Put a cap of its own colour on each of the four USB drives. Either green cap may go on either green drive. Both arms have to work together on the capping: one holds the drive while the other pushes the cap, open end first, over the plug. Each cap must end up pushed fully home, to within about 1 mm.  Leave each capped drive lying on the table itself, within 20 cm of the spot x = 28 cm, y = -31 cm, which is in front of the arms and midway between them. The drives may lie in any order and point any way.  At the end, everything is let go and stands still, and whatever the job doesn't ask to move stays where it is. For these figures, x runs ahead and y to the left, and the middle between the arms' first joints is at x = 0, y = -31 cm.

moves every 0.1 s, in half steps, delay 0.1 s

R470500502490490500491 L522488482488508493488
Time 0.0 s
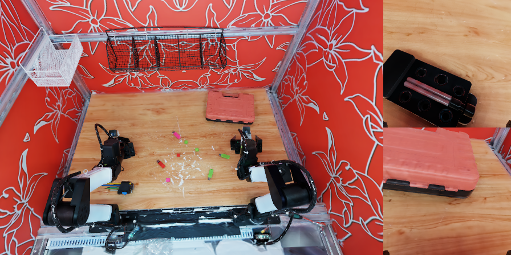C556 R566721384520536591597481486094 L412726375484558580598502518095

R439500505479480501491 L545476464476516485488
R399496510466468501485 L581470439458524476481
R375492514458460501490 L607476419442530470487
R363506507449458500486 L623506391421530474482
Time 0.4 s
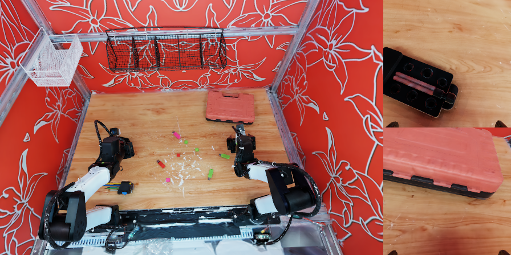C556 R553719386507545589598480502076 L421718371497566575600496507071

R364522495440458498490 L622532367406526480488
R365538488434460492485 L619540354401520492482
R367544482432462491490 L611540351402514500487
R367540479434462490486 L604538350409506514491
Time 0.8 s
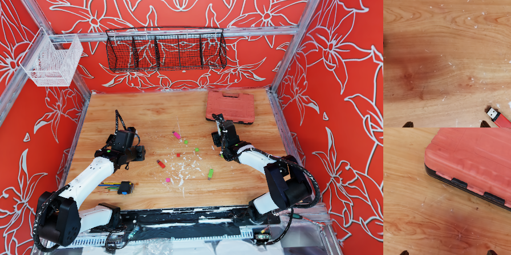C556 R529718390489565575594482529058 L444719357514589543599488492047

R368536478435464488490 L599534354415502521500
R370534479436466487491 L588534363430496528500
R370534476437468485500 L578534375442492530500
R373536472440470482500 L547536404463488524500
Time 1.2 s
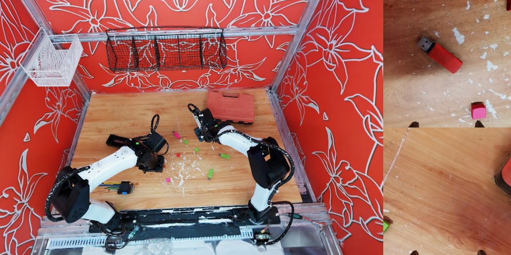C556 R508720392481581555586487549046 L462724341509599512599493487045

R376538469441472480500 L522536432476484517500
R386542466448476481500 L499522460486484511500
R397546465453482482500 L488514477490488510500
R435552460464490484500 L484512482491492511500
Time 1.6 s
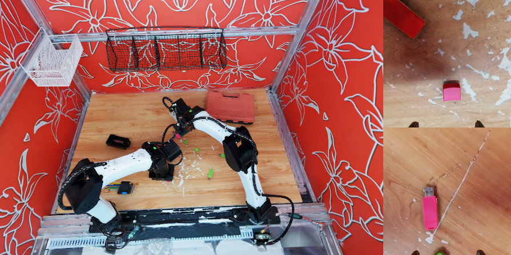C556 R484723395479592534577493564045 L469728333504600503599497490045

R465552461472496487500 L484510482492496509500
R499540463479502488500 L484508482492496509500
R505522478487504494500 L484508482492498509500
R504510488493502496500 L484508485492498509500
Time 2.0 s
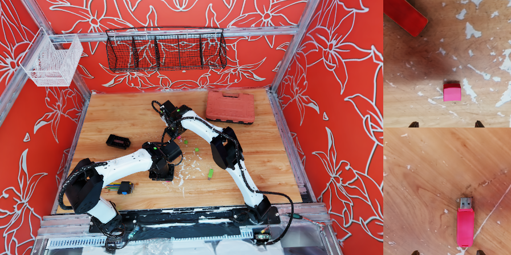C556 R476729391483596523574497567045 L469728332503600502600497493045

R500508490494502498500 L486508486494500508500
R500506490494502498500 L488504490495500506500
R500506490494502498500 L492500494
R499506492
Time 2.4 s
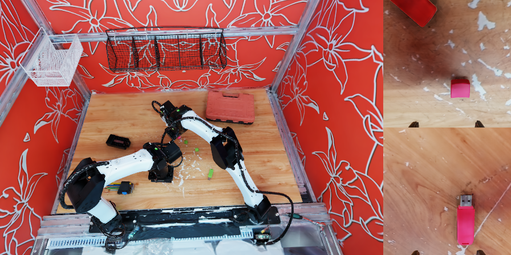C556 R477729391484596523575497567045 L467729331500600499600500493045

R499508494
R499508494
R498506496 L503498503
hold
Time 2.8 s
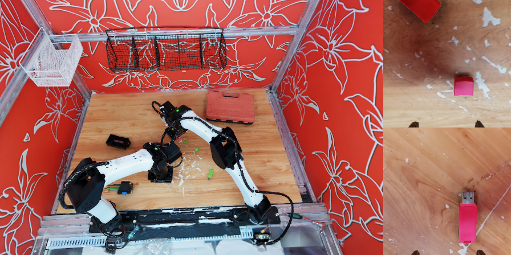C556 R477730390485596521575497566045 L467729330499600499600501493045

hold
L503498503
L503498503
L503498503
L503498503
hold
L503498503
L503498503
L502498504
hold
L513508519
L526516534503500497500
L527526537
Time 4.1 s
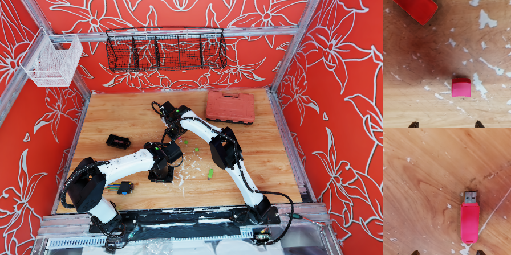C556 R477730390485597521575498566045 L469730332498600498600501493045

L525528533
L514518524
L509508520
L506500515
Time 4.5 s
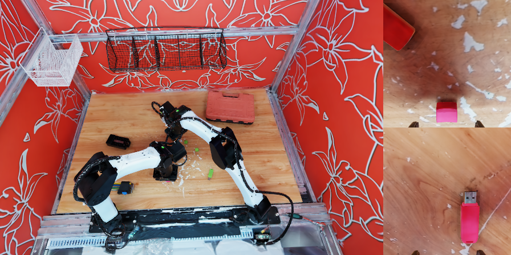C556 R477730390485597521575498566045 L471734334499600499600501493045

L503498513
L501498511
L500498510
L501500506
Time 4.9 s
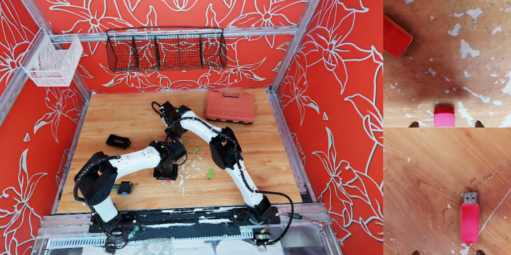C556 R476730390484597521575498566045 L472734335500600500600500493045

hold
hold
hold
hold
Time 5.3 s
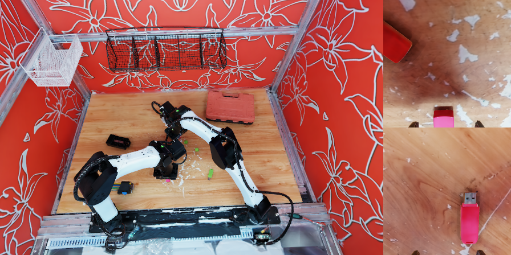C556 R476730390484596521575498566045 L472734336500600500600500493045

R507510513 L497506497499498502500
R513520526 L494512498497494500500
R514528530 L494518498496494502500
R516530531 L493524496496494502500
R516524528 L492526491495496503500
R511520522 L490524490495496503500
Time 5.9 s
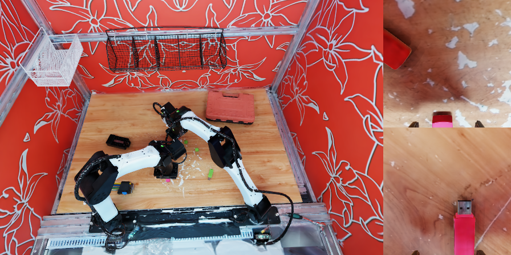C556 R477735393485597521575497566045 L472734337501600501600499493045

R507520513 L490518490495496503500
R505524507 L490516490495496503500
R509524502 L489516488496496505500
R510524500 L489516488496496505500
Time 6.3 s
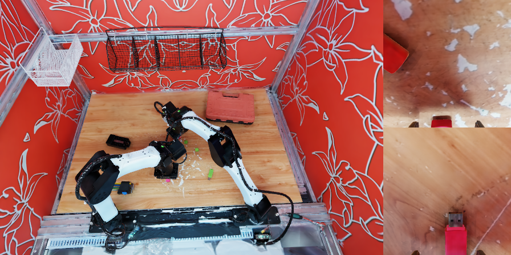C556 R477737395484596522575497566045 L472736337501600501600499493045

R511518499 L490512490495496503500
R510514500 L495506493
R511512499 L500502497
R511512499
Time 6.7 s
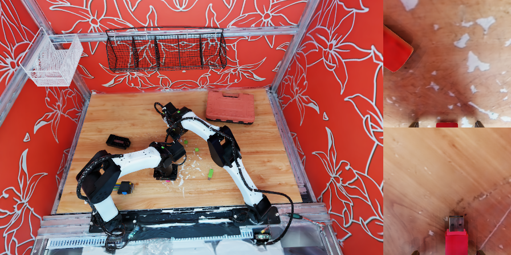C556 R477738395484596522575497566045 L471737336500600499600500495045

R511512499
R513512497
R511510499
R508506499
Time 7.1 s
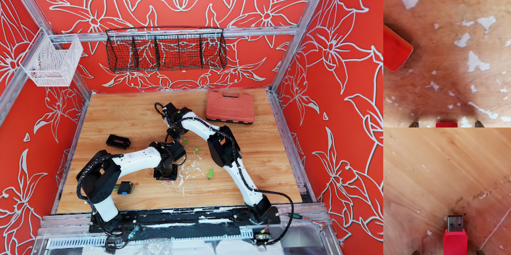C556 R478739395484596521575498567045 L471737336500600499600500495045

hold
hold
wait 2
R503506500500502500491 L498508499502500501491
R504514501500502500491 L497518500502500501491
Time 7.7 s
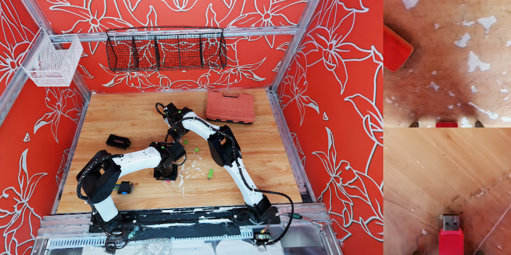C556 R478739395484597520574498567041 L471737336500600499600500495041

R504512501500502500489 L499514502500500500489
R507510501498502499494 L502506504503500500494
R507510501500502497467 L500506503503500500467
R508510499498502496469 L500506503503500500470
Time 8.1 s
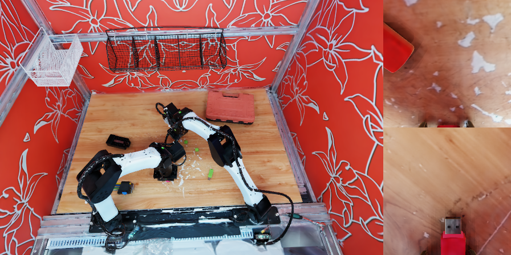C556 R478739396483596521574499567017 L471738336500600498600500496016

R508510499498502496484 L500506503502502501485
R508510499498502496484 L500506503502502501485
R508510499498502496484 L499506502502502501485
R512478489498504499490 L501474508503500500490
R513446477499504502490 L501444514503498497490
R521416452502518523490 L507412529509486476490
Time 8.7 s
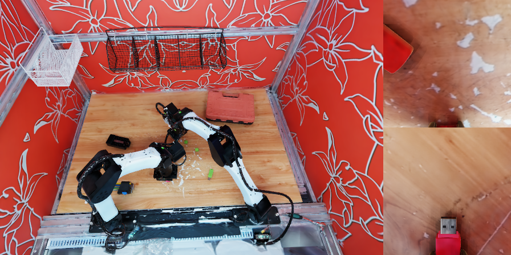C556 R478739395483596521574499567017 L471737336499600497600501496016

R523386431507530545490 L516386544518472456490
R515366427511540569490 L519382546522464435490
R485350455523546591490 L526394544522460425490
R465354474525546606490 L530416542522462420490
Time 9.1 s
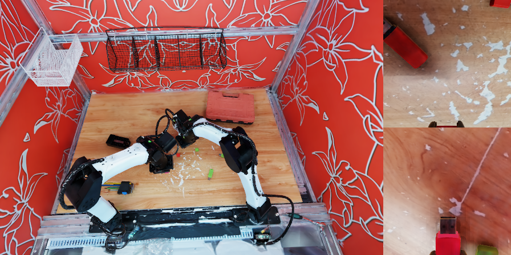C556 R489734379476595519582509556017 L470724342519598508598481510016

R462366474521542610490 L539424544523466415490
R462370471516534614490 L547418554526470408490
R463364470513528617490 L553408561533474403490
R464354465509520621490 L557398567537482398490
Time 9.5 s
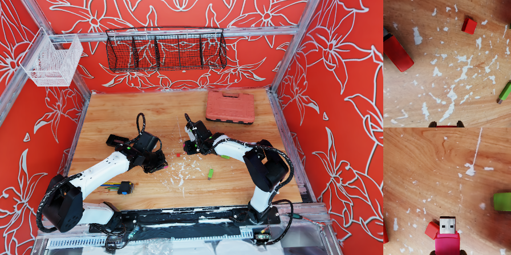C556 R492726367442575532581547534017 L469718347552582523577443529016

R466344462508512623490 L560390569541488396490
R468340453505500623490 L561376573546496396490
R475336446507490622490 L561364573555502395490
R477332440509480616490 L564356570560510402490
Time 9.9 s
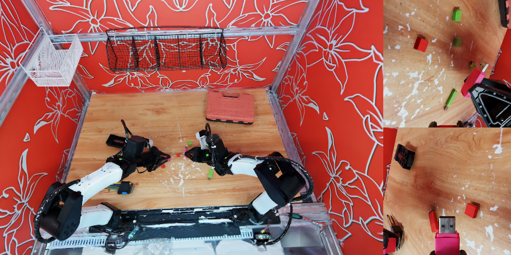C556 R492720358417544534552582521017 L473713355577551538542414529016

R479328434511472610490 L561352565563514407490
R474340450513474588490 L560354549559514424490
R471356463517476568490 L559360532555514442490
R476374475522484549490 L541376513547512458490
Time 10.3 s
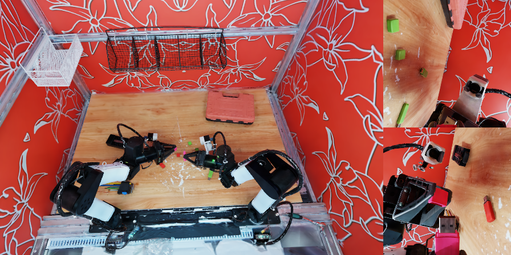C556 R490708352405511528517597519017 L480707364588520543514402517016

R485402483521488535490 L527392502540510470490
R489424486518490522490 L521408499532508480490
R489440488516492518490 L517428498527508486490
R490446490516494515490 L517440498523508488490
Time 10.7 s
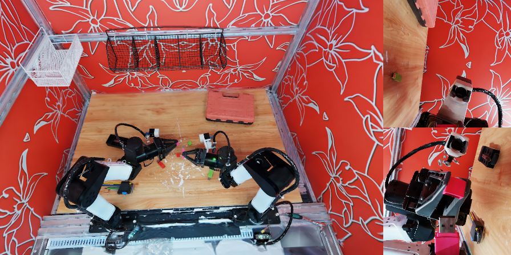C556 R490703351403502526508597521017 L481701365590510543506401509016

R489446491516494515490 L515442497522508489490
R491454492514496511490 L513450497520506491490
R494464495511498509490 L508466496512504494490
R498476496506498505490 L503480497508502496490
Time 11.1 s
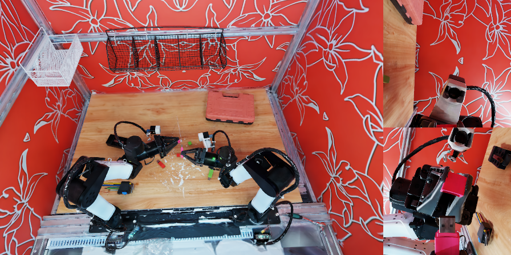C556 R488699350403497524503597525017 L483696365591503541503400502016

R501486498 L501488498
R500494500 L500492500
L500496500
hold
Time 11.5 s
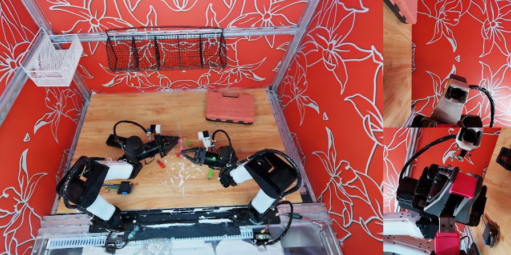C556 R488696350403494523501596528017 L483694364592501540502400500016

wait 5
L502500491499504502490
L507500482499510502490
R502502501501502498490 L508502478499514502490
L508508481497514503490
L507512482496514502490
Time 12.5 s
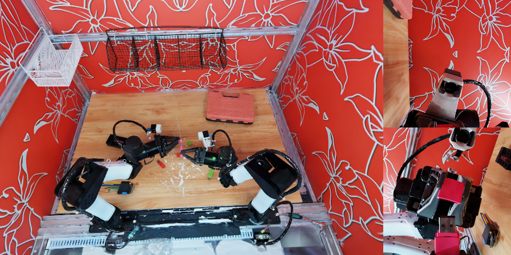C556 R488696349403495523501596528017 L484692362593500536501400498016

L505512484496512502490
L505514484496512502490
L505512484496512502490
R500502503 L507514485492506501490
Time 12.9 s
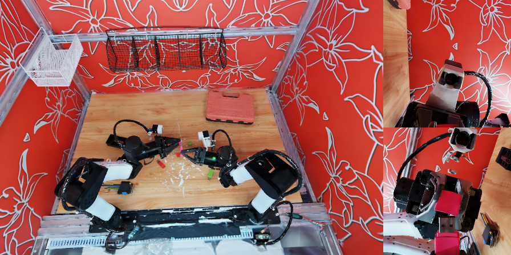C556 R488696349403495523501596528017 L485692360595500532500400498016

R502502507500504500490 L509514486486502501490
R499504504498502499490 L511512486484500500490
R497504500497500500490 L512510489484500500490
R497506497497498500490 L512508489486498499490
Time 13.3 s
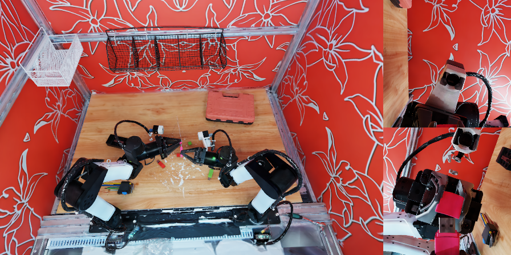C556 R488696349403494523501596529017 L486692360594500533500400501016

R494508495496496499490 L509506492487498500490
R495516496493498496490 L510498490494502498490
R496526499489498494490 L510492488501508498490
R499532502486500491490 L510484485507512498490
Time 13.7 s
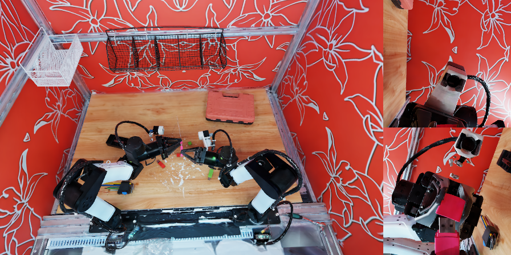C556 R488695350403494524501595530017 L486692360594501535499400504016

R499538504485502490490 L510476485513514497490
R501536508484504492490 L512480479524528502490
R503532513485506493490 L513486475535542505490
R503530518485508493490 L512492469545554505490
R504530521485508493490 L511500465548560508490
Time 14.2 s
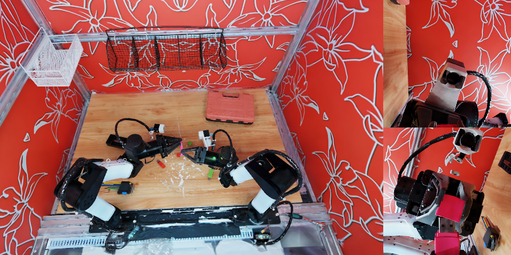C556 R488695350403493524501595531017 L486691360596500528501400497016

R504524521488508496490 L509504461549562506490
R505518522490510497490 L505508455549564506490
R505512522491510498490 L505516453533550507490
R505508522494510498490 L502524450516536505490
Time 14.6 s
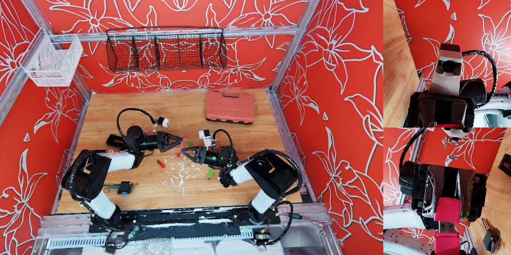C556 R489694350404492525500595531017 L487690360600500507502403476016

R505502522496510499490 L502532447503526505490
R505494522499510502490 L500536446495524506490
R505496522497510503490 L502536447493522505490
R504494524497510503490 L502536447491522505490
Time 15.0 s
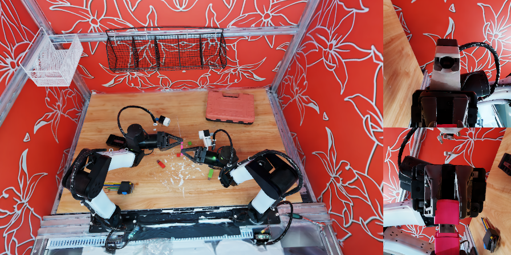C556 R488695350403493525501595531017 L487690360600501504502405469016

R505492525499512504490 L500532449491522505490
R505492525499512504490 L502532450491522505490
R505492525499512504490 L501532452491522505490
R505492525499512504490 L501530452491522505490
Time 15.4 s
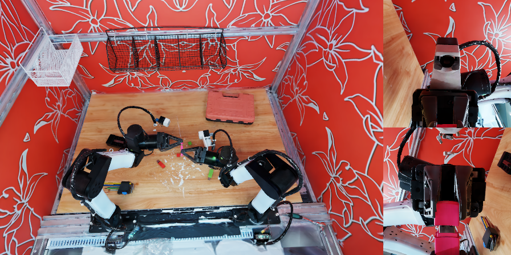C556 R488695350403493524501595531017 L487691359600501503502405469016

R505490525499512504490 L502528453491522505490
R507488526501512506490 L504528454491522505490
R505490525502512504490 L503528456489522504490
R505488525502512504490 L503526456489520504490
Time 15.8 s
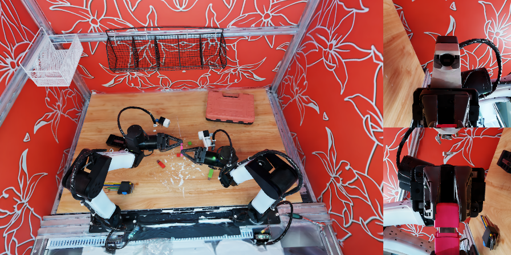C556 R488695350403494524501595530017 L487691359600501503502405468016

R505488525502512504490 L501524457489520504490
R507486526502512504490 L503524458489520504490
R507486526503512505490 L503522458489520504490
R507484526503512505490 L503522458489520504490
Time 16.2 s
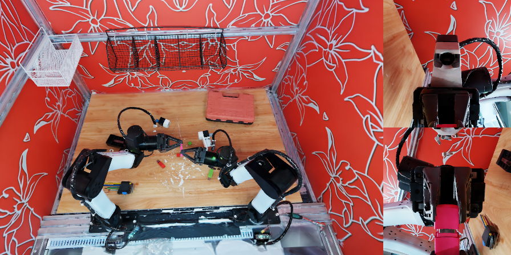C556 R488696350403494524501596529017 L487692358600501503502405468016

R507484526503512505490 L503520458489520504490
R507484526503512505490 L504520460489520504490
R507484526503512505490 L504520460489520504490
R514472543505522509490 L507528438487534507490
R522462559508530512490 L509536417482546509490
R531448577510540516490 L509542397475562515490
R538434596515550520490 L510550377465576521490
R540432597515550520490 L508548373462574518490
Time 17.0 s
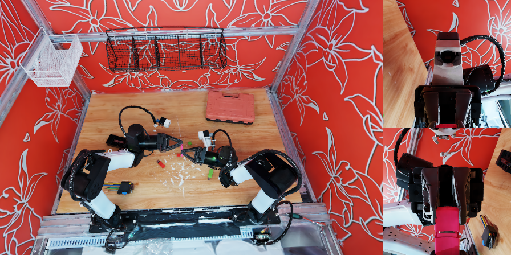C556 R489696350403494525502596529017 L488692359600505501505406467016

R538430593515548520490 L503552363459568513490
R534434587515546520490 L499552359458556501490
R534434587515546520490 L497552361458544491490
R534432587515546520490 L499548365461540481490
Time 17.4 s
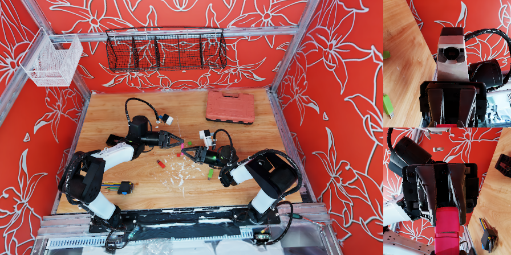C556 R489696351403494525502596530017 L488692359599511497510408463016

R540430597514550521490 L504542374466538478490
R543426605515556523490 L510538384471544484490
R545424606517556524490 L511534388477550494490
R545416606521558525490 L513530389477558507490
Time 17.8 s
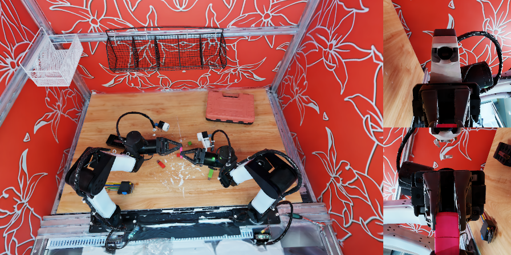C556 R488697349402497521503596527017 L486694356600496504498405468016

R546416608521558525490 L513532389477564515490
R546420608519558524490 L513534389476566519490
R545420606519558524490 L511536388475568521490
R543424602518556522490 L510540384473568517490
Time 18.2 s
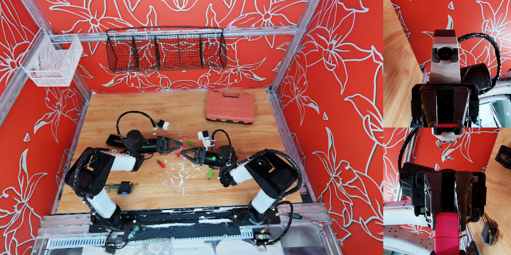C556 R488696350403495522501596529017 L487693357600500503501405468016

R540428600516554521490 L508546380471566513490
R540430597516554521490 L506546379470564509490
R540430597516552521490 L505544377471564507490
R540428597516552521490 L506544379471564507490
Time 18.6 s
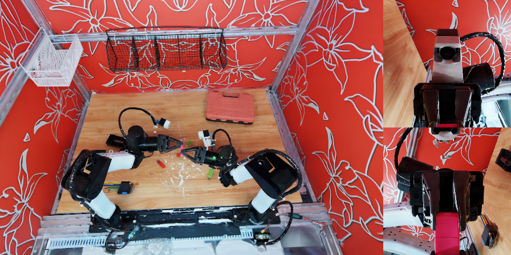C556 R488696350403495523502596529017 L487692357600503502503405468016

R540428597516552521490 L506544379471564507490
R540428597516552521490 L505544377471564507490
R538428596516552521490 L505542377471564507490
R538428596518552522490 L505542377472564506490
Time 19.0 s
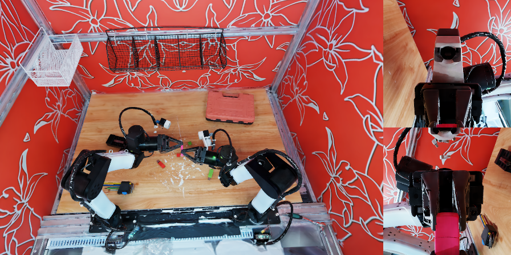C556 R489696350403495523502596528017 L487693358600503502504405468016

R538426596518552522490 L505542377471564504490
R539426594518552522490 L506542376471564504490
R538428596518552522490 L506542376469564506490
R523450563513536516490 L504530416477546502490
R508472532508518509490 L501516454484528500490
R501486511503508505490 L497510475488516498490
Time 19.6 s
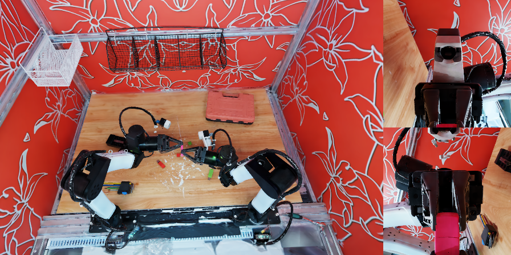C556 R489696350403494523501596529017 L487692358600503502504406467016

R495500493500500500490 L495504496494504498490
R494504492498498499490 L494506498494504498519
R493510489 L494506501493502499519
R495510491 L496508502494502501516
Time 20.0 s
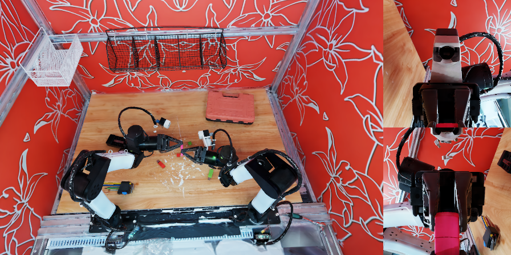C556 R489695351404493526501595530017 L487691356600502499501405468034

R495512483497492497490 L496508512496496499500
R520524472489494488490 L470514524497492500500
R545534464482498480490 L444520534497490500500
R554552456467506458490 L443540557516478515500
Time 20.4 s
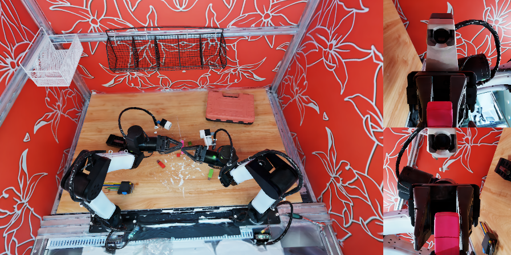C556 R490695352404494529503596528017 L486692355600502496500405468034

R553570458455514438490 L450556578534464531500
R538598459449516417490 L475562578550466549500
R532632464440516399490 L487556582562468563500
R527652460440514384490 L491558581565476576506
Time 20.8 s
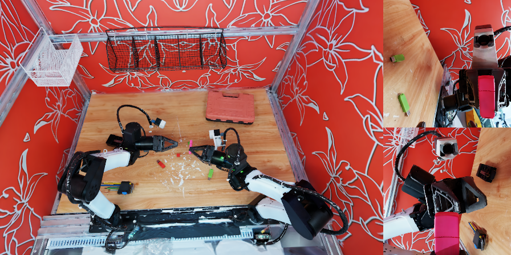C556 R498692350409512540521596519017 L482697361599513506515412455034

R534652453443510376490 L490570569560484585506
R543642447454506372490 L490580556553498593505
R551638446463500372490 L485582553549508594500
R560638446469494374490 L481588552543518597500
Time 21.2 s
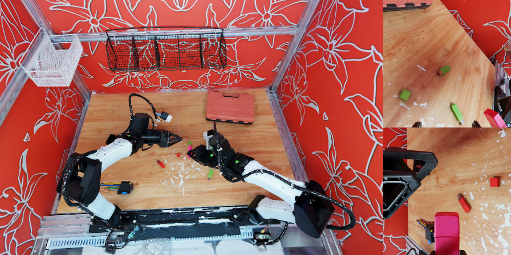C556 R497704350436566540571570497017 L486700370588544518542446427041

R563626445473488378490 L476594545537526597500
R562614450481482384490 L474594538530536596500
R560606451486478388490 L472586534528544595500
R556608453487480415490 L469582532522552593500
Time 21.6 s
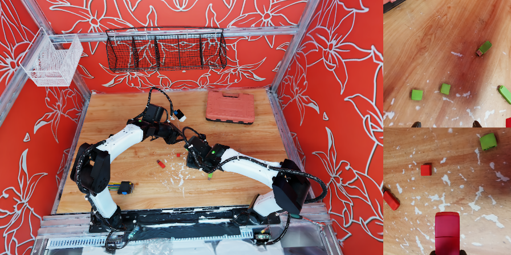C556 R499720347480592533598522498017 L490708377568572516542480411041

R553606458490486440490 L466580526518556589500
R548586464489492466490 L464582522512562587500
R537574468489494478490 L461582520506566585500
R522560469490492487490 L462586518500566580500
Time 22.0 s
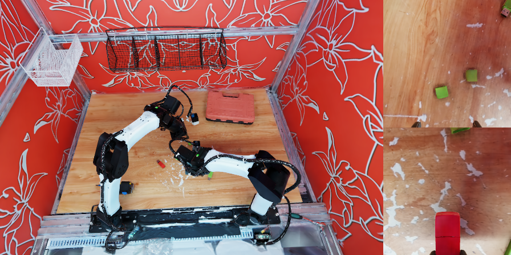C556 R504732345500595532600500501017 L493715382543590509515502401041

R515554469489492491490 L460588517496564574500
R515546469489492491490 L455588505492544558500
R515542466486494491490 L448584497490526544500
R515536466488494490514 L444560490489510532500
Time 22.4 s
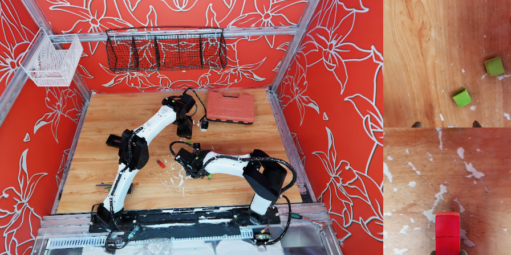C556 R504736346499594534600501501017 L496725386525597502489505401041

R519532464486494489512 L454536499495502522500
R520530462486494489511 L462528502496498517500
R523528462485494487500 L463528504496496517500
R523528462485494487500 L465526505496496517500
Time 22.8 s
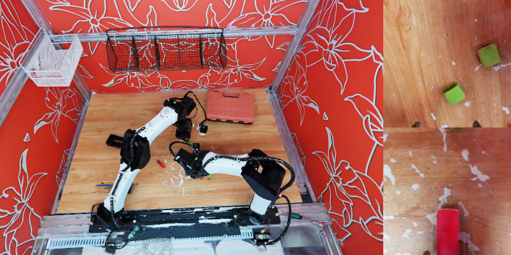C556 R503736346499594535600501501028 L494727385520598500484503401041

R524528461483494489500 L465526505495496516500
R522526464485494490500 L470524502494496513500
R516518471488496493500 L480516502498498509500
R507498482493498496500 L486504504
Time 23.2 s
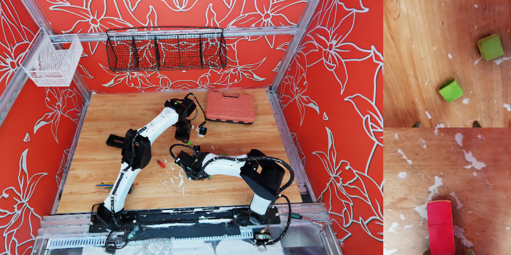C556 R505739344502595531600498503028 L491731385514599498484500401041

R503486487493498499500 L491500505
R503470487493498499500 L495498503
R502454488494498498500 L496500502
R517428495487512503507
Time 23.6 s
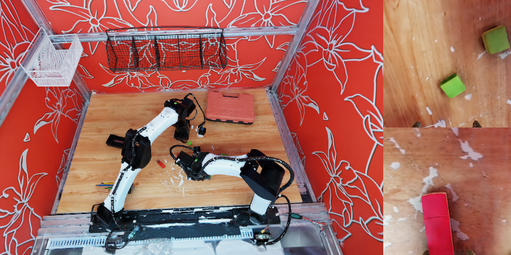C556 R507739341505596527600494504028 L490731385513599499485501401041

R529408503481528508507
R552422506471544510510
R575452507464556509507 L504496501
R581500496461554507507 L504494501
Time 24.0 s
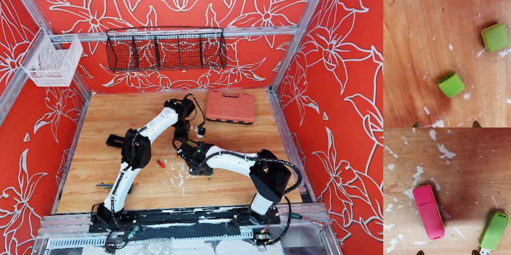C556 R512729343505599516599496489041 L490731385512599498485500401041

R570530490465546508500 L503494503
R543540489478530508500 L503494503
R520540491489518507500 L504494501
R497522503498510509500 L503494500
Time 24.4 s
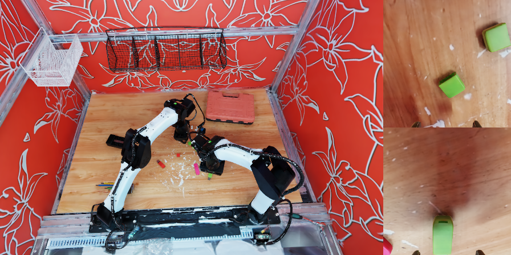C556 R522734341507600500596493473044 L490731385512599498485500401041

R491510511504508508500 L503494500
R491500514504508508500 L503494500
R496498512503508505500 L502492501
R498498509502508504500 L503494500
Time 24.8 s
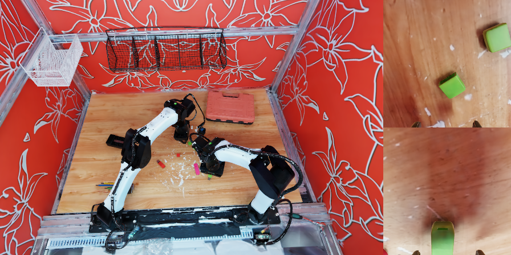C556 R522736341505600499596495472044 L490732385512599498485500401041

R501498508502508504500 L503492500
R501498506502506504500 L503492500
R501498506 L503494500
R499496502 L503494500
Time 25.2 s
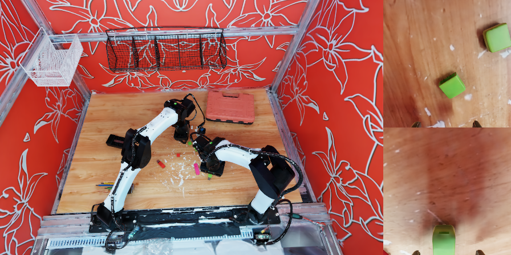C556 R522737342504600499595496470044 L490732385512599498485500401041

R499494502 L502494501
R499494502 L503494500
R499494502 L503496500
R499496502
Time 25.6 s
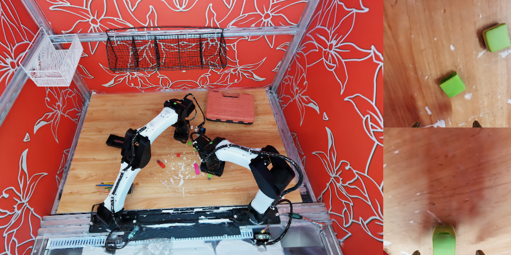C556 R522737342503600499595497469044 L490731385513599499485501401041

hold
hold
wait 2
L504494498499482502500
L508488496499466502500
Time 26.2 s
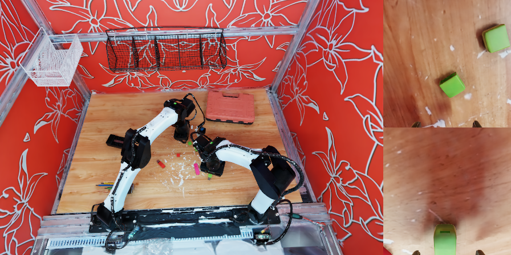C556 R522736342503600500595497469044 L490731385513599499485501401041

L513488493499442502500
L516492490499426502500
L520500488499420502500
L520514488499418504500
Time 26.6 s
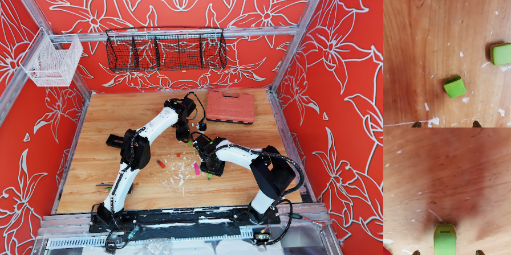C556 R522736342503600500595497469044 L492728384514599501510500400041

L514530496499432504500
L507540501501448506500
L500534503503466505500
L499522507503480505500
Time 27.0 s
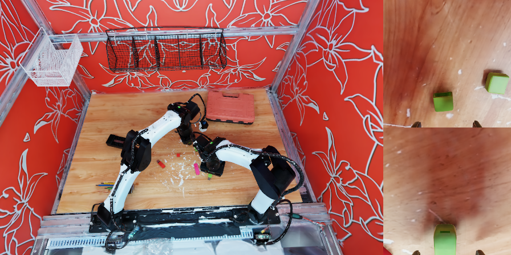C556 R522736342503600500595497469044 L495732382513599502539497408041

L498512509505488504500
L499506507505492504500
L499506507505494504500
L498506506505496504500
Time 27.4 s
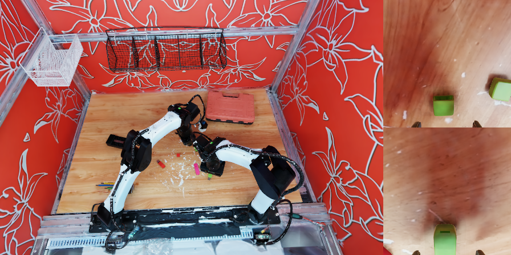C556 R522736342503600500595497469044 L495732382513599503543497410041

L497506503503498505500
L497508500
L497506500
L497506500
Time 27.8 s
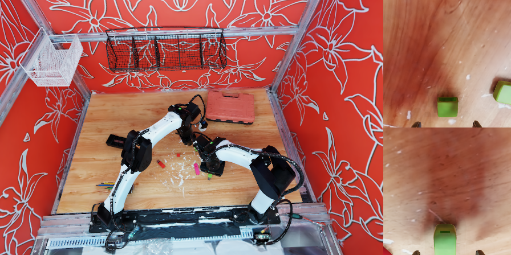C556 R522736342503600500595497469044 L495732383512599505544500410041

L497506500
L498506499
L500506500
L500506500
L500506500
L500506500
L500506500
L500506500
L500506500
L500504500
L500504500
L500504500
L500504500
L500504500
hold
R499504504500502500500 L500512500
R499510507498504499500 L503520500
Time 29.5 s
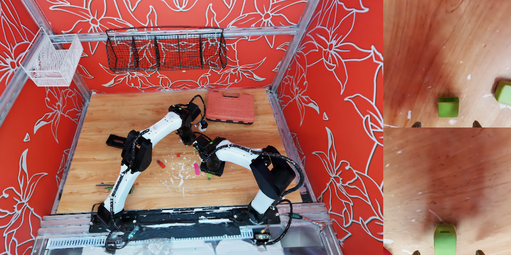C556 R522736342503600500595497469044 L495733383511599505544500410041

R499516507 L503526497
R499520507 L501530496500502500500
R499522504 L498528493
R502520501 L498522493
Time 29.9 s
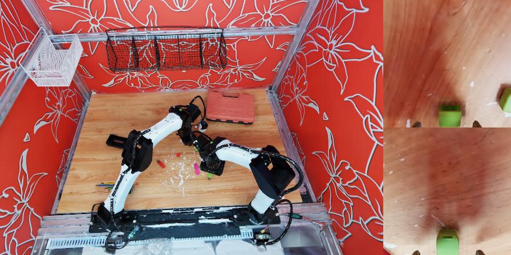C556 R521737343502600501595498468044 L495735383511599506544500410041

R501516498 L501512496
R503516497 L499510494
R504516495 L498508493
R505516494 L498508490
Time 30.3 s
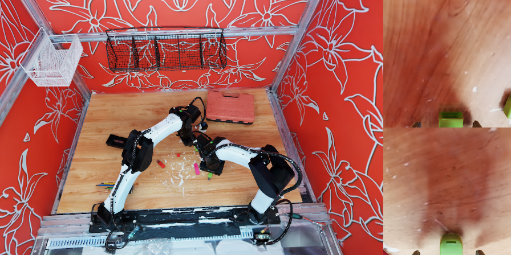C556 R521738344502600501595499468044 L496736384512599507544501410041

R505512494 L498508490
R504508495 L498508490
R503504497 L496506492
L499502494
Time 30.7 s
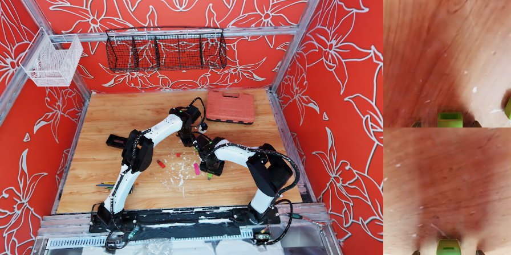C556 R522739343503600500595497468044 L495738383511599506544500410041

L501498496
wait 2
R495500493500502500500
R491500485
R491500485
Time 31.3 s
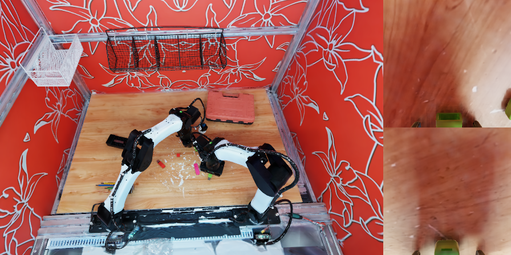C556 R522739343504600499594496466044 L495738383511599505544500410041

R493498489
R492498491
R492498491
R492498491
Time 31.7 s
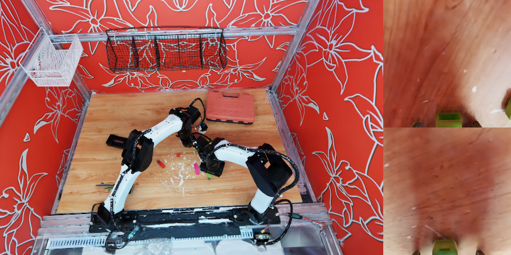C556 R522739343504600499593496464044 L495738383511599506544500410041

R492498491
R492498491
R492498491
R492498491
R492498491
R492498491
R492498491
R492498491
R492498491
R495504496500496503492 L502506501498500499495
R498508499500496503492 L503514503498500499495
R501506498502494501489 L503510503500498500490
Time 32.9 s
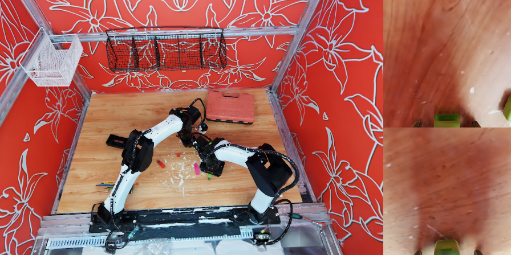C556 R521740343503600499593497464039 L496738383511599506543500410039

R504504495500494500494 L500508503500498500493
R504504493500494497467 L499510502500498500466
R502504494498494499469 L497510500499498502470
R502498494498494499484 L497510497499498502484
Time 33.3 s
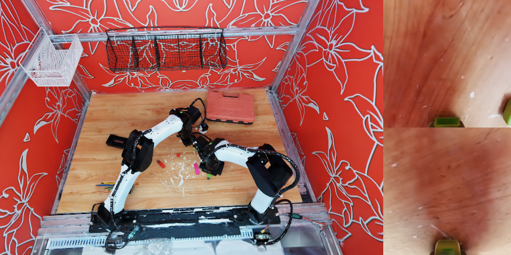C556 R521740343502600500593498464017 L496738383512599507543501410017

R502498494498494499484 L497508497497498503484
R502498494498494499484 L496508499497498503484
R498464493500492500490 L492474494498500499490
R494432495500488503490 L489438491501502496490
R481404498508468522490 L480404484515518476490
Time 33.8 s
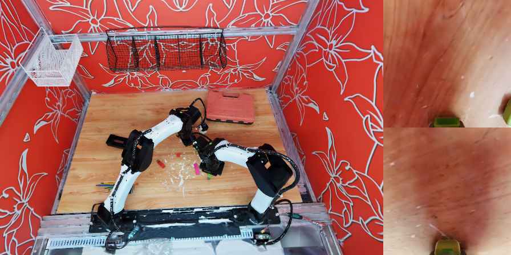C556 R521739343503600499594497465017 L496738383512599506543500410017

R465386505517448542490 L474370481531532456490
R463398501527430553490 L477360487551546438490
R463416501531422554490 L493362518568552426490
R462436500538418552490 L505384532581556426490
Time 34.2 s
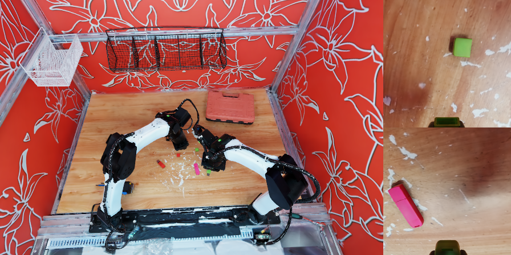C556 R518724343484599506598516486017 L489725372529595509529500404017

R456444503545414552490 L513402531585558430490
R451442509555414553490 L514406527593560437490
R449436512564414555490 L514396527601560440490
R446434515571416553490 L514386527610558445490
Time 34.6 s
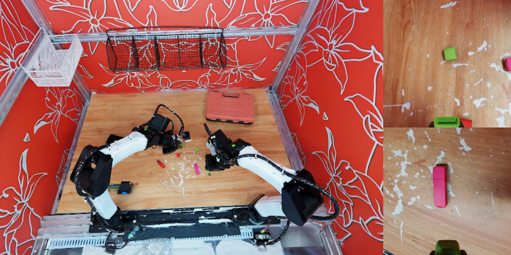C556 R516719341460591511590537525017 L485719368560577524508524403017

R446432515576418552490 L511380524615556447490
R445430517583420550490 L508382519619552452490
R446428515587424548490 L503382513622548458490
R448426517593426547490 L501382506626544463490
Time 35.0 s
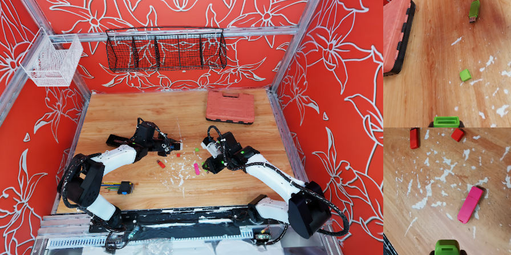C556 R511714342435574516561539568017 L483712367583545533493566425017

R449422515597428546490 L498378499629542466490
R450420516601432544490 L498380493626538472490
R450418514604434543490 L496388486621532475490
R454418512610438543490 L502412481595522482490
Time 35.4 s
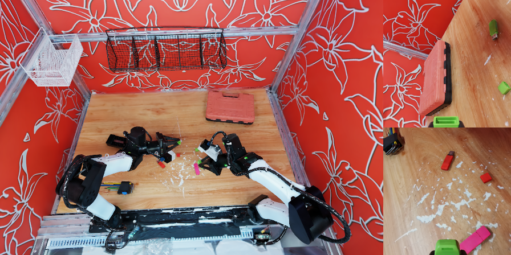C556 R507711343420557518535520591017 L483703365593519531493593464017

R456418510611440541490 L508430478570514487490
R457420509612444540490 L506446489546506491490
R458420507613448538490 L503460500531500494490
R461420507616450538490 L499468504521498494490
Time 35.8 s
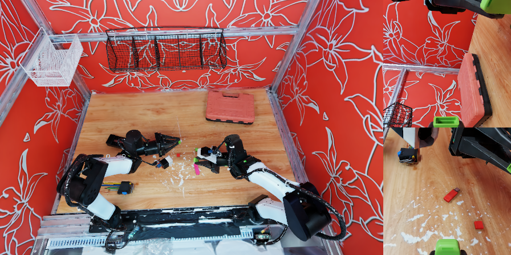C556 R502706344408536515509482598017 L484697362596505526496600493017

R462420505619454538490 L498474506515498494490
R463420504620458536490 L496476507514498496490
R465420502620460536490 L496478507511498496490
R463420501617464534490 L496482507508498496490
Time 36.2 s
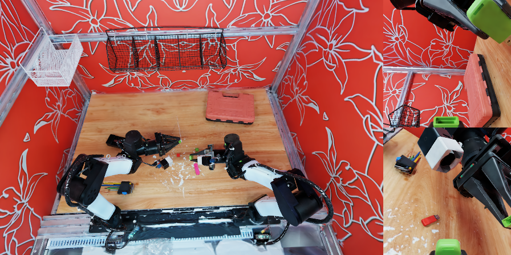C556 R497702346402518508496440580017 L484695362597503526498600497017

R459422500613466533490 L498484506507498498490
R454420506591474528490 L498488506
R450422511569480523490 L499492504
R462436505547488518490 L499492504
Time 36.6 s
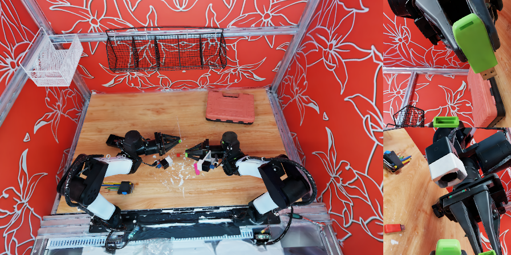C556 R492697349400506500495413549017 L484694362597502526498600500017

R477454499531492512490 L500492503
R489468494521494509490 L500492503
R491472495516494508490 L500494503
R491472495515496507490 L500496503
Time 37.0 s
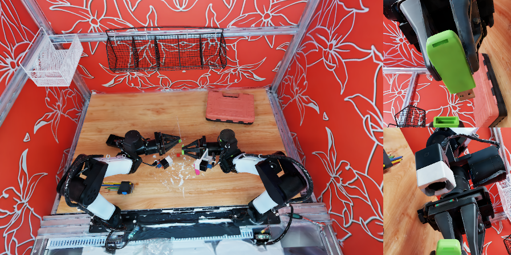C556 R489694350400502498497408539017 L484693362597501526499600501017

R491474495512496507490
R493476496511496506490
R497480497509496505490
R498488499
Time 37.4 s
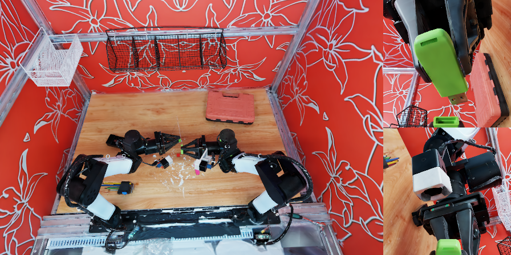C556 R488691349400500496499406534017 L484693362597501526499600501017

R500496497
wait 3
R500500500494500501490 L501502496498502499490
R500500500490500500490 L501502493498506499490
R500500500488500498490 L502502488497508500490
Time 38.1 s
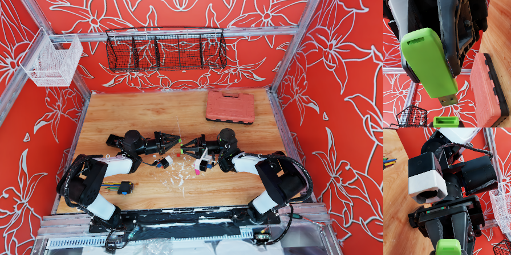C556 R488690349400499495499406533017 L484693362597501526499600501017

R500502500487500500490 L503502484499510502490
R500502500488500498490 L504502483500510500490
R500502500490502500490 L505502481500512500490
R500502500493502499490 L505502481498512499490
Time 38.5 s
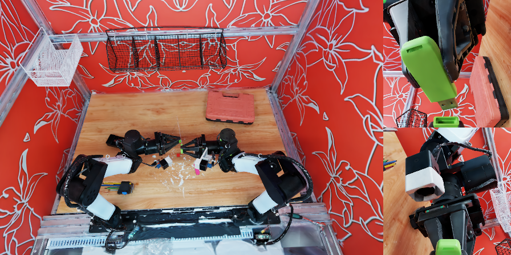C556 R488690349400499495499407536017 L485693361597501523499600501017

R500502500493502499490 L506502479498512499490
R502502504 L508502481504506501490
R501500508497504500490 L508502484512502502490
R499500504 L507504488513498503490
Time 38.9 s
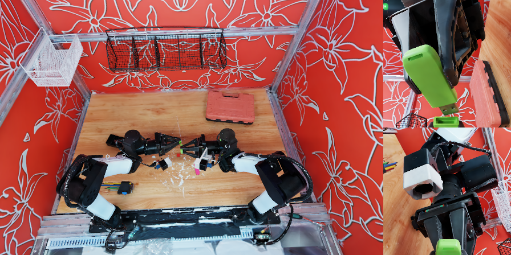C556 R488690349400499495499408538017 L485692360598501520499600503017

R499500502500502500490 L508508491512496504490
R498498499500500500490 L507512495510492503490
R498498496502498501490 L505514497507492504490
R497492500504500501490 L505526494499496504490
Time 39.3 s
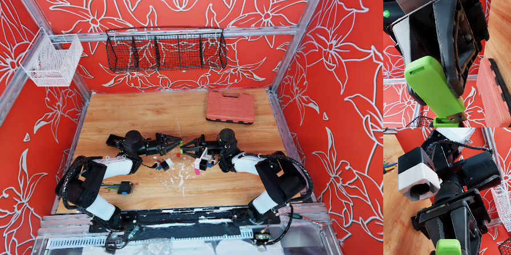C556 R488690349400499495499408538017 L486692359598500522498600510017

R499486504507502504490 L505532491492502504490
R499482507509504505490 L503540487483508505490
R501476511513506506490 L503548484478510505490
R503478515511508506490 L504544480463524501490
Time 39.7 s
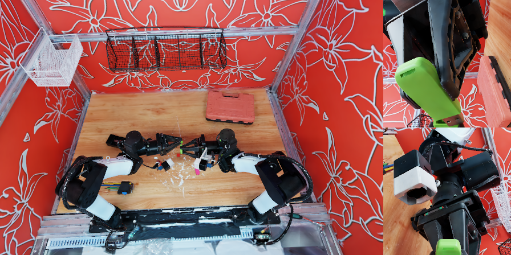C556 R488690349400499495499407538017 L487692360597500523497599511017

R504482521509510505490 L506536474450540498490
R504486527507512504490 L507524469441554493490
R504490529506514502490 L505514465439560492490
R506496531503516500490 L503512461439560492490
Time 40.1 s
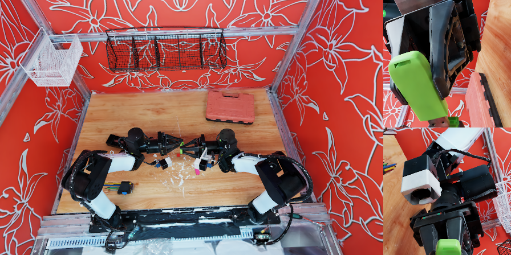C556 R488690349400498495500407538017 L488695359600500506500599489017

R506502533500516500490 L500508459441560493490
R506506531497516497490 L499502458458546497490
R507510529495514496490 L496496458477532499490
R507516526494514495490 L494488457492518501490
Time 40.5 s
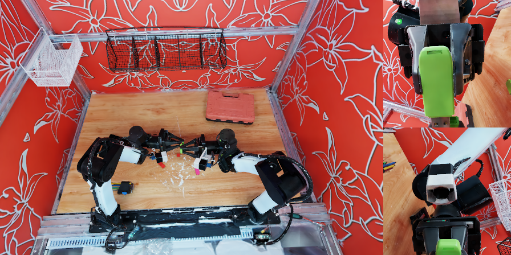C556 R488689349400498495500407538017 L488695358599494489502594467017

R508524528489514494490 L493488458502514501490
R508524528491514495490 L493494464502512501490
R507524529491516495490 L495494465502512501490
R509524533489518494490 L495498468502512501490
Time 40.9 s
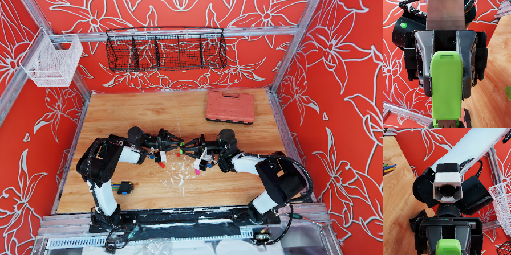C556 R487689348400498494500407537017 L488693357599494488502594466017

R509526533489518494490 L495500468502512501490
R509526533489518494490 L495500468502512501490
R509526533489518494490 L495500468503512503490
R509526533489518494490 L496500471503512503490
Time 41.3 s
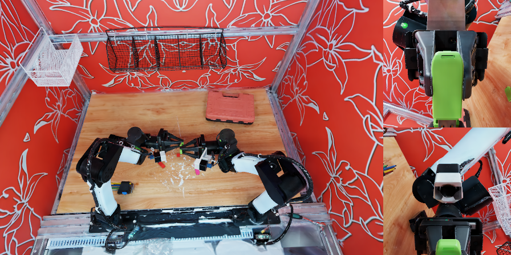C556 R487689348400498493499407537017 L488693357599494488502594466017

R509526533491518492490 L496500471503512503490
R508526535489518494490 L496500471504512501490
R508526535489518494490 L496500471504512501490
R508522528491516492490 L494504485504510501490
R506518521492514494490 L493510499502508501490
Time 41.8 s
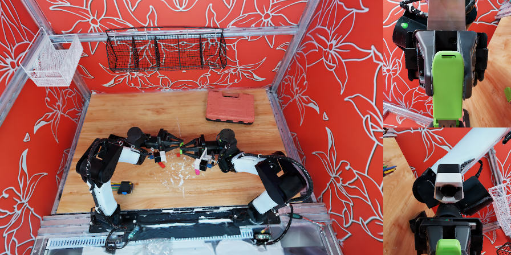C556 R487689348400498493499407537017 L488693357599494488502594465017

R507516513494510495490 L491514514502504501490
R506512508495508496490 L494520523499504502490
R504508501497504497490 L492526535496500502490
R505504491498500499490 L491528546492496501490
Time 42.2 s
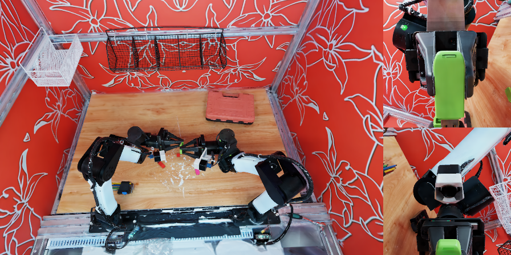C556 R487690348400499495499408538017 L488693358599494484501595468017

R503504490501500498490 L487524541500482503490
R505504491 L485518531511472506490
R502502494506500499490 L488512518519464508490
R503502497510500500490 L489506517525460510490
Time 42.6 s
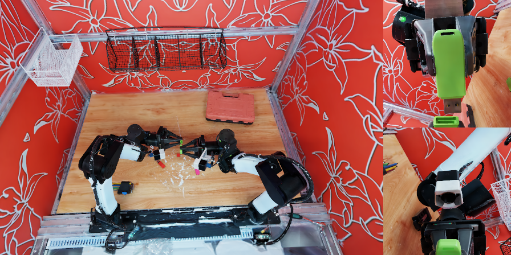C556 R487690348400499496499408540017 L486693360599495490502597475017

R503504497510500500490 L491514521527456511490
R501506498511500499490 L491526524524454512490
R502506501511500499490 L489530522523454513490
R502508501511502499490 L491526521525456513490
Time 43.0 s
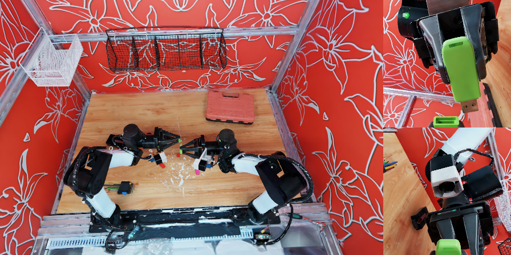C556 R487690349400500496499407537017 L484691361600498508503600493017

R502508501510500500490 L495524519518466512490
R502506501507500501490 L498524519508476509490
R503506500 L498530519499484507490
R503504500 L497530513495488506490
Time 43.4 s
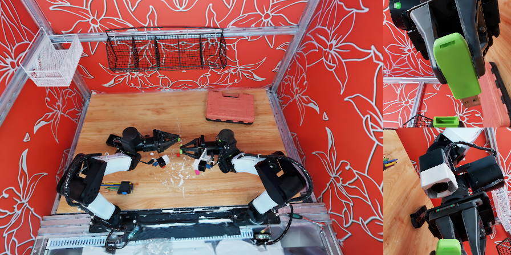C556 R487691349400500496499406535017 L484690362598498518501600504017

R501502498506500499490 L498530509493492505490
R501504498 L499528507491494505490
R501504498 L501524506492496504490
R501504498 L502518504495496503490
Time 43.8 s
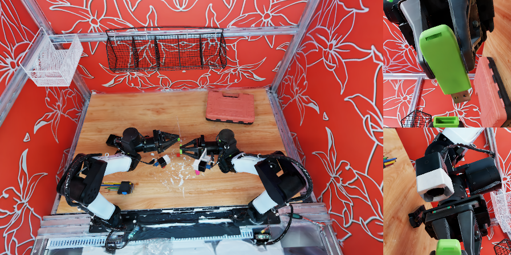C556 R487691349400500496499405533017 L483692363598500522499600503017

R501504498 L500514503
L500512503
L499506502
hold
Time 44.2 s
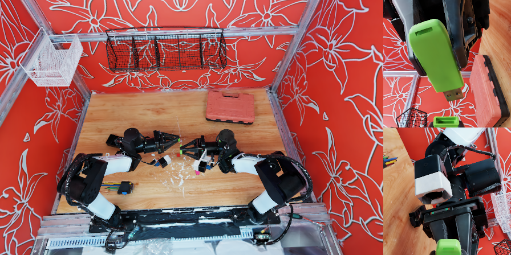C556 R488691349400500496499405532017 L484693363597501523498600501017

hold
hold
hold
hold
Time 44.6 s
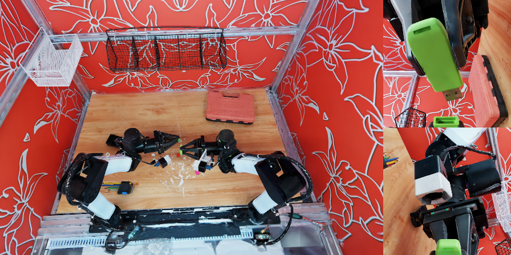C556 R488692349400500496498406533017 L484694363597502523498600501017

R502496501 L500498497501506498490
R502496501 L502498494501512498490
R502496501502500501490 L504496493501518498490
R501494498 L503490490503524497490
R501494498 L502480494507522495490
R501494498 L500478497507518495490
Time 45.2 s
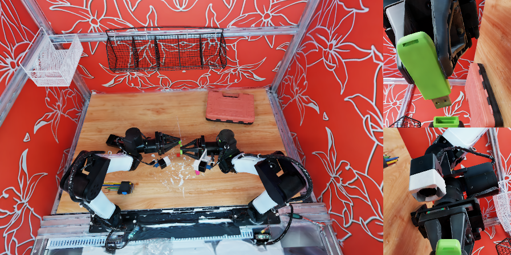C556 R488692349400501497498406533017 L484696362599503516498600499017

R501494498 L500478497505514497490
R501494498 L500480500504508495490
R501494498 L497482503503506497490
R500496500 L498484506
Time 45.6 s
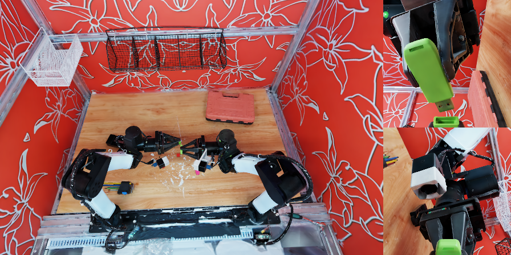C556 R488691349400500497499406533017 L485695361599501510499600501017

L498486506
L498488506
L497494503
hold
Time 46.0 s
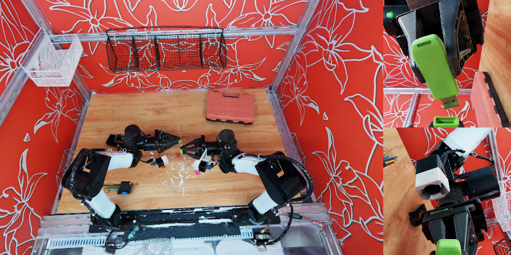C556 R488691349400500497499405532017 L484693361600500509499600501017

hold
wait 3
L500500503502494501490
L500500503502488501490
R498502499 L499502502502480501490
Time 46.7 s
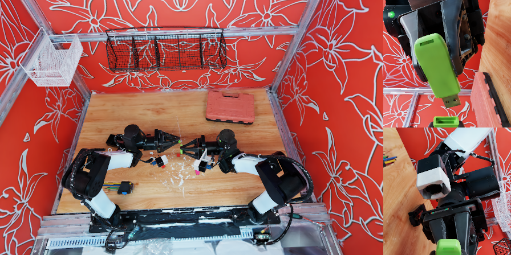C556 R488691349400500497499405532017 L484693361600500509500600501017

L498502499502476501490
L498502496503476503490
R498504499 L500498497503480503490
R498504499 L503500497503486503490
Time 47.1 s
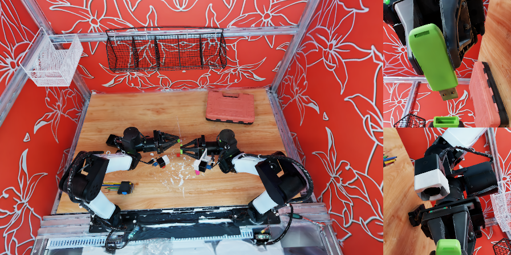C556 R488691349400500497499405532017 L483693362598501520499600501017

R498504499 L501504496502492501490
R498504499 L501506493
R498506499 L503506490
R498506499 L503506490
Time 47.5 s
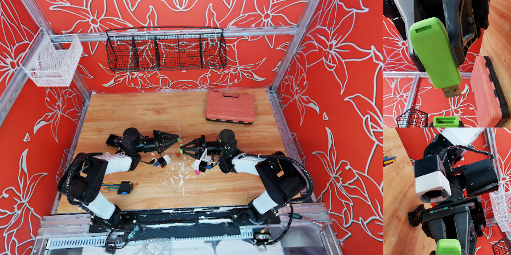C556 R488691349400499497499405532017 L483693363597501522499600501017

R498504499 L502502491
R500504500 L501498493
L500496497
hold
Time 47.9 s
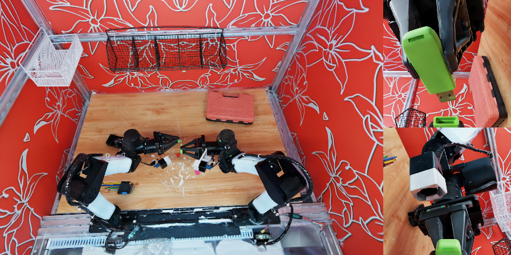C556 R488691349400500497499405532017 L483694362597501523499600501017

hold
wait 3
R500502500496500502490 L505500494500502500490
R500502500493500502490 L509500489500504500490
R500500500492500501490 L510500485500508500490
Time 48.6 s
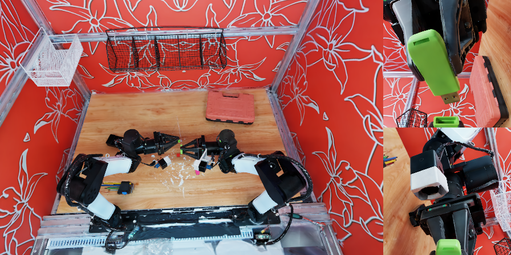C556 R488692349400500497499406534017 L484694361597501522498600502017

R500494500 L507498485500508500490
R500492500 L505498484500510500490
R500492500 L508498481500512500490
R499492504502502501490 L508498481506508502490
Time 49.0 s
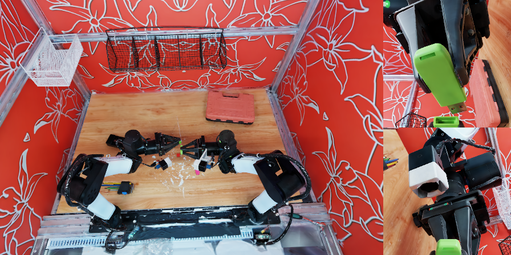C556 R488692349400500497499407537017 L485694360598501520498600502017

R499490507502504501490 L508500481513504503490
R499490504 L509500486513500503490
R497488503503502503490 L509502489512498504490
R497488500 L510504490510500503490
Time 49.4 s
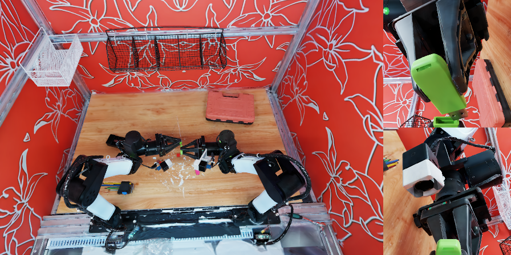C556 R488692349400500497499407538017 L486694359598501522497600508017

R496488499505500504490 L512504492510498503490
R496482502507502504490 L510510490500504503490
R498476506511502506490 L507518488493508502490
R498470509513504506490 L507524485486512501490
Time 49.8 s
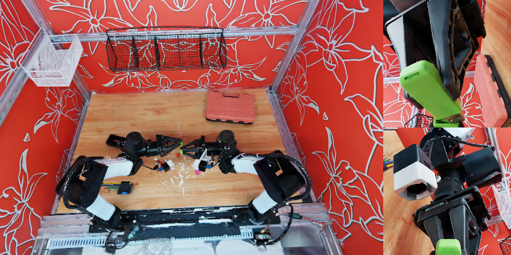C556 R488692349400500497499407538017 L486694359597502524496599511017

R498464512516506508490 L508532484482516503490
R500468516515508507490 L511528478467530499490
R500470518513510506490 L510522472453544495490
R502472523513512506490 L511514468443556494490
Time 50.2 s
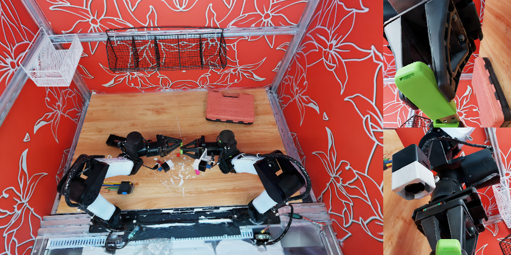C556 R488692349400500498499408538017 L486695359598502519497600504017

R503476525511512506490 L509508464438562493490
R503480525509512505490 L507500459441566493490
R503486528506514502490 L504496457441566493490
R503492525504512501490 L504490454460552496490
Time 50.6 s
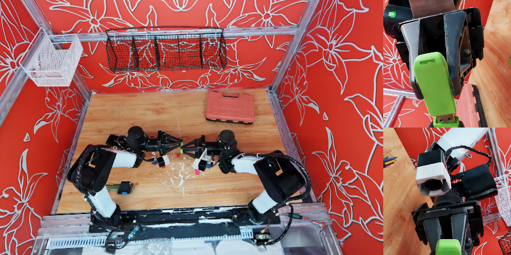C556 R488692350400500499500408538017 L487696360600498497502597477017

R502498523501512498490 L501484452480538499490
R502502523500512497490 L500478449494528501490
R502512523495512496490 L500476449504524501490
R503512525495514496490 L501478452507522501490
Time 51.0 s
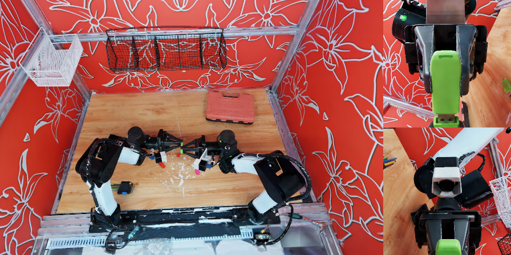C556 R488692349400499498500407537017 L487696359600495492502594466017

R503512525495514496490 L501478454508522499490
R504516529494516495490 L503482458508522499490
R504516529492516494490 L502484460508522499490
R504518529492516494490 L503486461510522500490
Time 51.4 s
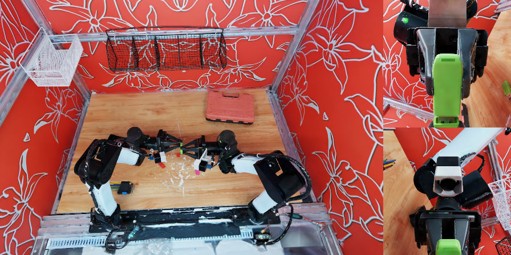C556 R488691349400498497501407536017 L487695358599495491501594465017

R504518529492516494490 L503486461510520500490
R503518531492516494490 L503488464510520500490
R505518532492518494490 L504488467508518499490
R505518532492518494490 L502488468508518499490
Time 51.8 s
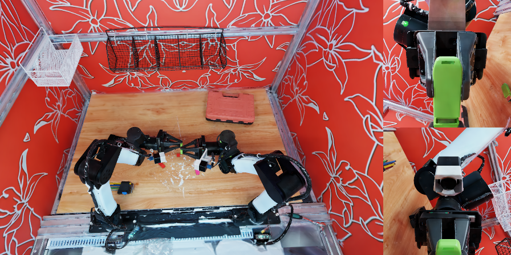C556 R488691349400498496500407536017 L487694357599495490501594466017

R505520532491518492490 L502490468507516501490
R503522534489518494490 L503492471507516501490
R503522534489518494490 L503494471507516501490
R503522534489518494490 L503494471507516501490
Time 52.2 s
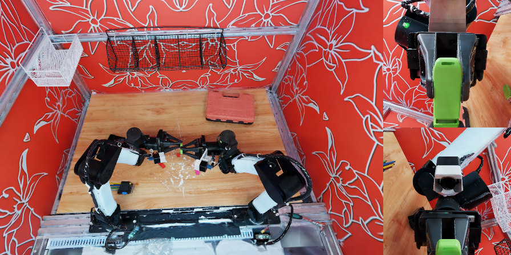C556 R488690348400498496501406535017 L487694356599495489501594467017

R505524535488518493490 L502494473506516502490
R504524537488520493490 L503496474506514502490
R504524537488520493490 L503496474506514502490
R504524537488520493490 L502496476504514501490
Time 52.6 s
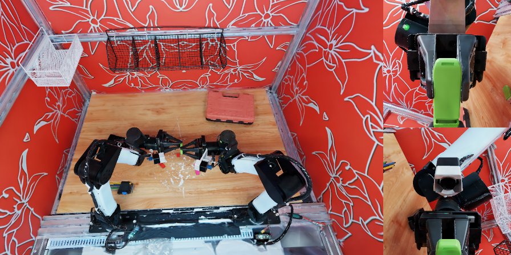C556 R488690348400497495501406535017 L487694356599495488501594467017

R504524537488520493490 L502496476504514501490
R508532553486528491490 L504494457507526501490
R514540571483538489490 L507492438513536500490
R521550592479548485490 L510492421517548504490
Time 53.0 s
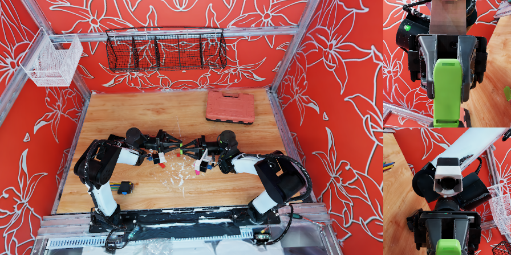C556 R488689348400496494502406533017 L487693356599494488502595467017

R521552592479548485490 L511496424518548507490
R519552590479548485490 L509496425518546507490
R519554590477548484490 L510500428519544505490
R519556590477548484490 L510502428519542505490
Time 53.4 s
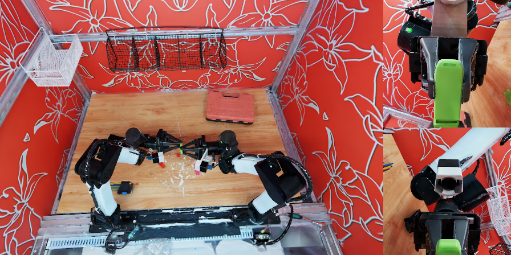C556 R488689348400496494502405533017 L487692355599494486501594467017

R521556592477548484490 L510502428519542505490
R519556590477548484490 L510502428519542505490
R519556590477548484490 L510502428519542505490
R519556590477548484490 L510502428519540505490
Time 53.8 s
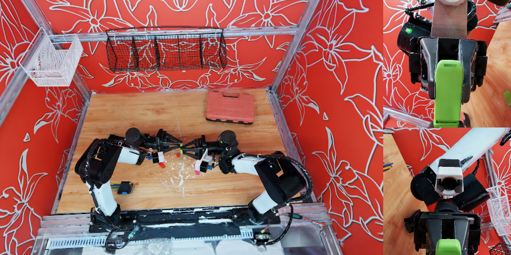C556 R488689348400496494502405533017 L487692355599494485501594466017

R521556592477548484490 L508502429519540505490
R521558595477550484490 L509502425521540506490
R521560597475550483490 L509502422522542505490
R521558597477550484490 L508500424522534508490
R523556596477550484490 L508498424521526509490
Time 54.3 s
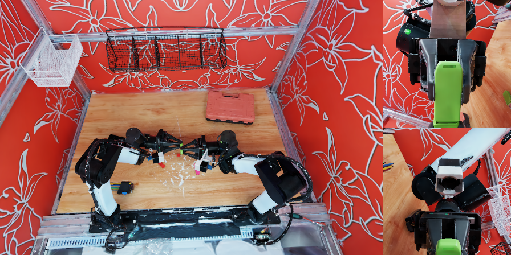C556 R488689348400497495501406533017 L487693355599495485500594467017

R523554596479550485490 L505496424522518508490
R523554596476550485490 L507498425523512501490
R521558597476550485490 L507502428518520500490
R522558600474554484490 L506502433513526500490
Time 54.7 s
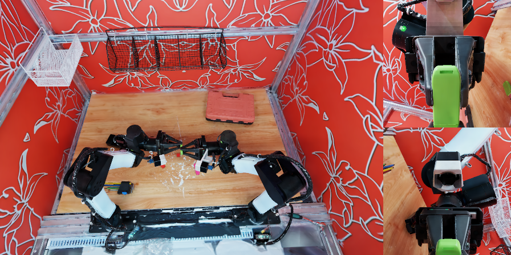C556 R488690347400497492500406533017 L487693354600499495499596471017

R522552603477556487490 L508496434512538502490
R522550603479556485490 L509494432507546504490
R522548603479556485490 L509494432507550501490
R522548603479556485490 L509492432507552498490
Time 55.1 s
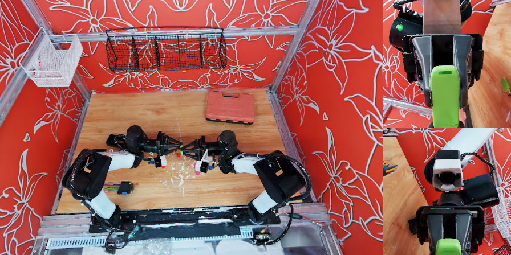C556 R488690347400497493500406533017 L487693354600501494497596472017

R522548600477554487490 L507492431507550498490
R520548599477554487490 L506492430507548498490
R518548598477554487490 L504492429507546498490
R518548598477554487490 L504492429507546498490
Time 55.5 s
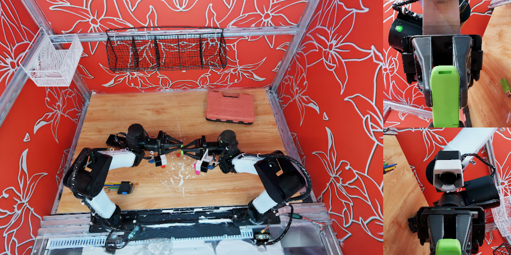C556 R489690347400497493500406533017 L487693354600501493497596472017

R518548598477554487490 L504492429507546498490
R518548598477554487490 L504492429507546498490
R518548598477554487490 L504492429507546498490
R518548598477554487490 L504492429507546498490
R507532565485536490490 L503498461498530496490
R496516533489520494490 L499502494491516495490
R491508514493510496490 L498506512488504496490
R487500494496500499490 L496508527486492499490
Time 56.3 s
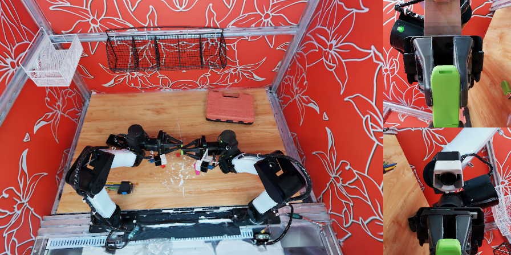C556 R489690348400498494500406534017 L487693355600499491498595470017

R489498494497498497490 L494506529487490500518
R489500494 L493510531489488501518
R489502494 L495512532489488501515
R493496499 L496516533487488503500
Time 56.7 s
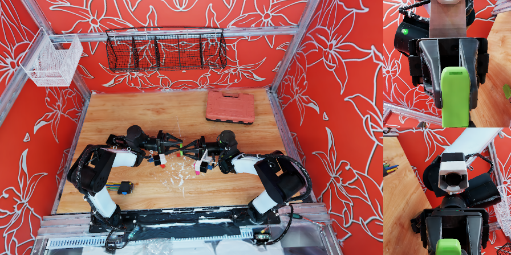C556 R488691347400498493499407536017 L487692354599498490499595470033

R515502497487504494490 L466518542487486503500
R533510494472506490490 L437522552487486503500
R539522488442514479490 L408526569468472508500
R534538484420518468490 L386534585449456512500
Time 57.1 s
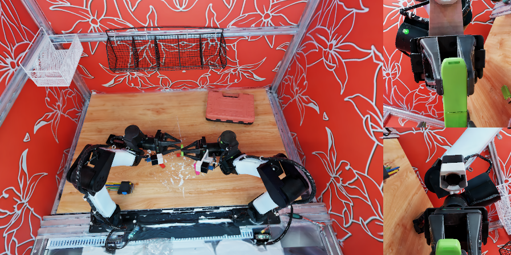C556 R491691345400501495497410544017 L481692357600498491499595470034

R520544482406524460490 L401540580427442520505
R514554483401528453490 L418540569414436523505
R509562486399534446490 L431548565408430531500
R505560484402536440490 L432568571402424538500
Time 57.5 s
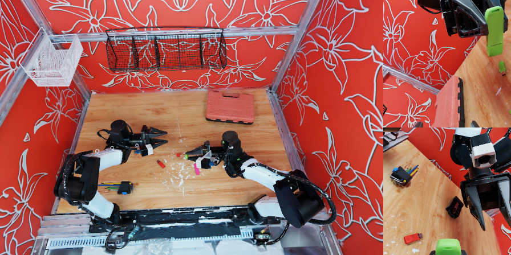C556 R493695343402519503490438578017 L470689363599505512503584446038

R506560479407540434490 L430578577400420547500
R511562478412542431490 L426582571402418554500
R513566472419546426490 L422586560403420562505
R516570471424550420490 L421588549403424568505
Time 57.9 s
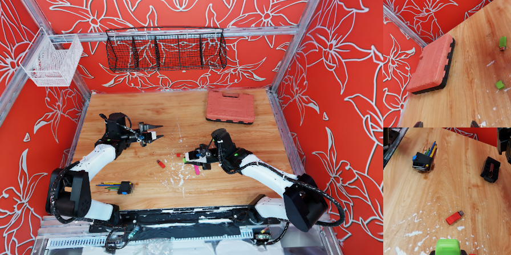C556 R492701340413549505493478597017 L464690373588531537512560421040

R516576471431554413490 L420590538405428575500
R520574472440556409490 L419598527404432579500
R521574471453558405490 L414610517402436585500
R525572469464556401490 L406608508404440589500
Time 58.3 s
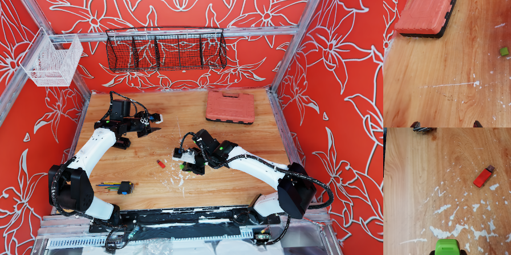C556 R489710336438578501510506599017 L461691381566562542520540410043

R525580466480554401490 L402602500407446595500
R527586467490554399490 L398594492412452598500
R527590470498542423490 L395592484415462598500
R525588479503530448490 L390592477418470598500
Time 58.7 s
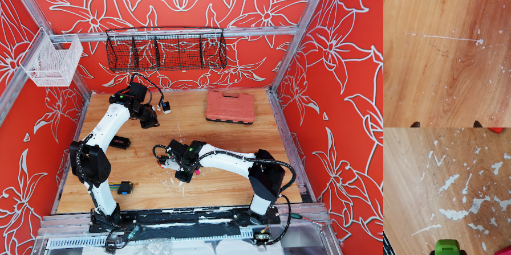C556 R487723330480598500535507593017 L458698391531591526530517406043

R528566492506518471490 L394590465432478577500
R521552499504510485490 L403586454448484558500
R513540503504504493490 L415558443459490541500
R507534504 L433534458473494530500
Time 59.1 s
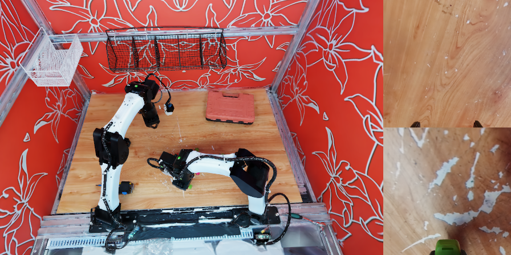C556 R489735328496600502545500589017 L452709392502600506535505407043

R505526504 L443528469477494525500
R506522502 L447528473479494522500
R506516502501498496514 L449526474478494521500
R507510501499498494512 L450526472479496519500
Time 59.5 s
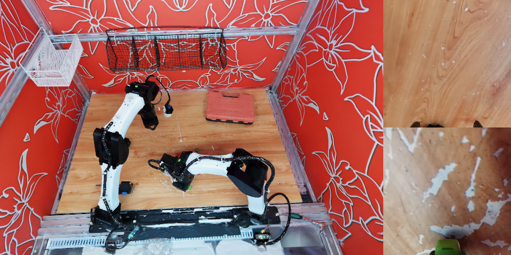C556 R489737328495600503545500589018 L450709392500600505536504407043

R508508499499498494510 L459526474480496518500
R510506498501498493500 L467516481486498511500
R510506498499498494500 L476510485491498508500
R511506499499498494500 L488504490493500505500
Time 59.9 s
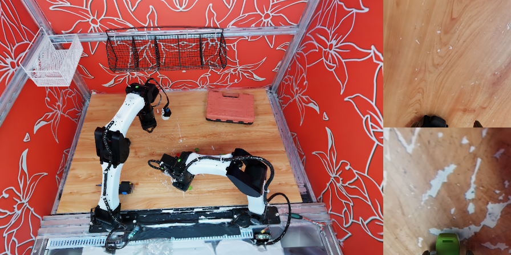C556 R489738328495600503545499589028 L446712389492600498537501407043

R508504499 L498502493
R507504498 L503502497
R506478499 L504500501
R506452499 L505498504
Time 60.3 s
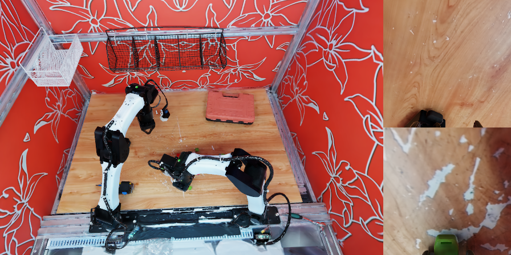C556 R490738328497600503545499589028 L445713388491599495537499407043

R503414500 L505496504
R496382502 L505498504
R496398502 L505498504
R504430498 L505498504
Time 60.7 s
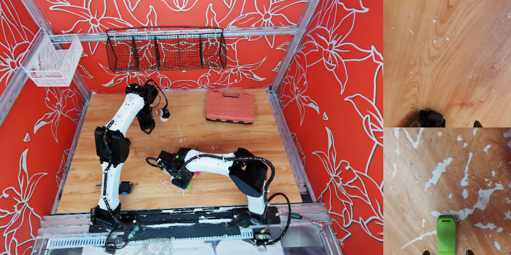C556 R488727329497600503545499589028 L445713388491599495537499407043

R512466494 L505496504
R511480493 L503498503
R504480498
R497480500
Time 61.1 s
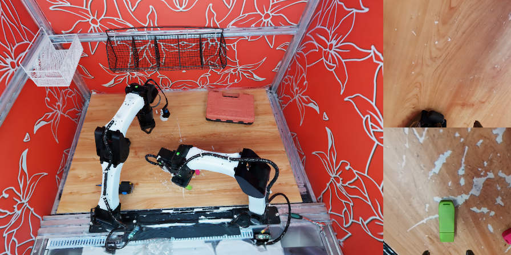C556 R490725328500600502545498589028 L445712389491599496537499407043

R496482502
R493486502
R495492503
R496498502
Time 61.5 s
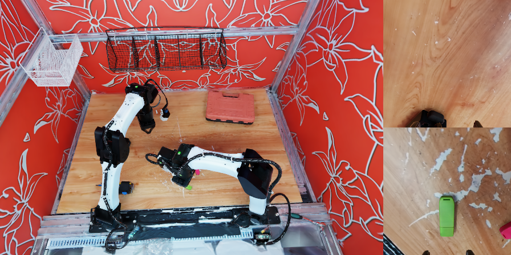C556 R490723328497600503545498589028 L445712389491599496537499407043

hold
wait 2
R476496519502510501505 L488488498504496493500
R453490539503518503505 L474476497507492485500
R423494566506530505509 L466468498508490484500
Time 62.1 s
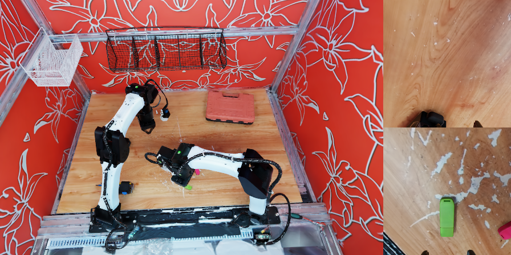C556 R486720330495600504545498589033 L444714388493600494537497407043

R413514581503540503506 L462450502513490485500
R414536590503544500509 L478450505514494489500
R415550591501546498506 L494464501511500493500
R428570578500538497500 L501476498507500495500
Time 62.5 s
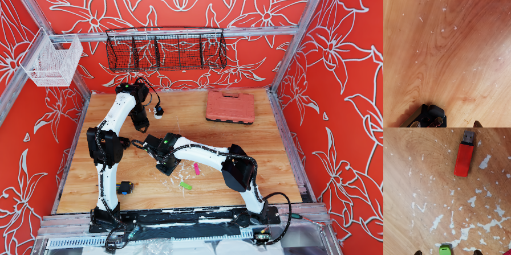C556 R468720344489599510560498580044 L439710388498600497542498409043

R441588566500532497500 L501482498505500497500
R471592541497522495500 L500482497505500497500
R488586524497514495500 L498482499505500497500
R496558515498510496500 L498480499
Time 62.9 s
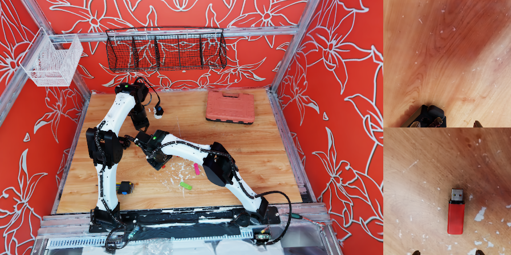C556 R461730351492599510568498574044 L440710388499600497541498409043

R498540512498508499500 L499482502
R504536508498508496500 L497488500
R505536507498508496500 L499496502
R508536506497508495500
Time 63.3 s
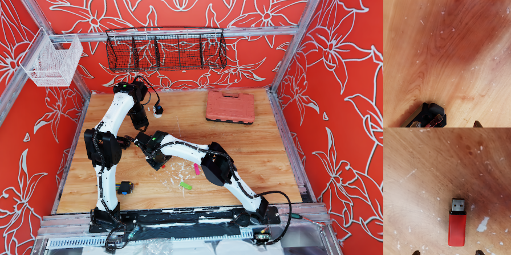C556 R460731351490599511568498573044 L440708388500600499541499409043

R508536506497506495500
R509536505498506493500
R509526502498504496500
R506512499
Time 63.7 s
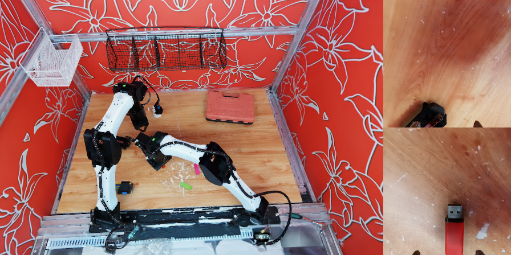C556 R461735352493599510570498571044 L439708388500600499541499409043

hold
R496494502
R497494500
R499494502
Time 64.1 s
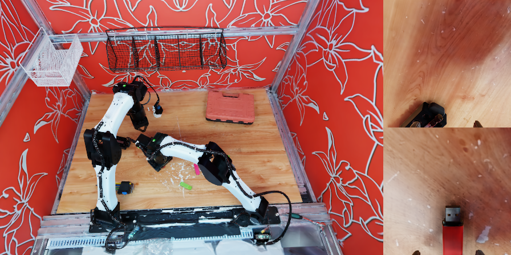C556 R461736352493599510571498571044 L439707388500600500541500409043

R499494502
R500494500
R500494500
R500494500
R500494500
R500494500
R500494500
R500494500
R500494500
R500494500
R500494500
R500496500
R500500503
R502506507
R502510507
R501514506
R499514502
R497512500
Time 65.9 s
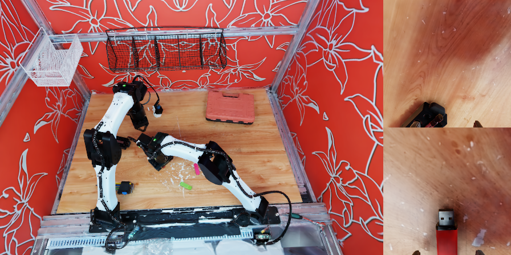C556 R462737353493599511571498570044 L440707388500600500541500409043

R497510500
R497508500
R498508499
R498508499
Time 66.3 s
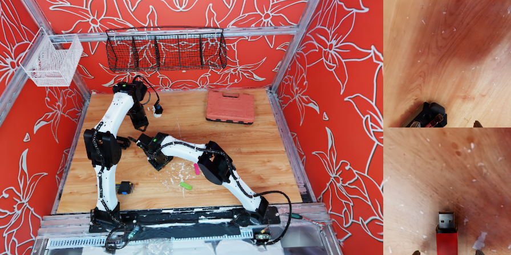C556 R461738353493599511571498570044 L440707388500600500541500409043

R498508499
R498506499
R498506499
R500506497
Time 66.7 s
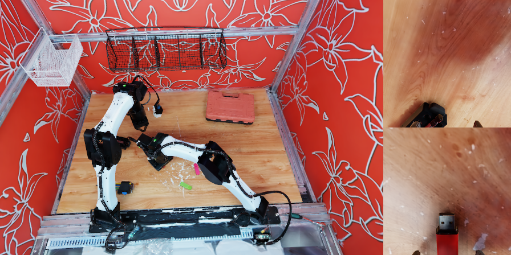C556 R461738353492599511571498571044 L440708388500600499541499409043

R501506498
R501506498
R501504498
R501504498
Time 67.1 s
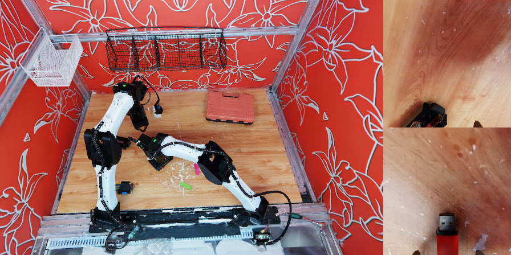C556 R461738353492599511571498571044 L440708388500600499541499409043

R501504498
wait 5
R500506497
R501510496
R500510497498500499500
R498508496
R496504499
R496504499
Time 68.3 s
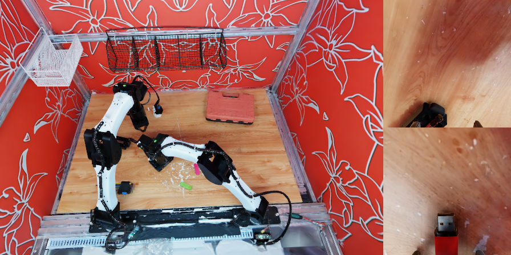C556 R462739353493599510571497571044 L440708388500600499541499409043

R496504499
R496504499
R496504499
R496502499
R496500499
R496500499
hold
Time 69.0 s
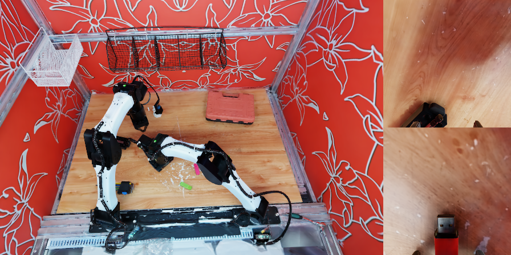C556 R462739353493599510571497571044 L440708388500600499541499409043

hold
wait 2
R498508499500500500493
R498516499500500500493
R498514499501500498489
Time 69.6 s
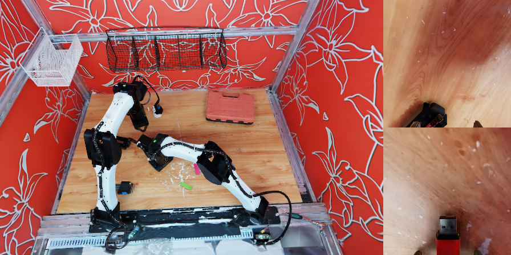C556 R461740353492599510570498571038 L440708388500600499541499409043

R503512500501502498493
R504512501500502497466
R504512501500502497469
R507512501501502496485
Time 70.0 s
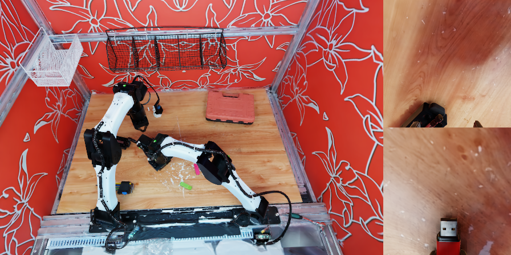C556 R461740353492599510571499571017 L440708388500600499541499409043

R506512499501502496485
R507512501501502496485
R514480499500502497490
R522448495500504500490
R539418490497518523490
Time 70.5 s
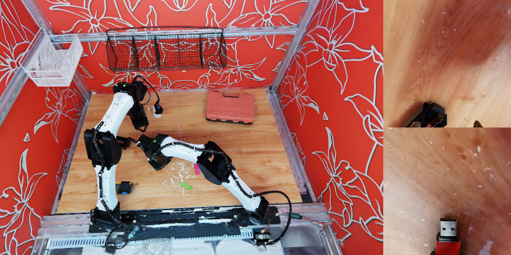C556 R461740353492599510571499570016 L440708388500600499541499409043

R551390485495532545490
R552372483491544568490
R526360500495550589490
R505370507496550600490 L524506486500510500500
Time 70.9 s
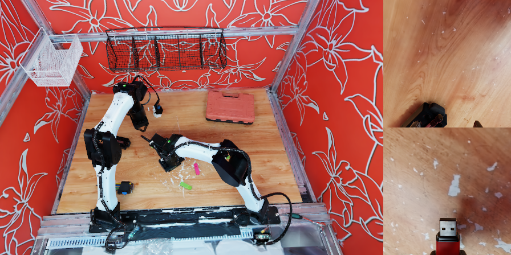C556 R475730348478597508582514555016 L440708388500600499541499409043

R497384503493544603490 L551514475500520500500
R496388502494538606490 L584524457499532502500
R497384503494534611490 L613522447504542501500
R502372504496526616490 L623516448510546498500
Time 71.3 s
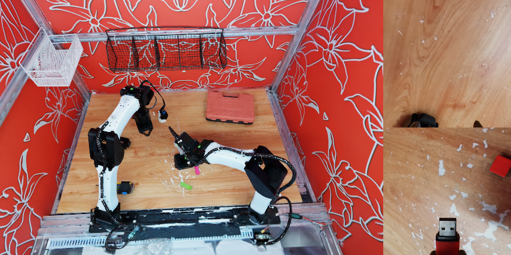C556 R483724346444582512581550531016 L450714382498600493530494405043

R503362505501518619490 L620512451514544496500
R509352505505508620490 L615516457514542496500
R516346500512498621490 L612522457512540494500
R524338496519484616490 L604532461511532496500
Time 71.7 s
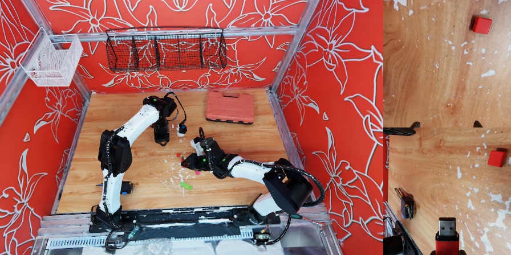C556 R489719346418554518557581515016 L467718373497600495509495401043

R532330492530474609490 L594544463510526498500
R518336497534472587490 L565548478507514498500
R511356496535472565490 L540554489506506499500
R503380484534474543490 L521544499
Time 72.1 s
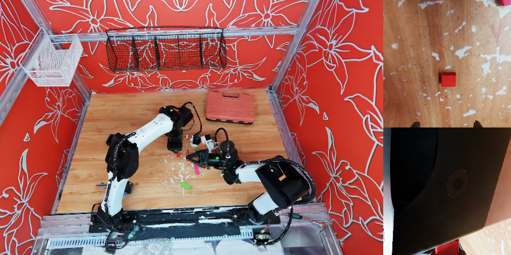C556 R494708350403517519520597514016 L481723366498600498494498400043

R501406480531480528490 L512528502
R500428484526486519490 L506514505
R500442490521492515490 L504510501
R502450494521494512490 L501510498
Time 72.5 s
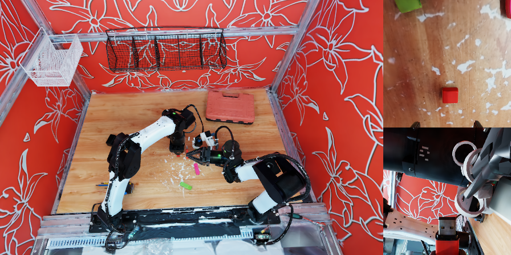C556 R494700348401505512507598520016 L482727367499600499494499400043

R504454495520496511490 L500510497
R503460497518498510490 L500508497
R503468497512498507490
R500480497509500505490
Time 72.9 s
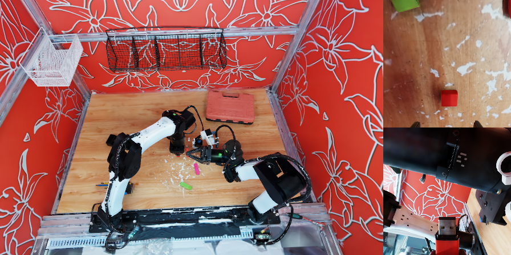C556 R494696348401500510503597526016 L482728366498600499495499400043

R500492500
hold
hold
hold
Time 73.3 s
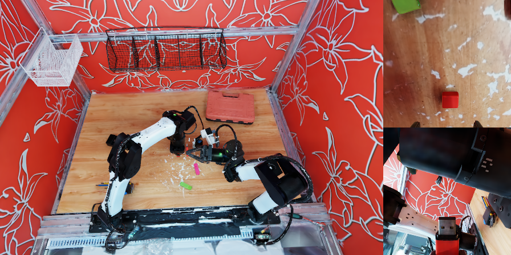C556 R494694348400498510501596529016 L483728366498600500495500400043

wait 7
L503510497
L504526493500500497500
L505532494
L508528499
L513510506504500493500
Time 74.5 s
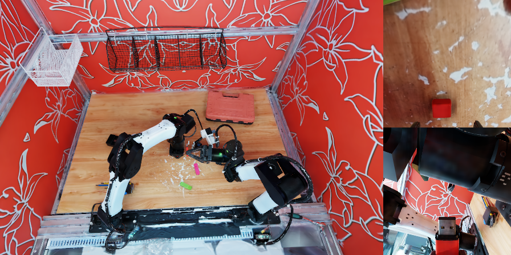C556 R494694348400498510501596529016 L481733365496600498495498400043

L514502509504500493500
L511500506
L510498503
L509498502
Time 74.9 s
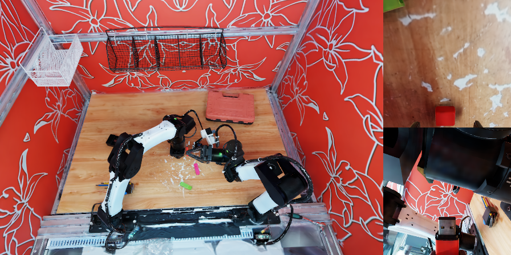C556 R494694348401498510501596529016 L482734365498600500495500400043

L507498501
L506498499
L506498499
hold
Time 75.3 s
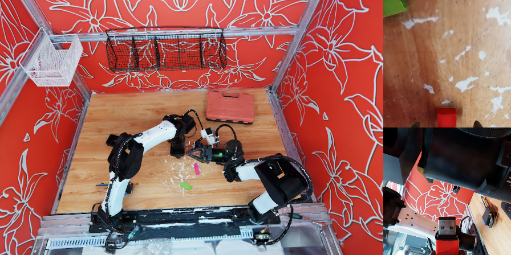C556 R494694348401498510501596529016 L483734366499600500495500400043

hold
hold
hold
hold
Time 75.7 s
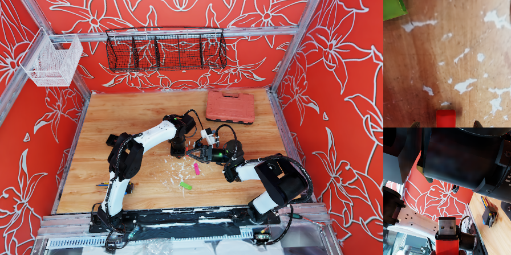C556 R494694348401499510501596528016 L483734365500600500495500400043

L500506500
L500512500500500503500
L500518500
L500522500
L498524499
L496524499
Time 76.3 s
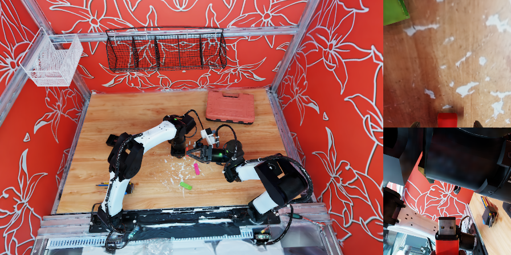C556 R494694348401499510501596528016 L484734366500600500494500400043

L496522499
L496520499
L494520498
L495520496
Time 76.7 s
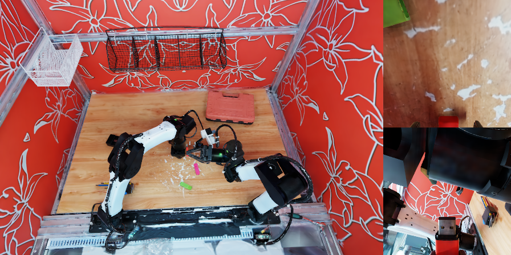C556 R494694348401499510501596528016 L484735366501600501494501400043

L494518498
L494516498
L496514499
L496510499
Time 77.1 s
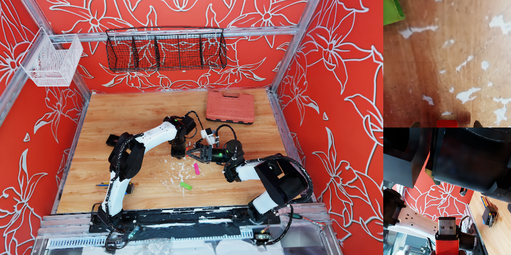C556 R494694348401499510502596528016 L483737365500600500494499400043

L497504500
hold
hold
hold
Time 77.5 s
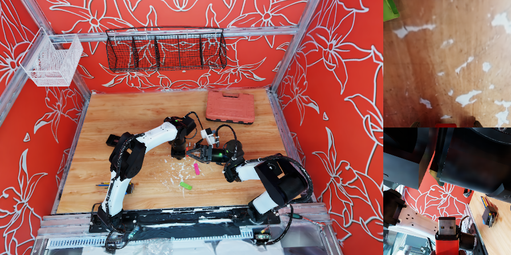C556 R494694348401499510502596528016 L483737365499600500495499400043

L499510502502500501493
L499520502502500501493
L498518499500500500490
L500510500500500500494
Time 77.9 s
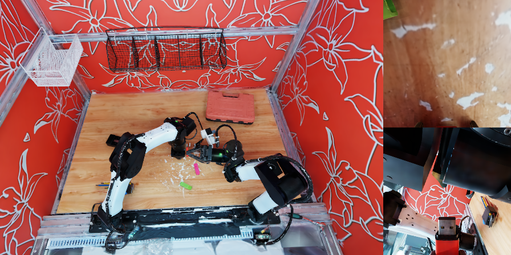C556 R494694348401499510502596528016 L483738366498600500494500400034

L500510500500500500467
L498510499500500500469
L498510499500500500485
L497510500500500500485
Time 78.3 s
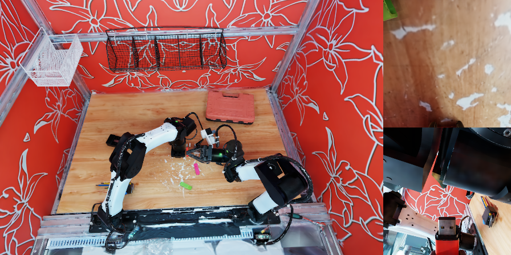C556 R494694348401499510502596528016 L483738365498600500494500400016

L497510500500500500485
L497478500500496497490
L496444499501492496490
L494420501506468479490
L496396502513446465490
L502388504518428450490
L506396512518418440490
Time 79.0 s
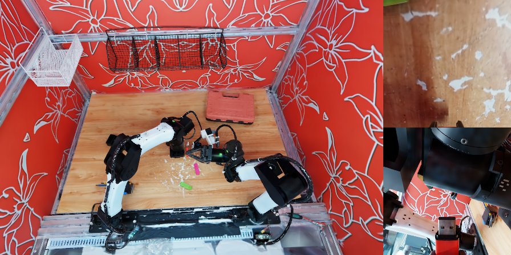C556 R494694348401499510502596528016 L481730363506600504513503401016

L510416519513414433490
L515430520508416429490
R486506501 L519432521505418424490
R469512503 L524424527506420420490
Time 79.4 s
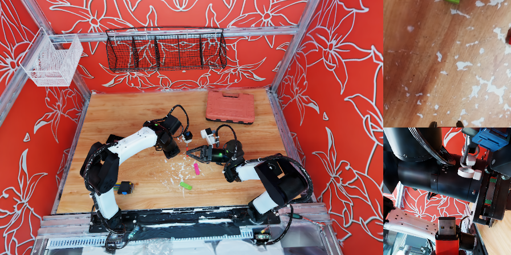C556 R494695348401499510502596528016 L479723361527595514553497415016

R464512509 L527416530504424413490
R463500514 L527412533502428409490
R476482517509502505490 L527410533497432405490
R486476514511502506490 L529408531496438404490
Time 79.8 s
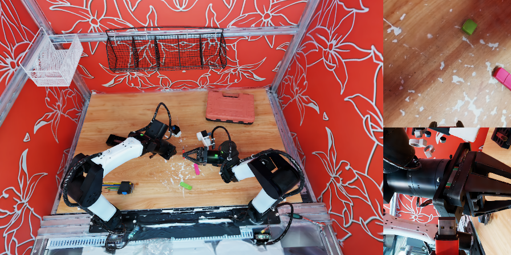C556 R489699348400502510504597525016 L478719361550582526576472442016

R491480508509500505490 L529404531493444401490
R492482506506500505490 L527398530490450399490
R493484505506500505490 L524392530488456395490
R493484505506500505490 L521386528486464393490
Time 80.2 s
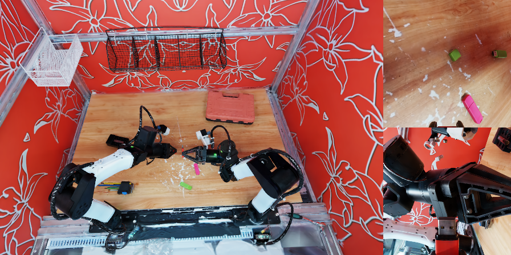C556 R489698349401501510503597526016 L479715362569562537572436472016

R495486503505500504490 L521382522485474392490
R496490502 L520374519484480389490
R499494502 L520372514484492394490
L519376508484500399490
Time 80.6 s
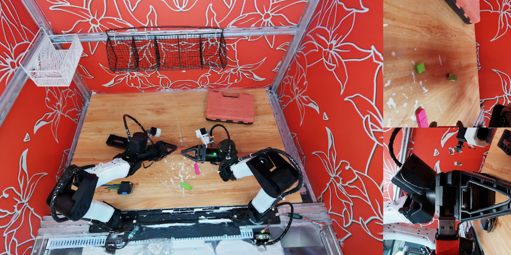C556 R488696349401499510502596528016 L480710363583537542543410494016

L523386501494506422490
L528390492504508441490
L520402491513506462490
L513426493516506474490
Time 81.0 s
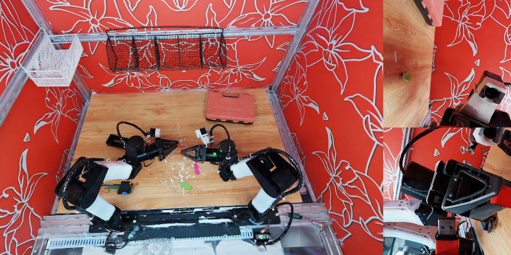C556 R488696349401499510502596528016 L482702364590513541511401507016

L505448494514504483490
L503458497514502489490
L501464496515504491490
L501468496513504493490
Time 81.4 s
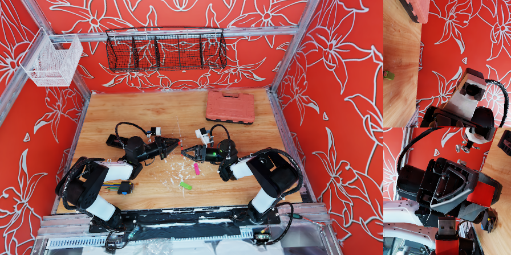C556 R488696349401499510502596528016 L483698364591506541504400506016

L501470496512502494490
L500478497511502496490
L498484499507500498490
L498488499
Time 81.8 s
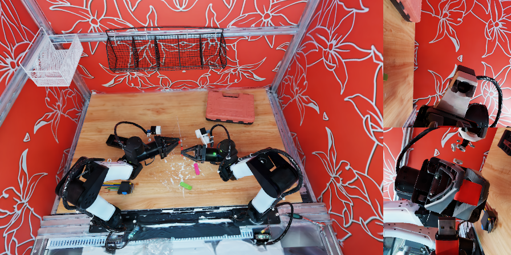C556 R488696350401499510502596528016 L483695363592503540502400501016

L498492499
L498494499
hold
hold
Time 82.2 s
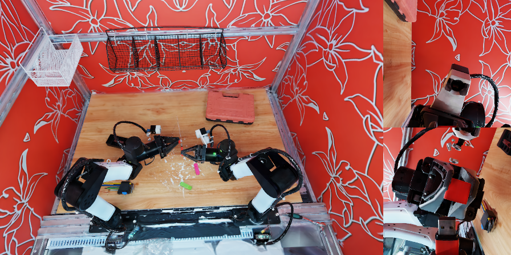C556 R488697350401499510502596528016 L483694363592501540502400500016

L499504502
L499504502
L499504502
L499504502
L500504500
L500504500
L499504502
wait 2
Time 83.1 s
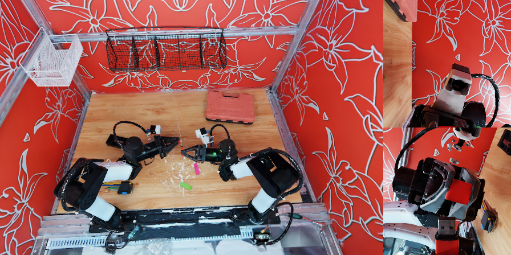C556 R488696349401499510502596528016 L483694363592502540502400500016

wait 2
L504500498
R500500500503500500490 L507500495500502500490
L509500492500504500490
L512500489500506500490
L511500486500508500490
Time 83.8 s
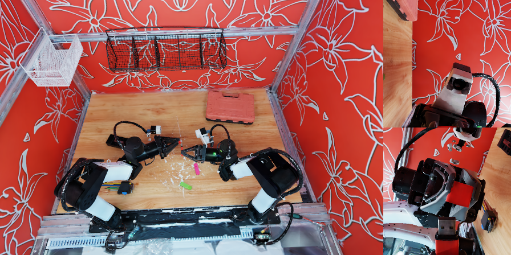C556 R488696349401499510502596528016 L484694363592502539502400500016

L511500486500510500490
L510498485500510500490
L511498480500512500490
R500500503 L512498482496508499490
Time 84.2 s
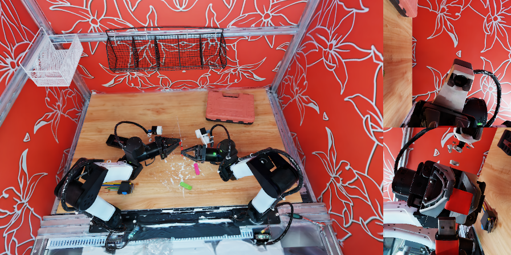C556 R488696349401499510502596528016 L485694362593502537502400500016

R501500506500502500490 L514498483491504498490
R499502502 L513496487490498497490
R496502499500500500490 L514496489488498496490
R495504496498498499490 L513496490488498496490
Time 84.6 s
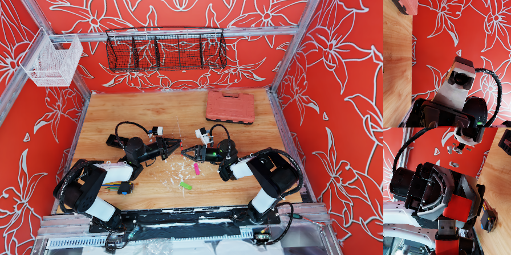C556 R488696349400499509502596529016 L486694360592503538502400502016

R494504495 L513496493487496497490
R497510497495498496490 L515488491494502495490
R498516499493500496490 L513478490502508494490
R498524499489500494490 L514472489508514494490
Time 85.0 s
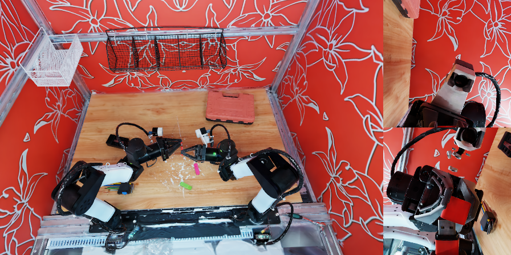C556 R488696350401499511502596529016 L486694361591504541502400505016

R499530502485502493490 L516462487513518493490
R502528507487504494490 L517468483525534495490
R503524513489506494490 L519472477537550499490
R503520518491510495490 L520478470548562501490
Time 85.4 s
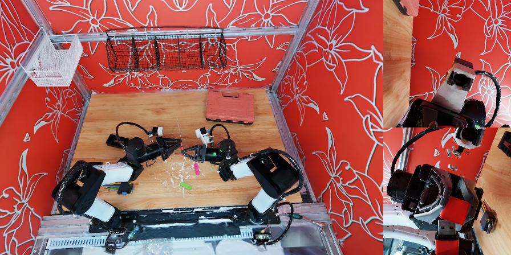C556 R488696350401499511502596529016 L486693361593503537502400503016

R504516521493510496490 L519482464553568502490
R504508521496510499490 L514488460553570502490
R505504525497512500490 L513492456552574503490
R505498525499512502490 L509500454537558502490
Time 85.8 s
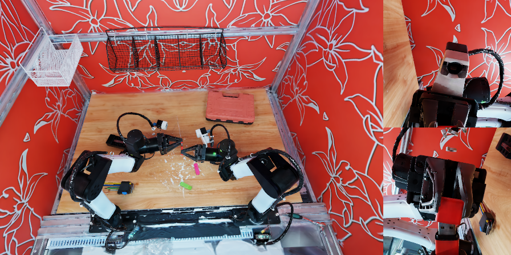C556 R488696350401499512503596529016 L487692361599500511502402480016

R504492524500512503490 L508508449522542502490
R504490524502512504490 L506518448506530502490
R505484525506512505490 L506524445497526503490
R505484525506512505490 L506524448495526503490
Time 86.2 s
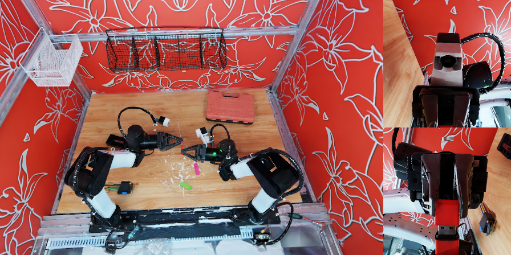C556 R488696350401499511502596530016 L487692361600500505502405470016

R505484525506512505490 L506522448495526503490
R506482528506514505490 L506520451493526502490
R506480528506514505490 L506520451493526502490
R506480528506514505490 L506520451492526504490
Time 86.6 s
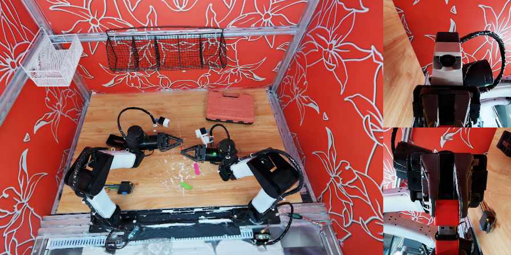C556 R488696350401499510502596529016 L487692360600500505501405469016

R504480529506514505490 L508520452492526504490
R504480529506514505490 L508520452492526504490
R504480529506514505490 L508518452492526504490
R510470547510524510490 L510528431488538506490
R515458564513532513490 L512536409484550507490
R524446584516542515490 L514544388475566515490
R532432603519552518490 L515550368467582522490
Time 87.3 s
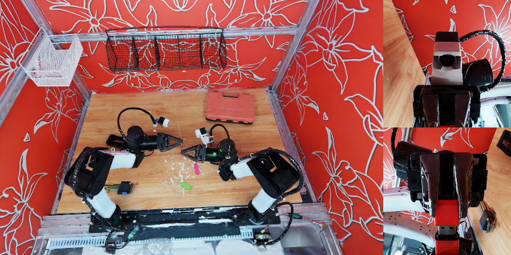C556 R488697350401500510503596529016 L487692360600501504502406467016

R533430605520554519490 L512550365464580522490
R530428602519552521490 L507552359459574516490
R528430598519550521490 L504552356459560503490
R528430598518550520490 L503552358459550493490
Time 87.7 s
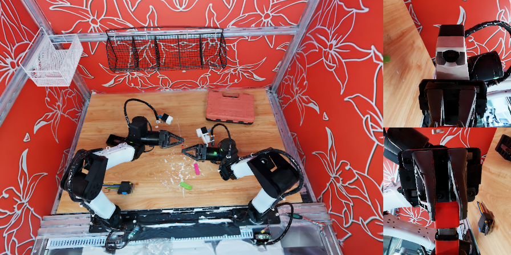C556 R489696351401499511503595530016 L488692361599511498509408463016

R528430598518552520490 L503548360463544482490
R531426608518556522490 L508542370468542479490
R534426613518560522490 L513540379470548486490
R536422614521560522490 L515534381475554495490
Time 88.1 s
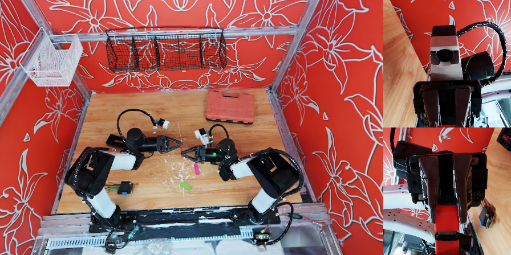C556 R488698348400501507503596528016 L487694358600497504499406465016

R536416614524560525490 L516532382478562508490
R536416614527560524490 L515534381478570518490
R536418614525560523490 L516536382479572522490
R534418613525560523490 L515536381478574524490
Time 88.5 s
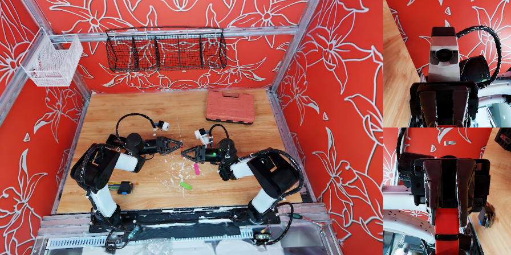C556 R488697349400501509503596528016 L487694358600496505498405470016

R532420609522558523490 L512538378479572519490
R532424606522556523490 L510542377477570515490
R532428603521554522490 L509546375476568511490
R530430602519554521490 L507544377474566510490
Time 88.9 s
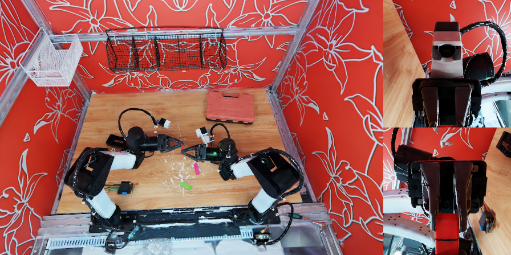C556 R489696350401500510503596529016 L488693358600501503501406467016

R530428602519554521490 L507544377472566508490
R530430602519554521490 L507544377472566508490
R530430602519554521490 L507544377472566508490
R530430602519554521490 L507544377472566508490
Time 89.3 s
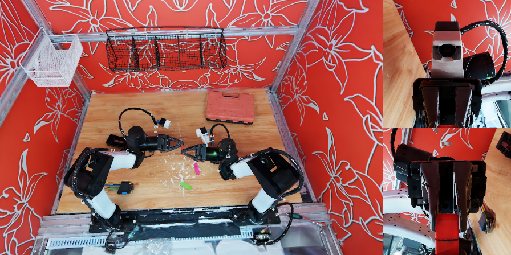C556 R489696350401500510503596529016 L488693358600501502502406467016

R517452568513536516490 L506530417479548506490
R505474532508518509490 L503518456486528501490
R498486512503508505490 L500508474490518500490
R494498492500498503490 L497502495494506498490
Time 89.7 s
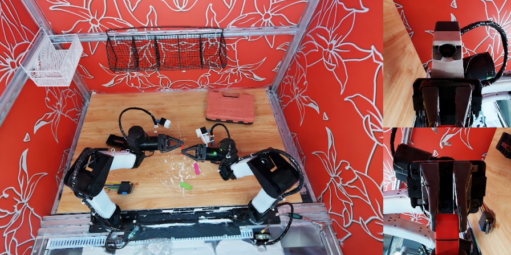C556 R489696350401499511502595530016 L488692358600501502501406467016

R493502489 L497504497493504499519
R493506487497496500490 L497504500494504501519
R495506491 L497506500494504501516
R495510483494492498490 L496506507
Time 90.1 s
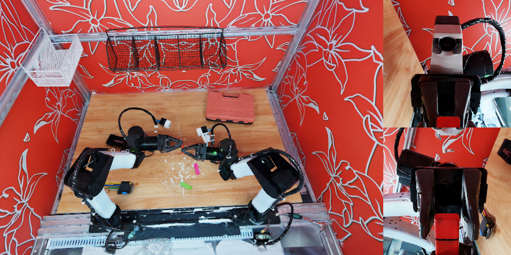C556 R489695352401498513502595531016 L488692357600500500500406467033

R526522480496498489490 L469510519494496501500
R558532480496506479490 L442514530492494501500
R577554478502516453490 L439526553473474514500
R580580480503524427490 L450536570456456526500
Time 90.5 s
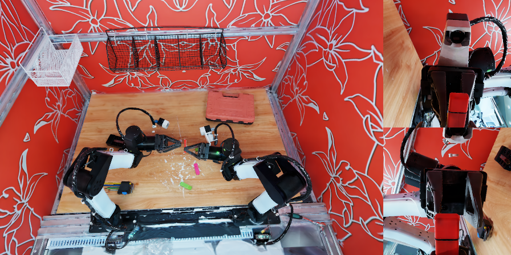C556 R496692352402501521509593537016 L482694360600502503502404471034

R565610478500518405490 L476540571446444544506
R558638483493516388490 L487538580444436555506
R558652486490506376490 L493546582447434571505
R561650475490496370490 L493564572446436582500
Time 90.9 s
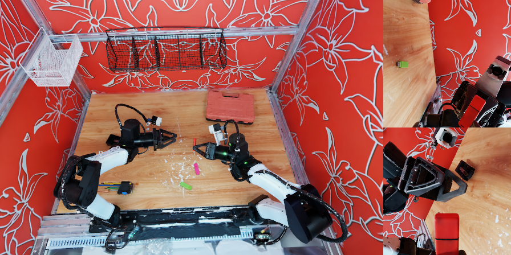C556 R503696355414533538548577542016 L481695370594524524526403497040

R562644462488478369490 L487580564448440595500
R564640457484468374490 L478586559451444602500
R565636455481458378490 L473596555457452610500
R568624452478452384490 L465602546458456615500
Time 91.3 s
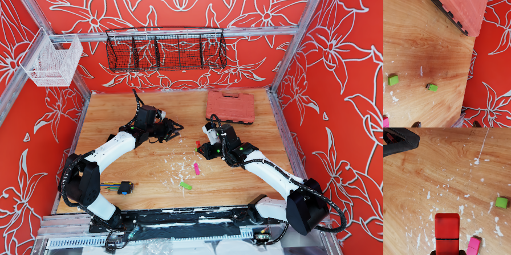C556 R508707357439571536577542547016 L486697379573559535555419520041

R565616455475444392490 L460598540464466620500
R565612455471440399490 L455590533470474622500
R561614454472450423490 L450590529475482619500
R554616453473464447490 L444590524479488614500
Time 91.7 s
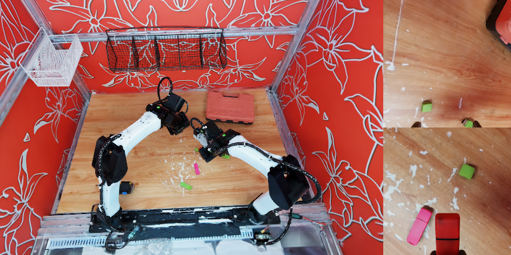C556 R515723357480596520574501567016 L493709390526592530585464537041

R541598453478478469490 L438588509482492589500
R525588456480486484490 L434578498487494564500
R513572462482492490490 L432550486489494542500
R507562467484496495490 L450520495496494527500
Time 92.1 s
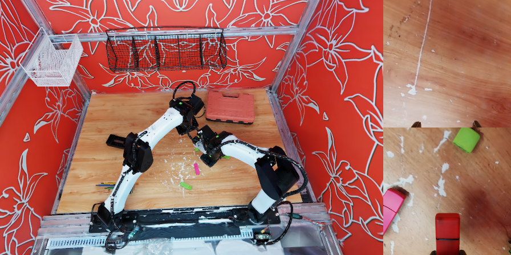C556 R519732355490598517568495573016 L493720392499597525592491539041

R506554464483498496490 L462512502499494520500
R507550459483498496490 L467512502499494517500
R509544458480498496514 L469512503499496517500
R509540458480498496513 L471512504499496514500
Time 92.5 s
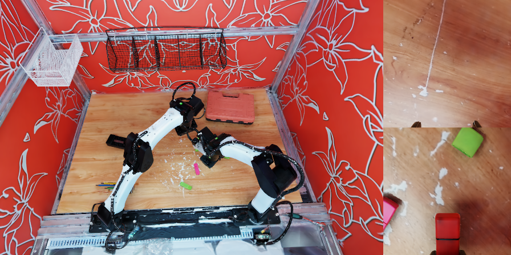C556 R519735356490598518568493573017 L490720392494597525592496539041

R510538456478498495511 L476512504500496513500
R509536454478498495500 L483510505498496509500
R509536454478498495500 L488504506
R509536454478498495500 L493500505
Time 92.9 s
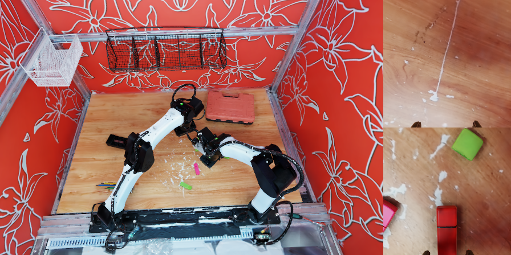C556 R519735357490598518568493573028 L488722392489596524592501540041

R510532459481500495500 L494498501
R505518468486500499500
R499482479492500501500
R499454486493500502500
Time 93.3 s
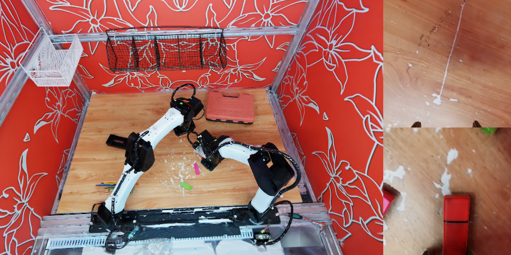C556 R520739353492599512567496574028 L487722392487596523591502540041

R496416489
R493382502
R493400505505502504500
R500438500
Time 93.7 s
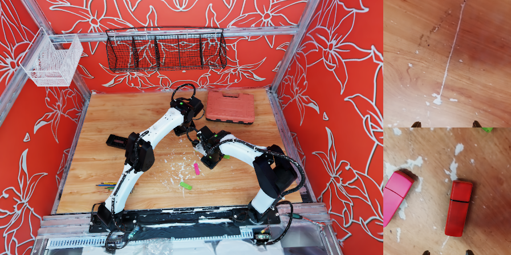C556 R519727353490599511567498574028 L487722392487596523591502541041

R509478489
R506488492
R500488500
R497486503
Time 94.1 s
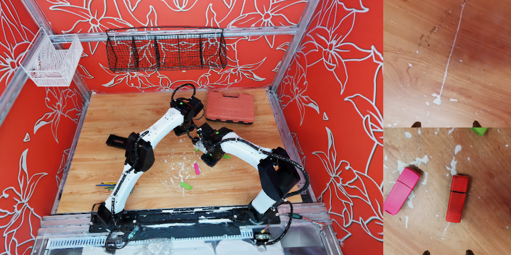C556 R520726351493599508567499574028 L487722392487596523591502541041

R498486506
R496486507
R496488507505500504500
R496490507
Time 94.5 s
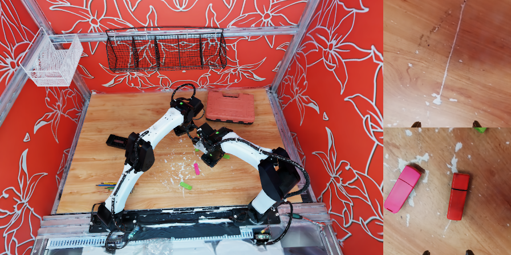C556 R520725351492599509567499574028 L487722392487596523591502541041

R499496504
R499498504
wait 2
R532492511501490496506
R563482518500480490506
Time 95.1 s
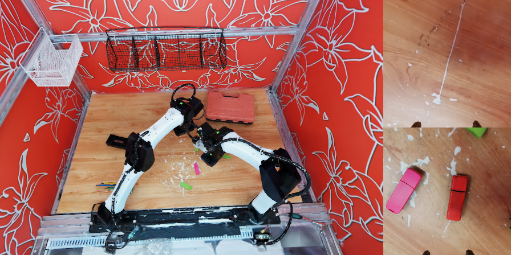C556 R520724351491599510567498575031 L487722392488596523591502541041

R608476529499468486508 L521490484501508498500
R637476534497456482506 L542480467501516498500
R654484533492446481509 L571486442503524500500
R658490528487440481506 L597492419503534500500
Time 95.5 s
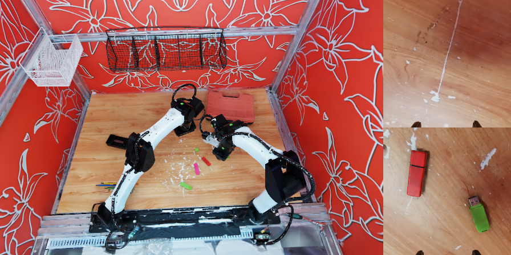C556 R539720359495599510558495581041 L491722390489597523593502538041

R647494522486440486500 L595516418503532497500
R638498520483442489500 L581536429503526497500
R605508508484452492500 L546544463503514497500
R577512501484462495500 L526540490505506497500
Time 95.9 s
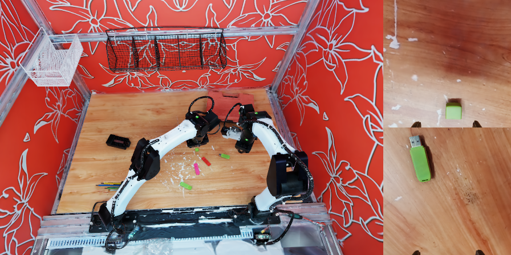C556 R560717365499600508544494590044 L504727376491597524597503523041

R540514492485472496500 L512522504507502495500
R519514490487480497500 L506508505505502497500
R506516487488486498500 L503498503
R506516487488492498500 L502492501
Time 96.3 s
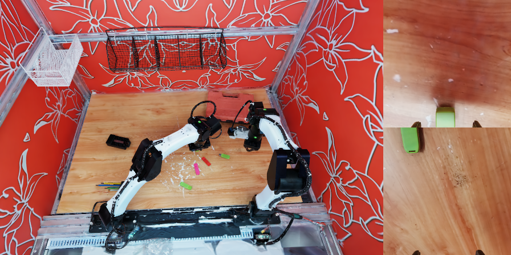C556 R566716366500600506532495595044 L507732376493597525597501522041

R506516487488496498500 L500494500
R506516487488498498500 L500494497
R506514489491498498500 L498492499
R504508493493500499500 L498490499
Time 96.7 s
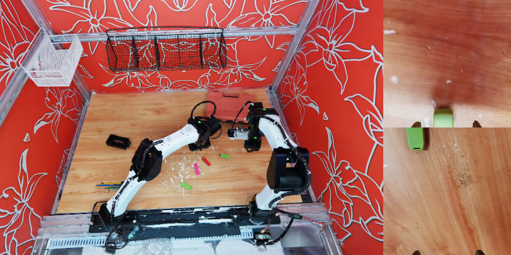C556 R567718365500600502530498595044 L506732376493597525598501522041

R502504494 L499490502
R501502496 L499494502
hold
hold
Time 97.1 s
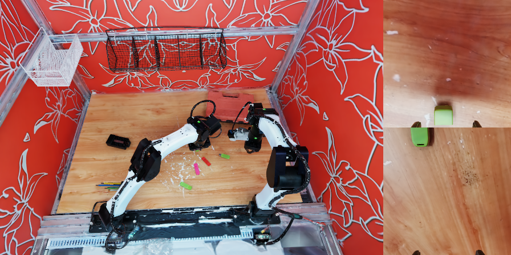C556 R567718364500600500530500595044 L506730376494596526598500522041

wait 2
L498512499
L497520497499498504500
L495528496
L496532499
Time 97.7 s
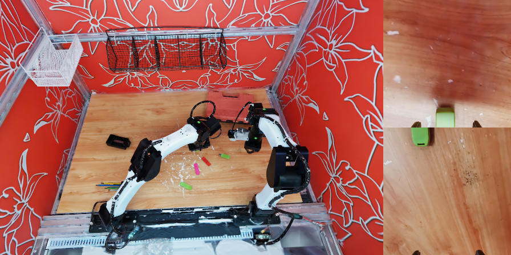C556 R567718364500600500530500595044 L506731376494596526598501522041

L497536497
L498534499
L502526501
L502524501
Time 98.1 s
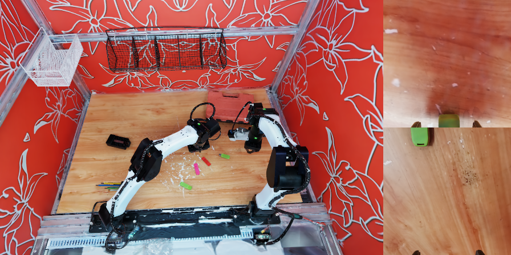C556 R567718365500600500530500595044 L505735376493596526597501522041

L500518500
L500516500
L498516499
L498516499
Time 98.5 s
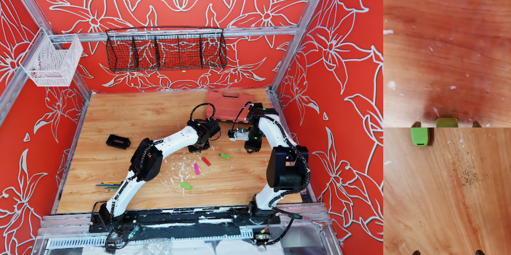C556 R567718365500600500530500595044 L506735376493596526598501522041

L498516499
L497516497
L497516497
L497514497
L497512497
L498512499
L498512499
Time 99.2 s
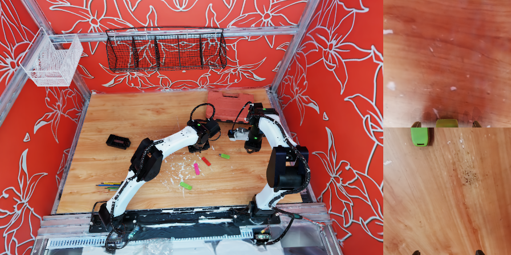C556 R567718365500600500530500595044 L506736376493596526597501523041

L498510499
hold
hold
hold
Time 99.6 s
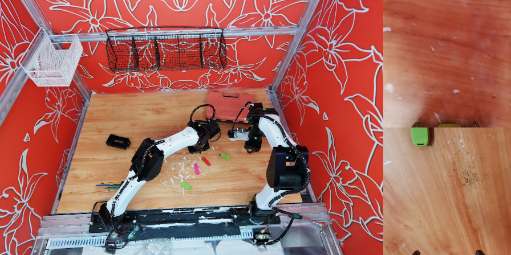C556 R567718365500600500530500595044 L505738376492596525597502523041

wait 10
L501504498502500501495
L504512498502500501495
L504510498500500500491
L504508495500500500493
L501508496499500502466
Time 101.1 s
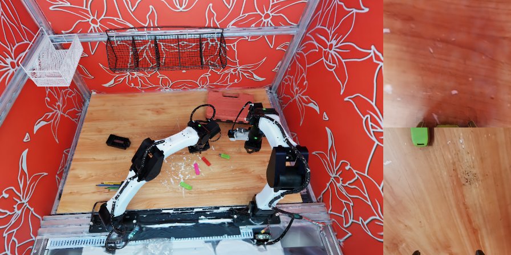C556 R567718365500600500530500595044 L506738376492596526597502523033

L501508496499500502469
L501508496499500502484
L501508496499500502484
L501508496499500502484
R469504500 L495474493501500498490
R437508498 L489440491501498496490
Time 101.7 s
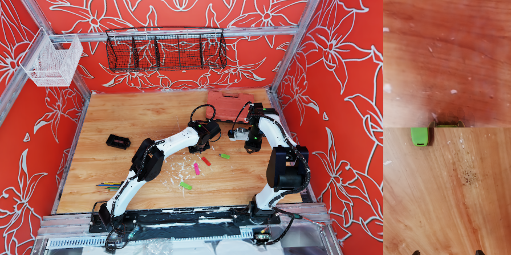C556 R567718365500600500530500595044 L506738376492596526597501523017

R399524495 L473406486510490472490
R373542494502502501500 L461372481517480447490
R387572493 L464354484530474419490
R410594494500510500500 L490348510542472398490
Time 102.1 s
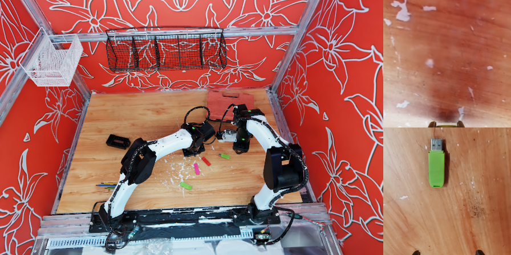C556 R549722363501600501525499597044 L496729368500596528595492529017

R446588500502512501500 L501372521544474389490
R468572508506510502500 L509390523544480386490
R484542510507508504500 L512396520545486385490
R488522508507504504500 L513382519549490383490
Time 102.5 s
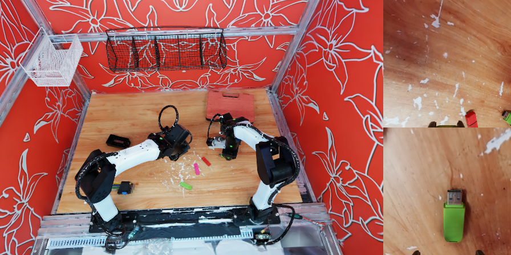C556 R544734363501600500530500595044 L487719365535582546576447538017

R489512504 L515364517556498381490
R491512498 L513350516563504381490
R492512494 L510346510567510387490
R492512491 L505338504569514394490
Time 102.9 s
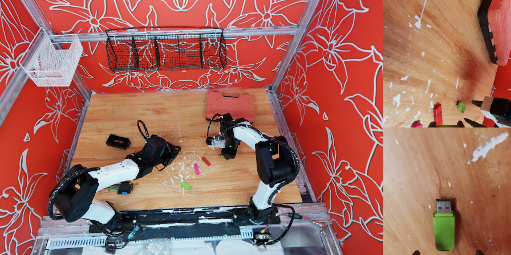C556 R543734364500600502531498595044 L482715364562550561541413529017

R494508492 L513338497564516413490
R494504495 L518346491557516430490
L519370490545514451490
L513400490532512467490
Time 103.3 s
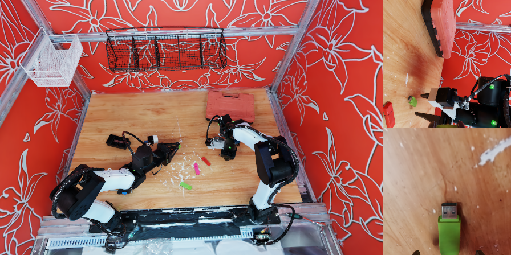C556 R543735363500600502531498595044 L483703364573516566511401511017

L508428491523510478490
L506448489517508485490
L503456490516508487490
L503462490515508491490
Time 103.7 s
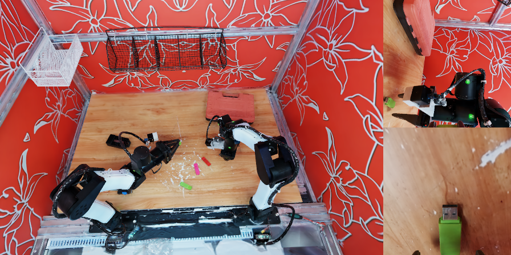C556 R542735363500600502531498595044 L483698363575508566506400506017

L502464491513506493490
L501472496511504493490
L498478499508502496490
L497484500505500497490
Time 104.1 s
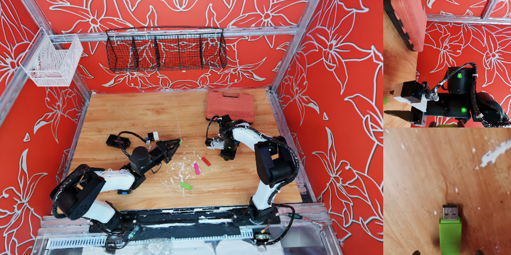C556 R542735363500600502531498595044 L484695362577504564503400502017

L497492500
L497496500
hold
L499504502
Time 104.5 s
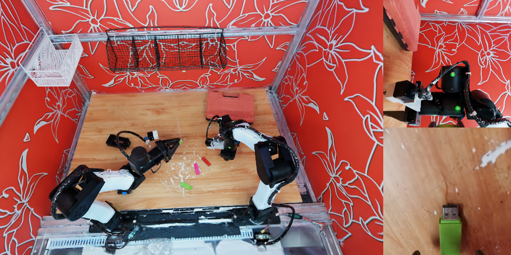C556 R542735363500600502531498595044 L484693362577501563501400500017

L499504502
L499504502
L499504502
L499504502
L499504502
L499504502
L499504502
L499504502
L500504500
L500504500
hold
R499508502498500499500
R498516506
R498520506
R495520509498500499500
R497514510
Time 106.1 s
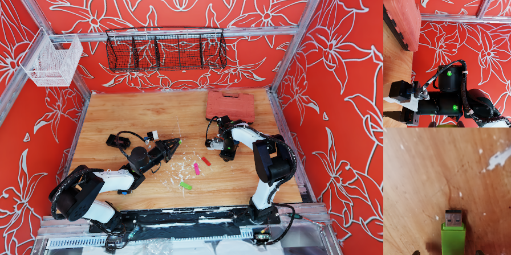C556 R542738363501600499530500595044 L484694362577501563502400500017

R497512510
R497504513
R498502512
R498502509
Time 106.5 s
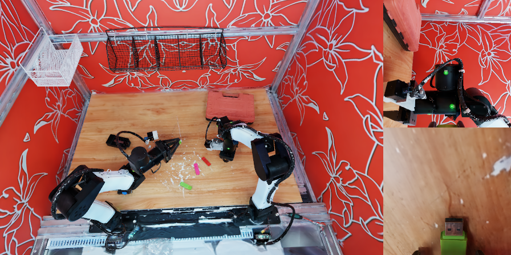C556 R542739363501600499530501595044 L484694362577501563502400500017

R498502509
R498502509
R499502507
R501500506
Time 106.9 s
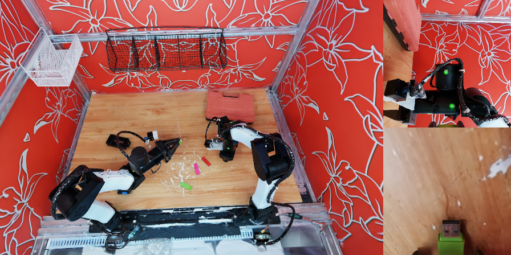C556 R542739364501600499530500595044 L484694362577501563502400500017

hold
hold
hold
R500506503501500498492
R502514504501500498492
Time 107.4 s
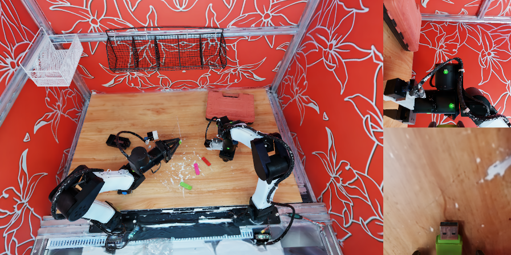C556 R542739364501600500530500595041 L484694362577501563502400500017

R500512503501500498490
R502508501500500500494
R501508498500500500466
R501508496497500500469
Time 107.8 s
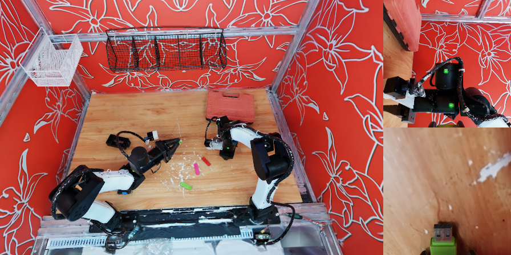C556 R542740365501600502530498595017 L484694362577501564502400500017

R502508494497500500484
R502508494497500500484
R502508494497500500484
R493476489499502502490 L500502500
R485446487500504503490 L500504500500502503490
R465420479509522520490 L502506501
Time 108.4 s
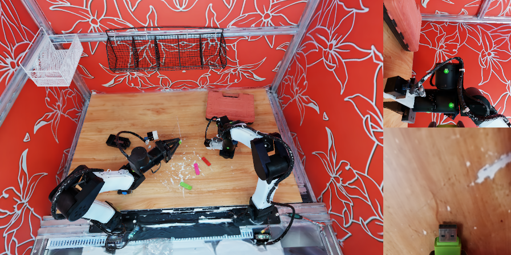C556 R542739364501600500531499595017 L484694362577502564502400500017

R448394478522540536490 L502506501
R438392481528554554490 L502504501
R437412477523562563490
R434434483516562572490
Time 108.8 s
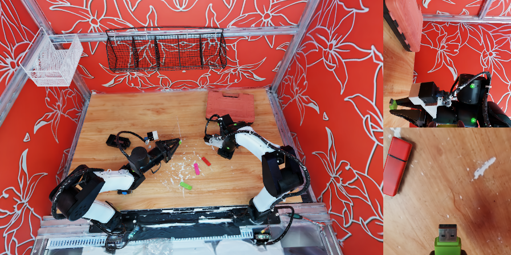C556 R535725360484598513551497586017 L484694362577502564503400500017

R429438489514560578490
R423432496510556586490
R421424502509552593490
R418422505503544598490
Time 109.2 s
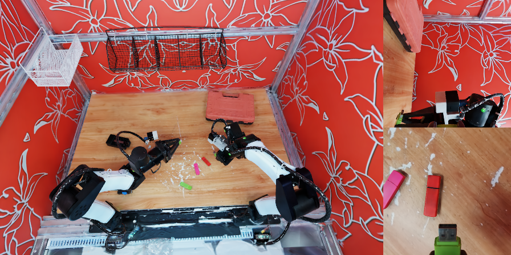C556 R528722355460589523570513570017 L484695363577503564503400500017

R417418504499536600490
R415412506492526602490
R417404507488518604490
R417398504482506604490
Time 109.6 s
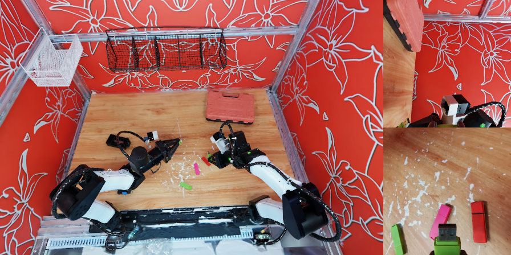C556 R517717351428564528568554550017 L484695362577503563503400500017

R415394500481496603490
R412388498477482598490
R407386491474470592490
R400380490478460580490
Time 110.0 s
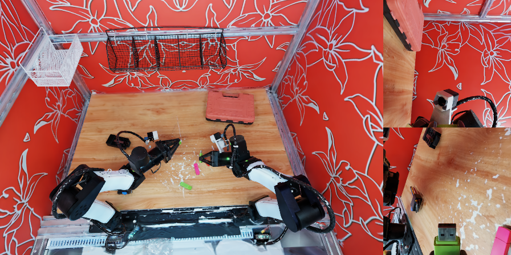C556 R505712351408533518538587532017 L484695362578503563503400500017

R397378483484454570490
R413386493498464553490
R431388506512478539490
R460404508521490528490
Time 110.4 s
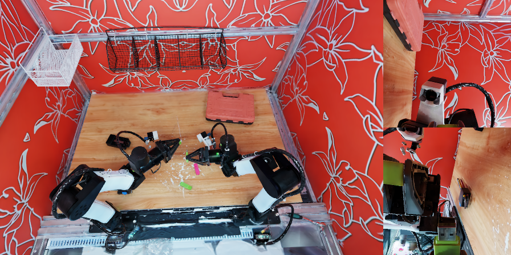C556 R492707349401514500513597520017 L484695362578503563503400500017

R479430506520496519490
R492454506515500513490
R495464506515500510490
R495466506515500510490
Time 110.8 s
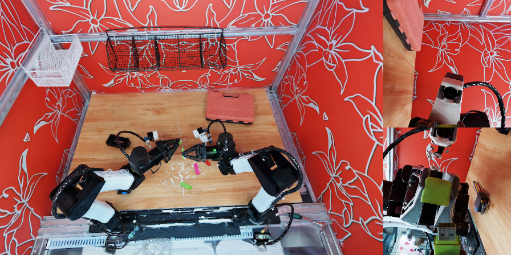C556 R489700349400507497506597522017 L484695362578503563503400500017

R495466506515500510490
R493470505514500509490
R495478503511500506490
R497488500506500502490
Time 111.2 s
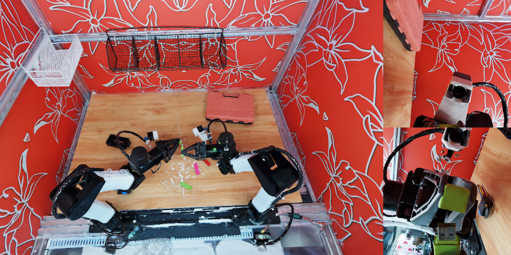C556 R488697350400504497503596528017 L484695362578502563503400500017

R500496500
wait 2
R502498501497502500490 L503500497500504500490
R500498500493502499490 L504500493500508500490
R500498500490500500490 L506500489500510500490
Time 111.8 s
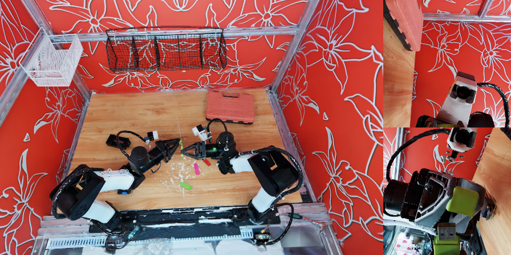C556 R488696350400503497502596528017 L484695362578502563503400500017

R500498500490500500490 L509500486500514500490
R500498500492500501490 L508502484500516500490
L508502484500516500490
R502498504496502499490 L511502483497510500490
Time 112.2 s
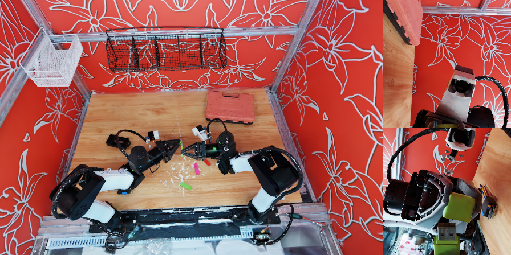C556 R488696350400503497502597525017 L484695361581502558503400500017

R502498507497504500490 L513500485493504499490
R499498504 L516498487491500498490
R499498502498502499490 L513494490491496498490
R498498499500500500490 L513488490493496496490
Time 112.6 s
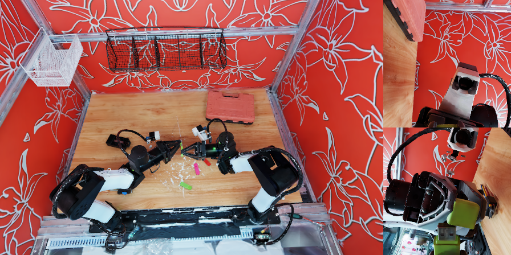C556 R488696350400503497503597524017 L486696361581505558504400503017

R497498497498498499490 L513486490493496496490
R500504500496500499490 L512476492498500493490
R500510503494502498490 L513466490505506491490
R502514504491504495490 L514456486509510489490
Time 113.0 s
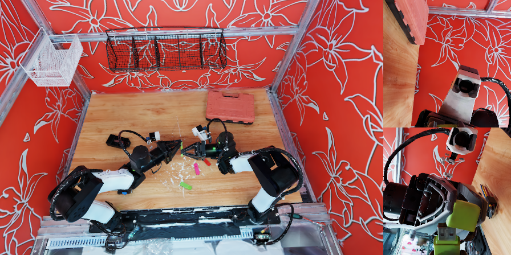C556 R488696350400504497503597523017 L486696361580506560504400505017

R502520507489504494490 L514446486513514487490
R502518510491506495490 L516450480523530491490
R504514514493508496490 L519458474532544492490
R506510518494510498490 L522470466538556495490
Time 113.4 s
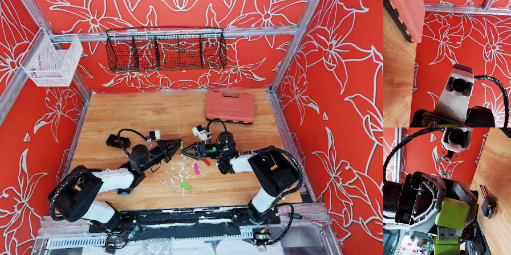C556 R488697350400504498503597523017 L486694361583503555503400500017

R505508522494512498490 L522480464541560497490
R507504523497512497490 L520484457542564499490
R505500522500510500490 L518488453542564499490
R505494519502510501490 L516492449531550500490
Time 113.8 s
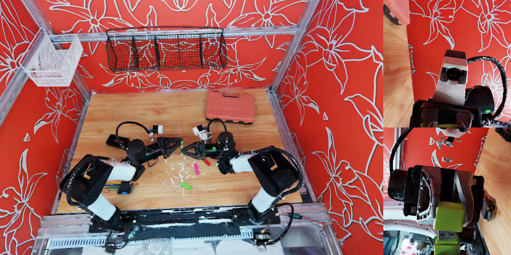C556 R488697351400504500504597522017 L487694362593497537502401487017

R505488519506508502490 L514498445520536501490
R505484519507508504490 L510506446509522502490
R505478522511510506490 L509514445500520503490
R505480522509510505490 L509514448500518503490
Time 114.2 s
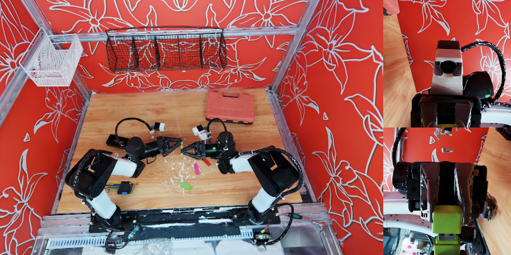C556 R488697351400504499504597522017 L487693361596494528500402478017

R505480525509512505490 L510514449497518503490
R507480526509512505490 L511514452497518503490
R507480526509512505490 L511514452497518503490
R507480526509512505490 L511514452497518503490
R507480526509512505490 L509514454497518503490
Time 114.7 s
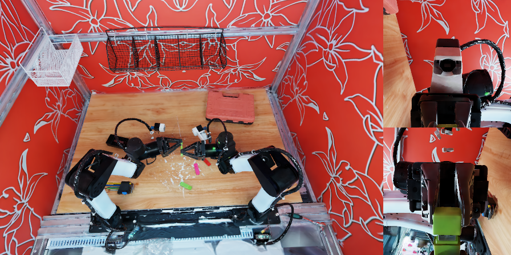C556 R488697350400504498504597522017 L487693360596493528500403477017

R506480528509514505490 L510514456496518505490
R506482528509514505490 L511514458496518505490
R506482528509514505490 L510514459496518505490
R504484527507514504490 L510516459495516503490
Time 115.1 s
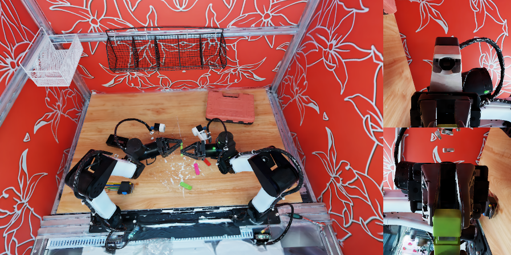C556 R488696350400504498503597523017 L487693360596493527500403476017

R504486527507514504490 L509518461493516505490
R506486528507514504490 L510518462493516505490
R506486528507514504490 L510518462493516505490
R506486528507514504490 L510518462493516505490
R504486527507514504490 L509518464493516505490
R509478546511522506490 L516528443491530508490
R515468564512532507490 L520536421488542511490
R520458583517542511490 L525546399480558518490
R526448604520552514490 L529554379474574525490
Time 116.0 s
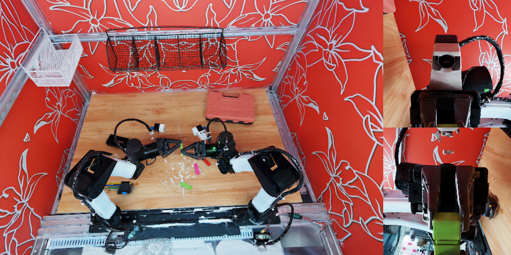C556 R488696350400504498503597523017 L487693359596493527500403475017

R526446607520552514490 L529556376473572527490
R526446607520552514490 L527560372471570523490
R523450601517552511490 L522564368473562514490
R523452601517550511490 L522566368474554507490
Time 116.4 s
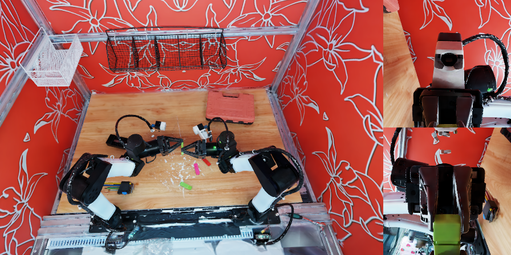C556 R488695351400502499502597525017 L487692360597498525504403474017

R523454601515550510490 L521564370477548499490
R525456603515552510490 L521562376481542495490
R525456606515552510490 L525562381481546498490
R526450607518554512490 L525556384482550503490
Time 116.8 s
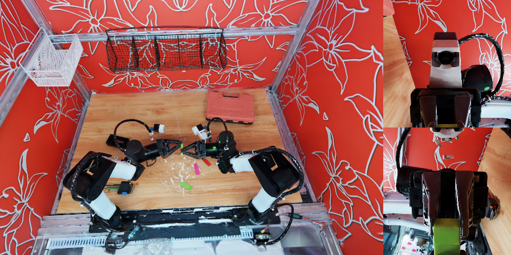C556 R488696350400504497503597523017 L487693358595490530498404473017

R527446610520556514490 L527552388481558510490
R525446611520556514490 L527552388482564516490
R527446612520556514490 L529552389479566519490
R527446612520556514490 L528556386477568522490
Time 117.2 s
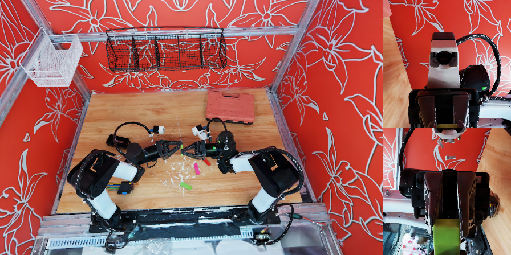C556 R488696350400504496503597523017 L487693358595489530497404473017

R527446610520556514490 L527556385477568522490
R524446607520554514490 L525556381478566521490
R524448607520554514490 L525558381478566518490
R524448607520554514490 L525558381478566518490
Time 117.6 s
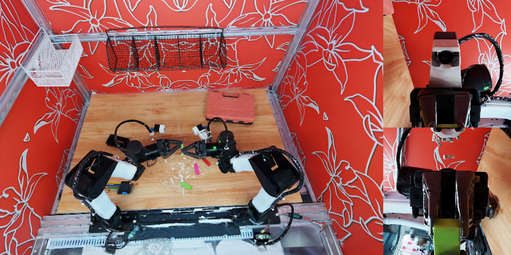C556 R488696351400503497503597524017 L487693358595492529499403474017

R524448607520554514490 L525558381477566515490
R524448607520554514490 L523558380477566515490
R522448606520554514490 L523558380477564515490
R522448606520554514490 L523558380477564515490
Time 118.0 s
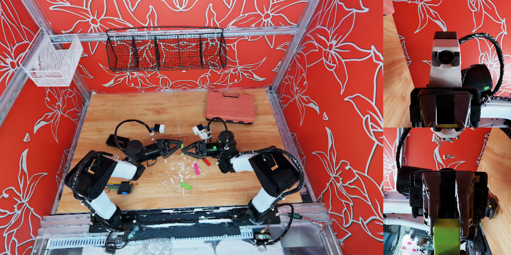C556 R489696351400503497503597524017 L487693359596492528499403474017

R513466570514536509490 L516542420483546512490
R502484533507520504490 L507526459488528508490
R498494512503510503490 L502516478491516505490
R495504493500500500490 L496508499493504502490
R496506489 L494508501493502502518
R496506486500496500490 L495506503494502501518
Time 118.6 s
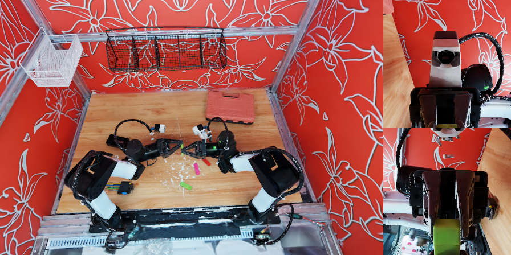C556 R488695351400503498503597524017 L487692359596492528499403474018

R496506486 L496506502494502501515
R496514476495490496490 L495502509494496501500
R517528473482494488490 L467504512496492499500
R538536472470498480490 L440506510496490499500
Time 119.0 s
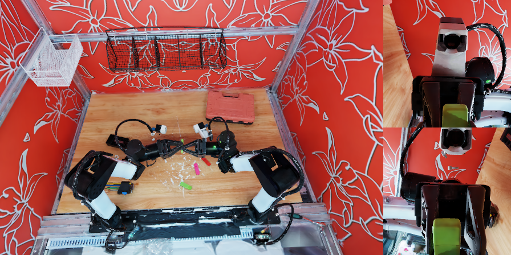C556 R488694353400502502502596527017 L487693357597493523499403474034

R541554469452510461490 L396506513496482499500
R533576463435516444490 L370500518495476496500
R514608455423518424490 L365486517502474494500
R504626457417518412490 L375482514505476494500
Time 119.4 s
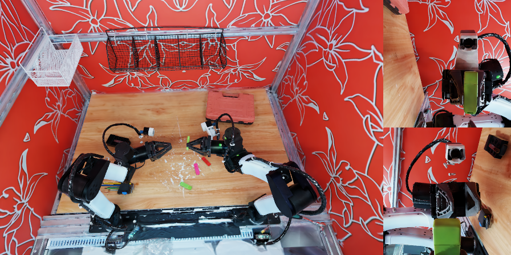C556 R495691355403517517519597512017 L469697358594495533503402479034

R500640449420516399490 L404484510505482497500
R508646439424516391490 L427484507505488497500
R515648435433512386490 L461484504504492498500
R523654431438508380490 L478486505503494497500
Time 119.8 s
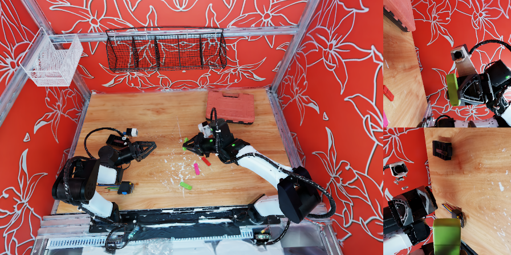C556 R490698356421558520556581485017 L456696359592494538504403477034

R530650429448502377490 L489490507501494496500
R534638427456496377490 L488490511500492497500
R538636425463490377490 L487492513498490496500
R541634425468486378490 L487496515498490496500
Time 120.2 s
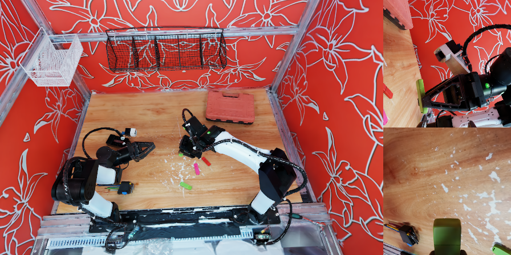C556 R486710355456589514585546475017 L456695357593494536503403475034

R545638426470488404490 L489496514498490496500
R549634427473492429490 L490496512500492497500
R556610432475498451490 L493500512498492499500
R546592440477500468490 L495502509498494499500
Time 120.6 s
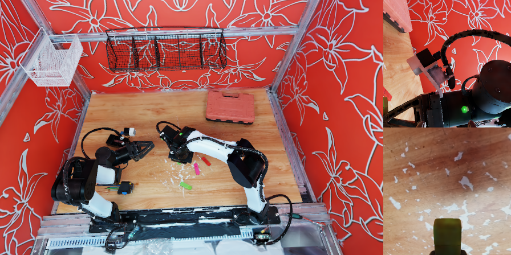C556 R485727353493599510597509479017 L455694359592493539503403476034

R541580443476500475490 L498502506
R536576444476500478490
R530570444477498481490
R530566442477498481490
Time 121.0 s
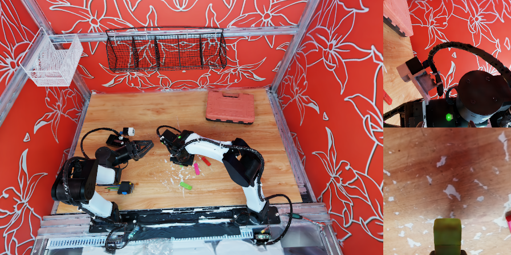C556 R487732353496599510598506479017 L455694359591492541503403476034

R532558441474498481514
R532552441474498481512
R534550440474498481510
R533550437474498481500
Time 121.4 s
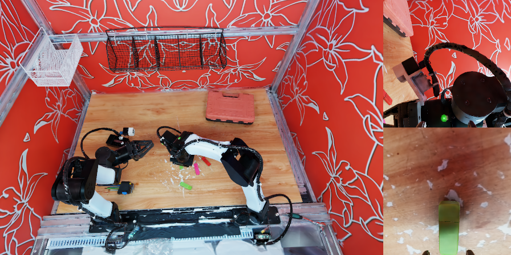C556 R486733353495599511597507479028 L455695359591492541503403476034

R535550435474498479500
R536548437474498479500
R531540443475498483500
R522524454480498486500
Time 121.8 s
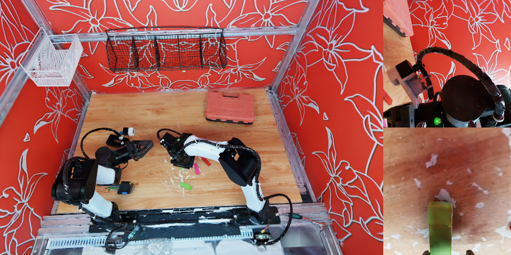C556 R488737351499600508598503479028 L455695359591492541503403476034

R518484465485500490500
R518452468486500491500
R516410474491498492500
R502368494
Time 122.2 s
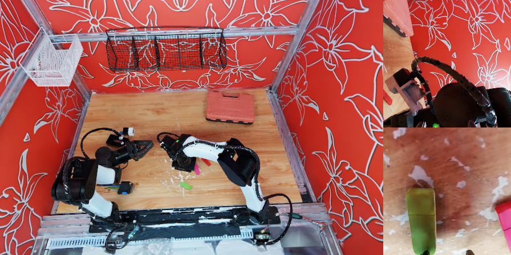C556 R491735345506600499598494479028 L455695359591492541503403476034

R494382508503500505500
R501414506505500507500
R507452501
R506470502
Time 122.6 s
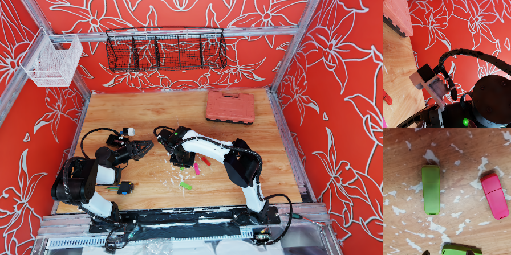C556 R490724345505600498598495479028 L455695359591492541503403476034

R499470507505500507500
R497472510506500508500
R494472511506500508500
R494476511506500508500
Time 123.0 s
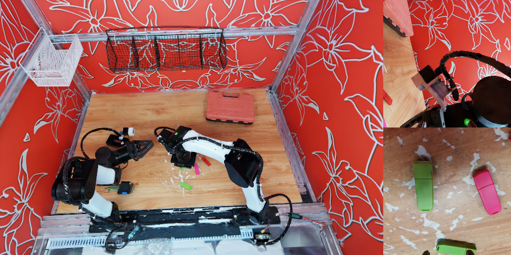C556 R491723345506600498598494479028 L455695359591492541503403476034

R494484508505500504500
R495494506
R496498505
R499502504
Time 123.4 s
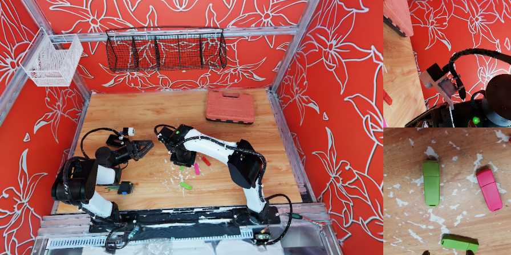C556 R490720345503600500598497479028 L455695359591492541503403476034

R500504503
R500504503
R500504503
R500504503
R502504501
R502506501
R503506500
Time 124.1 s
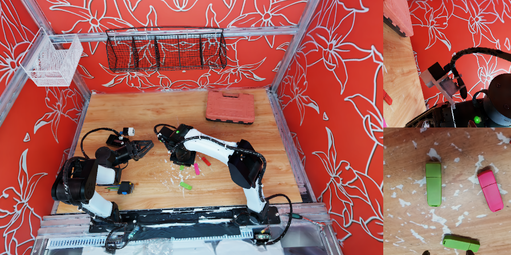C556 R490720346503600501598498479028 L455695359591492541503403476034

R503506500
R501506498
R501506498
R501506498
R503506500
R501504498
R501504498
hold
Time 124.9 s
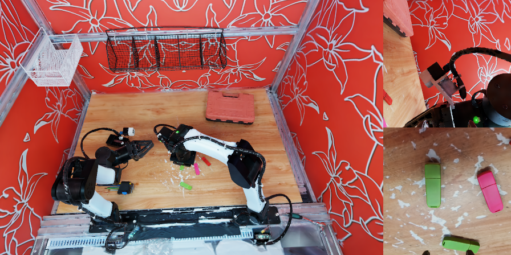C556 R490720346503600500598497479028 L455695359591492541503403476034

hold
hold
hold
hold
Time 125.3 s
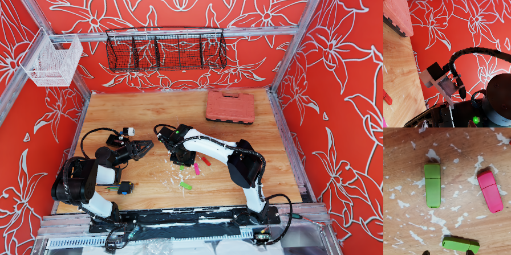C556 R490720346503600500598497479028 L455695359591492541503403476034

hold
hold
hold
hold
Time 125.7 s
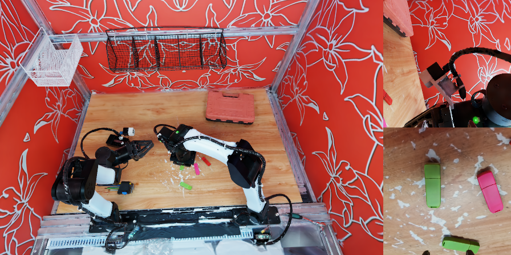C556 R490720346503600500598497479028 L455695359591492541503403476034

hold
hold
hold
hold
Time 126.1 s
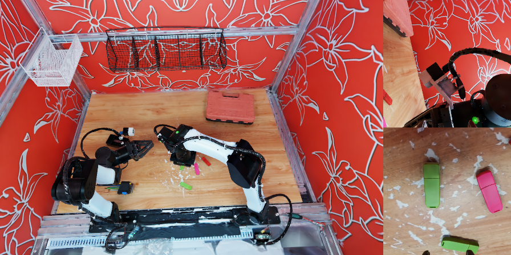C556 R490721346504600500598497479028 L455695359591492541503403476034

done
